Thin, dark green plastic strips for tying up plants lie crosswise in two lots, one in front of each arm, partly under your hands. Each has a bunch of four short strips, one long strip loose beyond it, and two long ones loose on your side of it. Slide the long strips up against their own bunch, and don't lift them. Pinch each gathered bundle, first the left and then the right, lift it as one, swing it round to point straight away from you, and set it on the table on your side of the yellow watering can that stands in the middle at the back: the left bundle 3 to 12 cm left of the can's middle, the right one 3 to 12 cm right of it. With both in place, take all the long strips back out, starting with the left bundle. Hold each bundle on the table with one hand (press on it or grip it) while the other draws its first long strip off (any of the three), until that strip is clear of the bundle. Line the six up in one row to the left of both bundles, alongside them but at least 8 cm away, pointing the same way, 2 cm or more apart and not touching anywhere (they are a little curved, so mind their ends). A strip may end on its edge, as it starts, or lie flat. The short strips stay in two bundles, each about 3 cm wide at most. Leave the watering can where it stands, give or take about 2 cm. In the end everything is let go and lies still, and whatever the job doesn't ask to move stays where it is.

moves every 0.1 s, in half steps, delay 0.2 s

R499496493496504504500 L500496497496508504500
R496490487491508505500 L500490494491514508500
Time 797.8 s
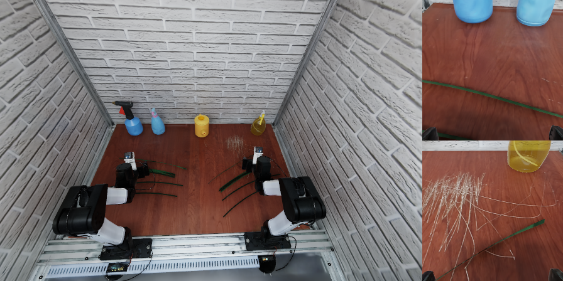C551 R568702381501543590600498499089 L409705370485544589599499517089

R493482479486512511500 L499482490484526518500
R491470476484516515500 L500470489481536524500
R489468474481520518500 L503466489480544528500
R491472470477522516500 L507476485474550528500
R492482463473524518500 L512486478470552529500
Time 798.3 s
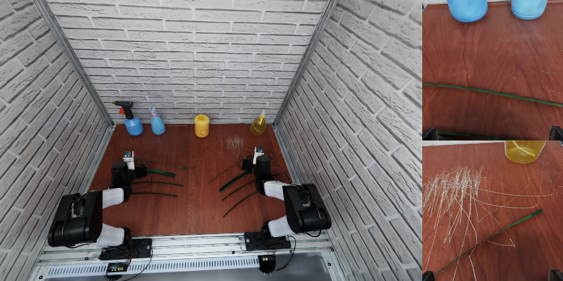C551 R567699377503550587600504494089 L407700369491549587599509505089

R494484459470526518500 L515490475467552529500
R495486455470526518500 L516488471467554529500
R494486450468528519500 L515486469468554530500
R493486446467528520500 L511486465468554530500
R492486442467530520500 L512488461467556532500
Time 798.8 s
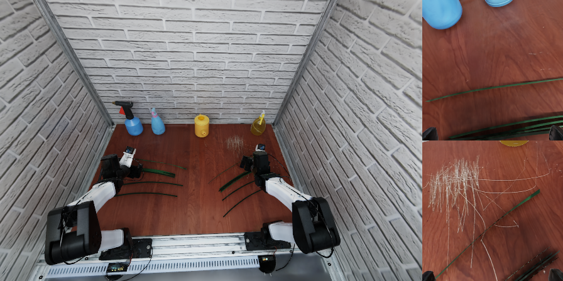C551 R565694372507563578597513481089 L407696366504562578594525476089

R490486438466532522500 L510488455465558530500
R490490432463534522500 L510490452464560532500
R488492423460536524500 L508498445461562532500
R486494416456538526500 L509506439457566533500
R483496403453542529500 L509512431454570536500
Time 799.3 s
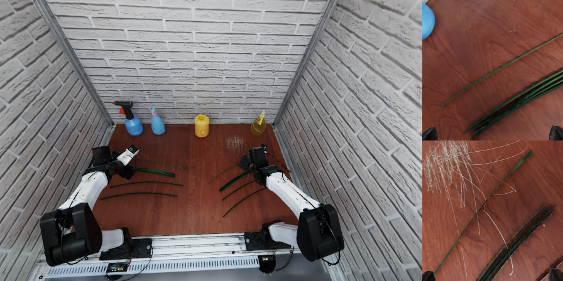C551 R561692363508578562590521462089 L406691362511576564574536444089

R478498396448544533500 L505510427451572538500
R474500386443546535500 L501510419449574543500
R470500379440548538500 L499510418448574544500
R472502386443544535500 L499510418451570541500
R473502393444540531500 L500508422452566537500
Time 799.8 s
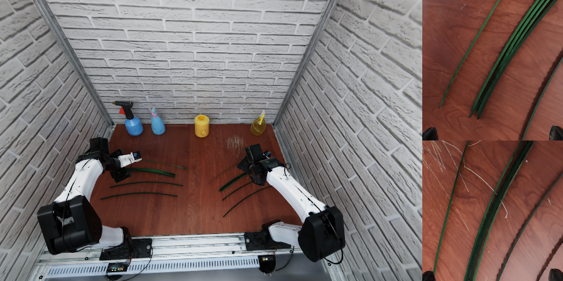C551 R556690348502593538573524436089 L405690354510592538536533413089

R479502415456532523500 L499506435461552529500
R485498435466524516500 L497502448468540522500
R491496456479514509500 L498502460477526514500
R495494472486508505500 L501500472483516505500
R496492482490504501500 L503500480487510501500
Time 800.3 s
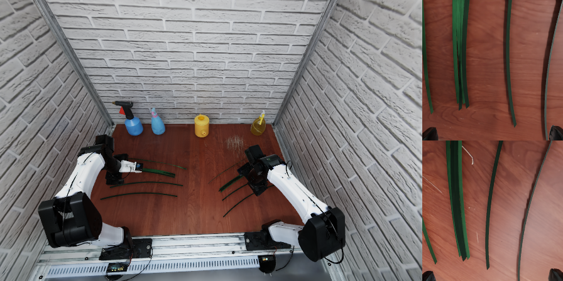C551 R552691336492598517556518419089 L404691346500598520503520402089

R499492487493502501500 L506498483489506500500
R500492489494502500500 L506498486490504498500
R500492489 L506498486490504498500
R502494490 L507500487493502498500
R502496493 L506502489
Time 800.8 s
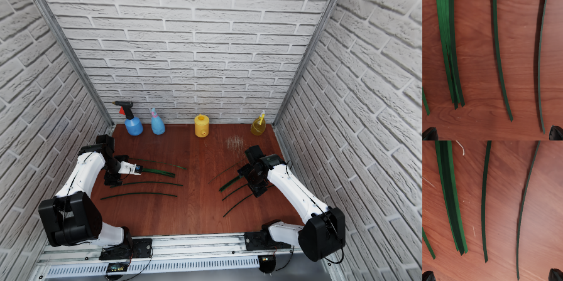C551 R552690334491599514554517418089 L403690345499599516499516401089

R500500494 L504500493
hold
hold
hold
hold
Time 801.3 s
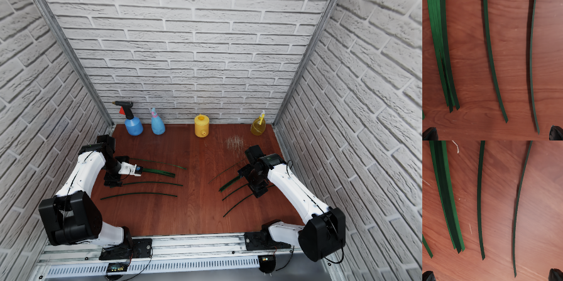C551 R552690333491599513554515417089 L404691343500599514499514401089

hold
R507510510499500499460 L508510506500500500460
R512520519497504497460 L517520509497498500460
R526546539493508496460 L539548515492496500460
R538564558492512494478 L553574518486492500478
R546582572490514493487 L565594521483488500487
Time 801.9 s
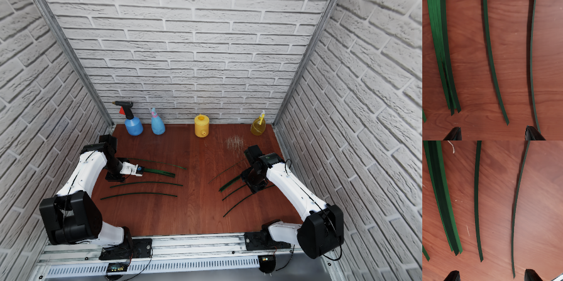C551 R553693334493599509552511416041 L407692344500599513497513401041

R548588576492512491500 L566598523483484500500
R545580570495510491500 L556588524487482501500
R541568566497510491500 L548578521490482501500
R531548553502506493500 L528562512494484503500
R523538542506502494500 L514552506497488503500
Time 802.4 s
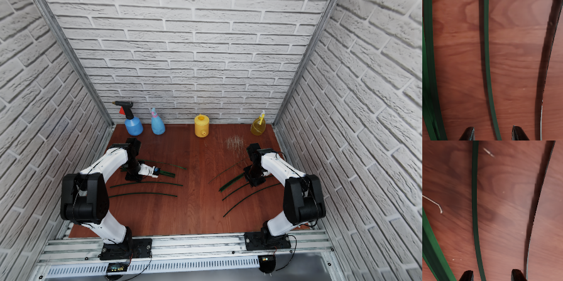C551 R561709345498600497543498410029 L421708349500600500499500400029

R516532523506500494500 L504544502499490501500
R514532514504498496500 L500542500500492500500
R514536506 L499544499
R514542498 L499544496
R516542493 L499542496
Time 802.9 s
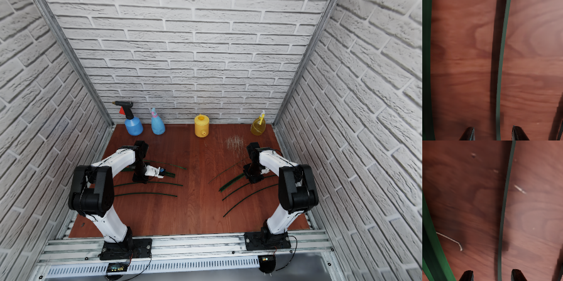C551 R562715352498600500541501409029 L423715350499600499503500400029

R517540492 L499540496
R516530493 L499530496
R514522492 L499522496
R516518490 L499522496
R516518490 L499522496
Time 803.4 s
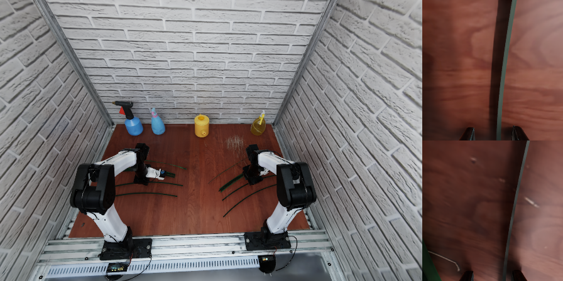C551 R562719352499600500541501409029 L423719350499600500504500400029

R516518490 L499522496
R516518490 L499522496
R516518490 L499522496
R516518490 L499522496
R516510490 L499510496
R516502490 L499500496
R514498492 L499498496
R514496492 L499496496
R514496492 L499496496
R514496492 L499496496
R514496492499500496471 L499496496500498500472
R516496493500500497471 L497496497500498500472
R514496495500500497489 L499496499500498500490
R510496496 L499496499
R503498494 L499496499
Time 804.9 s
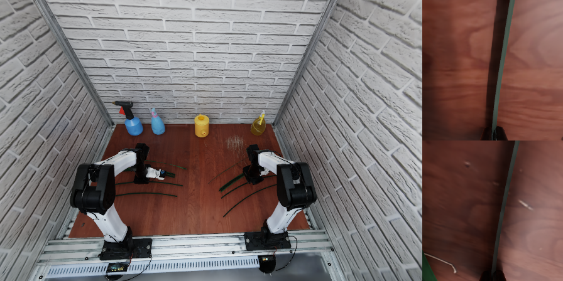C551 R563718351499600499541500409000 L423719349499600499504499400001

R500500494
R500502494
R499504496
R499504496 L496498501
L494498500
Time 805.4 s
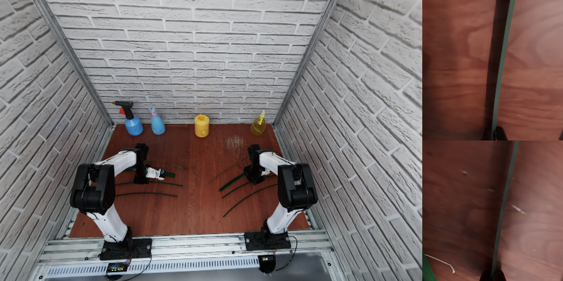C551 R564718351500600500541500409000 L423718349499600499505499400001

R494502497 L484500501
R490500496 L474500502
R483500491 L463500502
R473500487 L460500505
R472500488 L462500506
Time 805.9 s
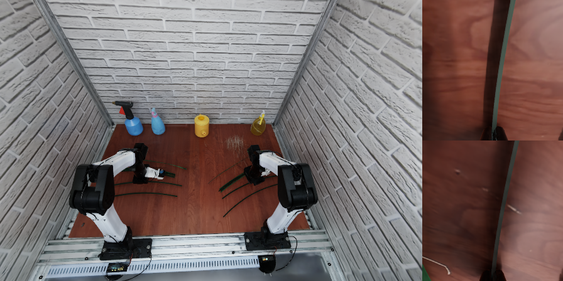C551 R564718350500600499542499409000 L420718349499600499506499400000

R476500492 L463500508
R487500498 L464502506500506500500
R492500500 L469504505497506500500
R494500503 L480506502497506500500
R494498503 L489508503497506500500
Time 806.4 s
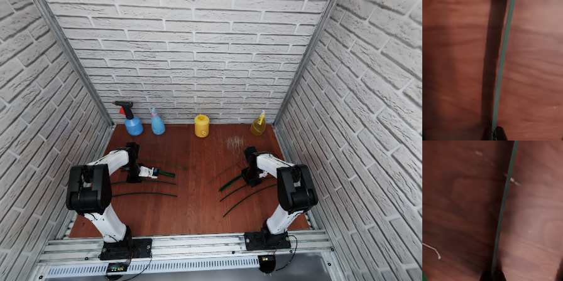C551 R561718347500600499542499409000 L413717350499600500507500400000

R493498504503502500524 L494512497496506498500
R493498504503502500524 L494512497496504498500
R496500504501502501517 L496512498
R498500504 L497512497
R498500504 L499512499
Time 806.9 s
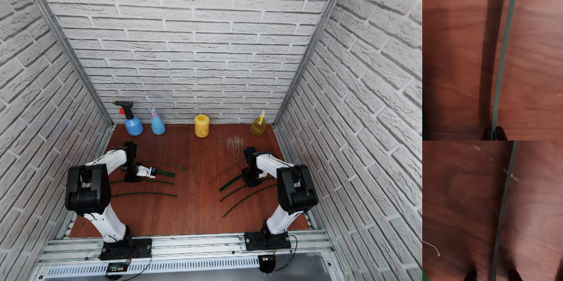C551 R560718347500600499542499409023 L412717351499600501505501400000

R498500504 L500510497
L500506500497500500524
L501502501500500500524
L501500501500500500517
hold
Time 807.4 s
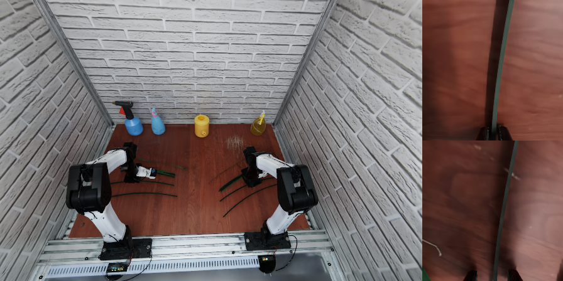C551 R560718348500600499541499409023 L412718350499600499504499400023

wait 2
R499498501
R499494501
R499478501 L501490499
R499464501 L500480500
R500452497 L501464499
R503448489500498500500 L501450499
R509458472507490504500 L509450483507506499500
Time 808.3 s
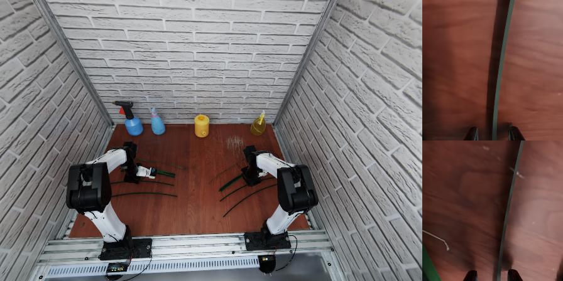C551 R560715349500600500541500409023 L412717351499600498504498400024

R514472459513484507500 L516454471514510500500
R517486451517478509500 L528464451521518499500
R517498454518478510500 L535480441526524498500
R509506475514480509540 L535492456526524498540
R503512489508484506540 L527498477523520498540
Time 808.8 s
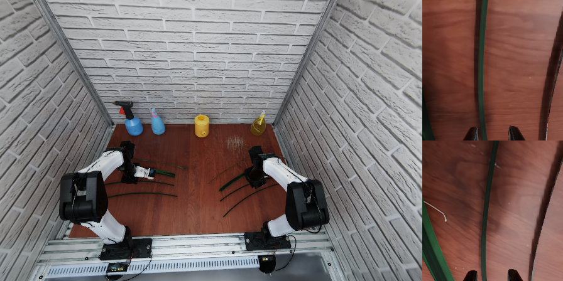C551 R562709342495599509546510412023 L414710343499600504499504400024

R500514500506488503540 L517502500518512499540
R499516501504492502526 L513508507514508498527
R501520499501494501517 L508510509511504497517
R501524499 L508512509509504497500
R500528497 L507516507509504497500
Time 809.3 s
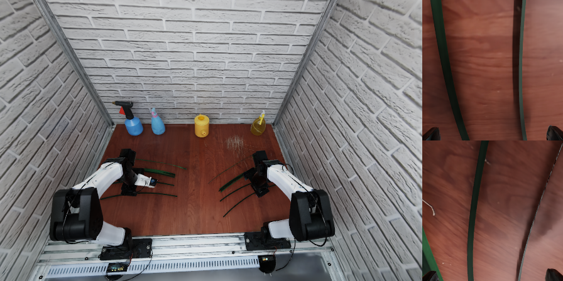C551 R562710341492599512551515415087 L416711340500599511492511401088

R500532497 L508524506507502499500
R500534497 L507528502506502497500
R500532497 L507528504
R500524497 L507520504
R500518497 L506512506
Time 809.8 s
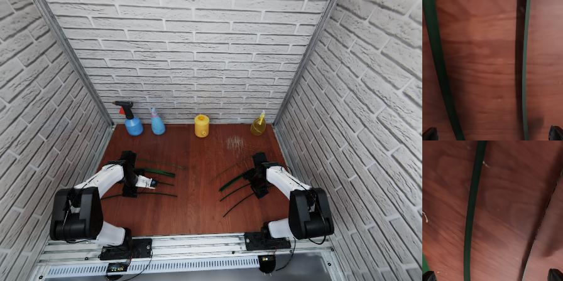C551 R562714341492599513551515415087 L416715340500599513491513401088

R502514496 L506508503
R500512494 L507506502
R502514493 L506508500
R502514493 L507508499
R502512493 L506506500
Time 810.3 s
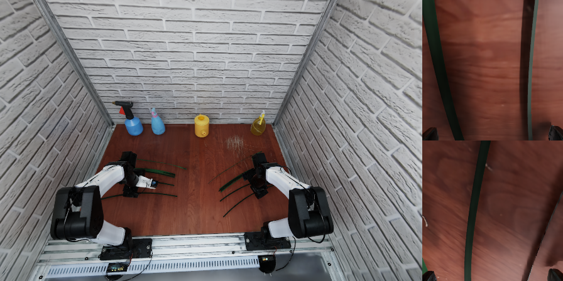C551 R562715341492599514551516415087 L416716341500599514491514401088

R502506496 L504502502
hold
hold
hold
hold
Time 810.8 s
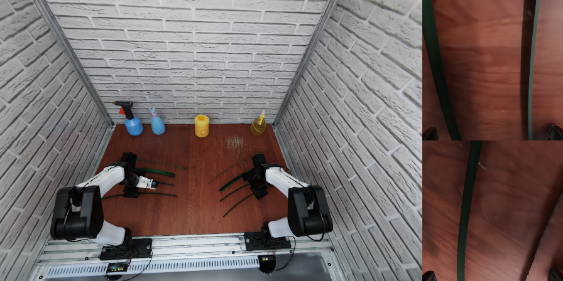C551 R562716341492599512552515416087 L417716341501599515491515402088

hold
hold
L499498499
R499498499 L499496499
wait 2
L500496500
R499498501 L500496503
R494498508 L501498510
R491498514 L501498518
R490498521 L504500530
R485496531 L503502538
R478494543 L504502548
R473494547 L504500557
R470494553 L503498564
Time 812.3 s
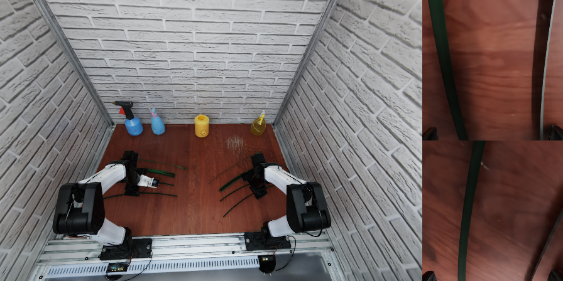C551 R561717342492599510552513416087 L418717344502599514490514402088

R469494554 L503498564
R470494556506502500500 L503498561
R470496556506504500500 L506500558
R470496556 L504502557
R469496554 L504502554
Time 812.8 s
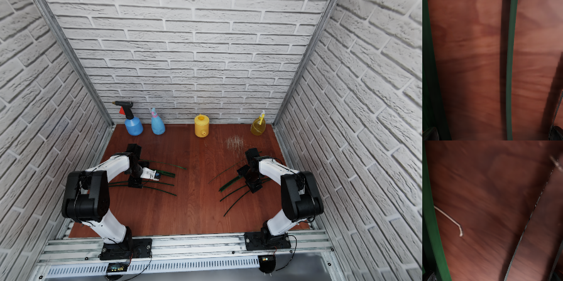C551 R556717350492599510553513416087 L419716356502599515489515402088

R470496553 L504504554
R470498553 L504504554
R472498552 L503504555
R470498550 L502504554
R472496546 L502504551
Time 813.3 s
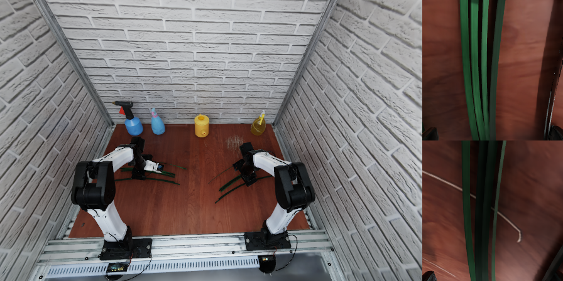C551 R551717360491599511552514416087 L420716366502599516489516402088

R475496543 L503506550
R482496531 L502508531497496503500
R488496520 L501506521496496501500
R493496510 L498502513494496503500
R494496508 L495502513497496503500
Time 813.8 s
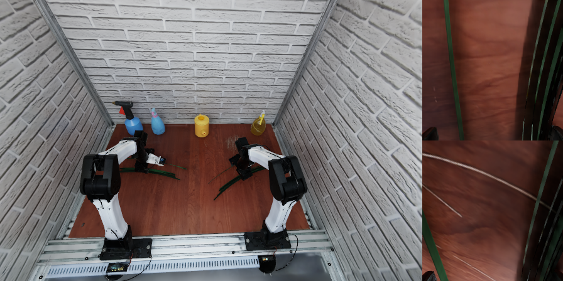C551 R547717366491599513552516416088 L421716374502599516489516402088

R496496510 L497504508
R496494507 L497506503497496503500
R496492507 L497506503497496503500
R500480503 L496492501
R501468499 L494478500
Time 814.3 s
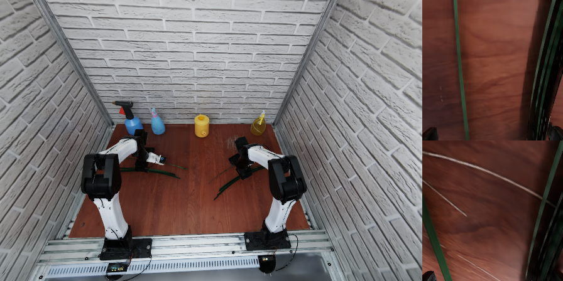C551 R547716367491599513551516416088 L421715375502599515489516402088

R503462497 L494470500
R504458499 L496466498
R503462500 L494472500
R501468501 L496476501
R501472504 L496478504
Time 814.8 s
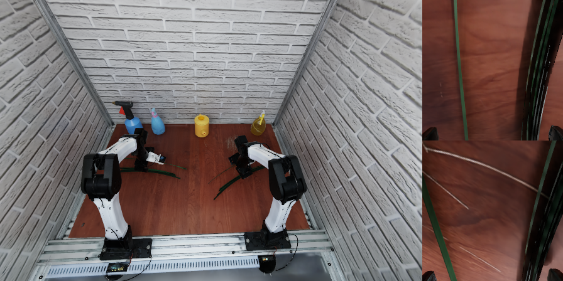C551 R547714366491599510551513415088 L421713374502599513489513401088

R501474504 L496478507506498503500
R501474507507500499500 L496478510506498503500
R501474507507500499500 L496478510506498503500
R501476507507500499500 L496478510506498503500
R500486506 L497484506
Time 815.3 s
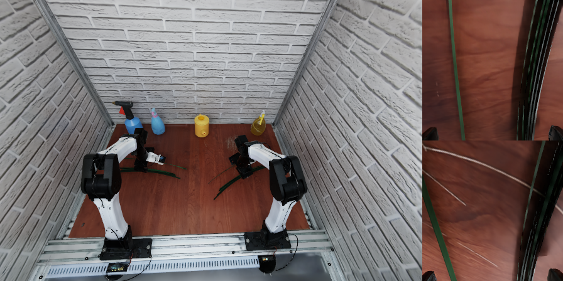C551 R547712366492599511551514415088 L421713374502599512490512401088

R499496501 L499492501
hold
hold
hold
hold
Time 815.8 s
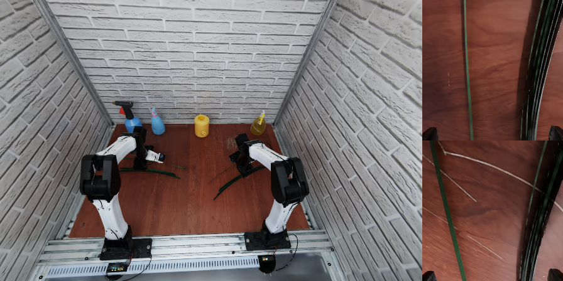C551 R547710367492599513552515416088 L421710375501599514490514402088

hold
R501504507492500497500 L503504503492500500500
R500504514485500493500 L504504504484500501500
R501508524475500485500 L508508506474500502500
R504520521464500479500 L510526496462500503500
R505526509458500476500 L509536483453498503500
R509524497455500476500 L508536476449498504500
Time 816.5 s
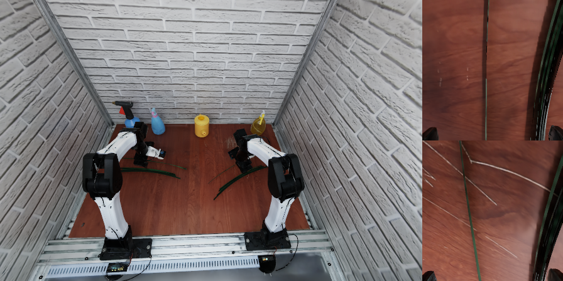C551 R546708374496600509552510415088 L422706380500599511490511401088

R515526481462500481500 L504532469456498503500
R518528469469500485500 L502530465462500503500
R521534458476500490500 L498536458469500502500
R518536464482500492500 L498540463477500502500
R516542468486500494500 L498544466482500501500
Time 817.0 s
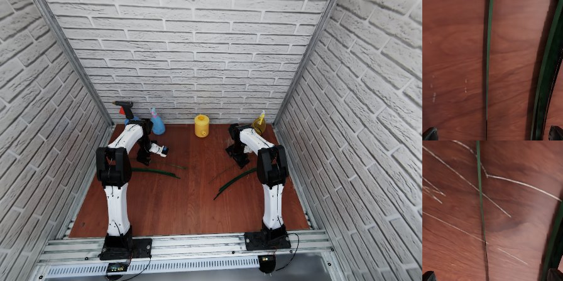C551 R546709376504600494552493415088 L423708380498600494490493401088

R518544466487500495500 L497548467484500501500
R518540469490500496500 L498546469487500501500
R518530475494500497500 L498542474492500500500
R518520478 L496532479
R519510479 L496522482
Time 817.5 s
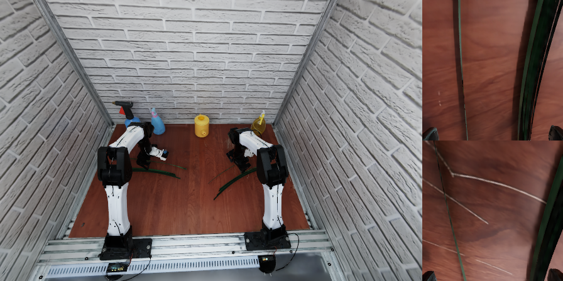C551 R547715371507599489552487416088 L423713375498599487490487401088

R519502482 L495514483
R517496483 L493506484504500499500
R519498482 L490504484507500499500
R520500478 L489504486510500499500
R519504476501500501500 L489506488511500497500
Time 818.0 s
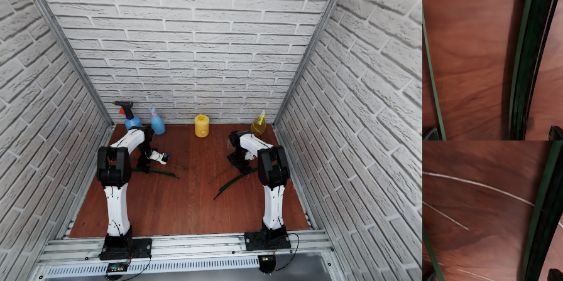C551 R549716368507599489552487416088 L423716371498599486490486401088

R518504478504500504500 L486508491513500499500
R513504479507500504500 L483510491513500499500
R509506480508500506500 L479510492511500497500
R506506483510500507500 L479508492511502497500
R503508483511500509500 L482508492511502497500
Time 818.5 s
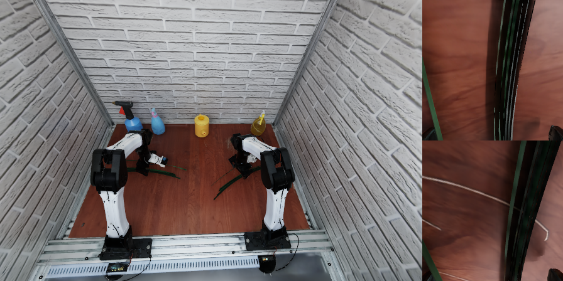C551 R551716364506599491552489415088 L422717368498600492491492401088

R500508483511498509500 L486508488511502497460
R500508483510498510500 L488506487509502497460
R500508483510498510460 L489506486506502497474
R503508483507498510460 L489506486504502499495
R506506480504498507474 L491506481
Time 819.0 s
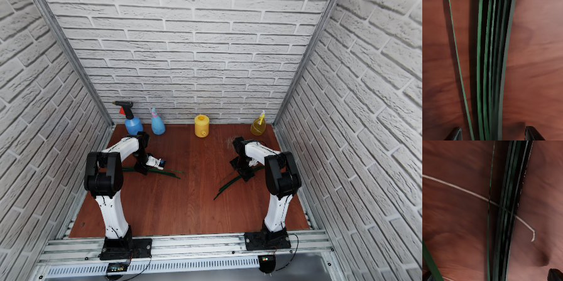C551 R551717361504600497552496415070 L420717366499600498491498400047

R509504480503498506495 L492506480
R513504479 L491506479
R515506478 L491508479
R513508479 L491510481
R512508478 L492510486
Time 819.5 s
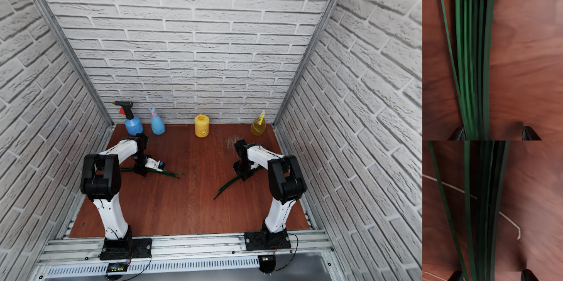C551 R552717357502600500552499415044 L420717363499600499491499400045

R509508483 L492510491
R507506487 L493508493
R502506496 L493508501
R499506501 L494508506
R496506504 L494508511
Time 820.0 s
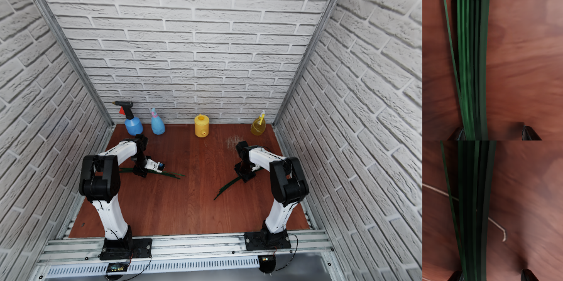C551 R553717356502600500552499415044 L419717362499600499490499400045

R493506510 L495508515
R491508514 L495512515
R491512514 L496520510493502498500
R491516508493500501500 L497524506490502498500
R493518501491500503500 L497526500490502498500
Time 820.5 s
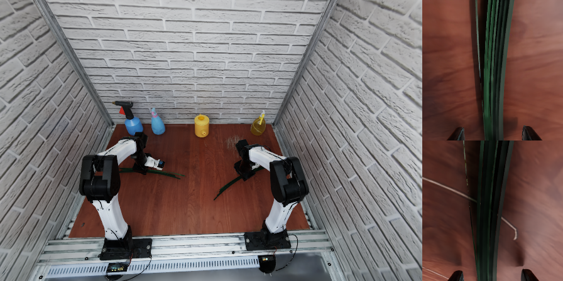C551 R553716359501600503552502415044 L419715367499600503491503401045

R494516497491500503500 L497524494490502498500
R496516490491500503500 L496524490490502498500
R497516489491500503500 L496524490490502498500
R497516489491500503500 L496524490490502498500
R497516489491500503500 L496524490490502498500
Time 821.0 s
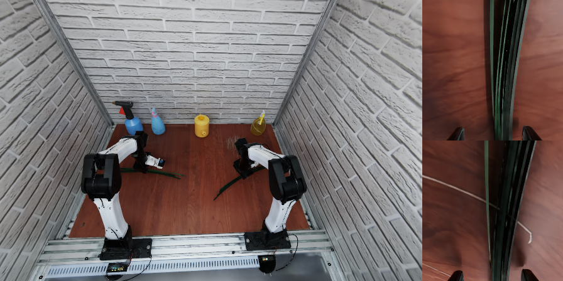C551 R552716361501600503552502415044 L419716368499600503491503400045

R499514490493500501500 L497520491493500498500
R500508492 L497510494
R502504496 L499502496
hold
hold
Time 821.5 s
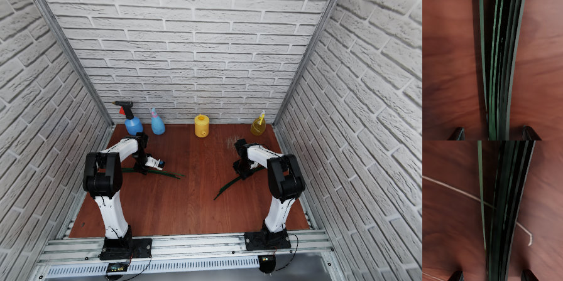C551 R551718360500600500552500415044 L419718367499600499490499400045

hold
hold
hold
hold
L500502497499500499495
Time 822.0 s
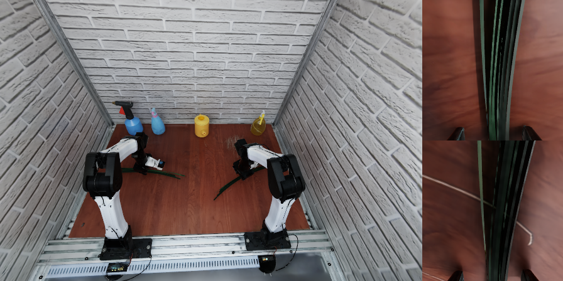C551 R551718360500600500552500415044 L419718367499600499490499400045

L500500497500500500495
L500500497500500500490
L499500499500500500490
L500498503500500500490
L500498503500500500490
L500498503500500500490
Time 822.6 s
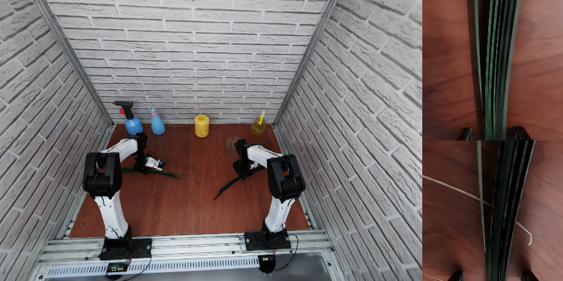C551 R551718360500600500552500415044 L419719366500600499490499400030

L500498503500500500490
L500498503500500500490
L500498503500500500491
L500498503501500501493
L500498506501500501494
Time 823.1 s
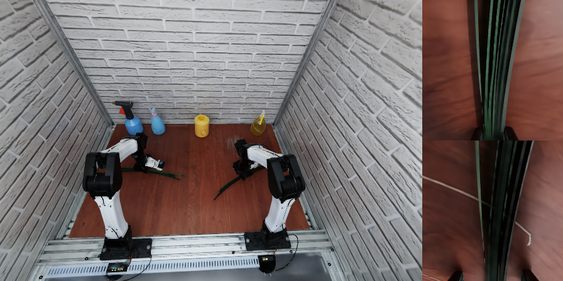C551 R551718359500600500552500415044 L419719366500600498490498400014

L500498506501500501494
L500498506501500501495
L500500503500500500495
L500490500500500500505
L500478500
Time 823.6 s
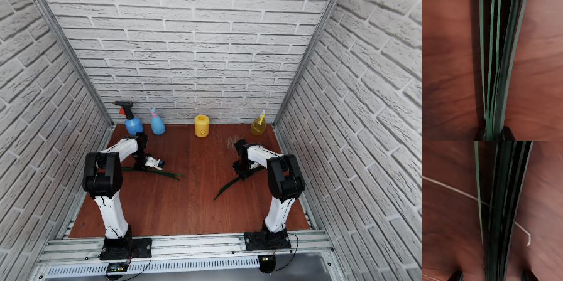C551 R551718359500600500552500415044 L419718367500600499490499400011

L499454499
L500434497
L509424495500498500500
L517418492500494500500
L533430488501476501500
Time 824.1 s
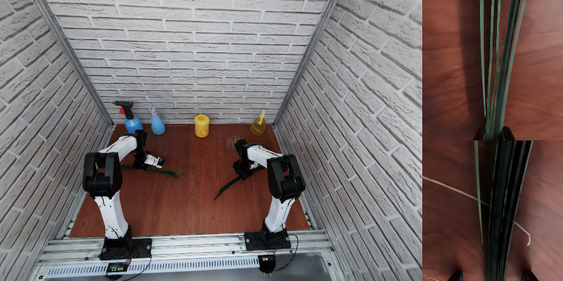C551 R551718359500600500552500415044 L419712368500600498490498400011

L547446486501458501500
L564466483500442500500
L572476486501430501500
L577478491504420502500
L579480493506416500500
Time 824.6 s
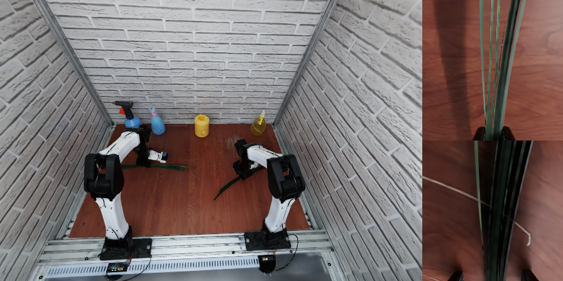C551 R551718359500600500552500415044 L428706366499600496511496401011

L579480496506412500500
L578482498506410500500
L579484499506410500500
L582492496503410500500
L584498495501410501500
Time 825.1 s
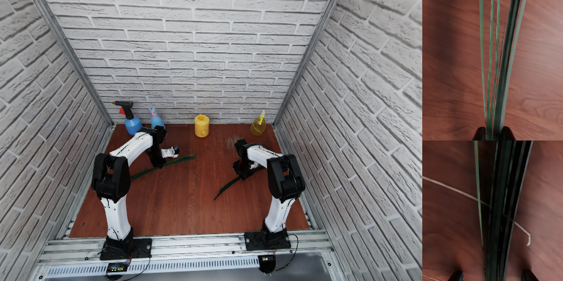C551 R551718359500600500552500415044 L444703365499600498555499417011

L582504494500408500500
L581506492499408501500
L579506493499408501500
L579504496500408500500
L578506495500410500500
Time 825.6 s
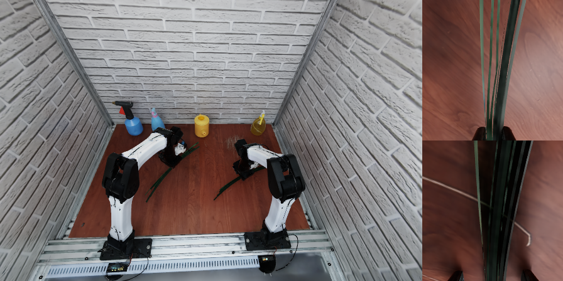C551 R551718359500600500552500415044 L461703364499600499588500453011

L567508492499418501500
L557510493499424501500
L540526495500442503500
L527540496500458503500
L514552500500474503500
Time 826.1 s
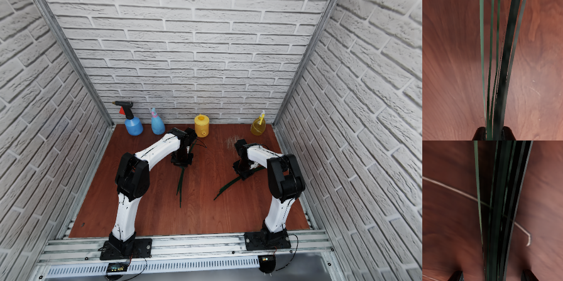C551 R551718359500600500552500415044 L475704363500600498600499496011

L508562503503486503500
L506560503503492503500
L506554503
L507544507
L506540506
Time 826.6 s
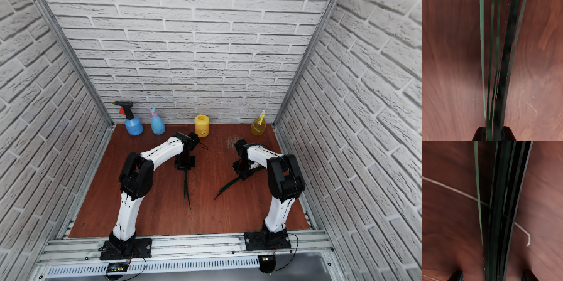C551 R551718359500600500552500415044 L476711362500600497600500506011

L504540504
L504540502
L503534500
L503526500
L503520500
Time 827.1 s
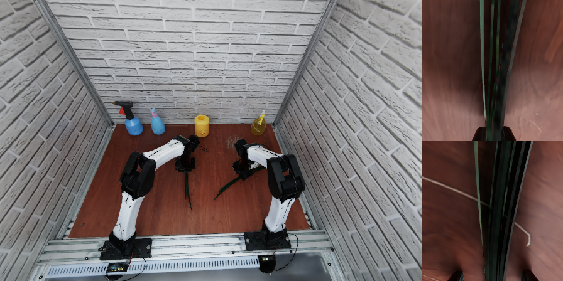C551 R551718359500600500552500415044 L476716363500600498600500506011

L503516500
L501518499
L499516499
L497510500
L497504503
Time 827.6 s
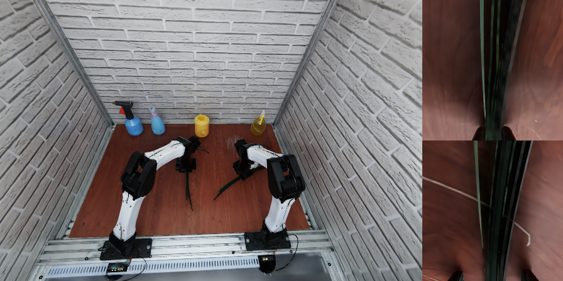C551 R551718359500600500552500415044 L477718363500600498600500506011

hold
hold
hold
hold
hold
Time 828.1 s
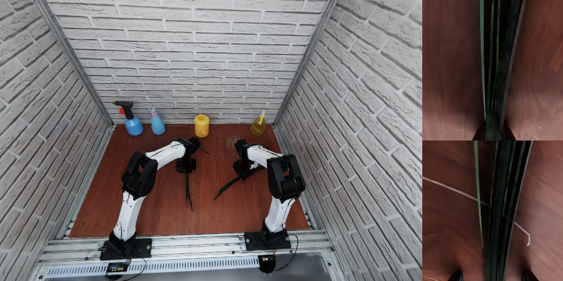C551 R551718359500600500552500415044 L477718363499600499600501507011

R500500500500500500495 L499500499499500499518
R500500500500500500495 L499500499499500499518
R500500500500500500490 L499500499499500499512
R500500500500500500490
R500500500500500500490
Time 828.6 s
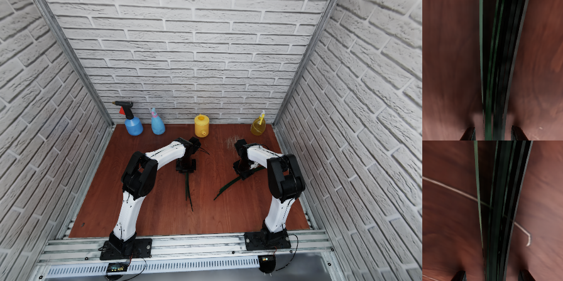C551 R551718359500600500552500415037 L477718363499600499600501507028

R500500500500500500490
R500500500500500500490
R500500500500500500490
R500500500500500500490
R500500500500500500491
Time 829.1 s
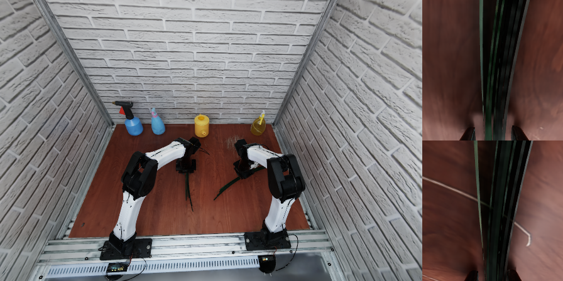C551 R551718359500600500552500415018 L477718363499600499600501507028

R500500500500500500493
R500500500500500500494
R500500500500500500494
R500500500500500500495
R500500500500500500505
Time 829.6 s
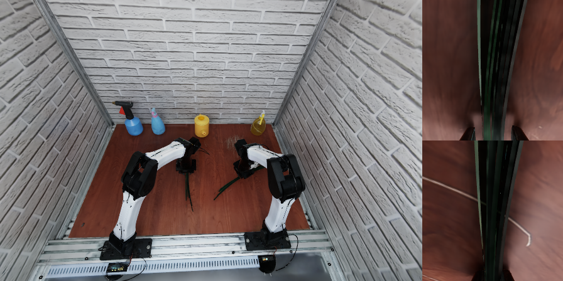C551 R551718359500600500552500415011 L477718363500600499600500507028

L500486500
L500472500503500500500
L501444501506500500500
L500416503508500500500
R500486500 L496396501513500499495
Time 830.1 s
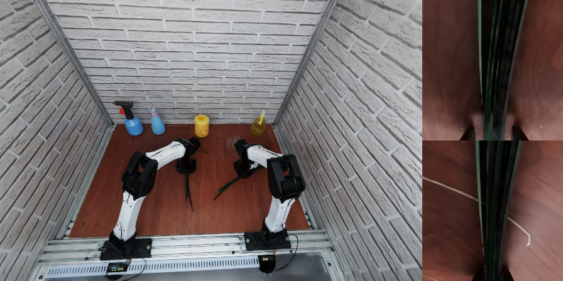C551 R551718359500600500552500415011 L476718362499600498600501507028

R500474500 L490386498517500500495
R500450500 L471408478517500500495
R498424504 L456438462516502502500
R487410510504496502500 L439466445514502503500
R479402509507492502500 L435480446516502502500
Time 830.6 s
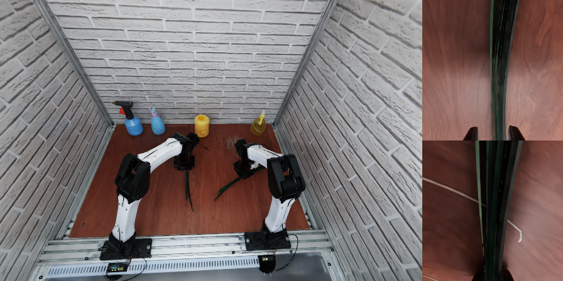C551 R552716358501600496552496415011 L473706358499600502600500507023

R462422506504472502500 L435482452521502499500
R448442503504454502500 L433480456526500498500
R426462504501434501500 L426478454527500496500
R415476506501422501500 L422480453528500498500
R405486513500414500500 L419484450528500498500
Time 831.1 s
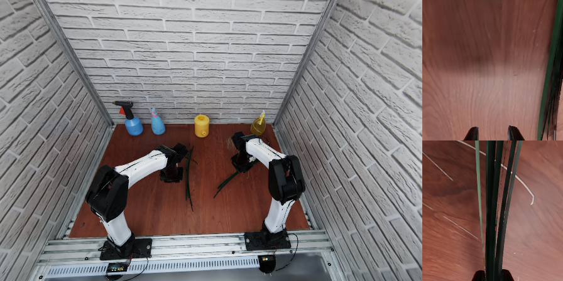C551 R545705361500600499566499425011 L459706341498600505600502505023

R401492515500410500500 L419486447527502499500
R402492516500410500500 L421488449524502499500
R405490513501410501500 L421490449523502501500
R419490511501418501500 L428490453521502502500
R430492508501426501500 L433492453520504503500
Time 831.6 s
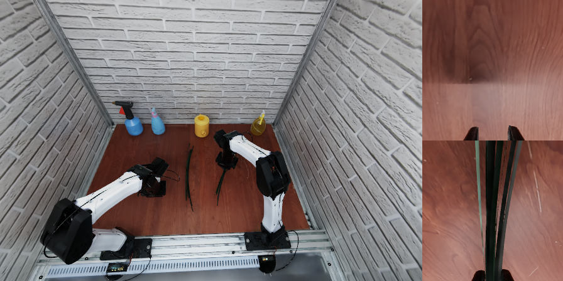C551 R525705364501600499595499469011 L442706326499599516600500506023

R449506507500444500500 L450492468514504503500
R462520506500460500500 L461494476510504504500
R476536504500474500500 L476496490504504504500
R483544505503484503500 L486496497504502504500
R487540507504490504500 L491494503
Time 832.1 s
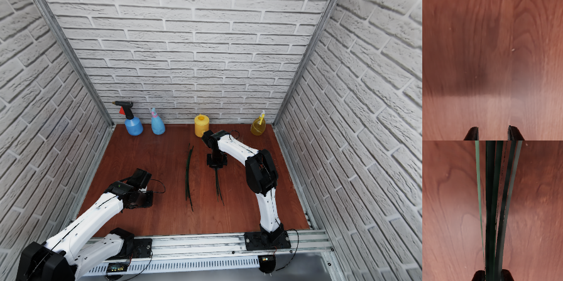C551 R516708364502600497600498501011 L433705318500597523600499505023

R487536507504494504500 L494494503
R486530511504496504500 L494494503
R486528511506496506500 L494494506
R487526507504496504500 L496494504
R489526505504496504500 L496496504
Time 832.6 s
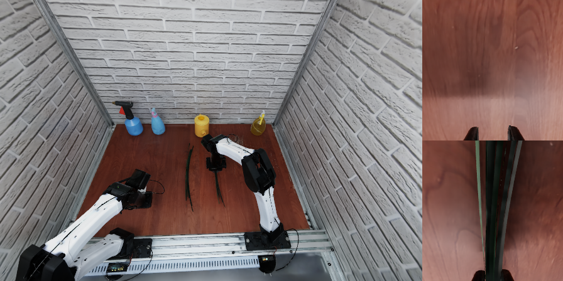C551 R515715364502600498600498504011 L432705318499597524600500505023

R487516507504496504500 L497496503
R487510507504496504500
R487504507
R490504504
R489504503
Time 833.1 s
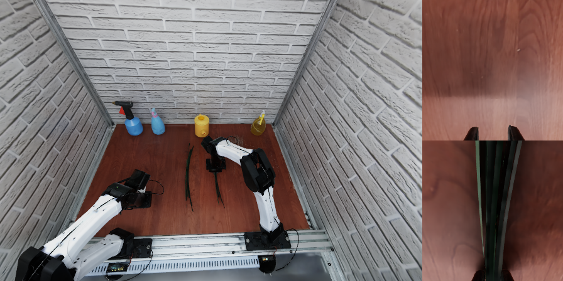C551 R515718365501600499600499504011 L432705318498597525600501505023

R490504501
R490504501
R492502500
R494500500
hold
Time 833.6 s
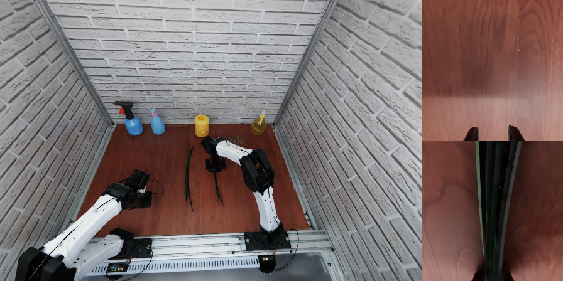C551 R514718365501600500600499505011 L432705318498597525600501505023

hold
hold
R499498499499500501514
R499496499499500501512
R500496500500500500508
hold
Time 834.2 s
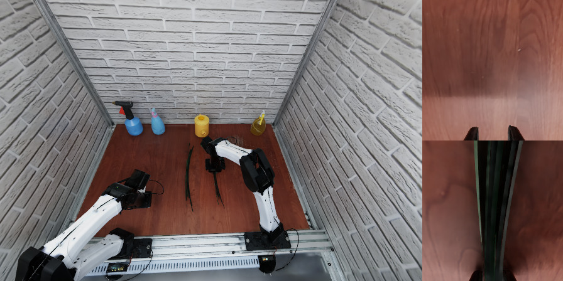C551 R514718365500600499600500506023 L432705318498597525600501505023

R500490500
R500484500
R500458500
R500432503503498500500
R493416496504496502500
R492412486504494502500
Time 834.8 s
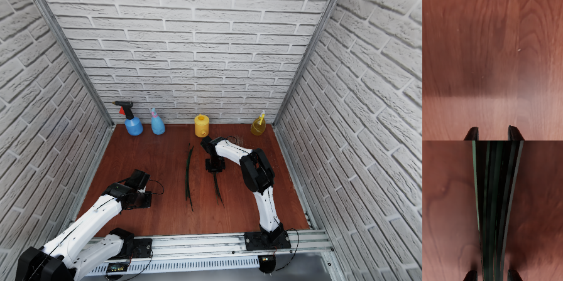C551 R514716365501600499600499506023 L432705318498597525600501505023

R478430454506494500500
R463446433507494502500
R448466408508494500500
R442484395508498500500
R437494397510500502500
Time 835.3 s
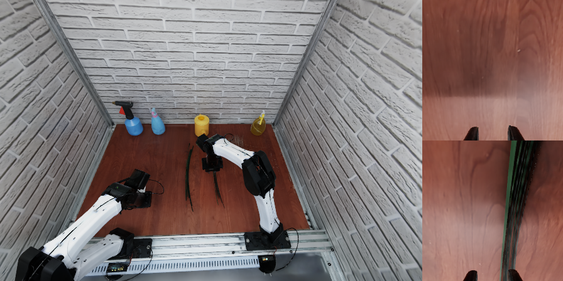C551 R507708356501600499599499513023 L432705318498597525600501505023

R436494404513504505500
R434490411515506507500
R433488412515508507500
R437486422515508507500
R444486432514508509500
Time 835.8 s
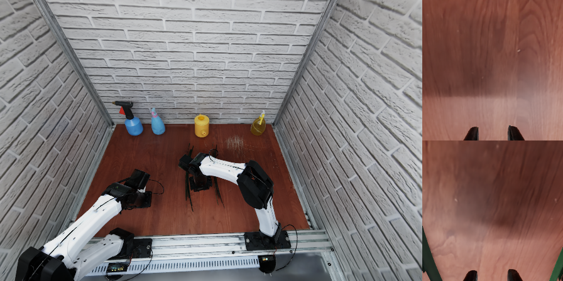C551 R494712332503600500598497521023 L432705318498597525600501505023

R464486457511510506500
R478488477510512504500
R492488497508512503500
R497488508508510503500
R498488510508508503500
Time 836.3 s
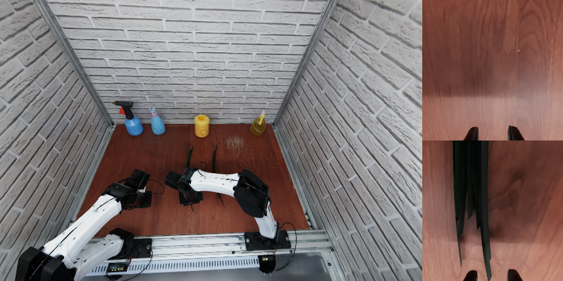C551 R485712320501600503598499521023 L432705318498597525600501505023

R498488510508506503500
R500488508507506504500
R500488508506504503500
R501488507506504503500
R501488504
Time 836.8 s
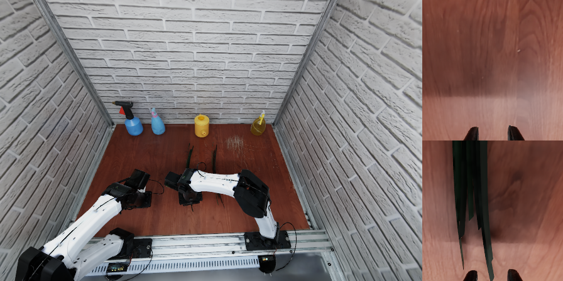C551 R485712321500600504598499519023 L432705318498597525600501505023

R500488503
R501490501
R500494500
hold
hold
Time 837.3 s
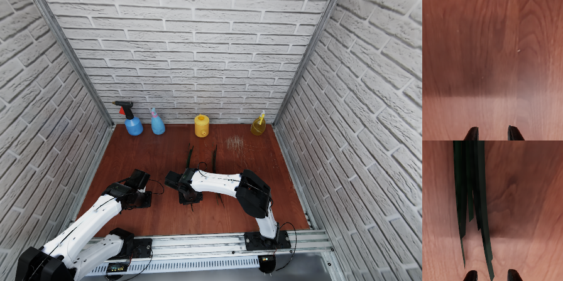C551 R485710321499600507598500517023 L432705318498597525600501505023

hold
R496510496
R492516494
R492522494
R494528497
R499536499
R500538500
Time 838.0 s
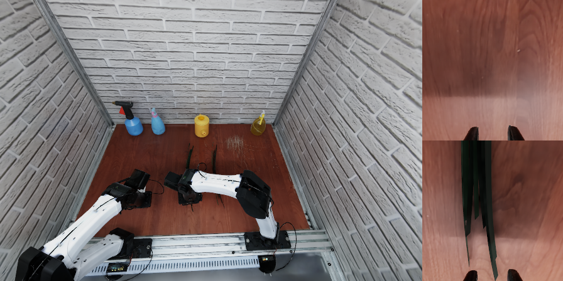C551 R484710321498600507598501518023 L432705318498597525600501505023

R500542500
R500544500
R500544500497500494500
R501544499497500494500
R501538499497500494500
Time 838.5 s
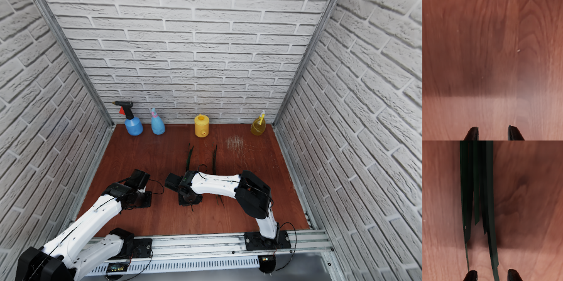C551 R484713321497600508598502518023 L432705318498597525600501505023

R501532499497500494500
R501528499497500494500
R501528499497500494500
R504528499496500493500
R504528499496500493500
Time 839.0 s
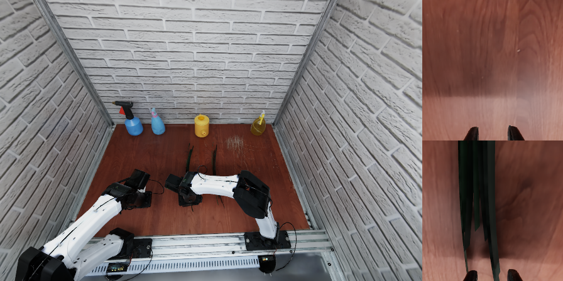C551 R484714321496600508598502518023 L432705318498597525600501505023

R504524499497500494500
R501510499
hold
hold
hold
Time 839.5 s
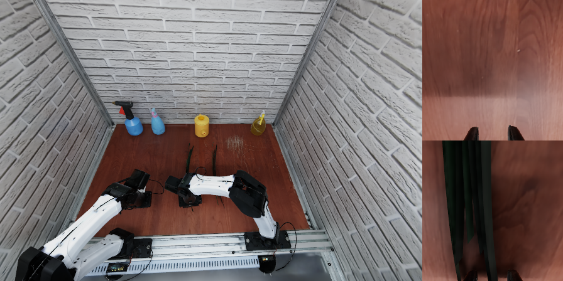C551 R484718321500600507598499518023 L432705318498597525600501505023

R497498500500500500540
R497498500500500500540
R497498500500500500540
R497498500500500500526
R497498500500500500517
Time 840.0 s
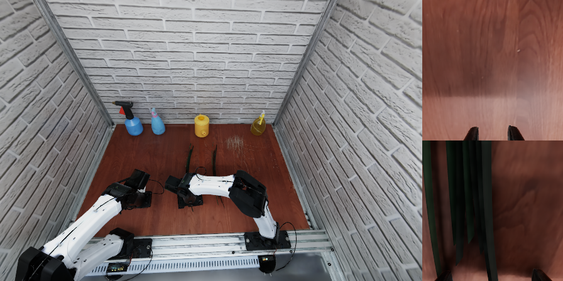C551 R484718321500600507598499518071 L432705318498597525600501505023

R497498500500500500505
hold
hold
hold
hold
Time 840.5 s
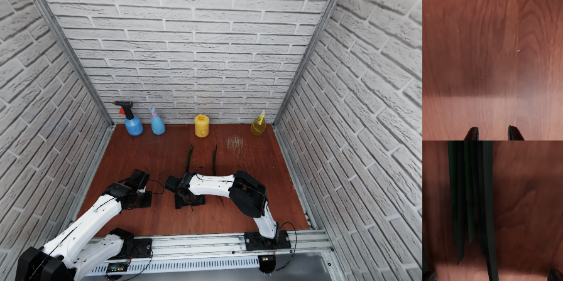C551 R484718321499600507598500518087 L432705318498597525600501505023

R501496499
R501490499
R500468500
R501450501
R498448521501502501495
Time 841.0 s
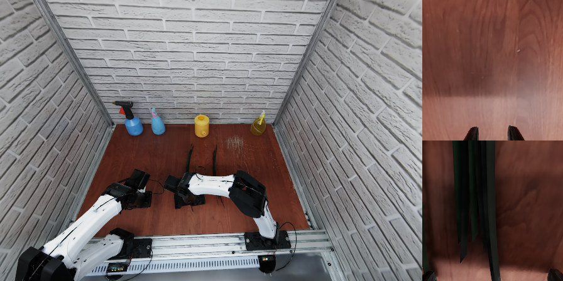C551 R484717321500600507598499518087 L432705318498597525600501505022

R498452541500504503495
R492466576501506504490 L506502500
R490484603503508503490 L513502499
R490504617501508501490 L541504497
R490512617500506500490 L565506496
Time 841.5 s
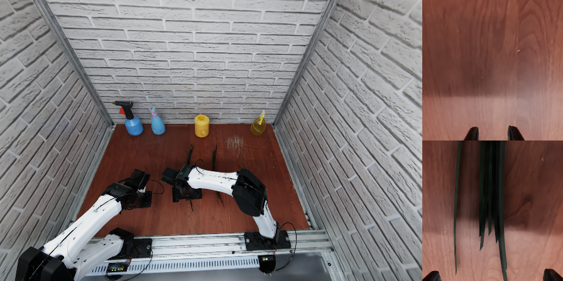C551 R479708330496600509599503513076 L432705318498597525600500505022

R492508604500504500490 L592508495500492500500
R489502596501502501490 L603506498503484500500
R496500568500500500490 L613506503506480500500
R500502544500498500490 L614508507507476499500
R508504520499498499490 L599516508507476499500
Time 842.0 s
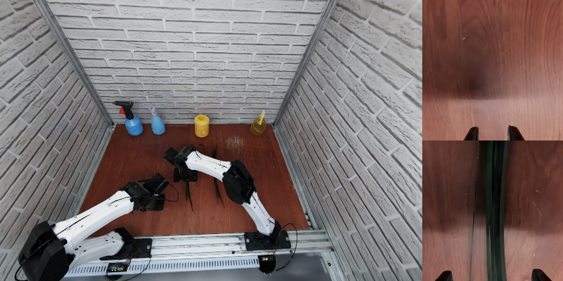C551 R475710352495599511600505506057 L451706315499598521600501498022

R510502510497498497490 L585522508509478497500
R507502507499498499490 L558520508508482500500
R504502507500498500490 L541516508508486500500
R506502506500496500490 L522510509507490502500
R506502506500498500491 L508506509507492502500
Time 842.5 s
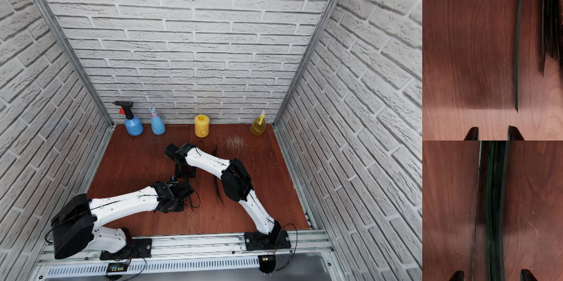C551 R476710354496599510600504506039 L468709315498597523600500505022

R504504504500498500494 L500506506506494503500
R503502503 L498506504506496503500
R503502503 L497506503
R503502503 L497506503
L496506501
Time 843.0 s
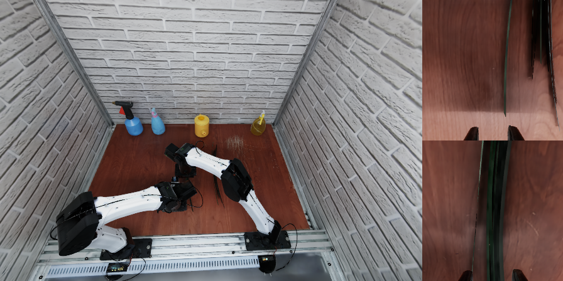C551 R476710354496599510600504508030 L469709316499597524600499508022

L494506500
L496506498
L496506498
L497504497
L497504497
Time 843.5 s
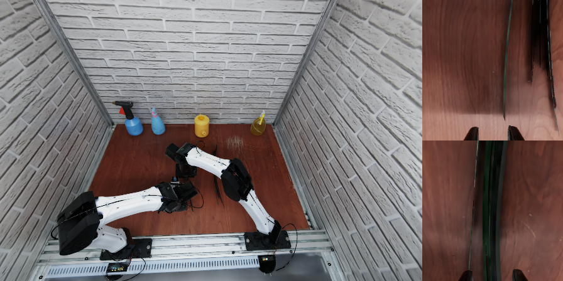C551 R477710354496599510600503507030 L469709317498596526600500509022

L496504496
L496504496
L497502497
hold
hold
hold
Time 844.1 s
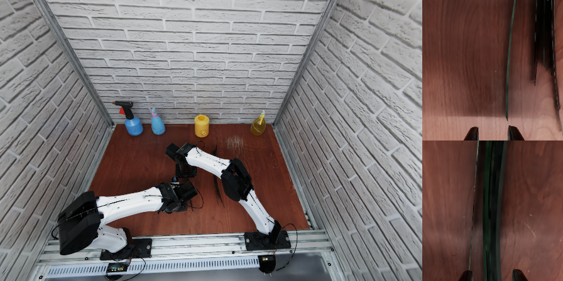C551 R477710354496599510600503507030 L469710316497597526600501509022

R502506493 L510504502
R502512487 L520510503
R502514487 L523516503
R496506496 L525516509
R490498501504500507500 L522512512
R489496503504500507500 L518514510
R490498501503500506500 L513516507
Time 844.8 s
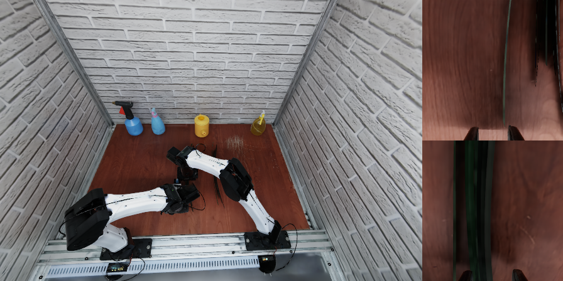C551 R479716353498600508600501507030 L471714316495597525600503508022

R492504500 L507520504
R492506500 L503520503
R493510498 L504518504
R493510498 L504512504
R494508500 L504506504
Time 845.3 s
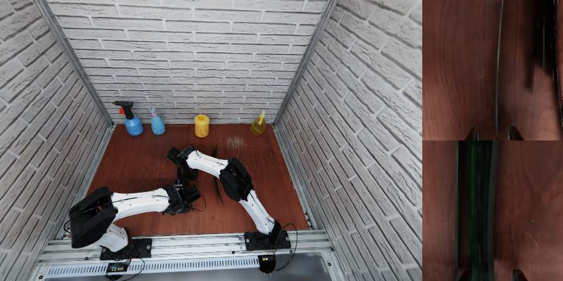C551 R478717353497600509600502507030 L472717316496597525600501508022

R493500501 L503502503
R494498500
R494498500
R496498498
R496498498
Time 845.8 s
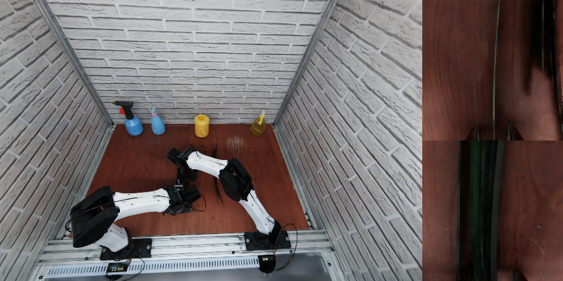C551 R478718353496599509600503507030 L472718317497597526600501508022

R496498498
R496498498
R496498498
R496498498
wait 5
R499498501501500501478
R499498501501500501478
R499498501500500500489
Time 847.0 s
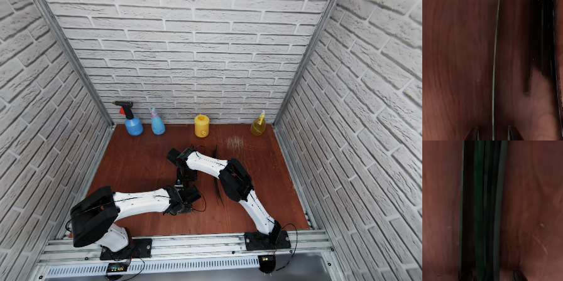C551 R477718353496599509600503507019 L472718317497597526600501508022

R501500501
hold
hold
L500500500497500500478
L497500500497500500478
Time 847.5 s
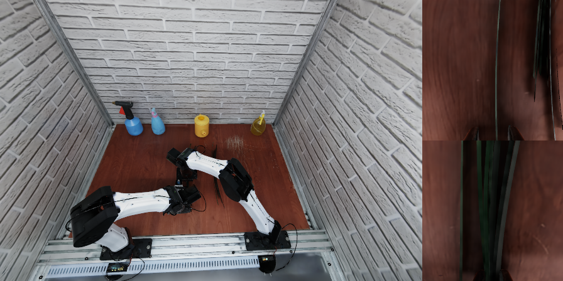C551 R477718353496599510600504507009 L472718317497597526600501508022

L499500499497500500493
hold
hold
hold
L499498499
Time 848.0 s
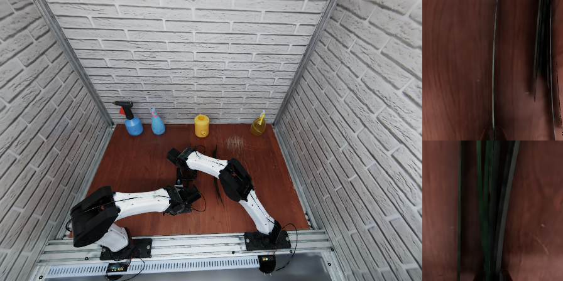C551 R477718353496599510600504507009 L472718317497597526600501509000

L497498497
L490486498
L482474498
L470458498
L465444498
L460436499
L456432500
L465442501
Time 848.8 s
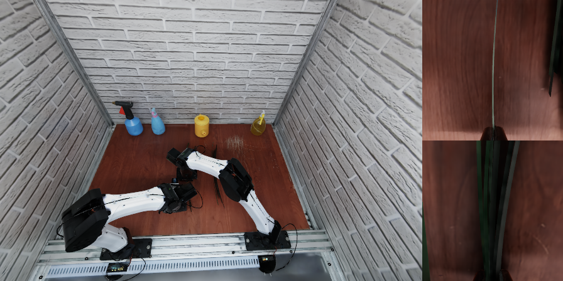C551 R477718353496599510600504507009 L466712317496597524600501510000

L473454501503504500500
L487470501503506500500
L494480503
L503482506504504496500
L505482509506502494500
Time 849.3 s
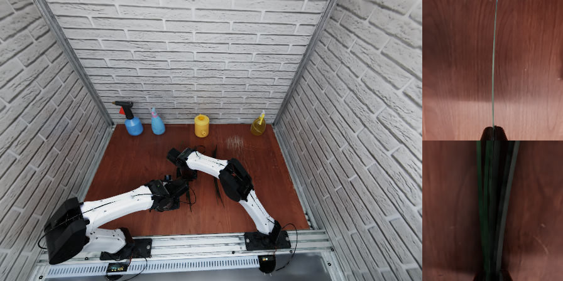C551 R477718353496599510600504507009 L460707316495597523600503509000

L508482509506500494500
L508484509506500494500
L508484509506500494500
L507488507504500496500
L504494504
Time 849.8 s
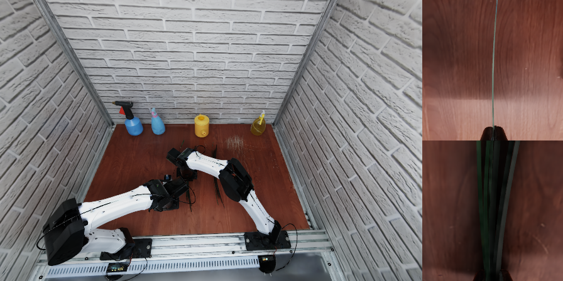C551 R477718353496599510600504507009 L461705316496597524600502508000

L501498504
hold
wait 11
L487498501
L474496502
L439492503501498501500
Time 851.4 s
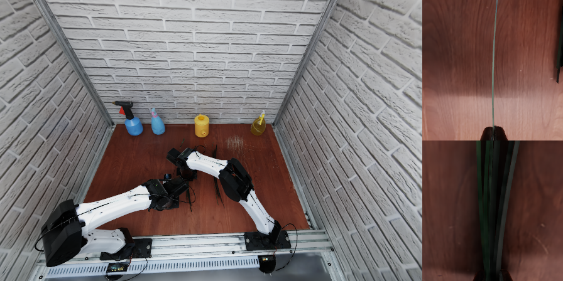C551 R477718353496599509600504507009 L461704317497597524600501508000

L410492498
L379502491497498506500
L370512486494502506500
L379520483491506505500
L394522482489512503500
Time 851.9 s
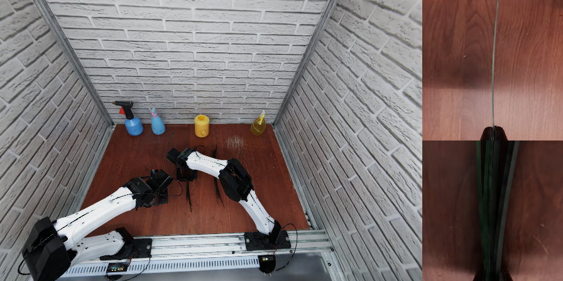C551 R477718353496599509600504507009 L443700321497595530598498517000

L411522482489516503500
L421522484489516500500
L427522484490518498500
L430522490492518497500
L432520493493518496500
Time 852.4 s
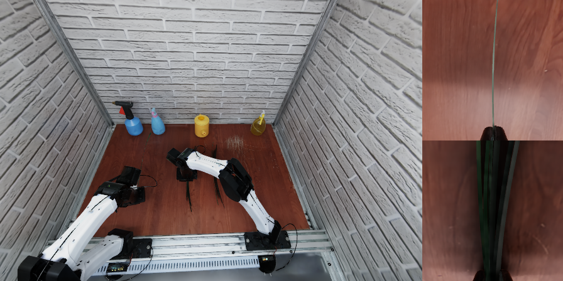C551 R477718353496599509600504507009 L420702321492596527597502523000

L432520498497518494500
L428520505500518494500
L423516509503518494500
L435518515503518494500
L444516523507518496500
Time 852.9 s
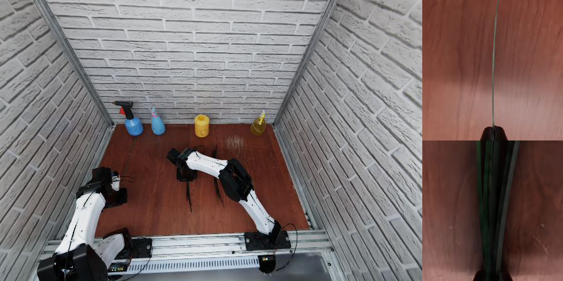C551 R477718353496599509600504507009 L400705318492597522597503525000

L465524527510518496500
L478534526511514497500
L494538522511512497500
L504542513509510495500
L511540506507506493500
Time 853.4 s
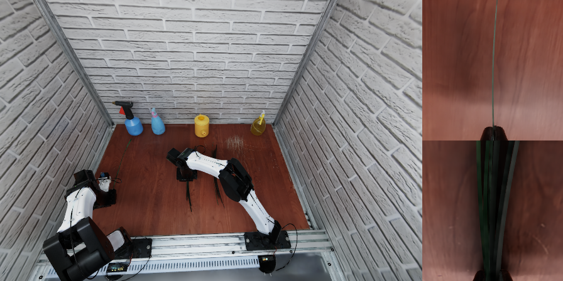C551 R477718353496599509600504507009 L390710320492597522598503521000

L513536507506506494500
L515534505506504494500
L517532503504504493500
L518526502504504493500
L518522502504504493500
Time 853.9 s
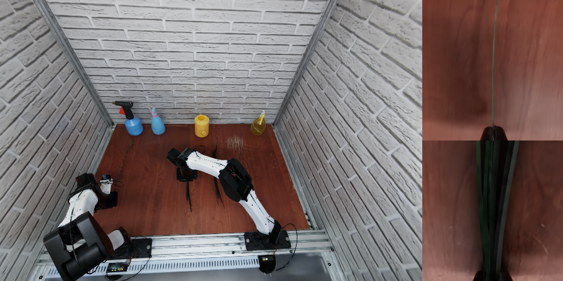C551 R477718353496599509600504507009 L390715320492597523598503519000

L517518503503504492500
L518514502503504492500
L517512503503502492500
L518512502503502492500
L518512502503502492500
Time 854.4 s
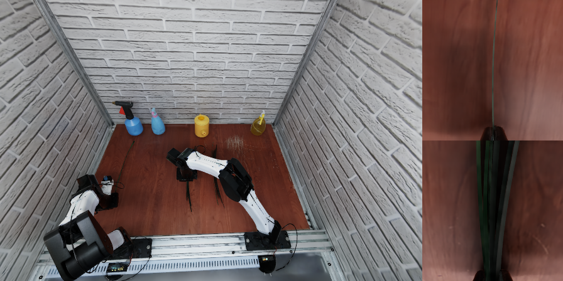C551 R477718353496599509600504507009 L390716320492597524598503519000

L517510500503502492500
L511506500503502494500
L507504502
hold
hold
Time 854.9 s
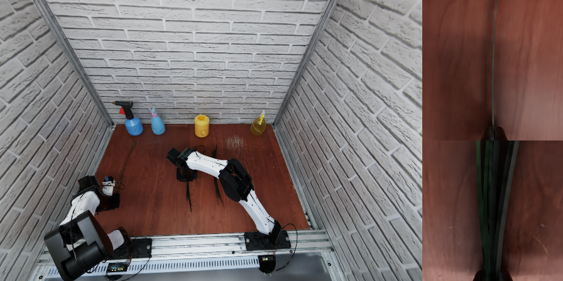C551 R477718353496599509600504507009 L392718320496597526598500518000

hold
hold
hold
hold
R500498500500500500514 L499498499499500501521
R500498500500500500514 L499498499499500501521
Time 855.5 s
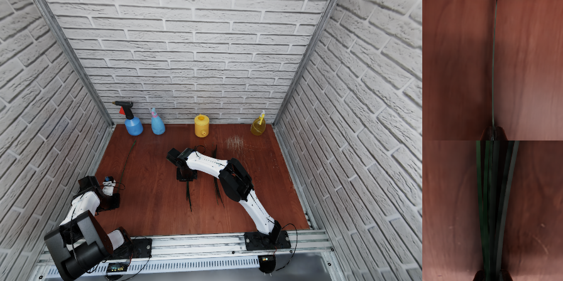C551 R477718353496599509600504507009 L393718320496596526598499518000

R500496500500500500509 L499498499499500501515
hold
L499494499
L499490499
R499492501 L499464499
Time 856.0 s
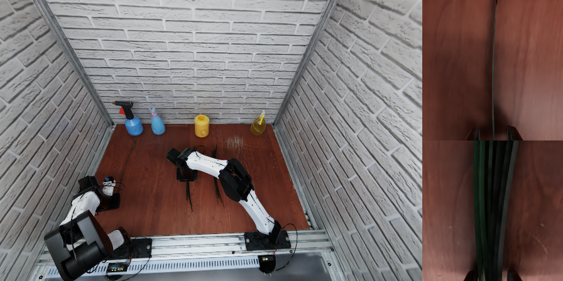C551 R477718353496599509600503507022 L393718320496597526598499518021

R499488501 L497440500499498501500
R499464501 L510430504
R500444500500498500500 L528436501
R510432493 L568464490496496498500
R522430488499496499500 L591480482494492497500
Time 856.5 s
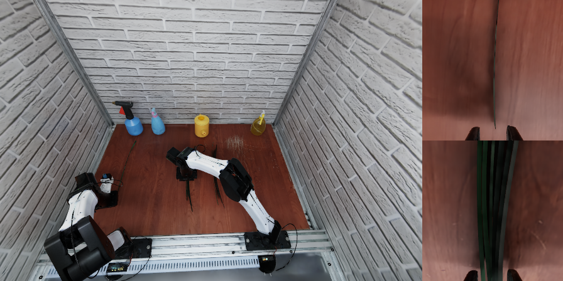C551 R477714353496599510600504507022 L394709321495596528599501516021

R549452473499494496500 L598490484494488497500
R562454466500494500500 L595500478494482497500
R576460461503494503500 L585506477493478498500
R573468466506494506500 L578504478494476500500
R576476469505494509500 L573502483496474501500
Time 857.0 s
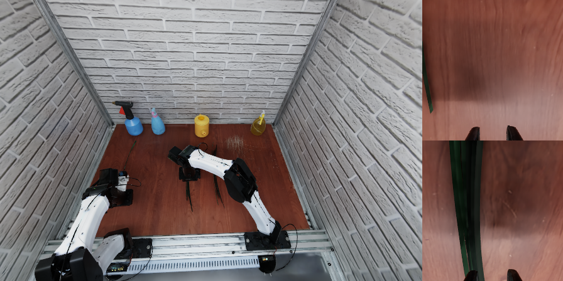C551 R486710347501600505600498509022 L415707320498596527599499510021

R577484468505492509500 L570500486497472503500
R584486464507492510500 L571500488497472503500
R587486461507492510500 L572496492500472503500
R593486458507492510500 L583490501503474503500
R594490457507490510500 L593484508507474502500
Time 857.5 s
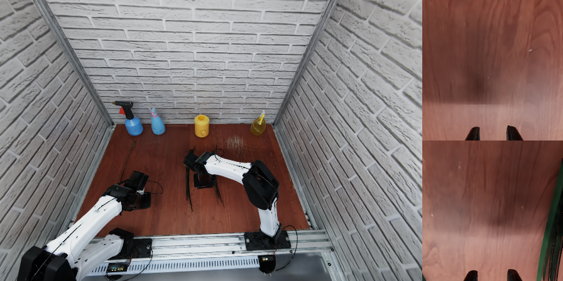C551 R506710337503600504599497511022 L434708317497597522599500512021

R600494454507490507500 L610484508507474502500
R600498452506490506500 L624484509508472500500
R589498457506490506500 L637484510510472499500
R579498464506490506500 L641486512510472499500
R556498474506492506500 L631488510510474499500
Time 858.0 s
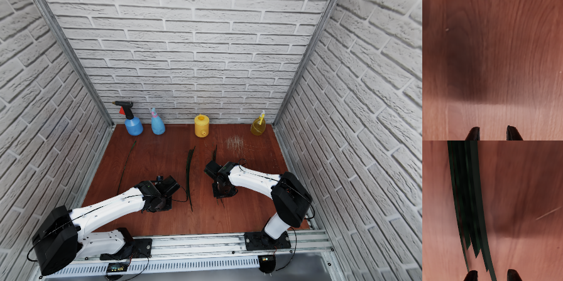C551 R528710326502600504599498514022 L459708315495598521599502514021

R537498484504492504500 L621492509510476499500
R517500492504492504500 L597500507508480500500
R509500495503494503500 L580510506507484502500
R504500496501496504500 L549512505507488504500
R501498499503498506500 L534508506507490504500
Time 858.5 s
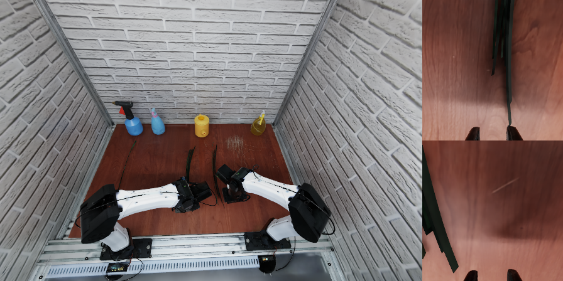C551 R535711323501600505599498517022 L485709315495597522598500521021

L515500507506492503500
R503498497 L508496509506494503500
L500494508506494503500
L500496508506496503500
L500496508507496504500
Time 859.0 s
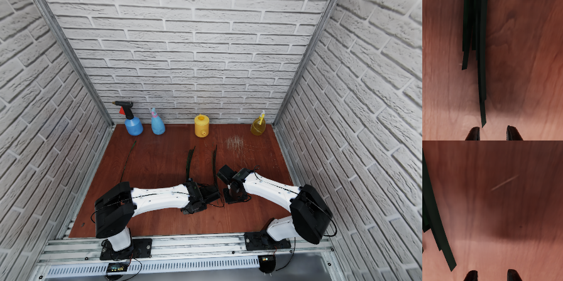C551 R536710323499600506598500517022 L489710315495597522597500524021

L500496508507498504500
L498496507504498504500
L497498503
L494498500
L493500498
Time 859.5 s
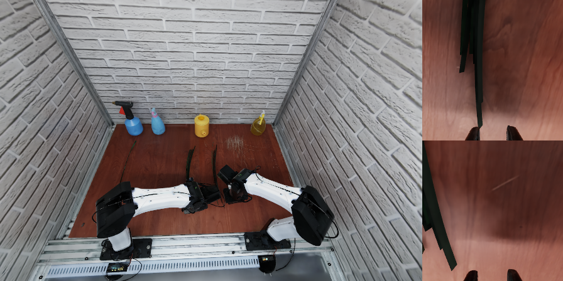C551 R535710323499600506598500518022 L490710316494597524597500525021

L494500497
hold
hold
hold
hold
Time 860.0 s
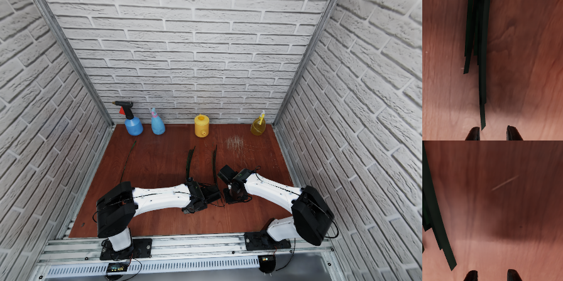C551 R536710323499600506598500518022 L489710316492597524597501526021

L497506491
L492512483500498500500
L489520480
L488526481501496499500
L493524493502496496500
L500522500503496494500
L503520503503496494500
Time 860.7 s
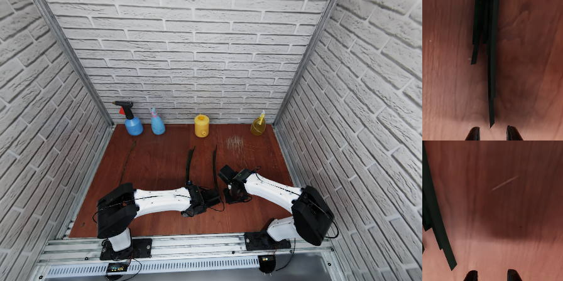C551 R535710323499600506598500518022 L487713313490597523596504526021

L503524503
L500526503
L499528501
L499520501
L499514501
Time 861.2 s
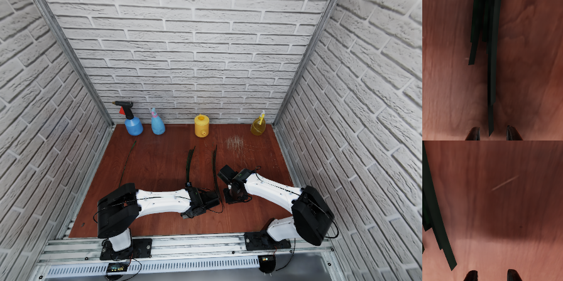C551 R535710323499600506598500518022 L487716313491597524596502527021

L499510501
L497510500
L497510500
L497508500
L499506501
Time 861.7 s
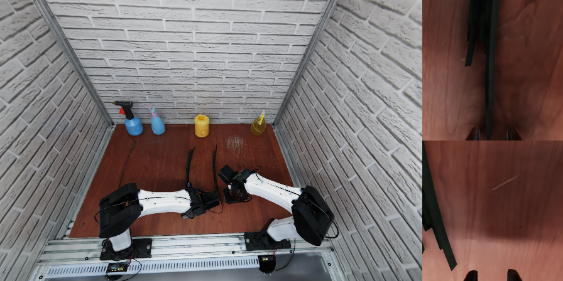C551 R535710323499600506598500518022 L488717313492597524596501528021

hold
hold
hold
hold
L497500500500500500480
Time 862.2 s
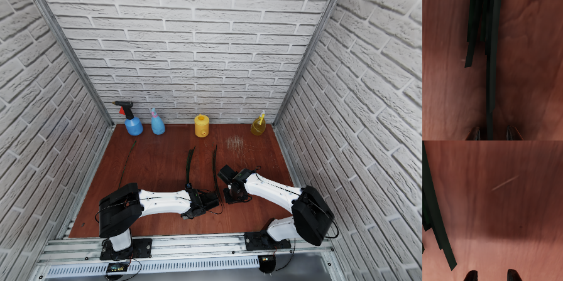C551 R535710323499600506598500518022 L488718313492597525596501528021

L496500498500500500480
L496500498500500500493
hold
hold
hold
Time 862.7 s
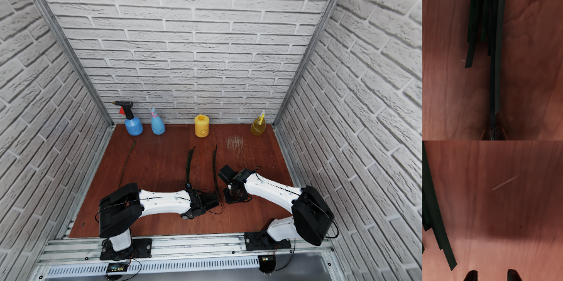C551 R535710323499600506598500518022 L487718313492597525596501528000

L497494500
L499490499
L499466499
L501444499
L490424501
L486410505
L460424505
L438444507
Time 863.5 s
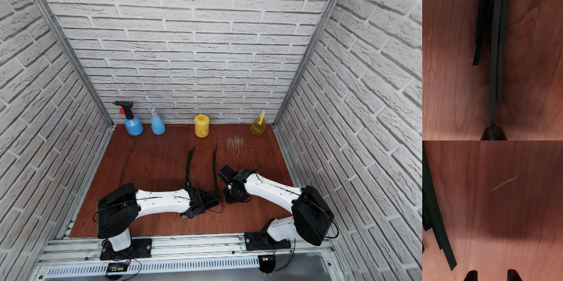C551 R535710323499600506598500518022 L486712313491596525596501528000

L438466507
L446480502497504503500
L475486499497506503500
L490488498497506500500
L497488500
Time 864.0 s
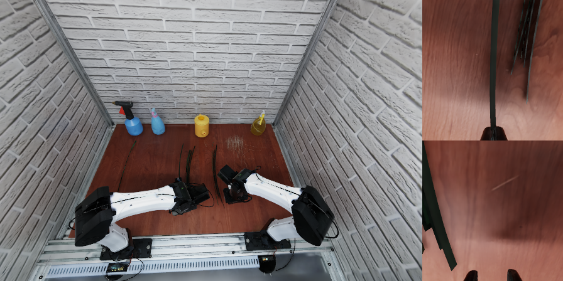C551 R536710323499600506598500518022 L477706314491596525596501529000

L499488499
L499488499
L499488499
L499488499
L501492499
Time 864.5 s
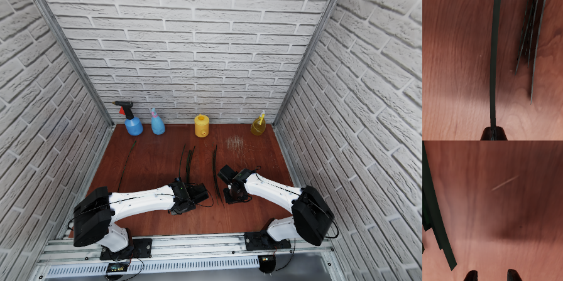C551 R536710323499600506598500518022 L476706314491596525596502528000

L501496499
L504498499
L504498502
L504498502
L504498502
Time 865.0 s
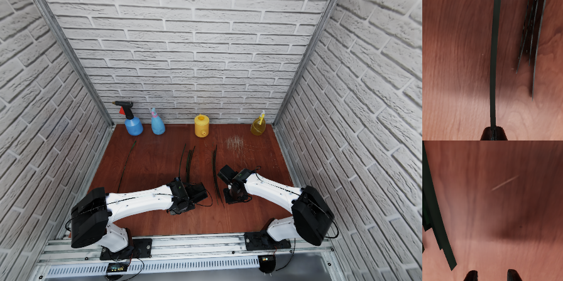C551 R536710323499600506598500518022 L476705314492597524596502527000

L504496502
L503496503
L503498503
L503498503
L503498503
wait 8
L487498501
L473496504
L435492507
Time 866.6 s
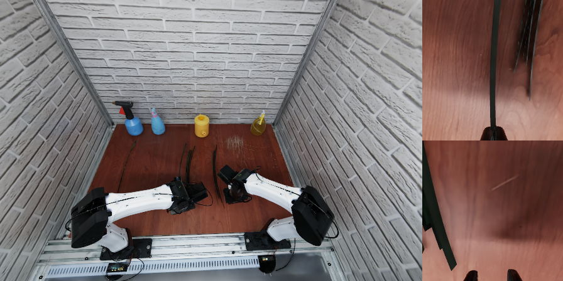C551 R536710323499600506598500518022 L476704314492597524596501527000

L399492507
L367500511
L355508513498506504500
L355516511497510506500
L364520508496514507500
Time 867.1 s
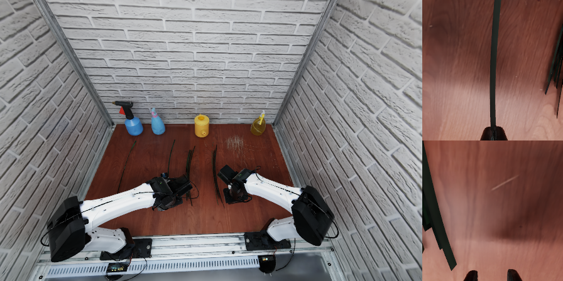C551 R536710323499600506598500518022 L456701319493596526594498533000

L381518508497518506500
L392518509496520504500
L405518510497522503500
L412518512496522501500
L418518515497522500500
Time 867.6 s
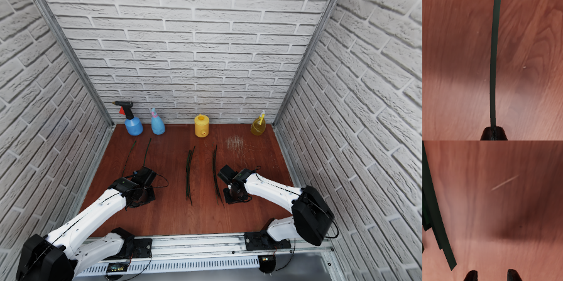C551 R536710323499600506598500518022 L428702321490596525593500537000

L419516519500522500500
L427520519501524499500
L433524520501524499500
L457540516501522499500
L476550518503520497500
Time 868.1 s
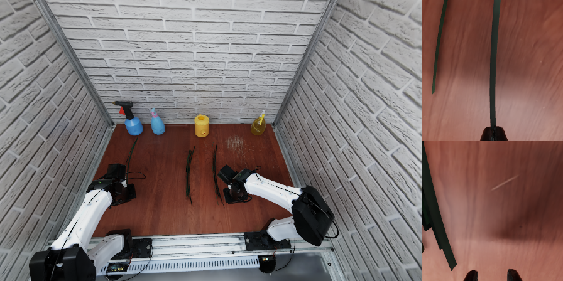C551 R536710323499600506598500518022 L409704323490597523593502536000

L494554514503518497500
L498550516506514497500
L501542513507508499500
L504536513507506499500
L504532510507504499500
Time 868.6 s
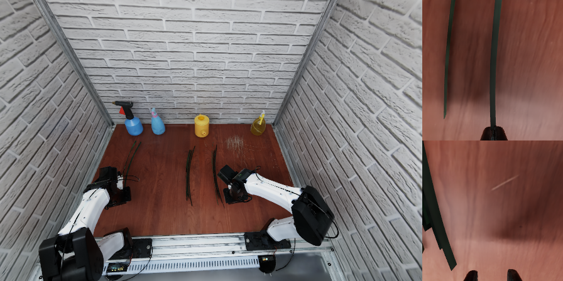C551 R536710323499600506598500518022 L405712323492597522596502529000

L505530509506504497500
L507526504506502497500
L507522504
L504518504
L506514506
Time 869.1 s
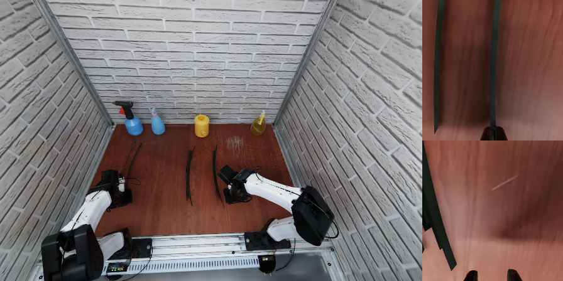C551 R536710323499600506598500518022 L405716322491597523596502528000

L506510506
L506510503
L506512503
L506512503
L506510503
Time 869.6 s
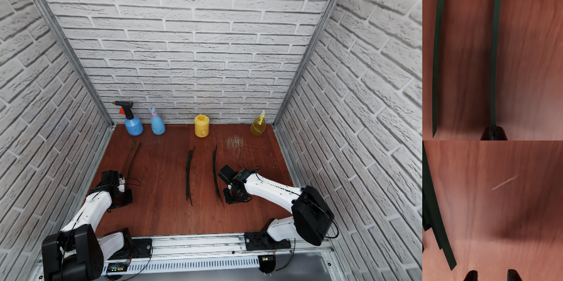C551 R536710323499600506598500518022 L405717323491597524596501528000

L503506503
L503502503
hold
hold
hold
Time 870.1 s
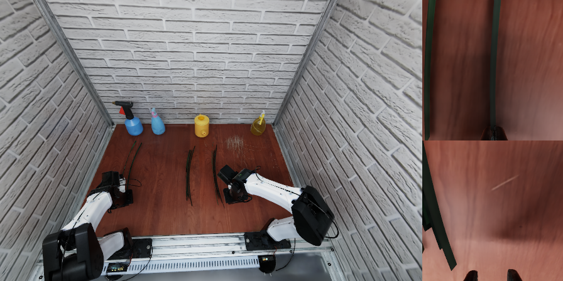C551 R536710323499600506598500518022 L405718323493596525596500528000

hold
L501500499499502501521
L500498500499500501521
L499498499499500501515
hold
L499494499
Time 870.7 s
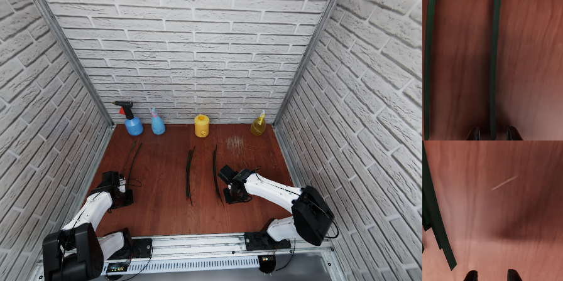C551 R536710323499600506598500518022 L405718323493597525596500528021

L499490499
L500468500
L499444501
L511430506
L527432502
L558460492
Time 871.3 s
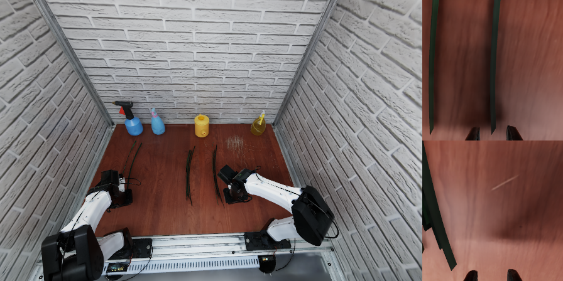C551 R536710323499600506598500518022 L405712324493596525596500528021

L578480484496496498500
L587488484496492498500
L584490486497486500500
L582488491499482501500
L584486495500480503500
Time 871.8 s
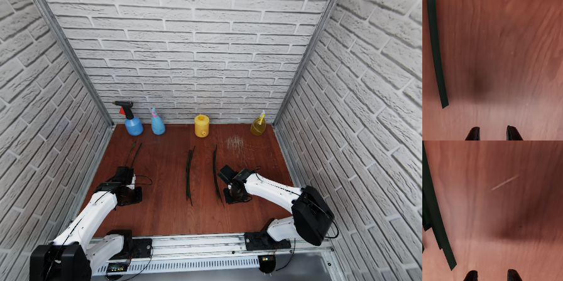C551 R536710323499600506598500518022 L423708322496597524598499519021

L589486498503480503500
L595488501506478503500
L608488500506478503500
L620486502506478503500
L633484503507478502500
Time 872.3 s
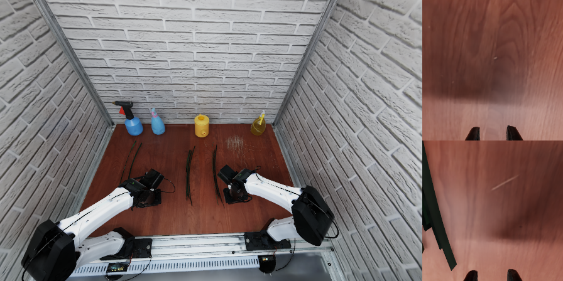C551 R536710323499600506598500518022 L445708320495597522598501518021

L639486503506478500500
L627490503506478500500
L615494501506480503500
L589502501506482503500
L572510500504486504500
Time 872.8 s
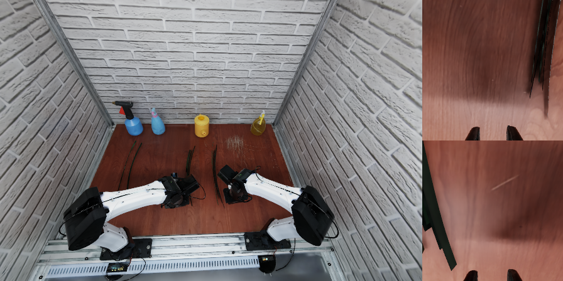C551 R536710323499600506598500518022 L476708320496597523598499521021

L542510501504488504500
L528508504506490506500
L511500506506492506500
L503494509504494504500
L496494507504496504500
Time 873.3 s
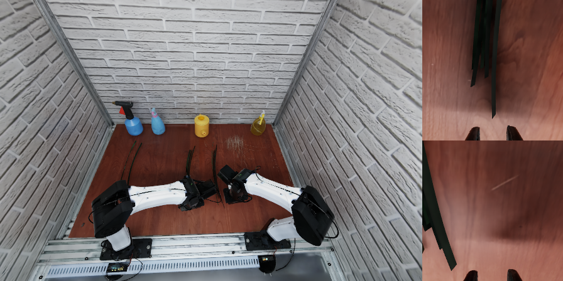C551 R536710323499600506598500518022 L487711319495597522597499526021

L493494507504498504500
L493494507504498504500
L493494507504498504500
L494494506504498504500
L496496504
L496498501
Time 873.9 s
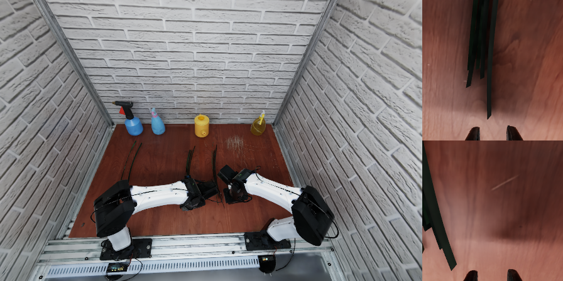C551 R536710323499600506598500518022 L487710319494597524596500527021

hold
hold
hold
hold
hold
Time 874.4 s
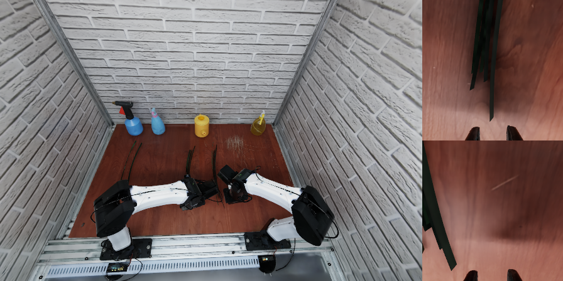C551 R536710323499600506598500518022 L486710320492597525596501528021

L501508499499504501500
L501516499499508501500
L501522499499508501500
L501526499500508500500
L500530497500506500500
L499532499
L501532499
L501532499
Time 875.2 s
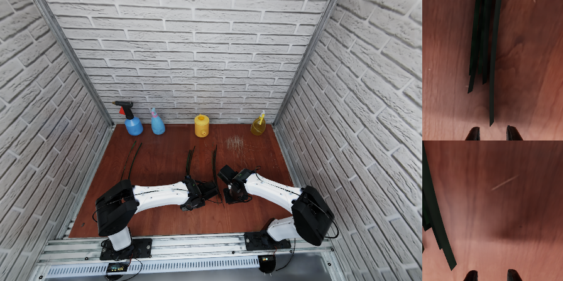C551 R536710323499600506598500518022 L486713320492597524597501526021

L500530500
L500526500
L500520500
L500514500
L499512499
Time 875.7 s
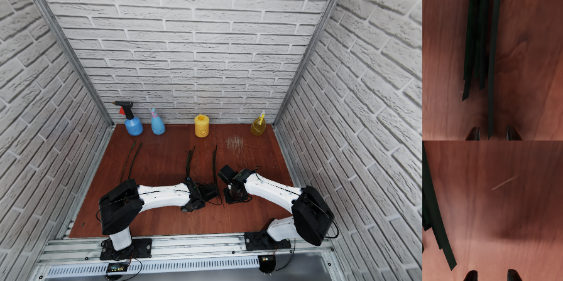C551 R536710323499600506598500518022 L487717320492597524597501526021

L496510498
L496510498
L496512498
L496508498
L499506499
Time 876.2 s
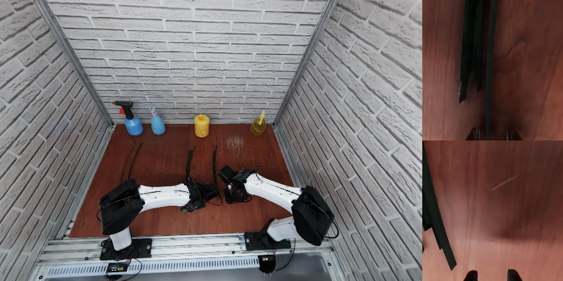C551 R536710323499600506598500518022 L487717320493597525597501525021

hold
hold
hold
hold
L499500499500500500480
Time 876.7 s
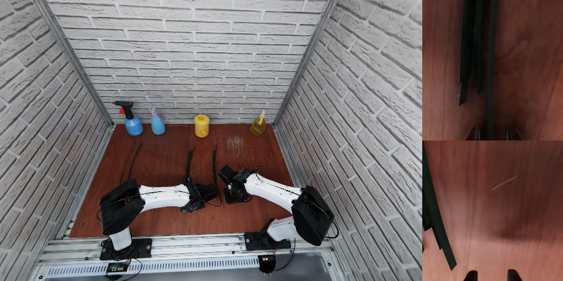C551 R536710323499600506598500518022 L487718320493597525597501524021

L497500500500500500480
L497500500500500500493
hold
hold
hold
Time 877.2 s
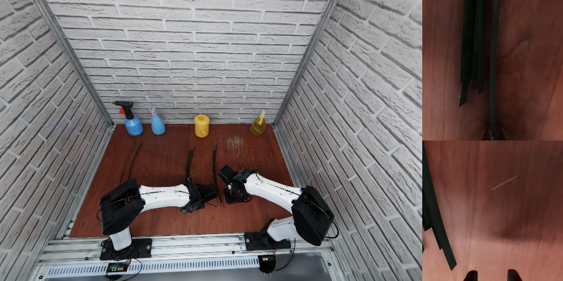C551 R536710323499600506598500518022 L486718320493597525597501524000

L499494499
L499490499
L500466500
L501444499
L492424500
L483412502
L459424503
L436444503
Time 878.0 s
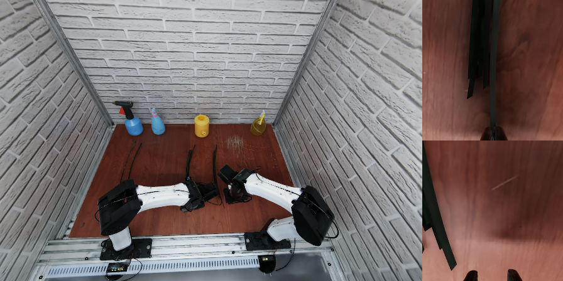C551 R536710323499600506598500518022 L486712319492597525597502523000

L438464504
L445480497
L473486498
L487488498
L494488500
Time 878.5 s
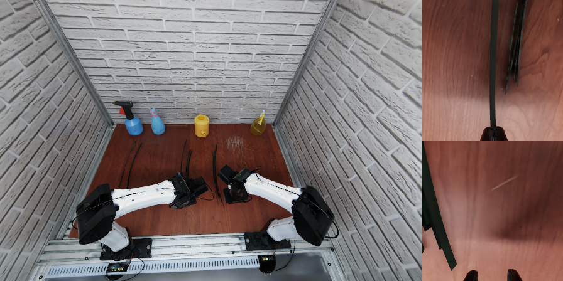C551 R536710323499600506598500518022 L476706320492596525597502523000

L497488500
L497488500
L497488500
L499488499
L499492499
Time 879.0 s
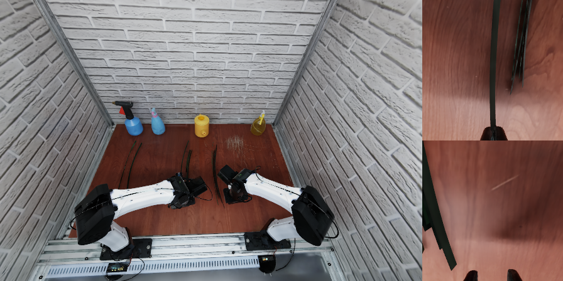C551 R536710323499600506598500518022 L475706320492596525597502523000

L501496499
hold
hold
hold
hold
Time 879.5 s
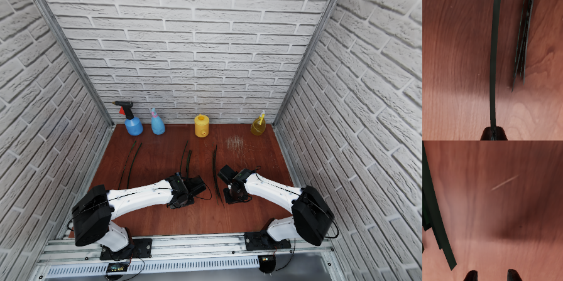C551 R536710323499600506598500518022 L475705320493597525597501523000

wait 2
L490496504
L477494505
L442490506
L412490504500500500500
R489500500 L380498504500500503500
R475502499 L368504507
R452504499 L363512507498504504500
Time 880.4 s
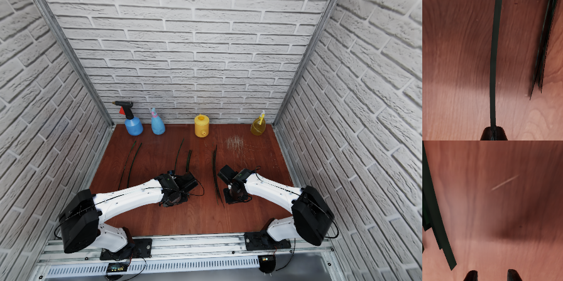C551 R536710323499600506598500518022 L463702322494596526596499527000

R431506500 L367516508498508504500
R428504505 L378516508497512503500
R436502508 L389516509497514503500
R459500509504504502500 L404516512499516501500
R474498508 L411516511500518500500
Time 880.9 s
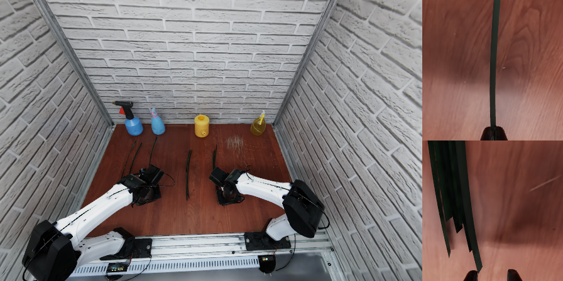C551 R526712321499600505598500519022 L433703323491597524594500535000

R486502508 L429522512501520501500
R488506508 L446526513503520500500
R490514507 L470538515503520500500
R491522505 L484546515504516499500
R494528503 L495546515504512499500
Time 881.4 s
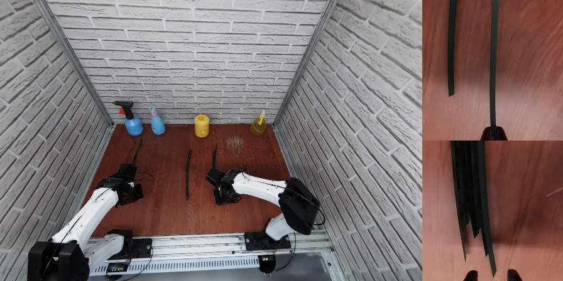C551 R524712322499600505598500518022 L417706323491597522594502533000

R499534501 L500542514506510497500
R500534500 L501534516507506499500
R499530501 L502532514507504499500
R497522503 L503530511507504499500
R497516503 L504528507504502499500
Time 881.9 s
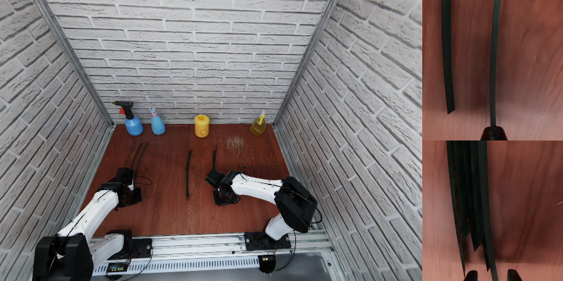C551 R524716322499600506598500518022 L416714323492597522596502529000

R499512501 L504522507
R500510500 L503518509
R501510499 L503514509
R501510499 L503512506
R501506499 L503510506
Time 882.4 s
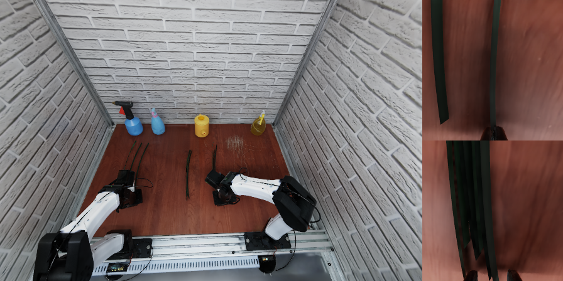C551 R524717323498600506598500518022 L416716323492597523596501528000

L503510506
L503508506
L503508506
L503508503
L503506503
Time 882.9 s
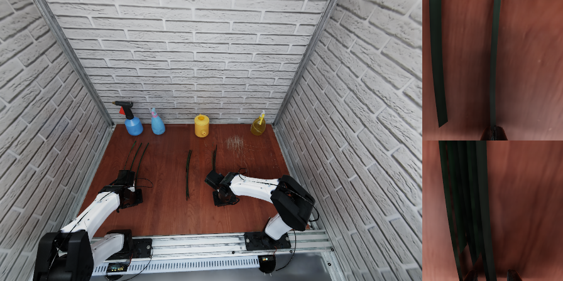C551 R524718323499600506598500518022 L416717323492597524596501528000

hold
hold
hold
hold
hold
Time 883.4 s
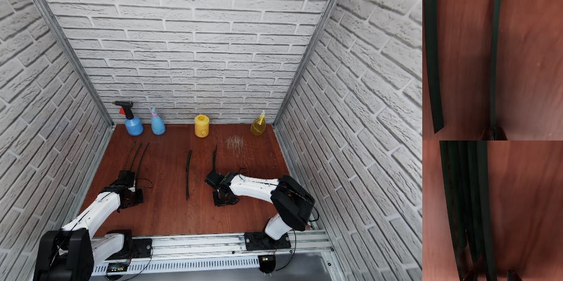C551 R524718323499600506598500518022 L416718324493597524596500528000

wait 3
R500500500500500500540 L499498499500500500521
R497500500500500500540 L499498499500500500521
R497500500500500500540 L500498497500502500515
R497500500500500500527
R499500501500500500518 L500494497
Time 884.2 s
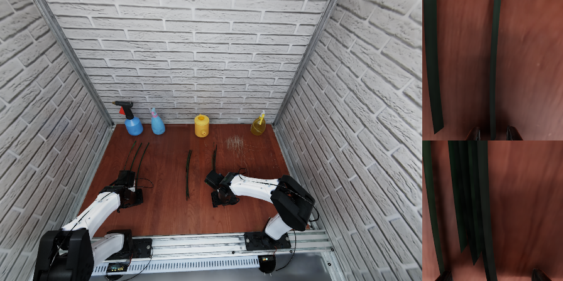C551 R524718322499600506598500518070 L416718324493597524596500528021

R499500501500500500505 L500490497
L499468499
L500446500500502500500
L514434506503504500500
L528434506503506500500
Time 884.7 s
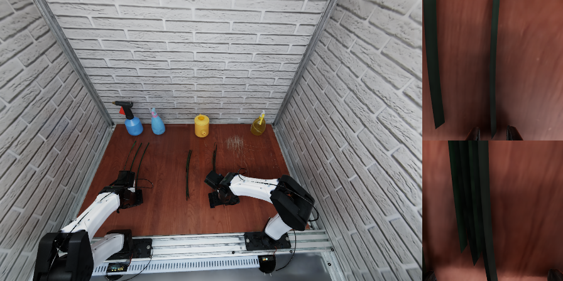C551 R524718322500600506598499518087 L416716323493597523596501527021

R499492501 L557458496499506501500
R499488501 L577476491496502501500
R499466501 L589486489499498501500
R497446503 L592488495500492503500
R492440521501502501492 L600486501503490503500
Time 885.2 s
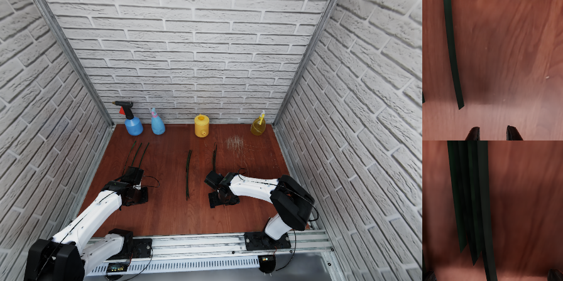C551 R524718322500600506598499518087 L430708322496597524599500516021

R491444539501504501492 L607486505504488502500
R488464569499508501478 L623484507506488500500
R491484592496508498482 L637484508506488500500
R486502604493508496473 L650484509506488500500
R482504606492506497482 L654486508508488500500
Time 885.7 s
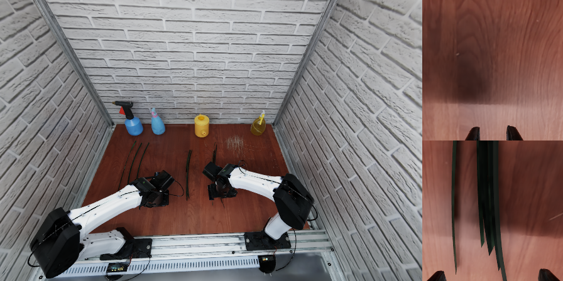C551 R520710333499600507599500513063 L455708320497597522600501508021

R479500597494504500478 L651488505508490500500
R484496587493502501487 L648490502507492502500
R492496558493500501489 L633492503506494503500
R496498537493498501500 L617496501504494504500
R501498510493498498500 L589506501503494506500
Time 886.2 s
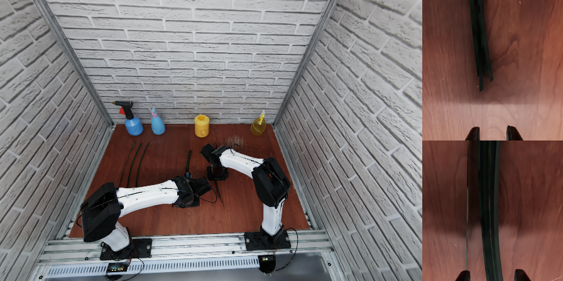C551 R515711354500600506600499506032 L490707320500597524600499505021

R503498500494496500500 L571514502503492506500
R503498497494498500500 L544516502504492507500
R503498497 L528514504504492507500
L511506503504494507500
L503500506504496507500
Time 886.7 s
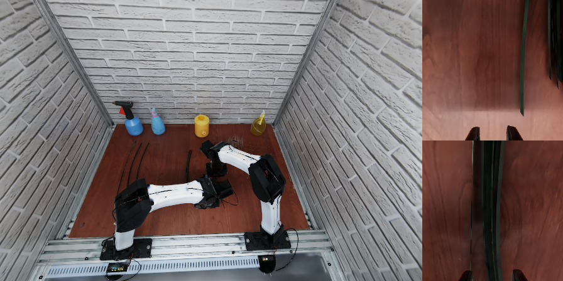C551 R515711355501600504600499507030 L506710319500597523600498506021

L497500506506496506500
L496500504506496506500
L496500504504496507500
L496500504504498507500
L497502506503498506500
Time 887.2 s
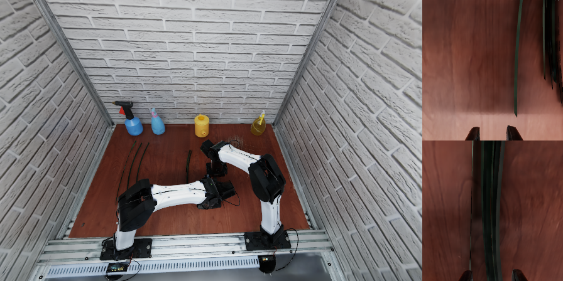C551 R516711355501600503600499507030 L506710319499597524600499507021

L496502504
hold
hold
hold
hold
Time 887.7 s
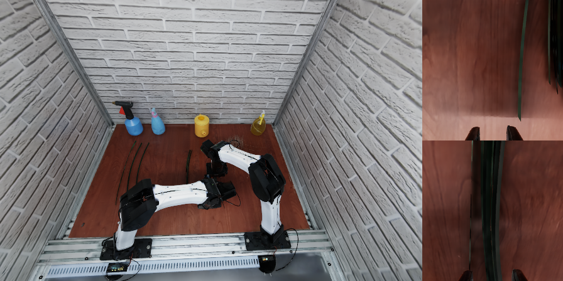C551 R516711355501600503600499507030 L506710320496597525600502508021

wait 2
R503508500 L514504500
R504514502 L527508502500498500500
R504522502 L538514502
R504528499 L538518500500496500500
R504532496 L523520498
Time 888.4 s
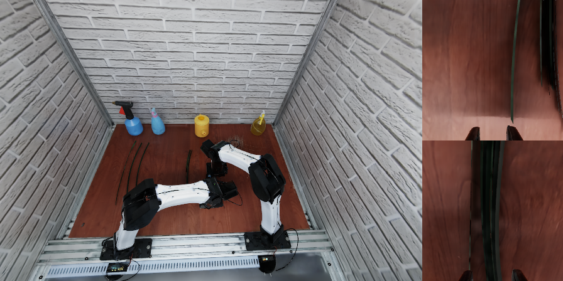C551 R516711355500600503600500507030 L510711321497597525600501509021

R504532493 L510522499
R504530496 L500522500
R503530497 L500524500
R503528497 L500528500
R503526497 L497532500
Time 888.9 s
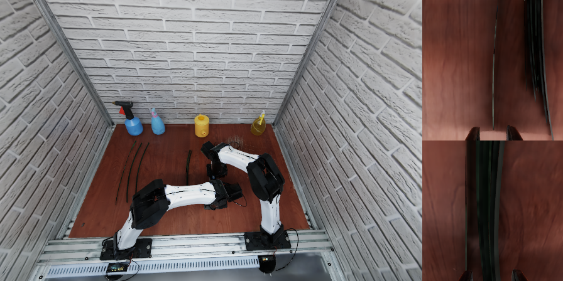C551 R516715355500600503600499507030 L513714320496597525599501510021

R503520494 L496526498
R503516494 L497520500
R504514493 L497512500
R504512493 L496512498
R504512493 L496512498
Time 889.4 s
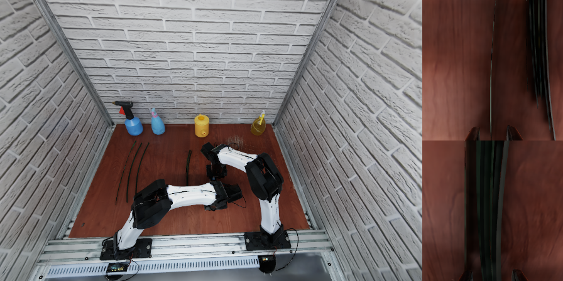C551 R516717356500600503600500507030 L513717321496597525599501510021

R504512493 L496512498
R504510493 L496510498
R503506497 L497506500
hold
hold
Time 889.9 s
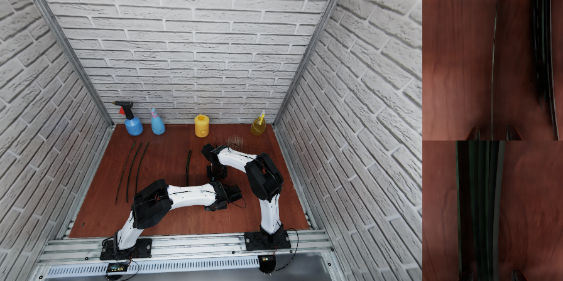C551 R516718355501600503600499507030 L512718320496597525599501510021

hold
hold
hold
R500500500500500500478
R500500500500500500478
R500500500500500500489
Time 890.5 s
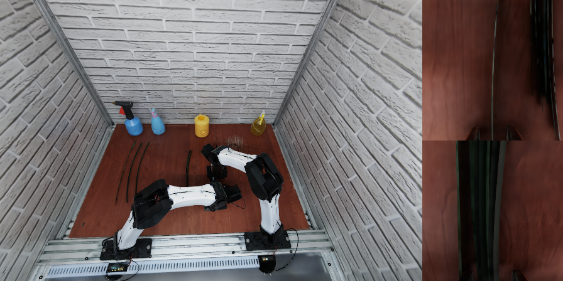C551 R516718355500600503600499507019 L513718320496597525599501510021

hold
hold
hold
L499500499500500500480
L497500500500500500480
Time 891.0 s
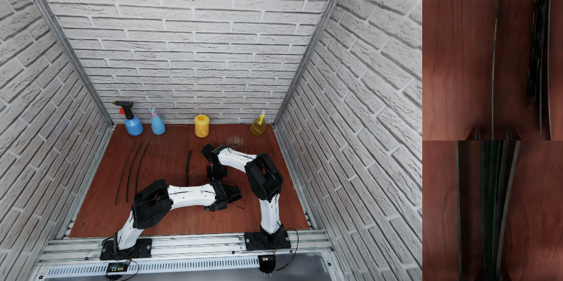C551 R516718355500600503600499507009 L512718320496597525599501510021

L497498500500500500493
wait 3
L496492498
L493488496
L483476491
L476462487
L468440481
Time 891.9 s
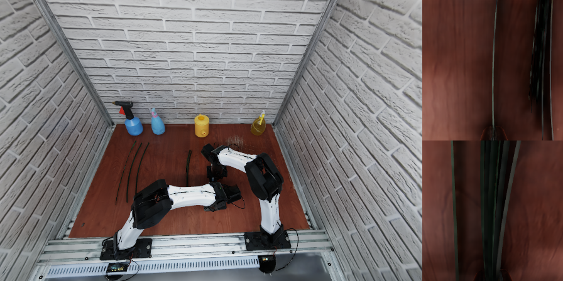C551 R516718355500600503600499507009 L512718320496597525599502510000

L467416477
L464404474
L463402469
L464426471
L467446474
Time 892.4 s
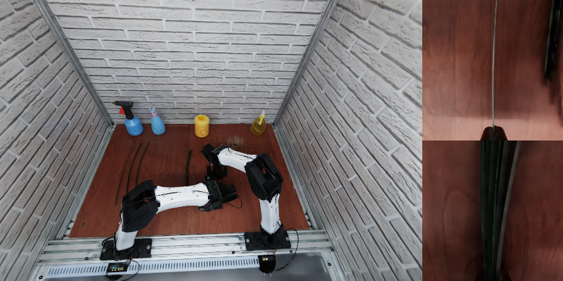C551 R516718355500600503600499507009 L505707317496597526599501511000

L476468481
L486480488
L495482491
L499482493
L499482493
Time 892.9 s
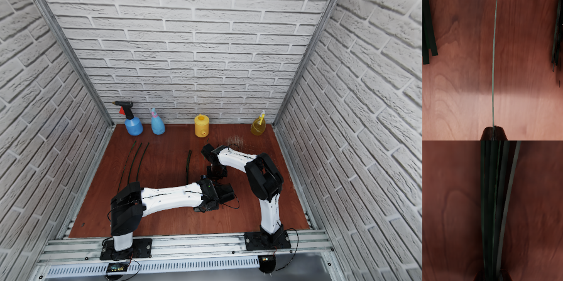C551 R516718355500600503600499507009 L502702315495597525599503511000

L499482493
L500482494
L502486496
L501494499
hold
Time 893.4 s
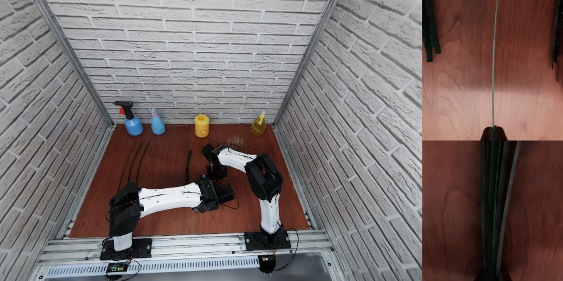C551 R516718355500600503600499507009 L501700314496597525599502510000

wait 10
L489496503
L476494504
L438488507
L401486509500498500500
L368494518
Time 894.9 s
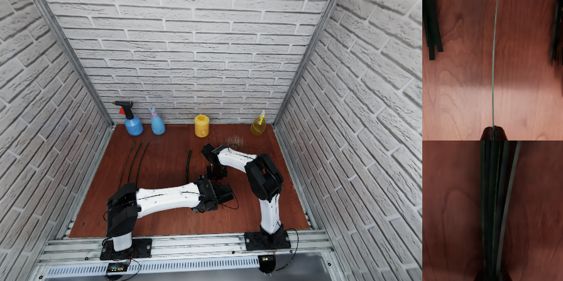C551 R516718355500600503600499507009 L499699313496597525599501510000

L357502523501496499500
L354514523
L355520522503502500500
L358520522503504500500
L359520521
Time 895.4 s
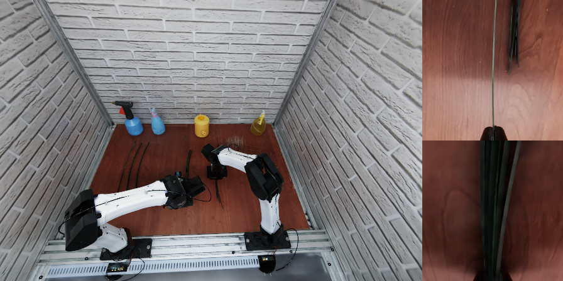C551 R516718355500600503600499507009 L469698317495597525598500517000

L364520522501508501500
L369522519500510503500
L385524516500512503500
L396526513498514504500
L428534511499518501500
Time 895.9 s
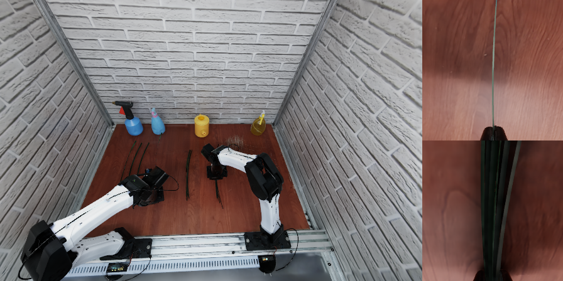C551 R516718355500600503600499507009 L439700321494596526597500525000

L452544510499518501500
L477556508500518500500
L488560508503516500500
L496556510504512499500
L497550511504508499500
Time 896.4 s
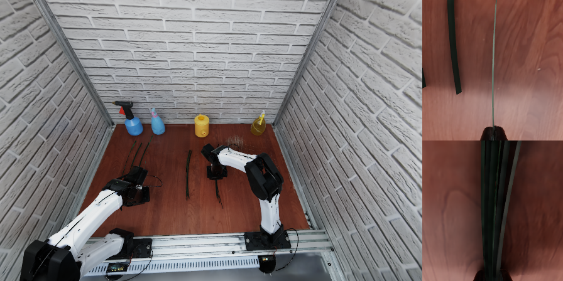C551 R516718355500600503600499507009 L427707321494597523598502521000

L500542511504504499500
L500538508
L500534506
L499532501
L500528500
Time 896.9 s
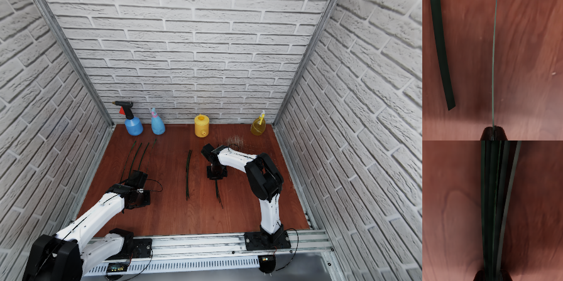C551 R516718355500600503600499507009 L427714321494597524598501518000

L499524499
L499518501
L499516501
L499514501
L499514499
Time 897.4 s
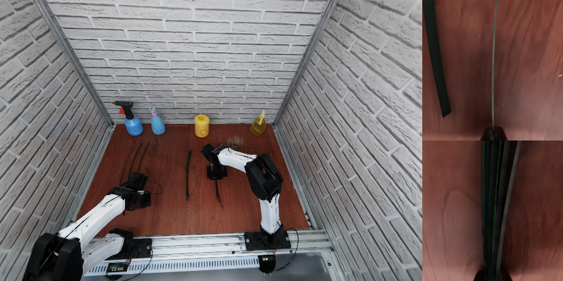C551 R516718355500600503600499507009 L427716321495597525598501518000

L497516497
L497516497
L497512497
L500506500
hold
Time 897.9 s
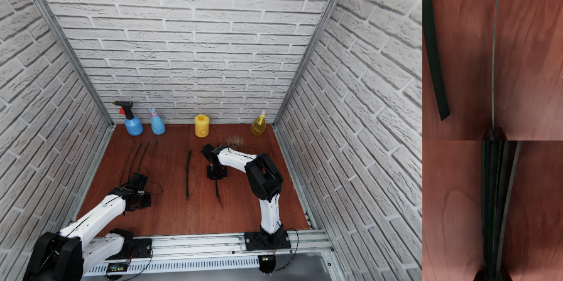C551 R516718355500600503600499507009 L426718321495597525598501518000

hold
hold
hold
hold
hold
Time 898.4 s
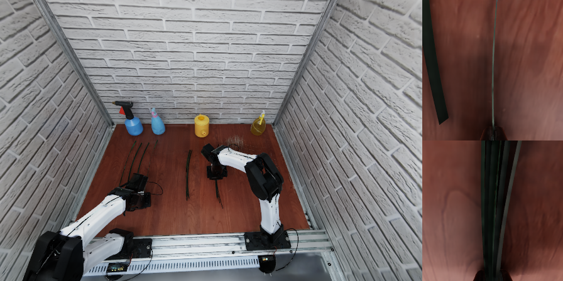C551 R516718355500600503600499507009 L427718321495597526598500518000

R500498500500500500514 L500498500500500500521
R500496500500500500514 L500498500500500500521
R500496500500500500509 L500498500500500500515
L500496500
L500492500
L500488500
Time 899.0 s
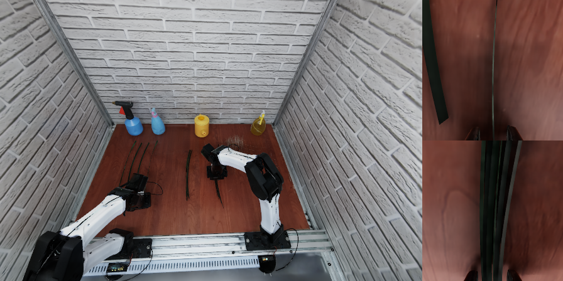C551 R516718355500600503600499507022 L427718321495597525598500518021

R500490500 L500464500
R500486500 L500440503
R500458500 L518430505
R499430501 L535438502500498500500
R511414506503500503540 L565464490
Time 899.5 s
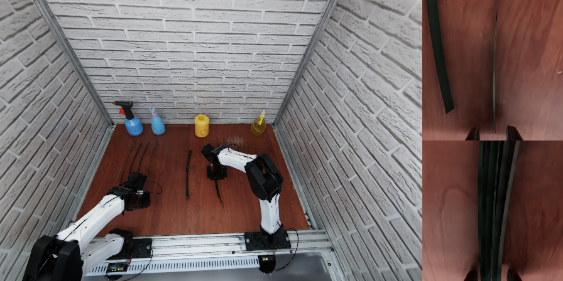C551 R517718354501600502600499507022 L427712322495596527598500518021

R527410508503500503540 L581482486496492501500
R568416510503500503540 L599490488497486503500
R599426517503498503527 L609490496501480501500
R624432520501496501518 L629486502504478502500
R638440515500494500505 L640484505506476500500
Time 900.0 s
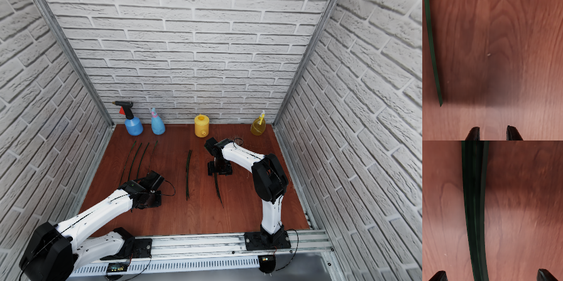C551 R524706358501600502600499505083 L446708319497597523599501511021

R622450506500490500500 L647484504506474500500
R603456501499488501500 L647486504507474502500
R565466496499486501500 L641488501507476502500
R541472494500486503500 L639490498506478503500
R516476493501488501500 L627492495504480504500
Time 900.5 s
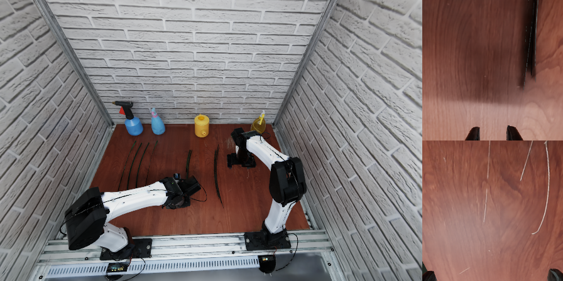C551 R549699363502600502600498502087 L479707319497597523599500516021

R504476496504492502500 L619492494504484504500
R500476497506494503500 L603494493504486507500
R499476499506496503500 L595496492503488509500
R499476499506498503500 L586500492501488510500
R499476499506498503500 L581504492503490511500
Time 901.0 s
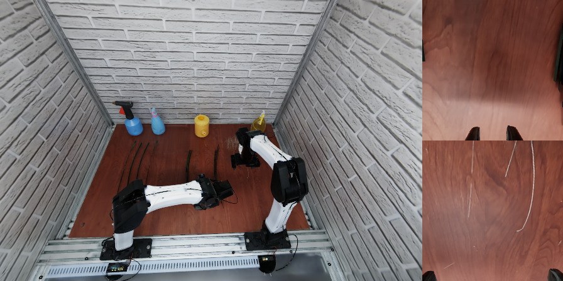C551 R551699362502600500600498507087 L508706318498597524598496521021

R499478499506498503500 L568514490501492513500
R499486501 L558522489501494513500
R499494501 L534522490501494513500
L517520492501496513500
L499512493501496513500
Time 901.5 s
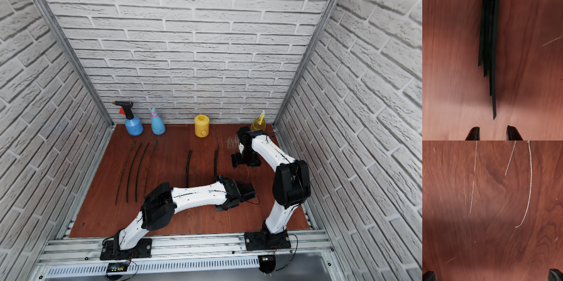C551 R551696361501600503600499508087 L527708318498597524597496524021

L493506496503496511500
L490506496503498511500
L490508496504498510500
L490508496503498509500
L490508496503498509500
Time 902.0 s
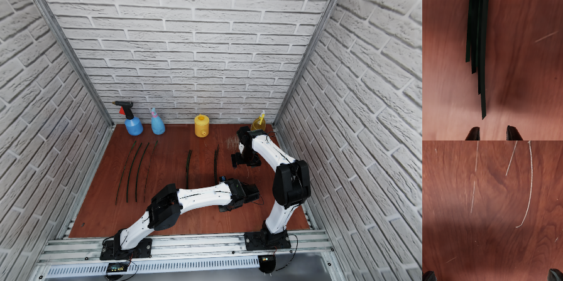C551 R551695362501600503600499508087 L528709318496597523597498525021

L493508496503500509500
L496506498503500506500
L497500500
L499498501
L499496501
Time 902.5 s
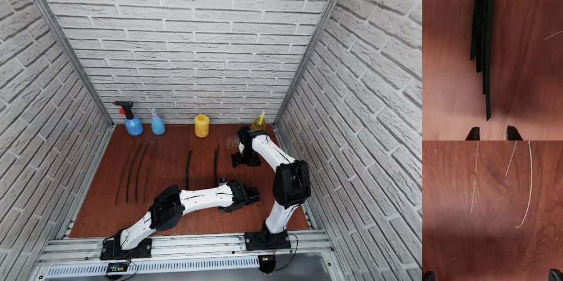C551 R551695362501600503600499508087 L527710317492597524597501525021

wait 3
L500506497
L499512496
L499520496
L500524494
L504522496
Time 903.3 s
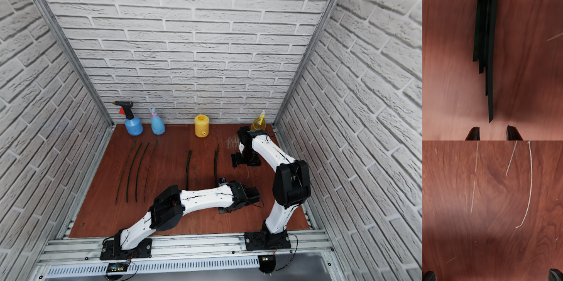C551 R551695362501600503600499508087 L526712316491597524597503526021

L507520499
L507520499
L507522499
L506522497
L506522500
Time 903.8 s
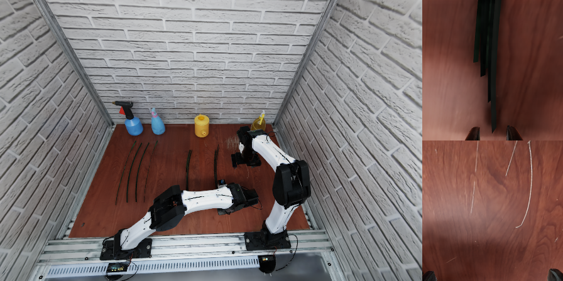C551 R551695362501600503600499508087 L526715316491597524597503526021

L504518499
L503516497
L503512497
L503510497
L503510497
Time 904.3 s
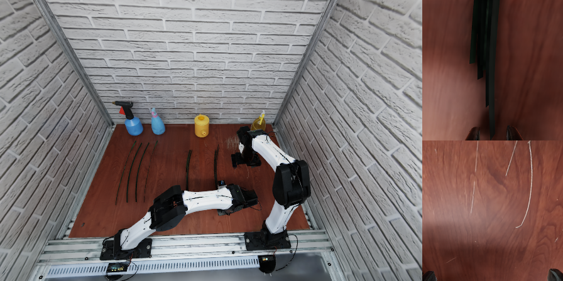C551 R551696362501600503600499508087 L526717316492597525597501526021

L503510497
L501510499
L499508499
L499506499
L500504500
hold
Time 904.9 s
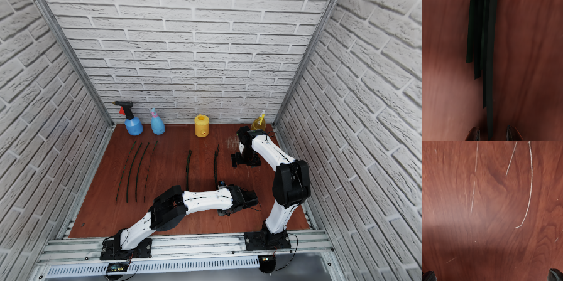C551 R551696362501600503600499508087 L526718316493597525597501525021

hold
L499502499500500500480
L499500499500500500480
L499500499500500500493
hold
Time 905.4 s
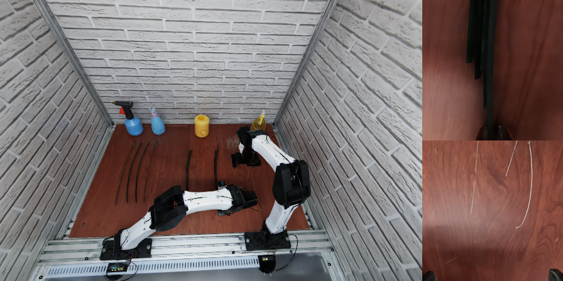C551 R551696362501600503600499508087 L526718316493597525597501525000

hold
hold
L496498498
L499496499
L499476499
L499454499
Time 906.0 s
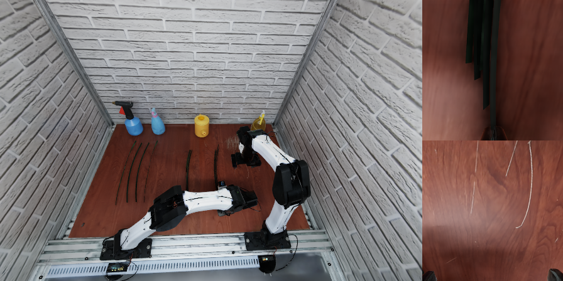C551 R551696362501600503600499508087 L526718316493597525597501525000

L500432500
L506412500
L494406500
L477410499
L446430499
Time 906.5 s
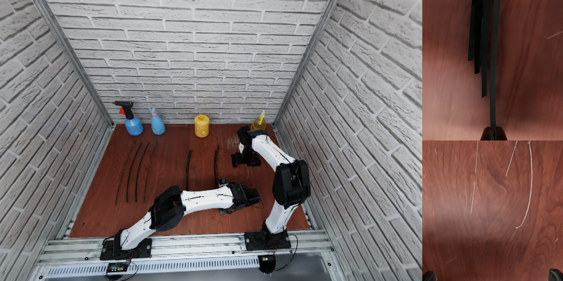C551 R551696362501600503600499508087 L528710317493596525597500526000

L429432504
L419436508
L426442515502500490500
L450456520502502487500
L470466518503502489500
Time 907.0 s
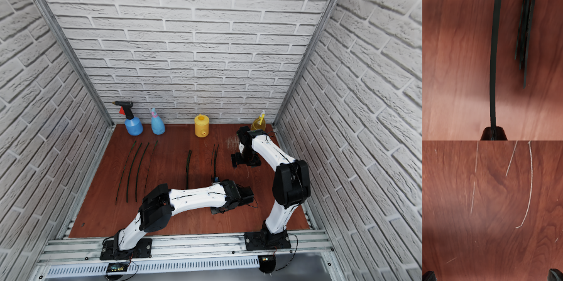C551 R551696362501600503600499508087 L513704315488596524596506526000

L494470514502504490500
L504474510502502490500
L507472510502502490500
L504472510502502490500
L504472510502502490500
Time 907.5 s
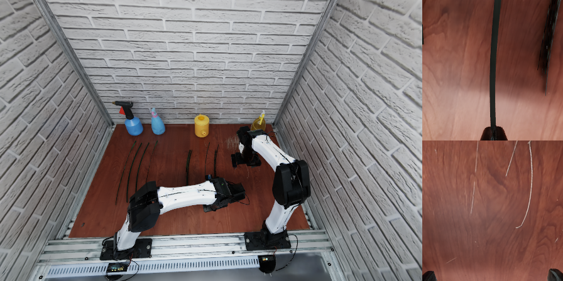C551 R551696362501600503600499508087 L509703316489596524597505526000

L503472509500502492500
L503474509502500493500
L503482503
L503490500
L503496500
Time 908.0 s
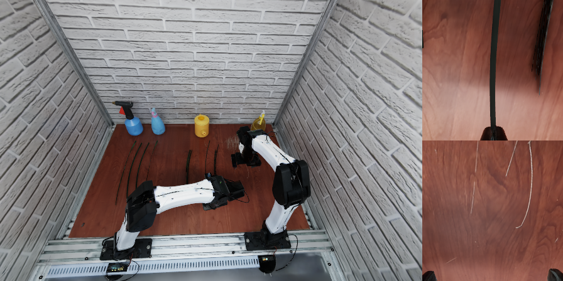C551 R551696362501600503600499508087 L509700317492597525597502525000

L503496500
L503496500
L503496500
hold
hold
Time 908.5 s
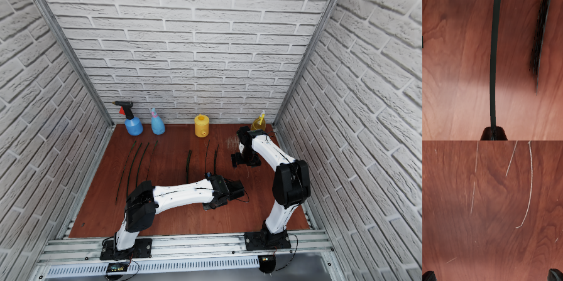C551 R551696362501600503600499508087 L510699317493597525597501525000

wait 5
L487498501
L473496504
L438492507
L406492512
L382498518
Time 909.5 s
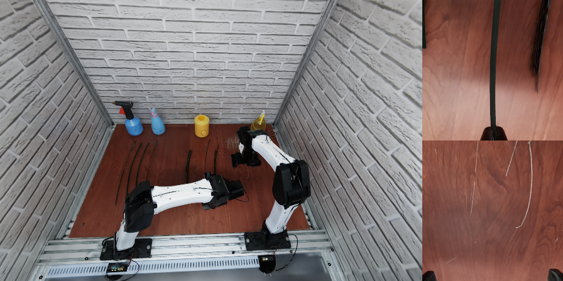C551 R551696362501600503600499508087 L506698317492597525597502525000

L378506522
L374518524503502497500
L374524524
L372526525
L371524527503506497500
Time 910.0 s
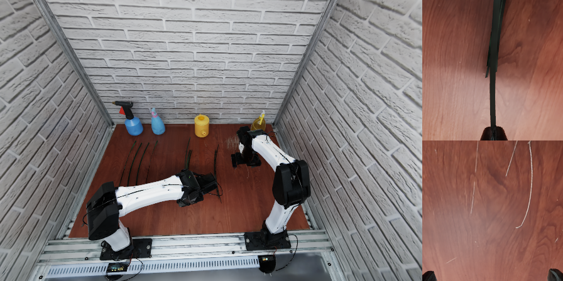C551 R551696362501600503600499508087 L478697320490597524596502529000

L373524527503506497500
L374524524501508499500
L391526521501512499500
L405528519501514501500
L439540514500516500500
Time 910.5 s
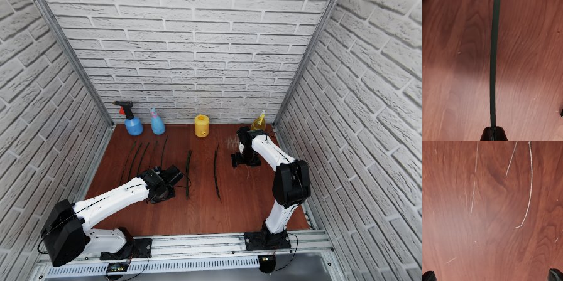C551 R551696362501600503600499508087 L449700324491596525594500534000

L462550512500514500500
L484560510500514500500
L494562511503510497500
L500556511503508497500
L500552511503504497500
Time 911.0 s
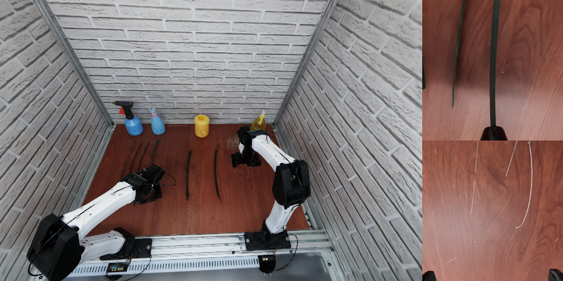C551 R551696362501600503600499508087 L438707324491597523596502529000

L503546511
L504542507
L501538504
L500536500
L500532500
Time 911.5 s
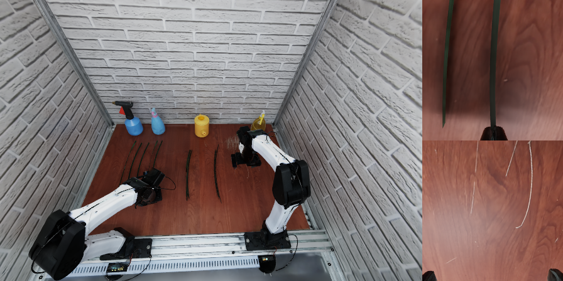C551 R551696362501600503600499508087 L438713325492597524596501528000

L499530499
L500524500
L500520500
L500518500
L500518500
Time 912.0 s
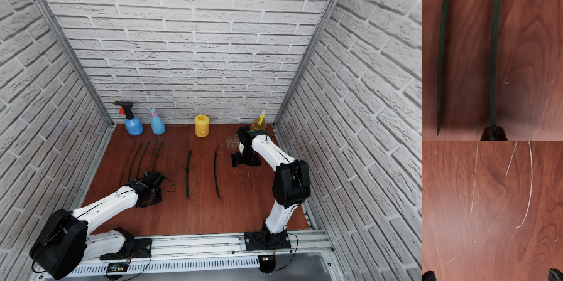C551 R551696362501600503600499508087 L438715325492596525596501528000

L499518499
L499516499
L500508500
hold
hold
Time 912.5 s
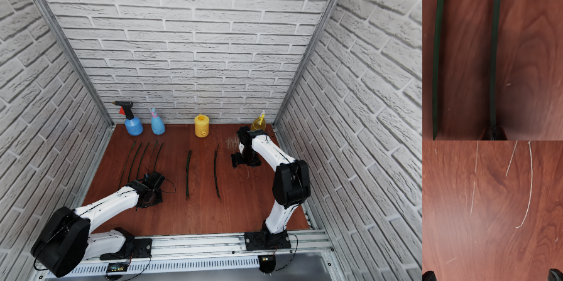C551 R551696362501600503600499508087 L438717325492597524596501528000

hold
hold
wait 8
L499500499500500500521
L500498500500500500521
L500498500500500500515
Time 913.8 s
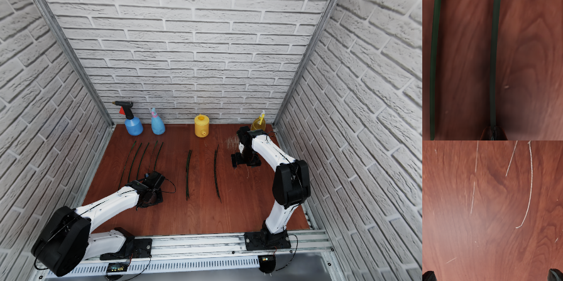C551 R551696362501600503600499508087 L438718325492597525596501528006

hold
L500494500
L500492500
L500468500
L501446501
L515432505
L531430506
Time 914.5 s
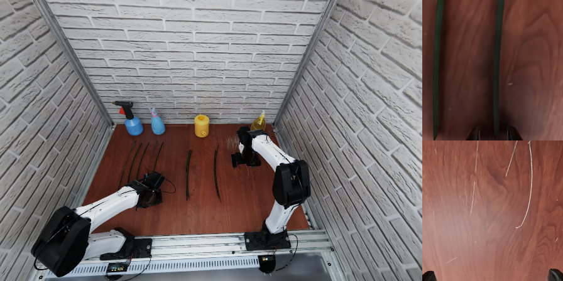C551 R551696362501600503600499508087 L438716324492597523596502528021

L561454497
L585474491499500501500
L616488492
L634490496501492501500
L651484502506488500500
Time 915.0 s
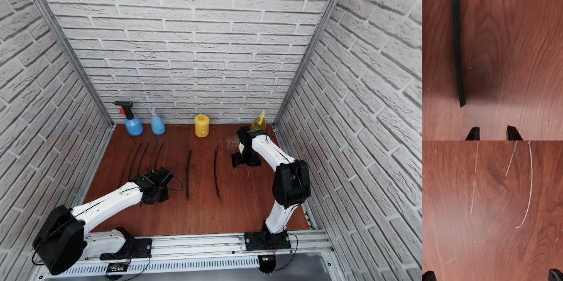C551 R551696362501600503600499508087 L452708324494597523598501522021

L656482504507486499500
L650484504506484500500
L643486499504486502500
L630490498503488503500
L619490494504490504500
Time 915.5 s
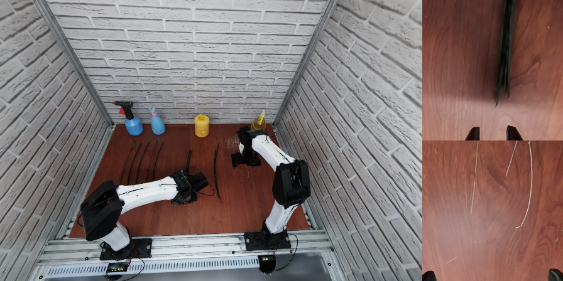C551 R551696362501600503600499508087 L485708324495597523598500521021

L606492493503490506500
L598492492503492506500
L589496492501492507500
L581498492503494509500
L571508490501496510500
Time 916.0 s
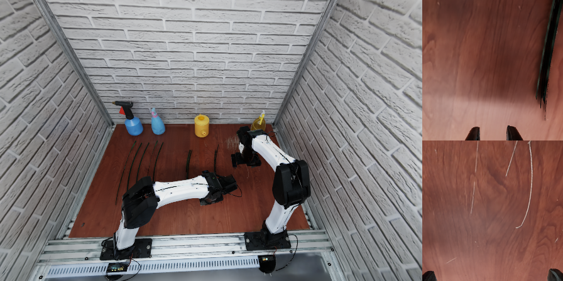C551 R551696362501600503600499508087 L512707324497597524597497523021

L561518489501496510500
L540518490501496510500
L523516492501496510500
L504506493503496509500
L497502494503498509500
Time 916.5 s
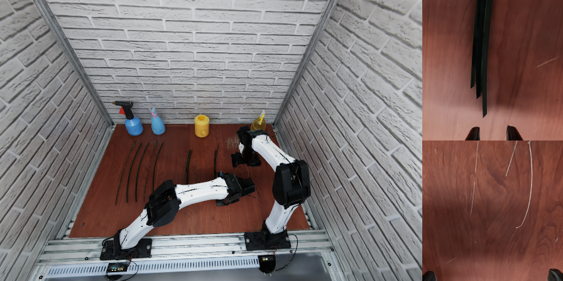C551 R551696362501600503600499508087 L526710323496597523597498524021

L494500494504498507500
L497500494503498506500
L497500494503498506500
L497502494503500506500
L499502496
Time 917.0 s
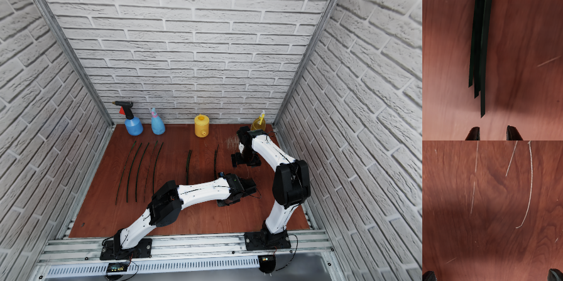C551 R551696362501600503600499508087 L526710323495597523597499525021

L497502497
hold
hold
hold
hold
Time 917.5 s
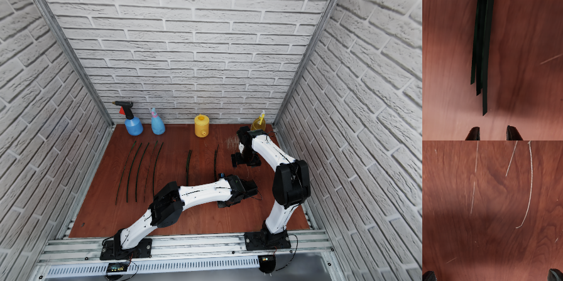C551 R551696362501600503600499508088 L526710322492597524597502525021

hold
L497506500501504499500
L492512497501510499500
L489520497501512499500
L493514498502512496500
L508498503503510489500
L514490506505508487500
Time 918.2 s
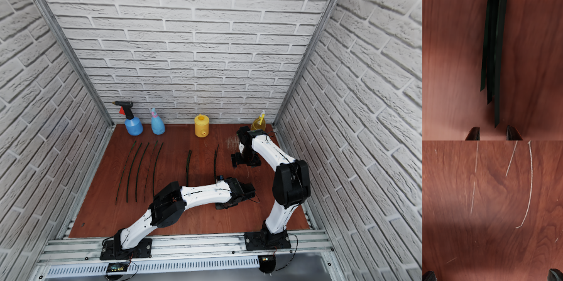C551 R551696362501600503600499508088 L522717321488597523597507523021

L514486506505506487500
L513490505503504489500
L508494503502504490500
L507498502502504490500
L506498500502504493500
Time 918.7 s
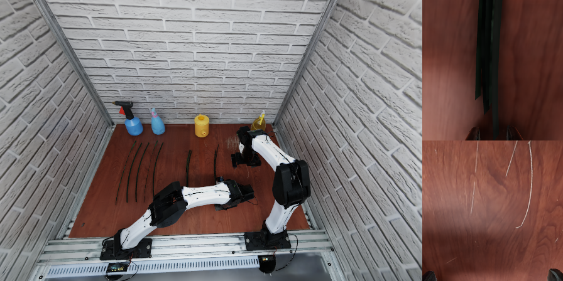C551 R551696362501600503600499508088 L523718322490597524598505521021

L506498500502504493500
L504498502500504494500
hold
hold
hold
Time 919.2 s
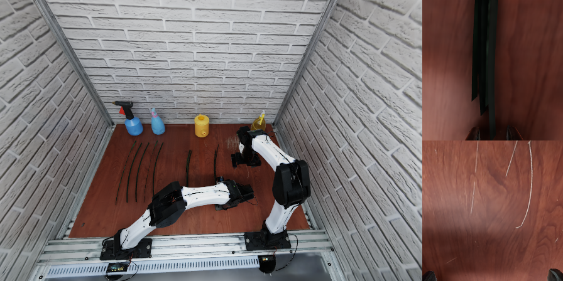C551 R551696362501600503600499508088 L523718322492596525598503520021

hold
hold
hold
L503498497
L503498497
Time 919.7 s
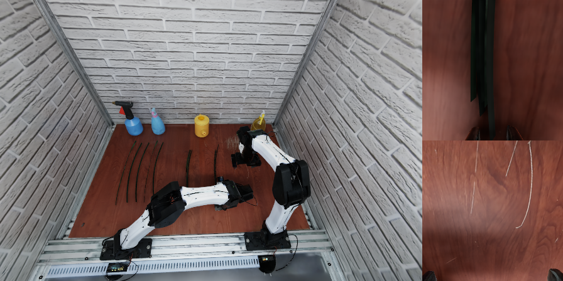C551 R551696362501600503600499508088 L524718322493596526598502519021

L503498497
L501498499
L500498497
hold
hold
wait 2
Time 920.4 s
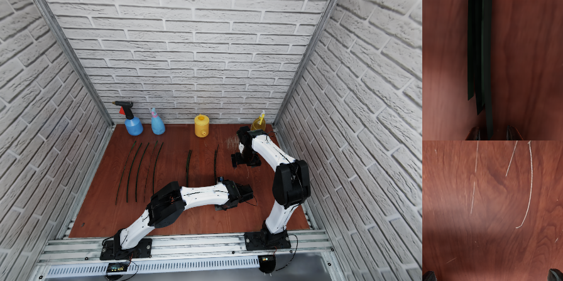C551 R551696362501600503600499508088 L524719322494597525598501519021

L497498500500498500480
L497498500500498500480
L494498500501498501493
L494498500
L496498501
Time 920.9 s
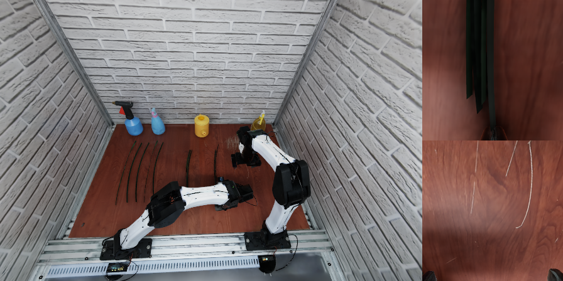C551 R551696362501600503600499508088 L524719321495597524598501519000

L497498503
L497496503
L497494503
L499474501
L499454501
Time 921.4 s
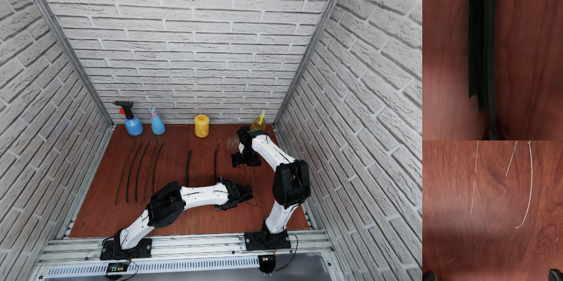C551 R551696362501600503600499508088 L524719321495597524598501519000

L504432502
L510414504
L499410501
L480414497
L451436492
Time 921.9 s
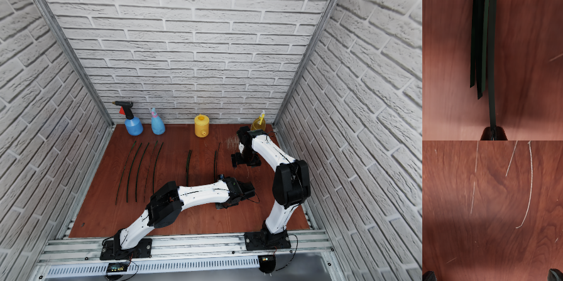C551 R551696362501600503600499508088 L524710322494597525598501520000

L437456491
L424476490
L431486494
L455490505503502494500
L476492509504502493500
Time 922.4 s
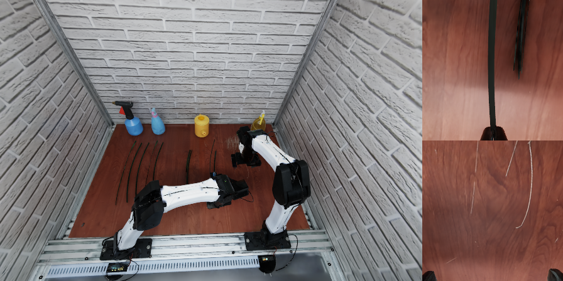C551 R551696362501600503600499508088 L510701317491597523598504520000

L500494511503504492500
L507498510503504494500
L511498512503504494500
L510498510
L508498509
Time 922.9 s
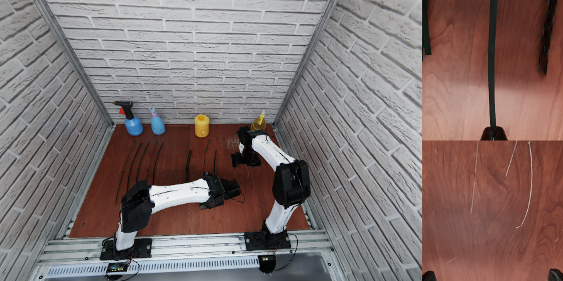C551 R551696362501600503600499508088 L506700317492597524598503520000

L508496509
L507494507
L506496506
L504496504
L503496503
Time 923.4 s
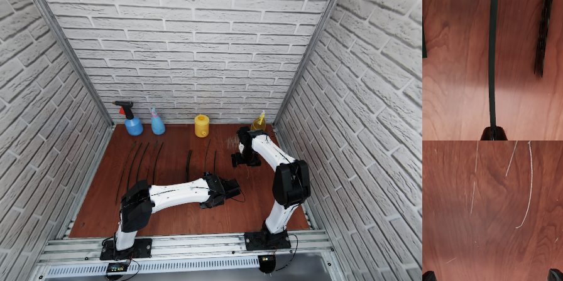C551 R551696362501600503600499508088 L507701318494597525598501519000

hold
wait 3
L489496503
L476492504
L439490506500496500500
L411490508
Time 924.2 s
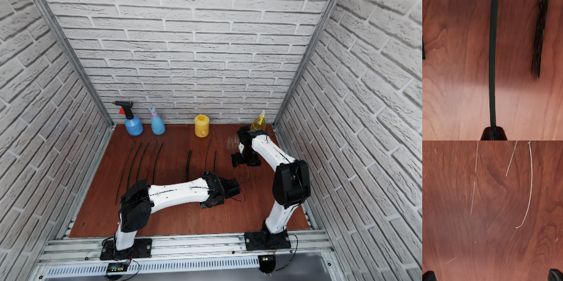C551 R551696362501600503600499508088 L506699319495597525598500518000

L382498513500496503500
L375506517501496501500
L369518519
L369524522501498501500
L374526524
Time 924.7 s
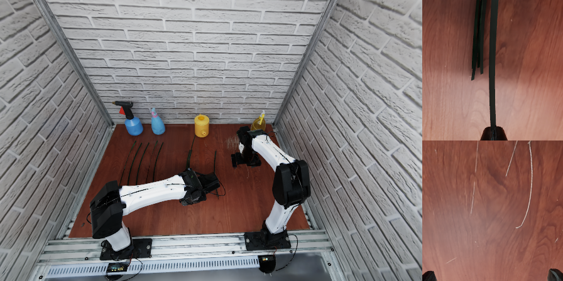C551 R551696362501600503600499508088 L482698321493597525597501524000

L378524522500502500500
L398526517
L416528514500506500500
L449540507497510500500
L469550505497510500500
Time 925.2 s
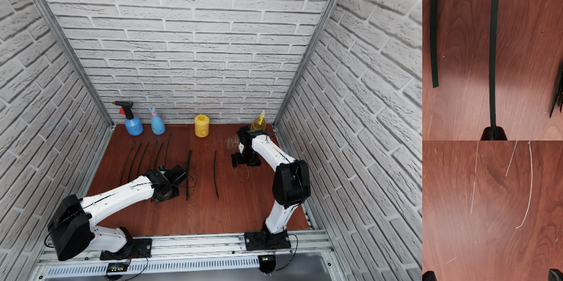C551 R551696362501600503600499508088 L455700326491596527595500530000

L489558503496510498500
L497560503497508497500
L504554504499506496500
L506550503
L507546502
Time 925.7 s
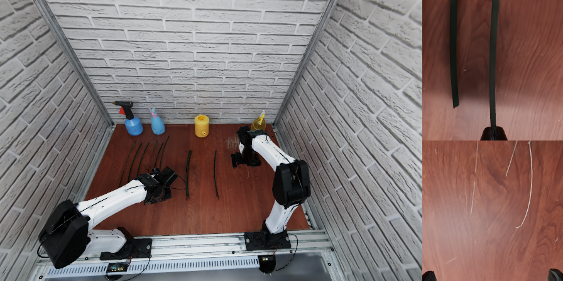C551 R551696362501600503600499508088 L449709326491596526596501527000

L506544497
L504540496
L504538493
L503532492
L503530492
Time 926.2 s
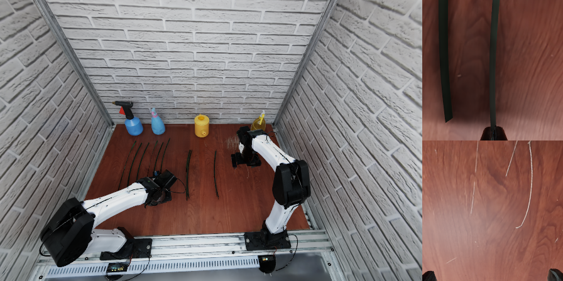C551 R551696362501600503600499508088 L449714326492596527597500526000

L503524492
L503522492
L503520492493500501500
L502520490493500501500
L502520490493500501500
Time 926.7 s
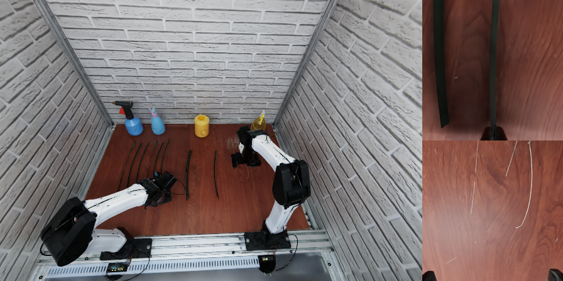C551 R551696362501600503600499508088 L449715326493596528597499526000

L502518490493500501500
L500516492
L500510494
L501504499
hold
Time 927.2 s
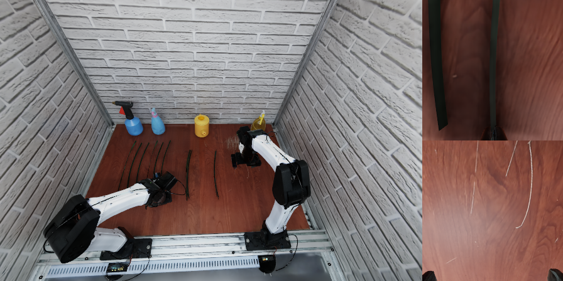C551 R551696362501600503600499508088 L449717325492596525597501526000

hold
hold
hold
L500500500501500501524
L500498500501500501524
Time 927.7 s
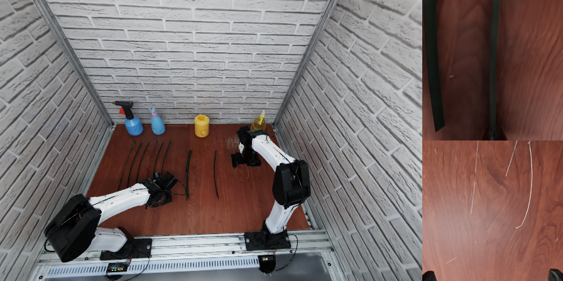C551 R551696362501600503600499508088 L449718325493596525597501526000

L500498500503500500517
hold
L499494501
L499488501
L499462501513504502500
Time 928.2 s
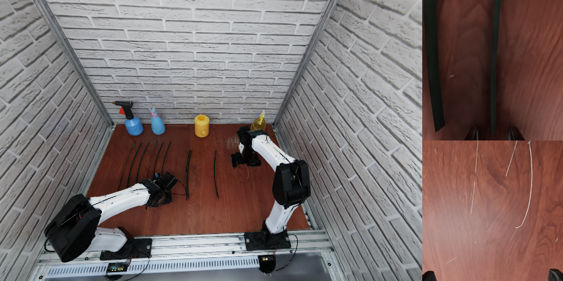C551 R551696362501600503600499508088 L449718325493597525596501526024

L500438503520508503500
L498412507528512504500
L496400510531512506500
L492376521537514509540
L491358528542516512540
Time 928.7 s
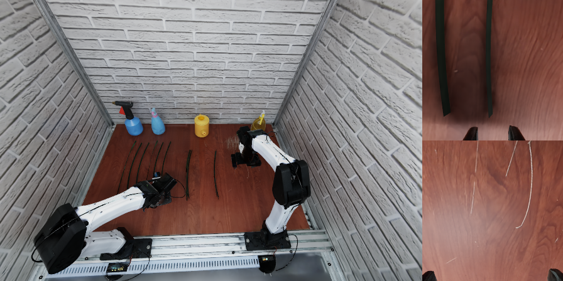C551 R551696362501600503600499508088 L450708325495593536598497522024

L488350534546518514540
L484350535546518517527
L482370531541516517517
L484388526535514516500
L488418520527512513500
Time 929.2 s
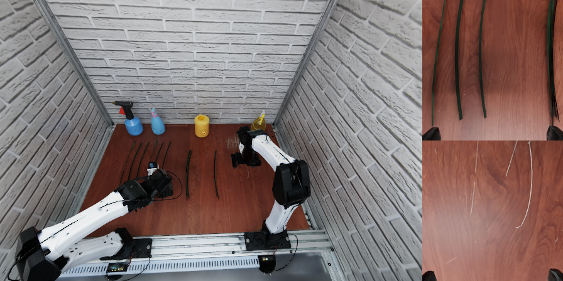C551 R551696362501600503600499508088 L450682331497580560599495511088

L490436515520510512500
L493456510514506509500
L496466507511504506500
L497472506508502503500
L497472506508502500500
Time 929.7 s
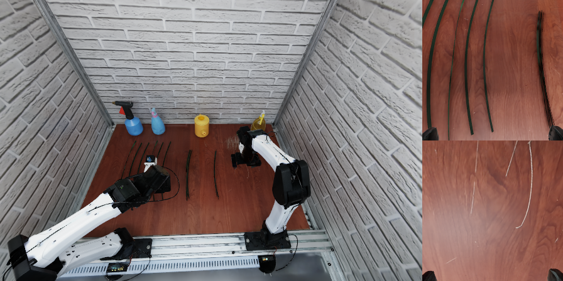C551 R551696362501600503600499508088 L449674333496574567600500506088

L500474506508502500500
L500474506508502500500
L500476506507502499500
L500484503
L499492501
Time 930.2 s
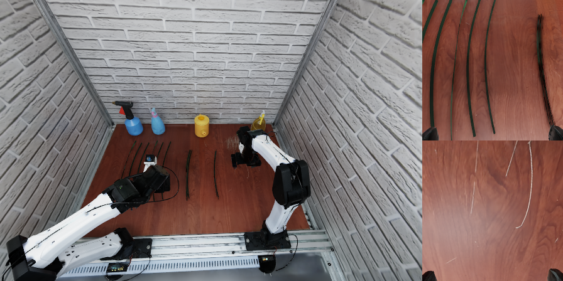C551 R551696362501600503600499508088 L449672333496572569600501505088

hold
hold
hold
hold
hold
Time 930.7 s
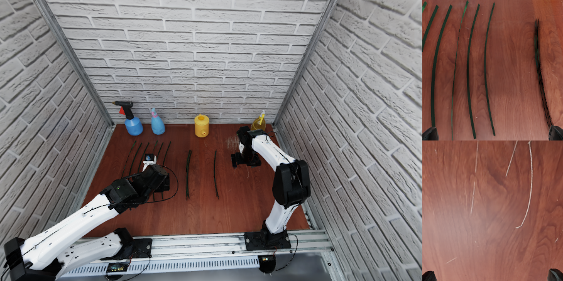C551 R551696362501600503600499508088 L449671333496572570600501505088

hold
hold
hold
hold
hold
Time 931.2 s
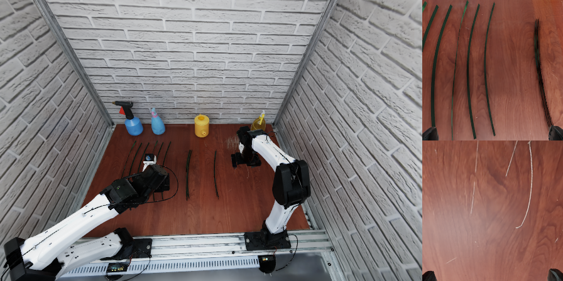C551 R551696362501600503600499508088 L449671333496572570600501505088

hold
hold
hold
hold
hold
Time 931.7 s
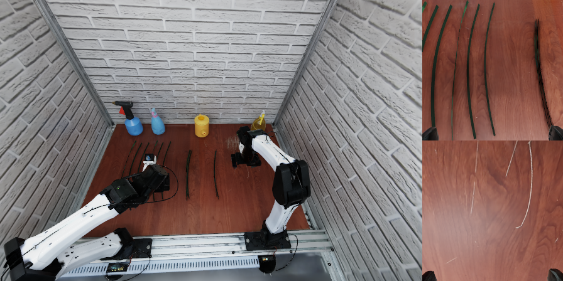C551 R551696362501600503600499508088 L449671333496572570600501505088

done
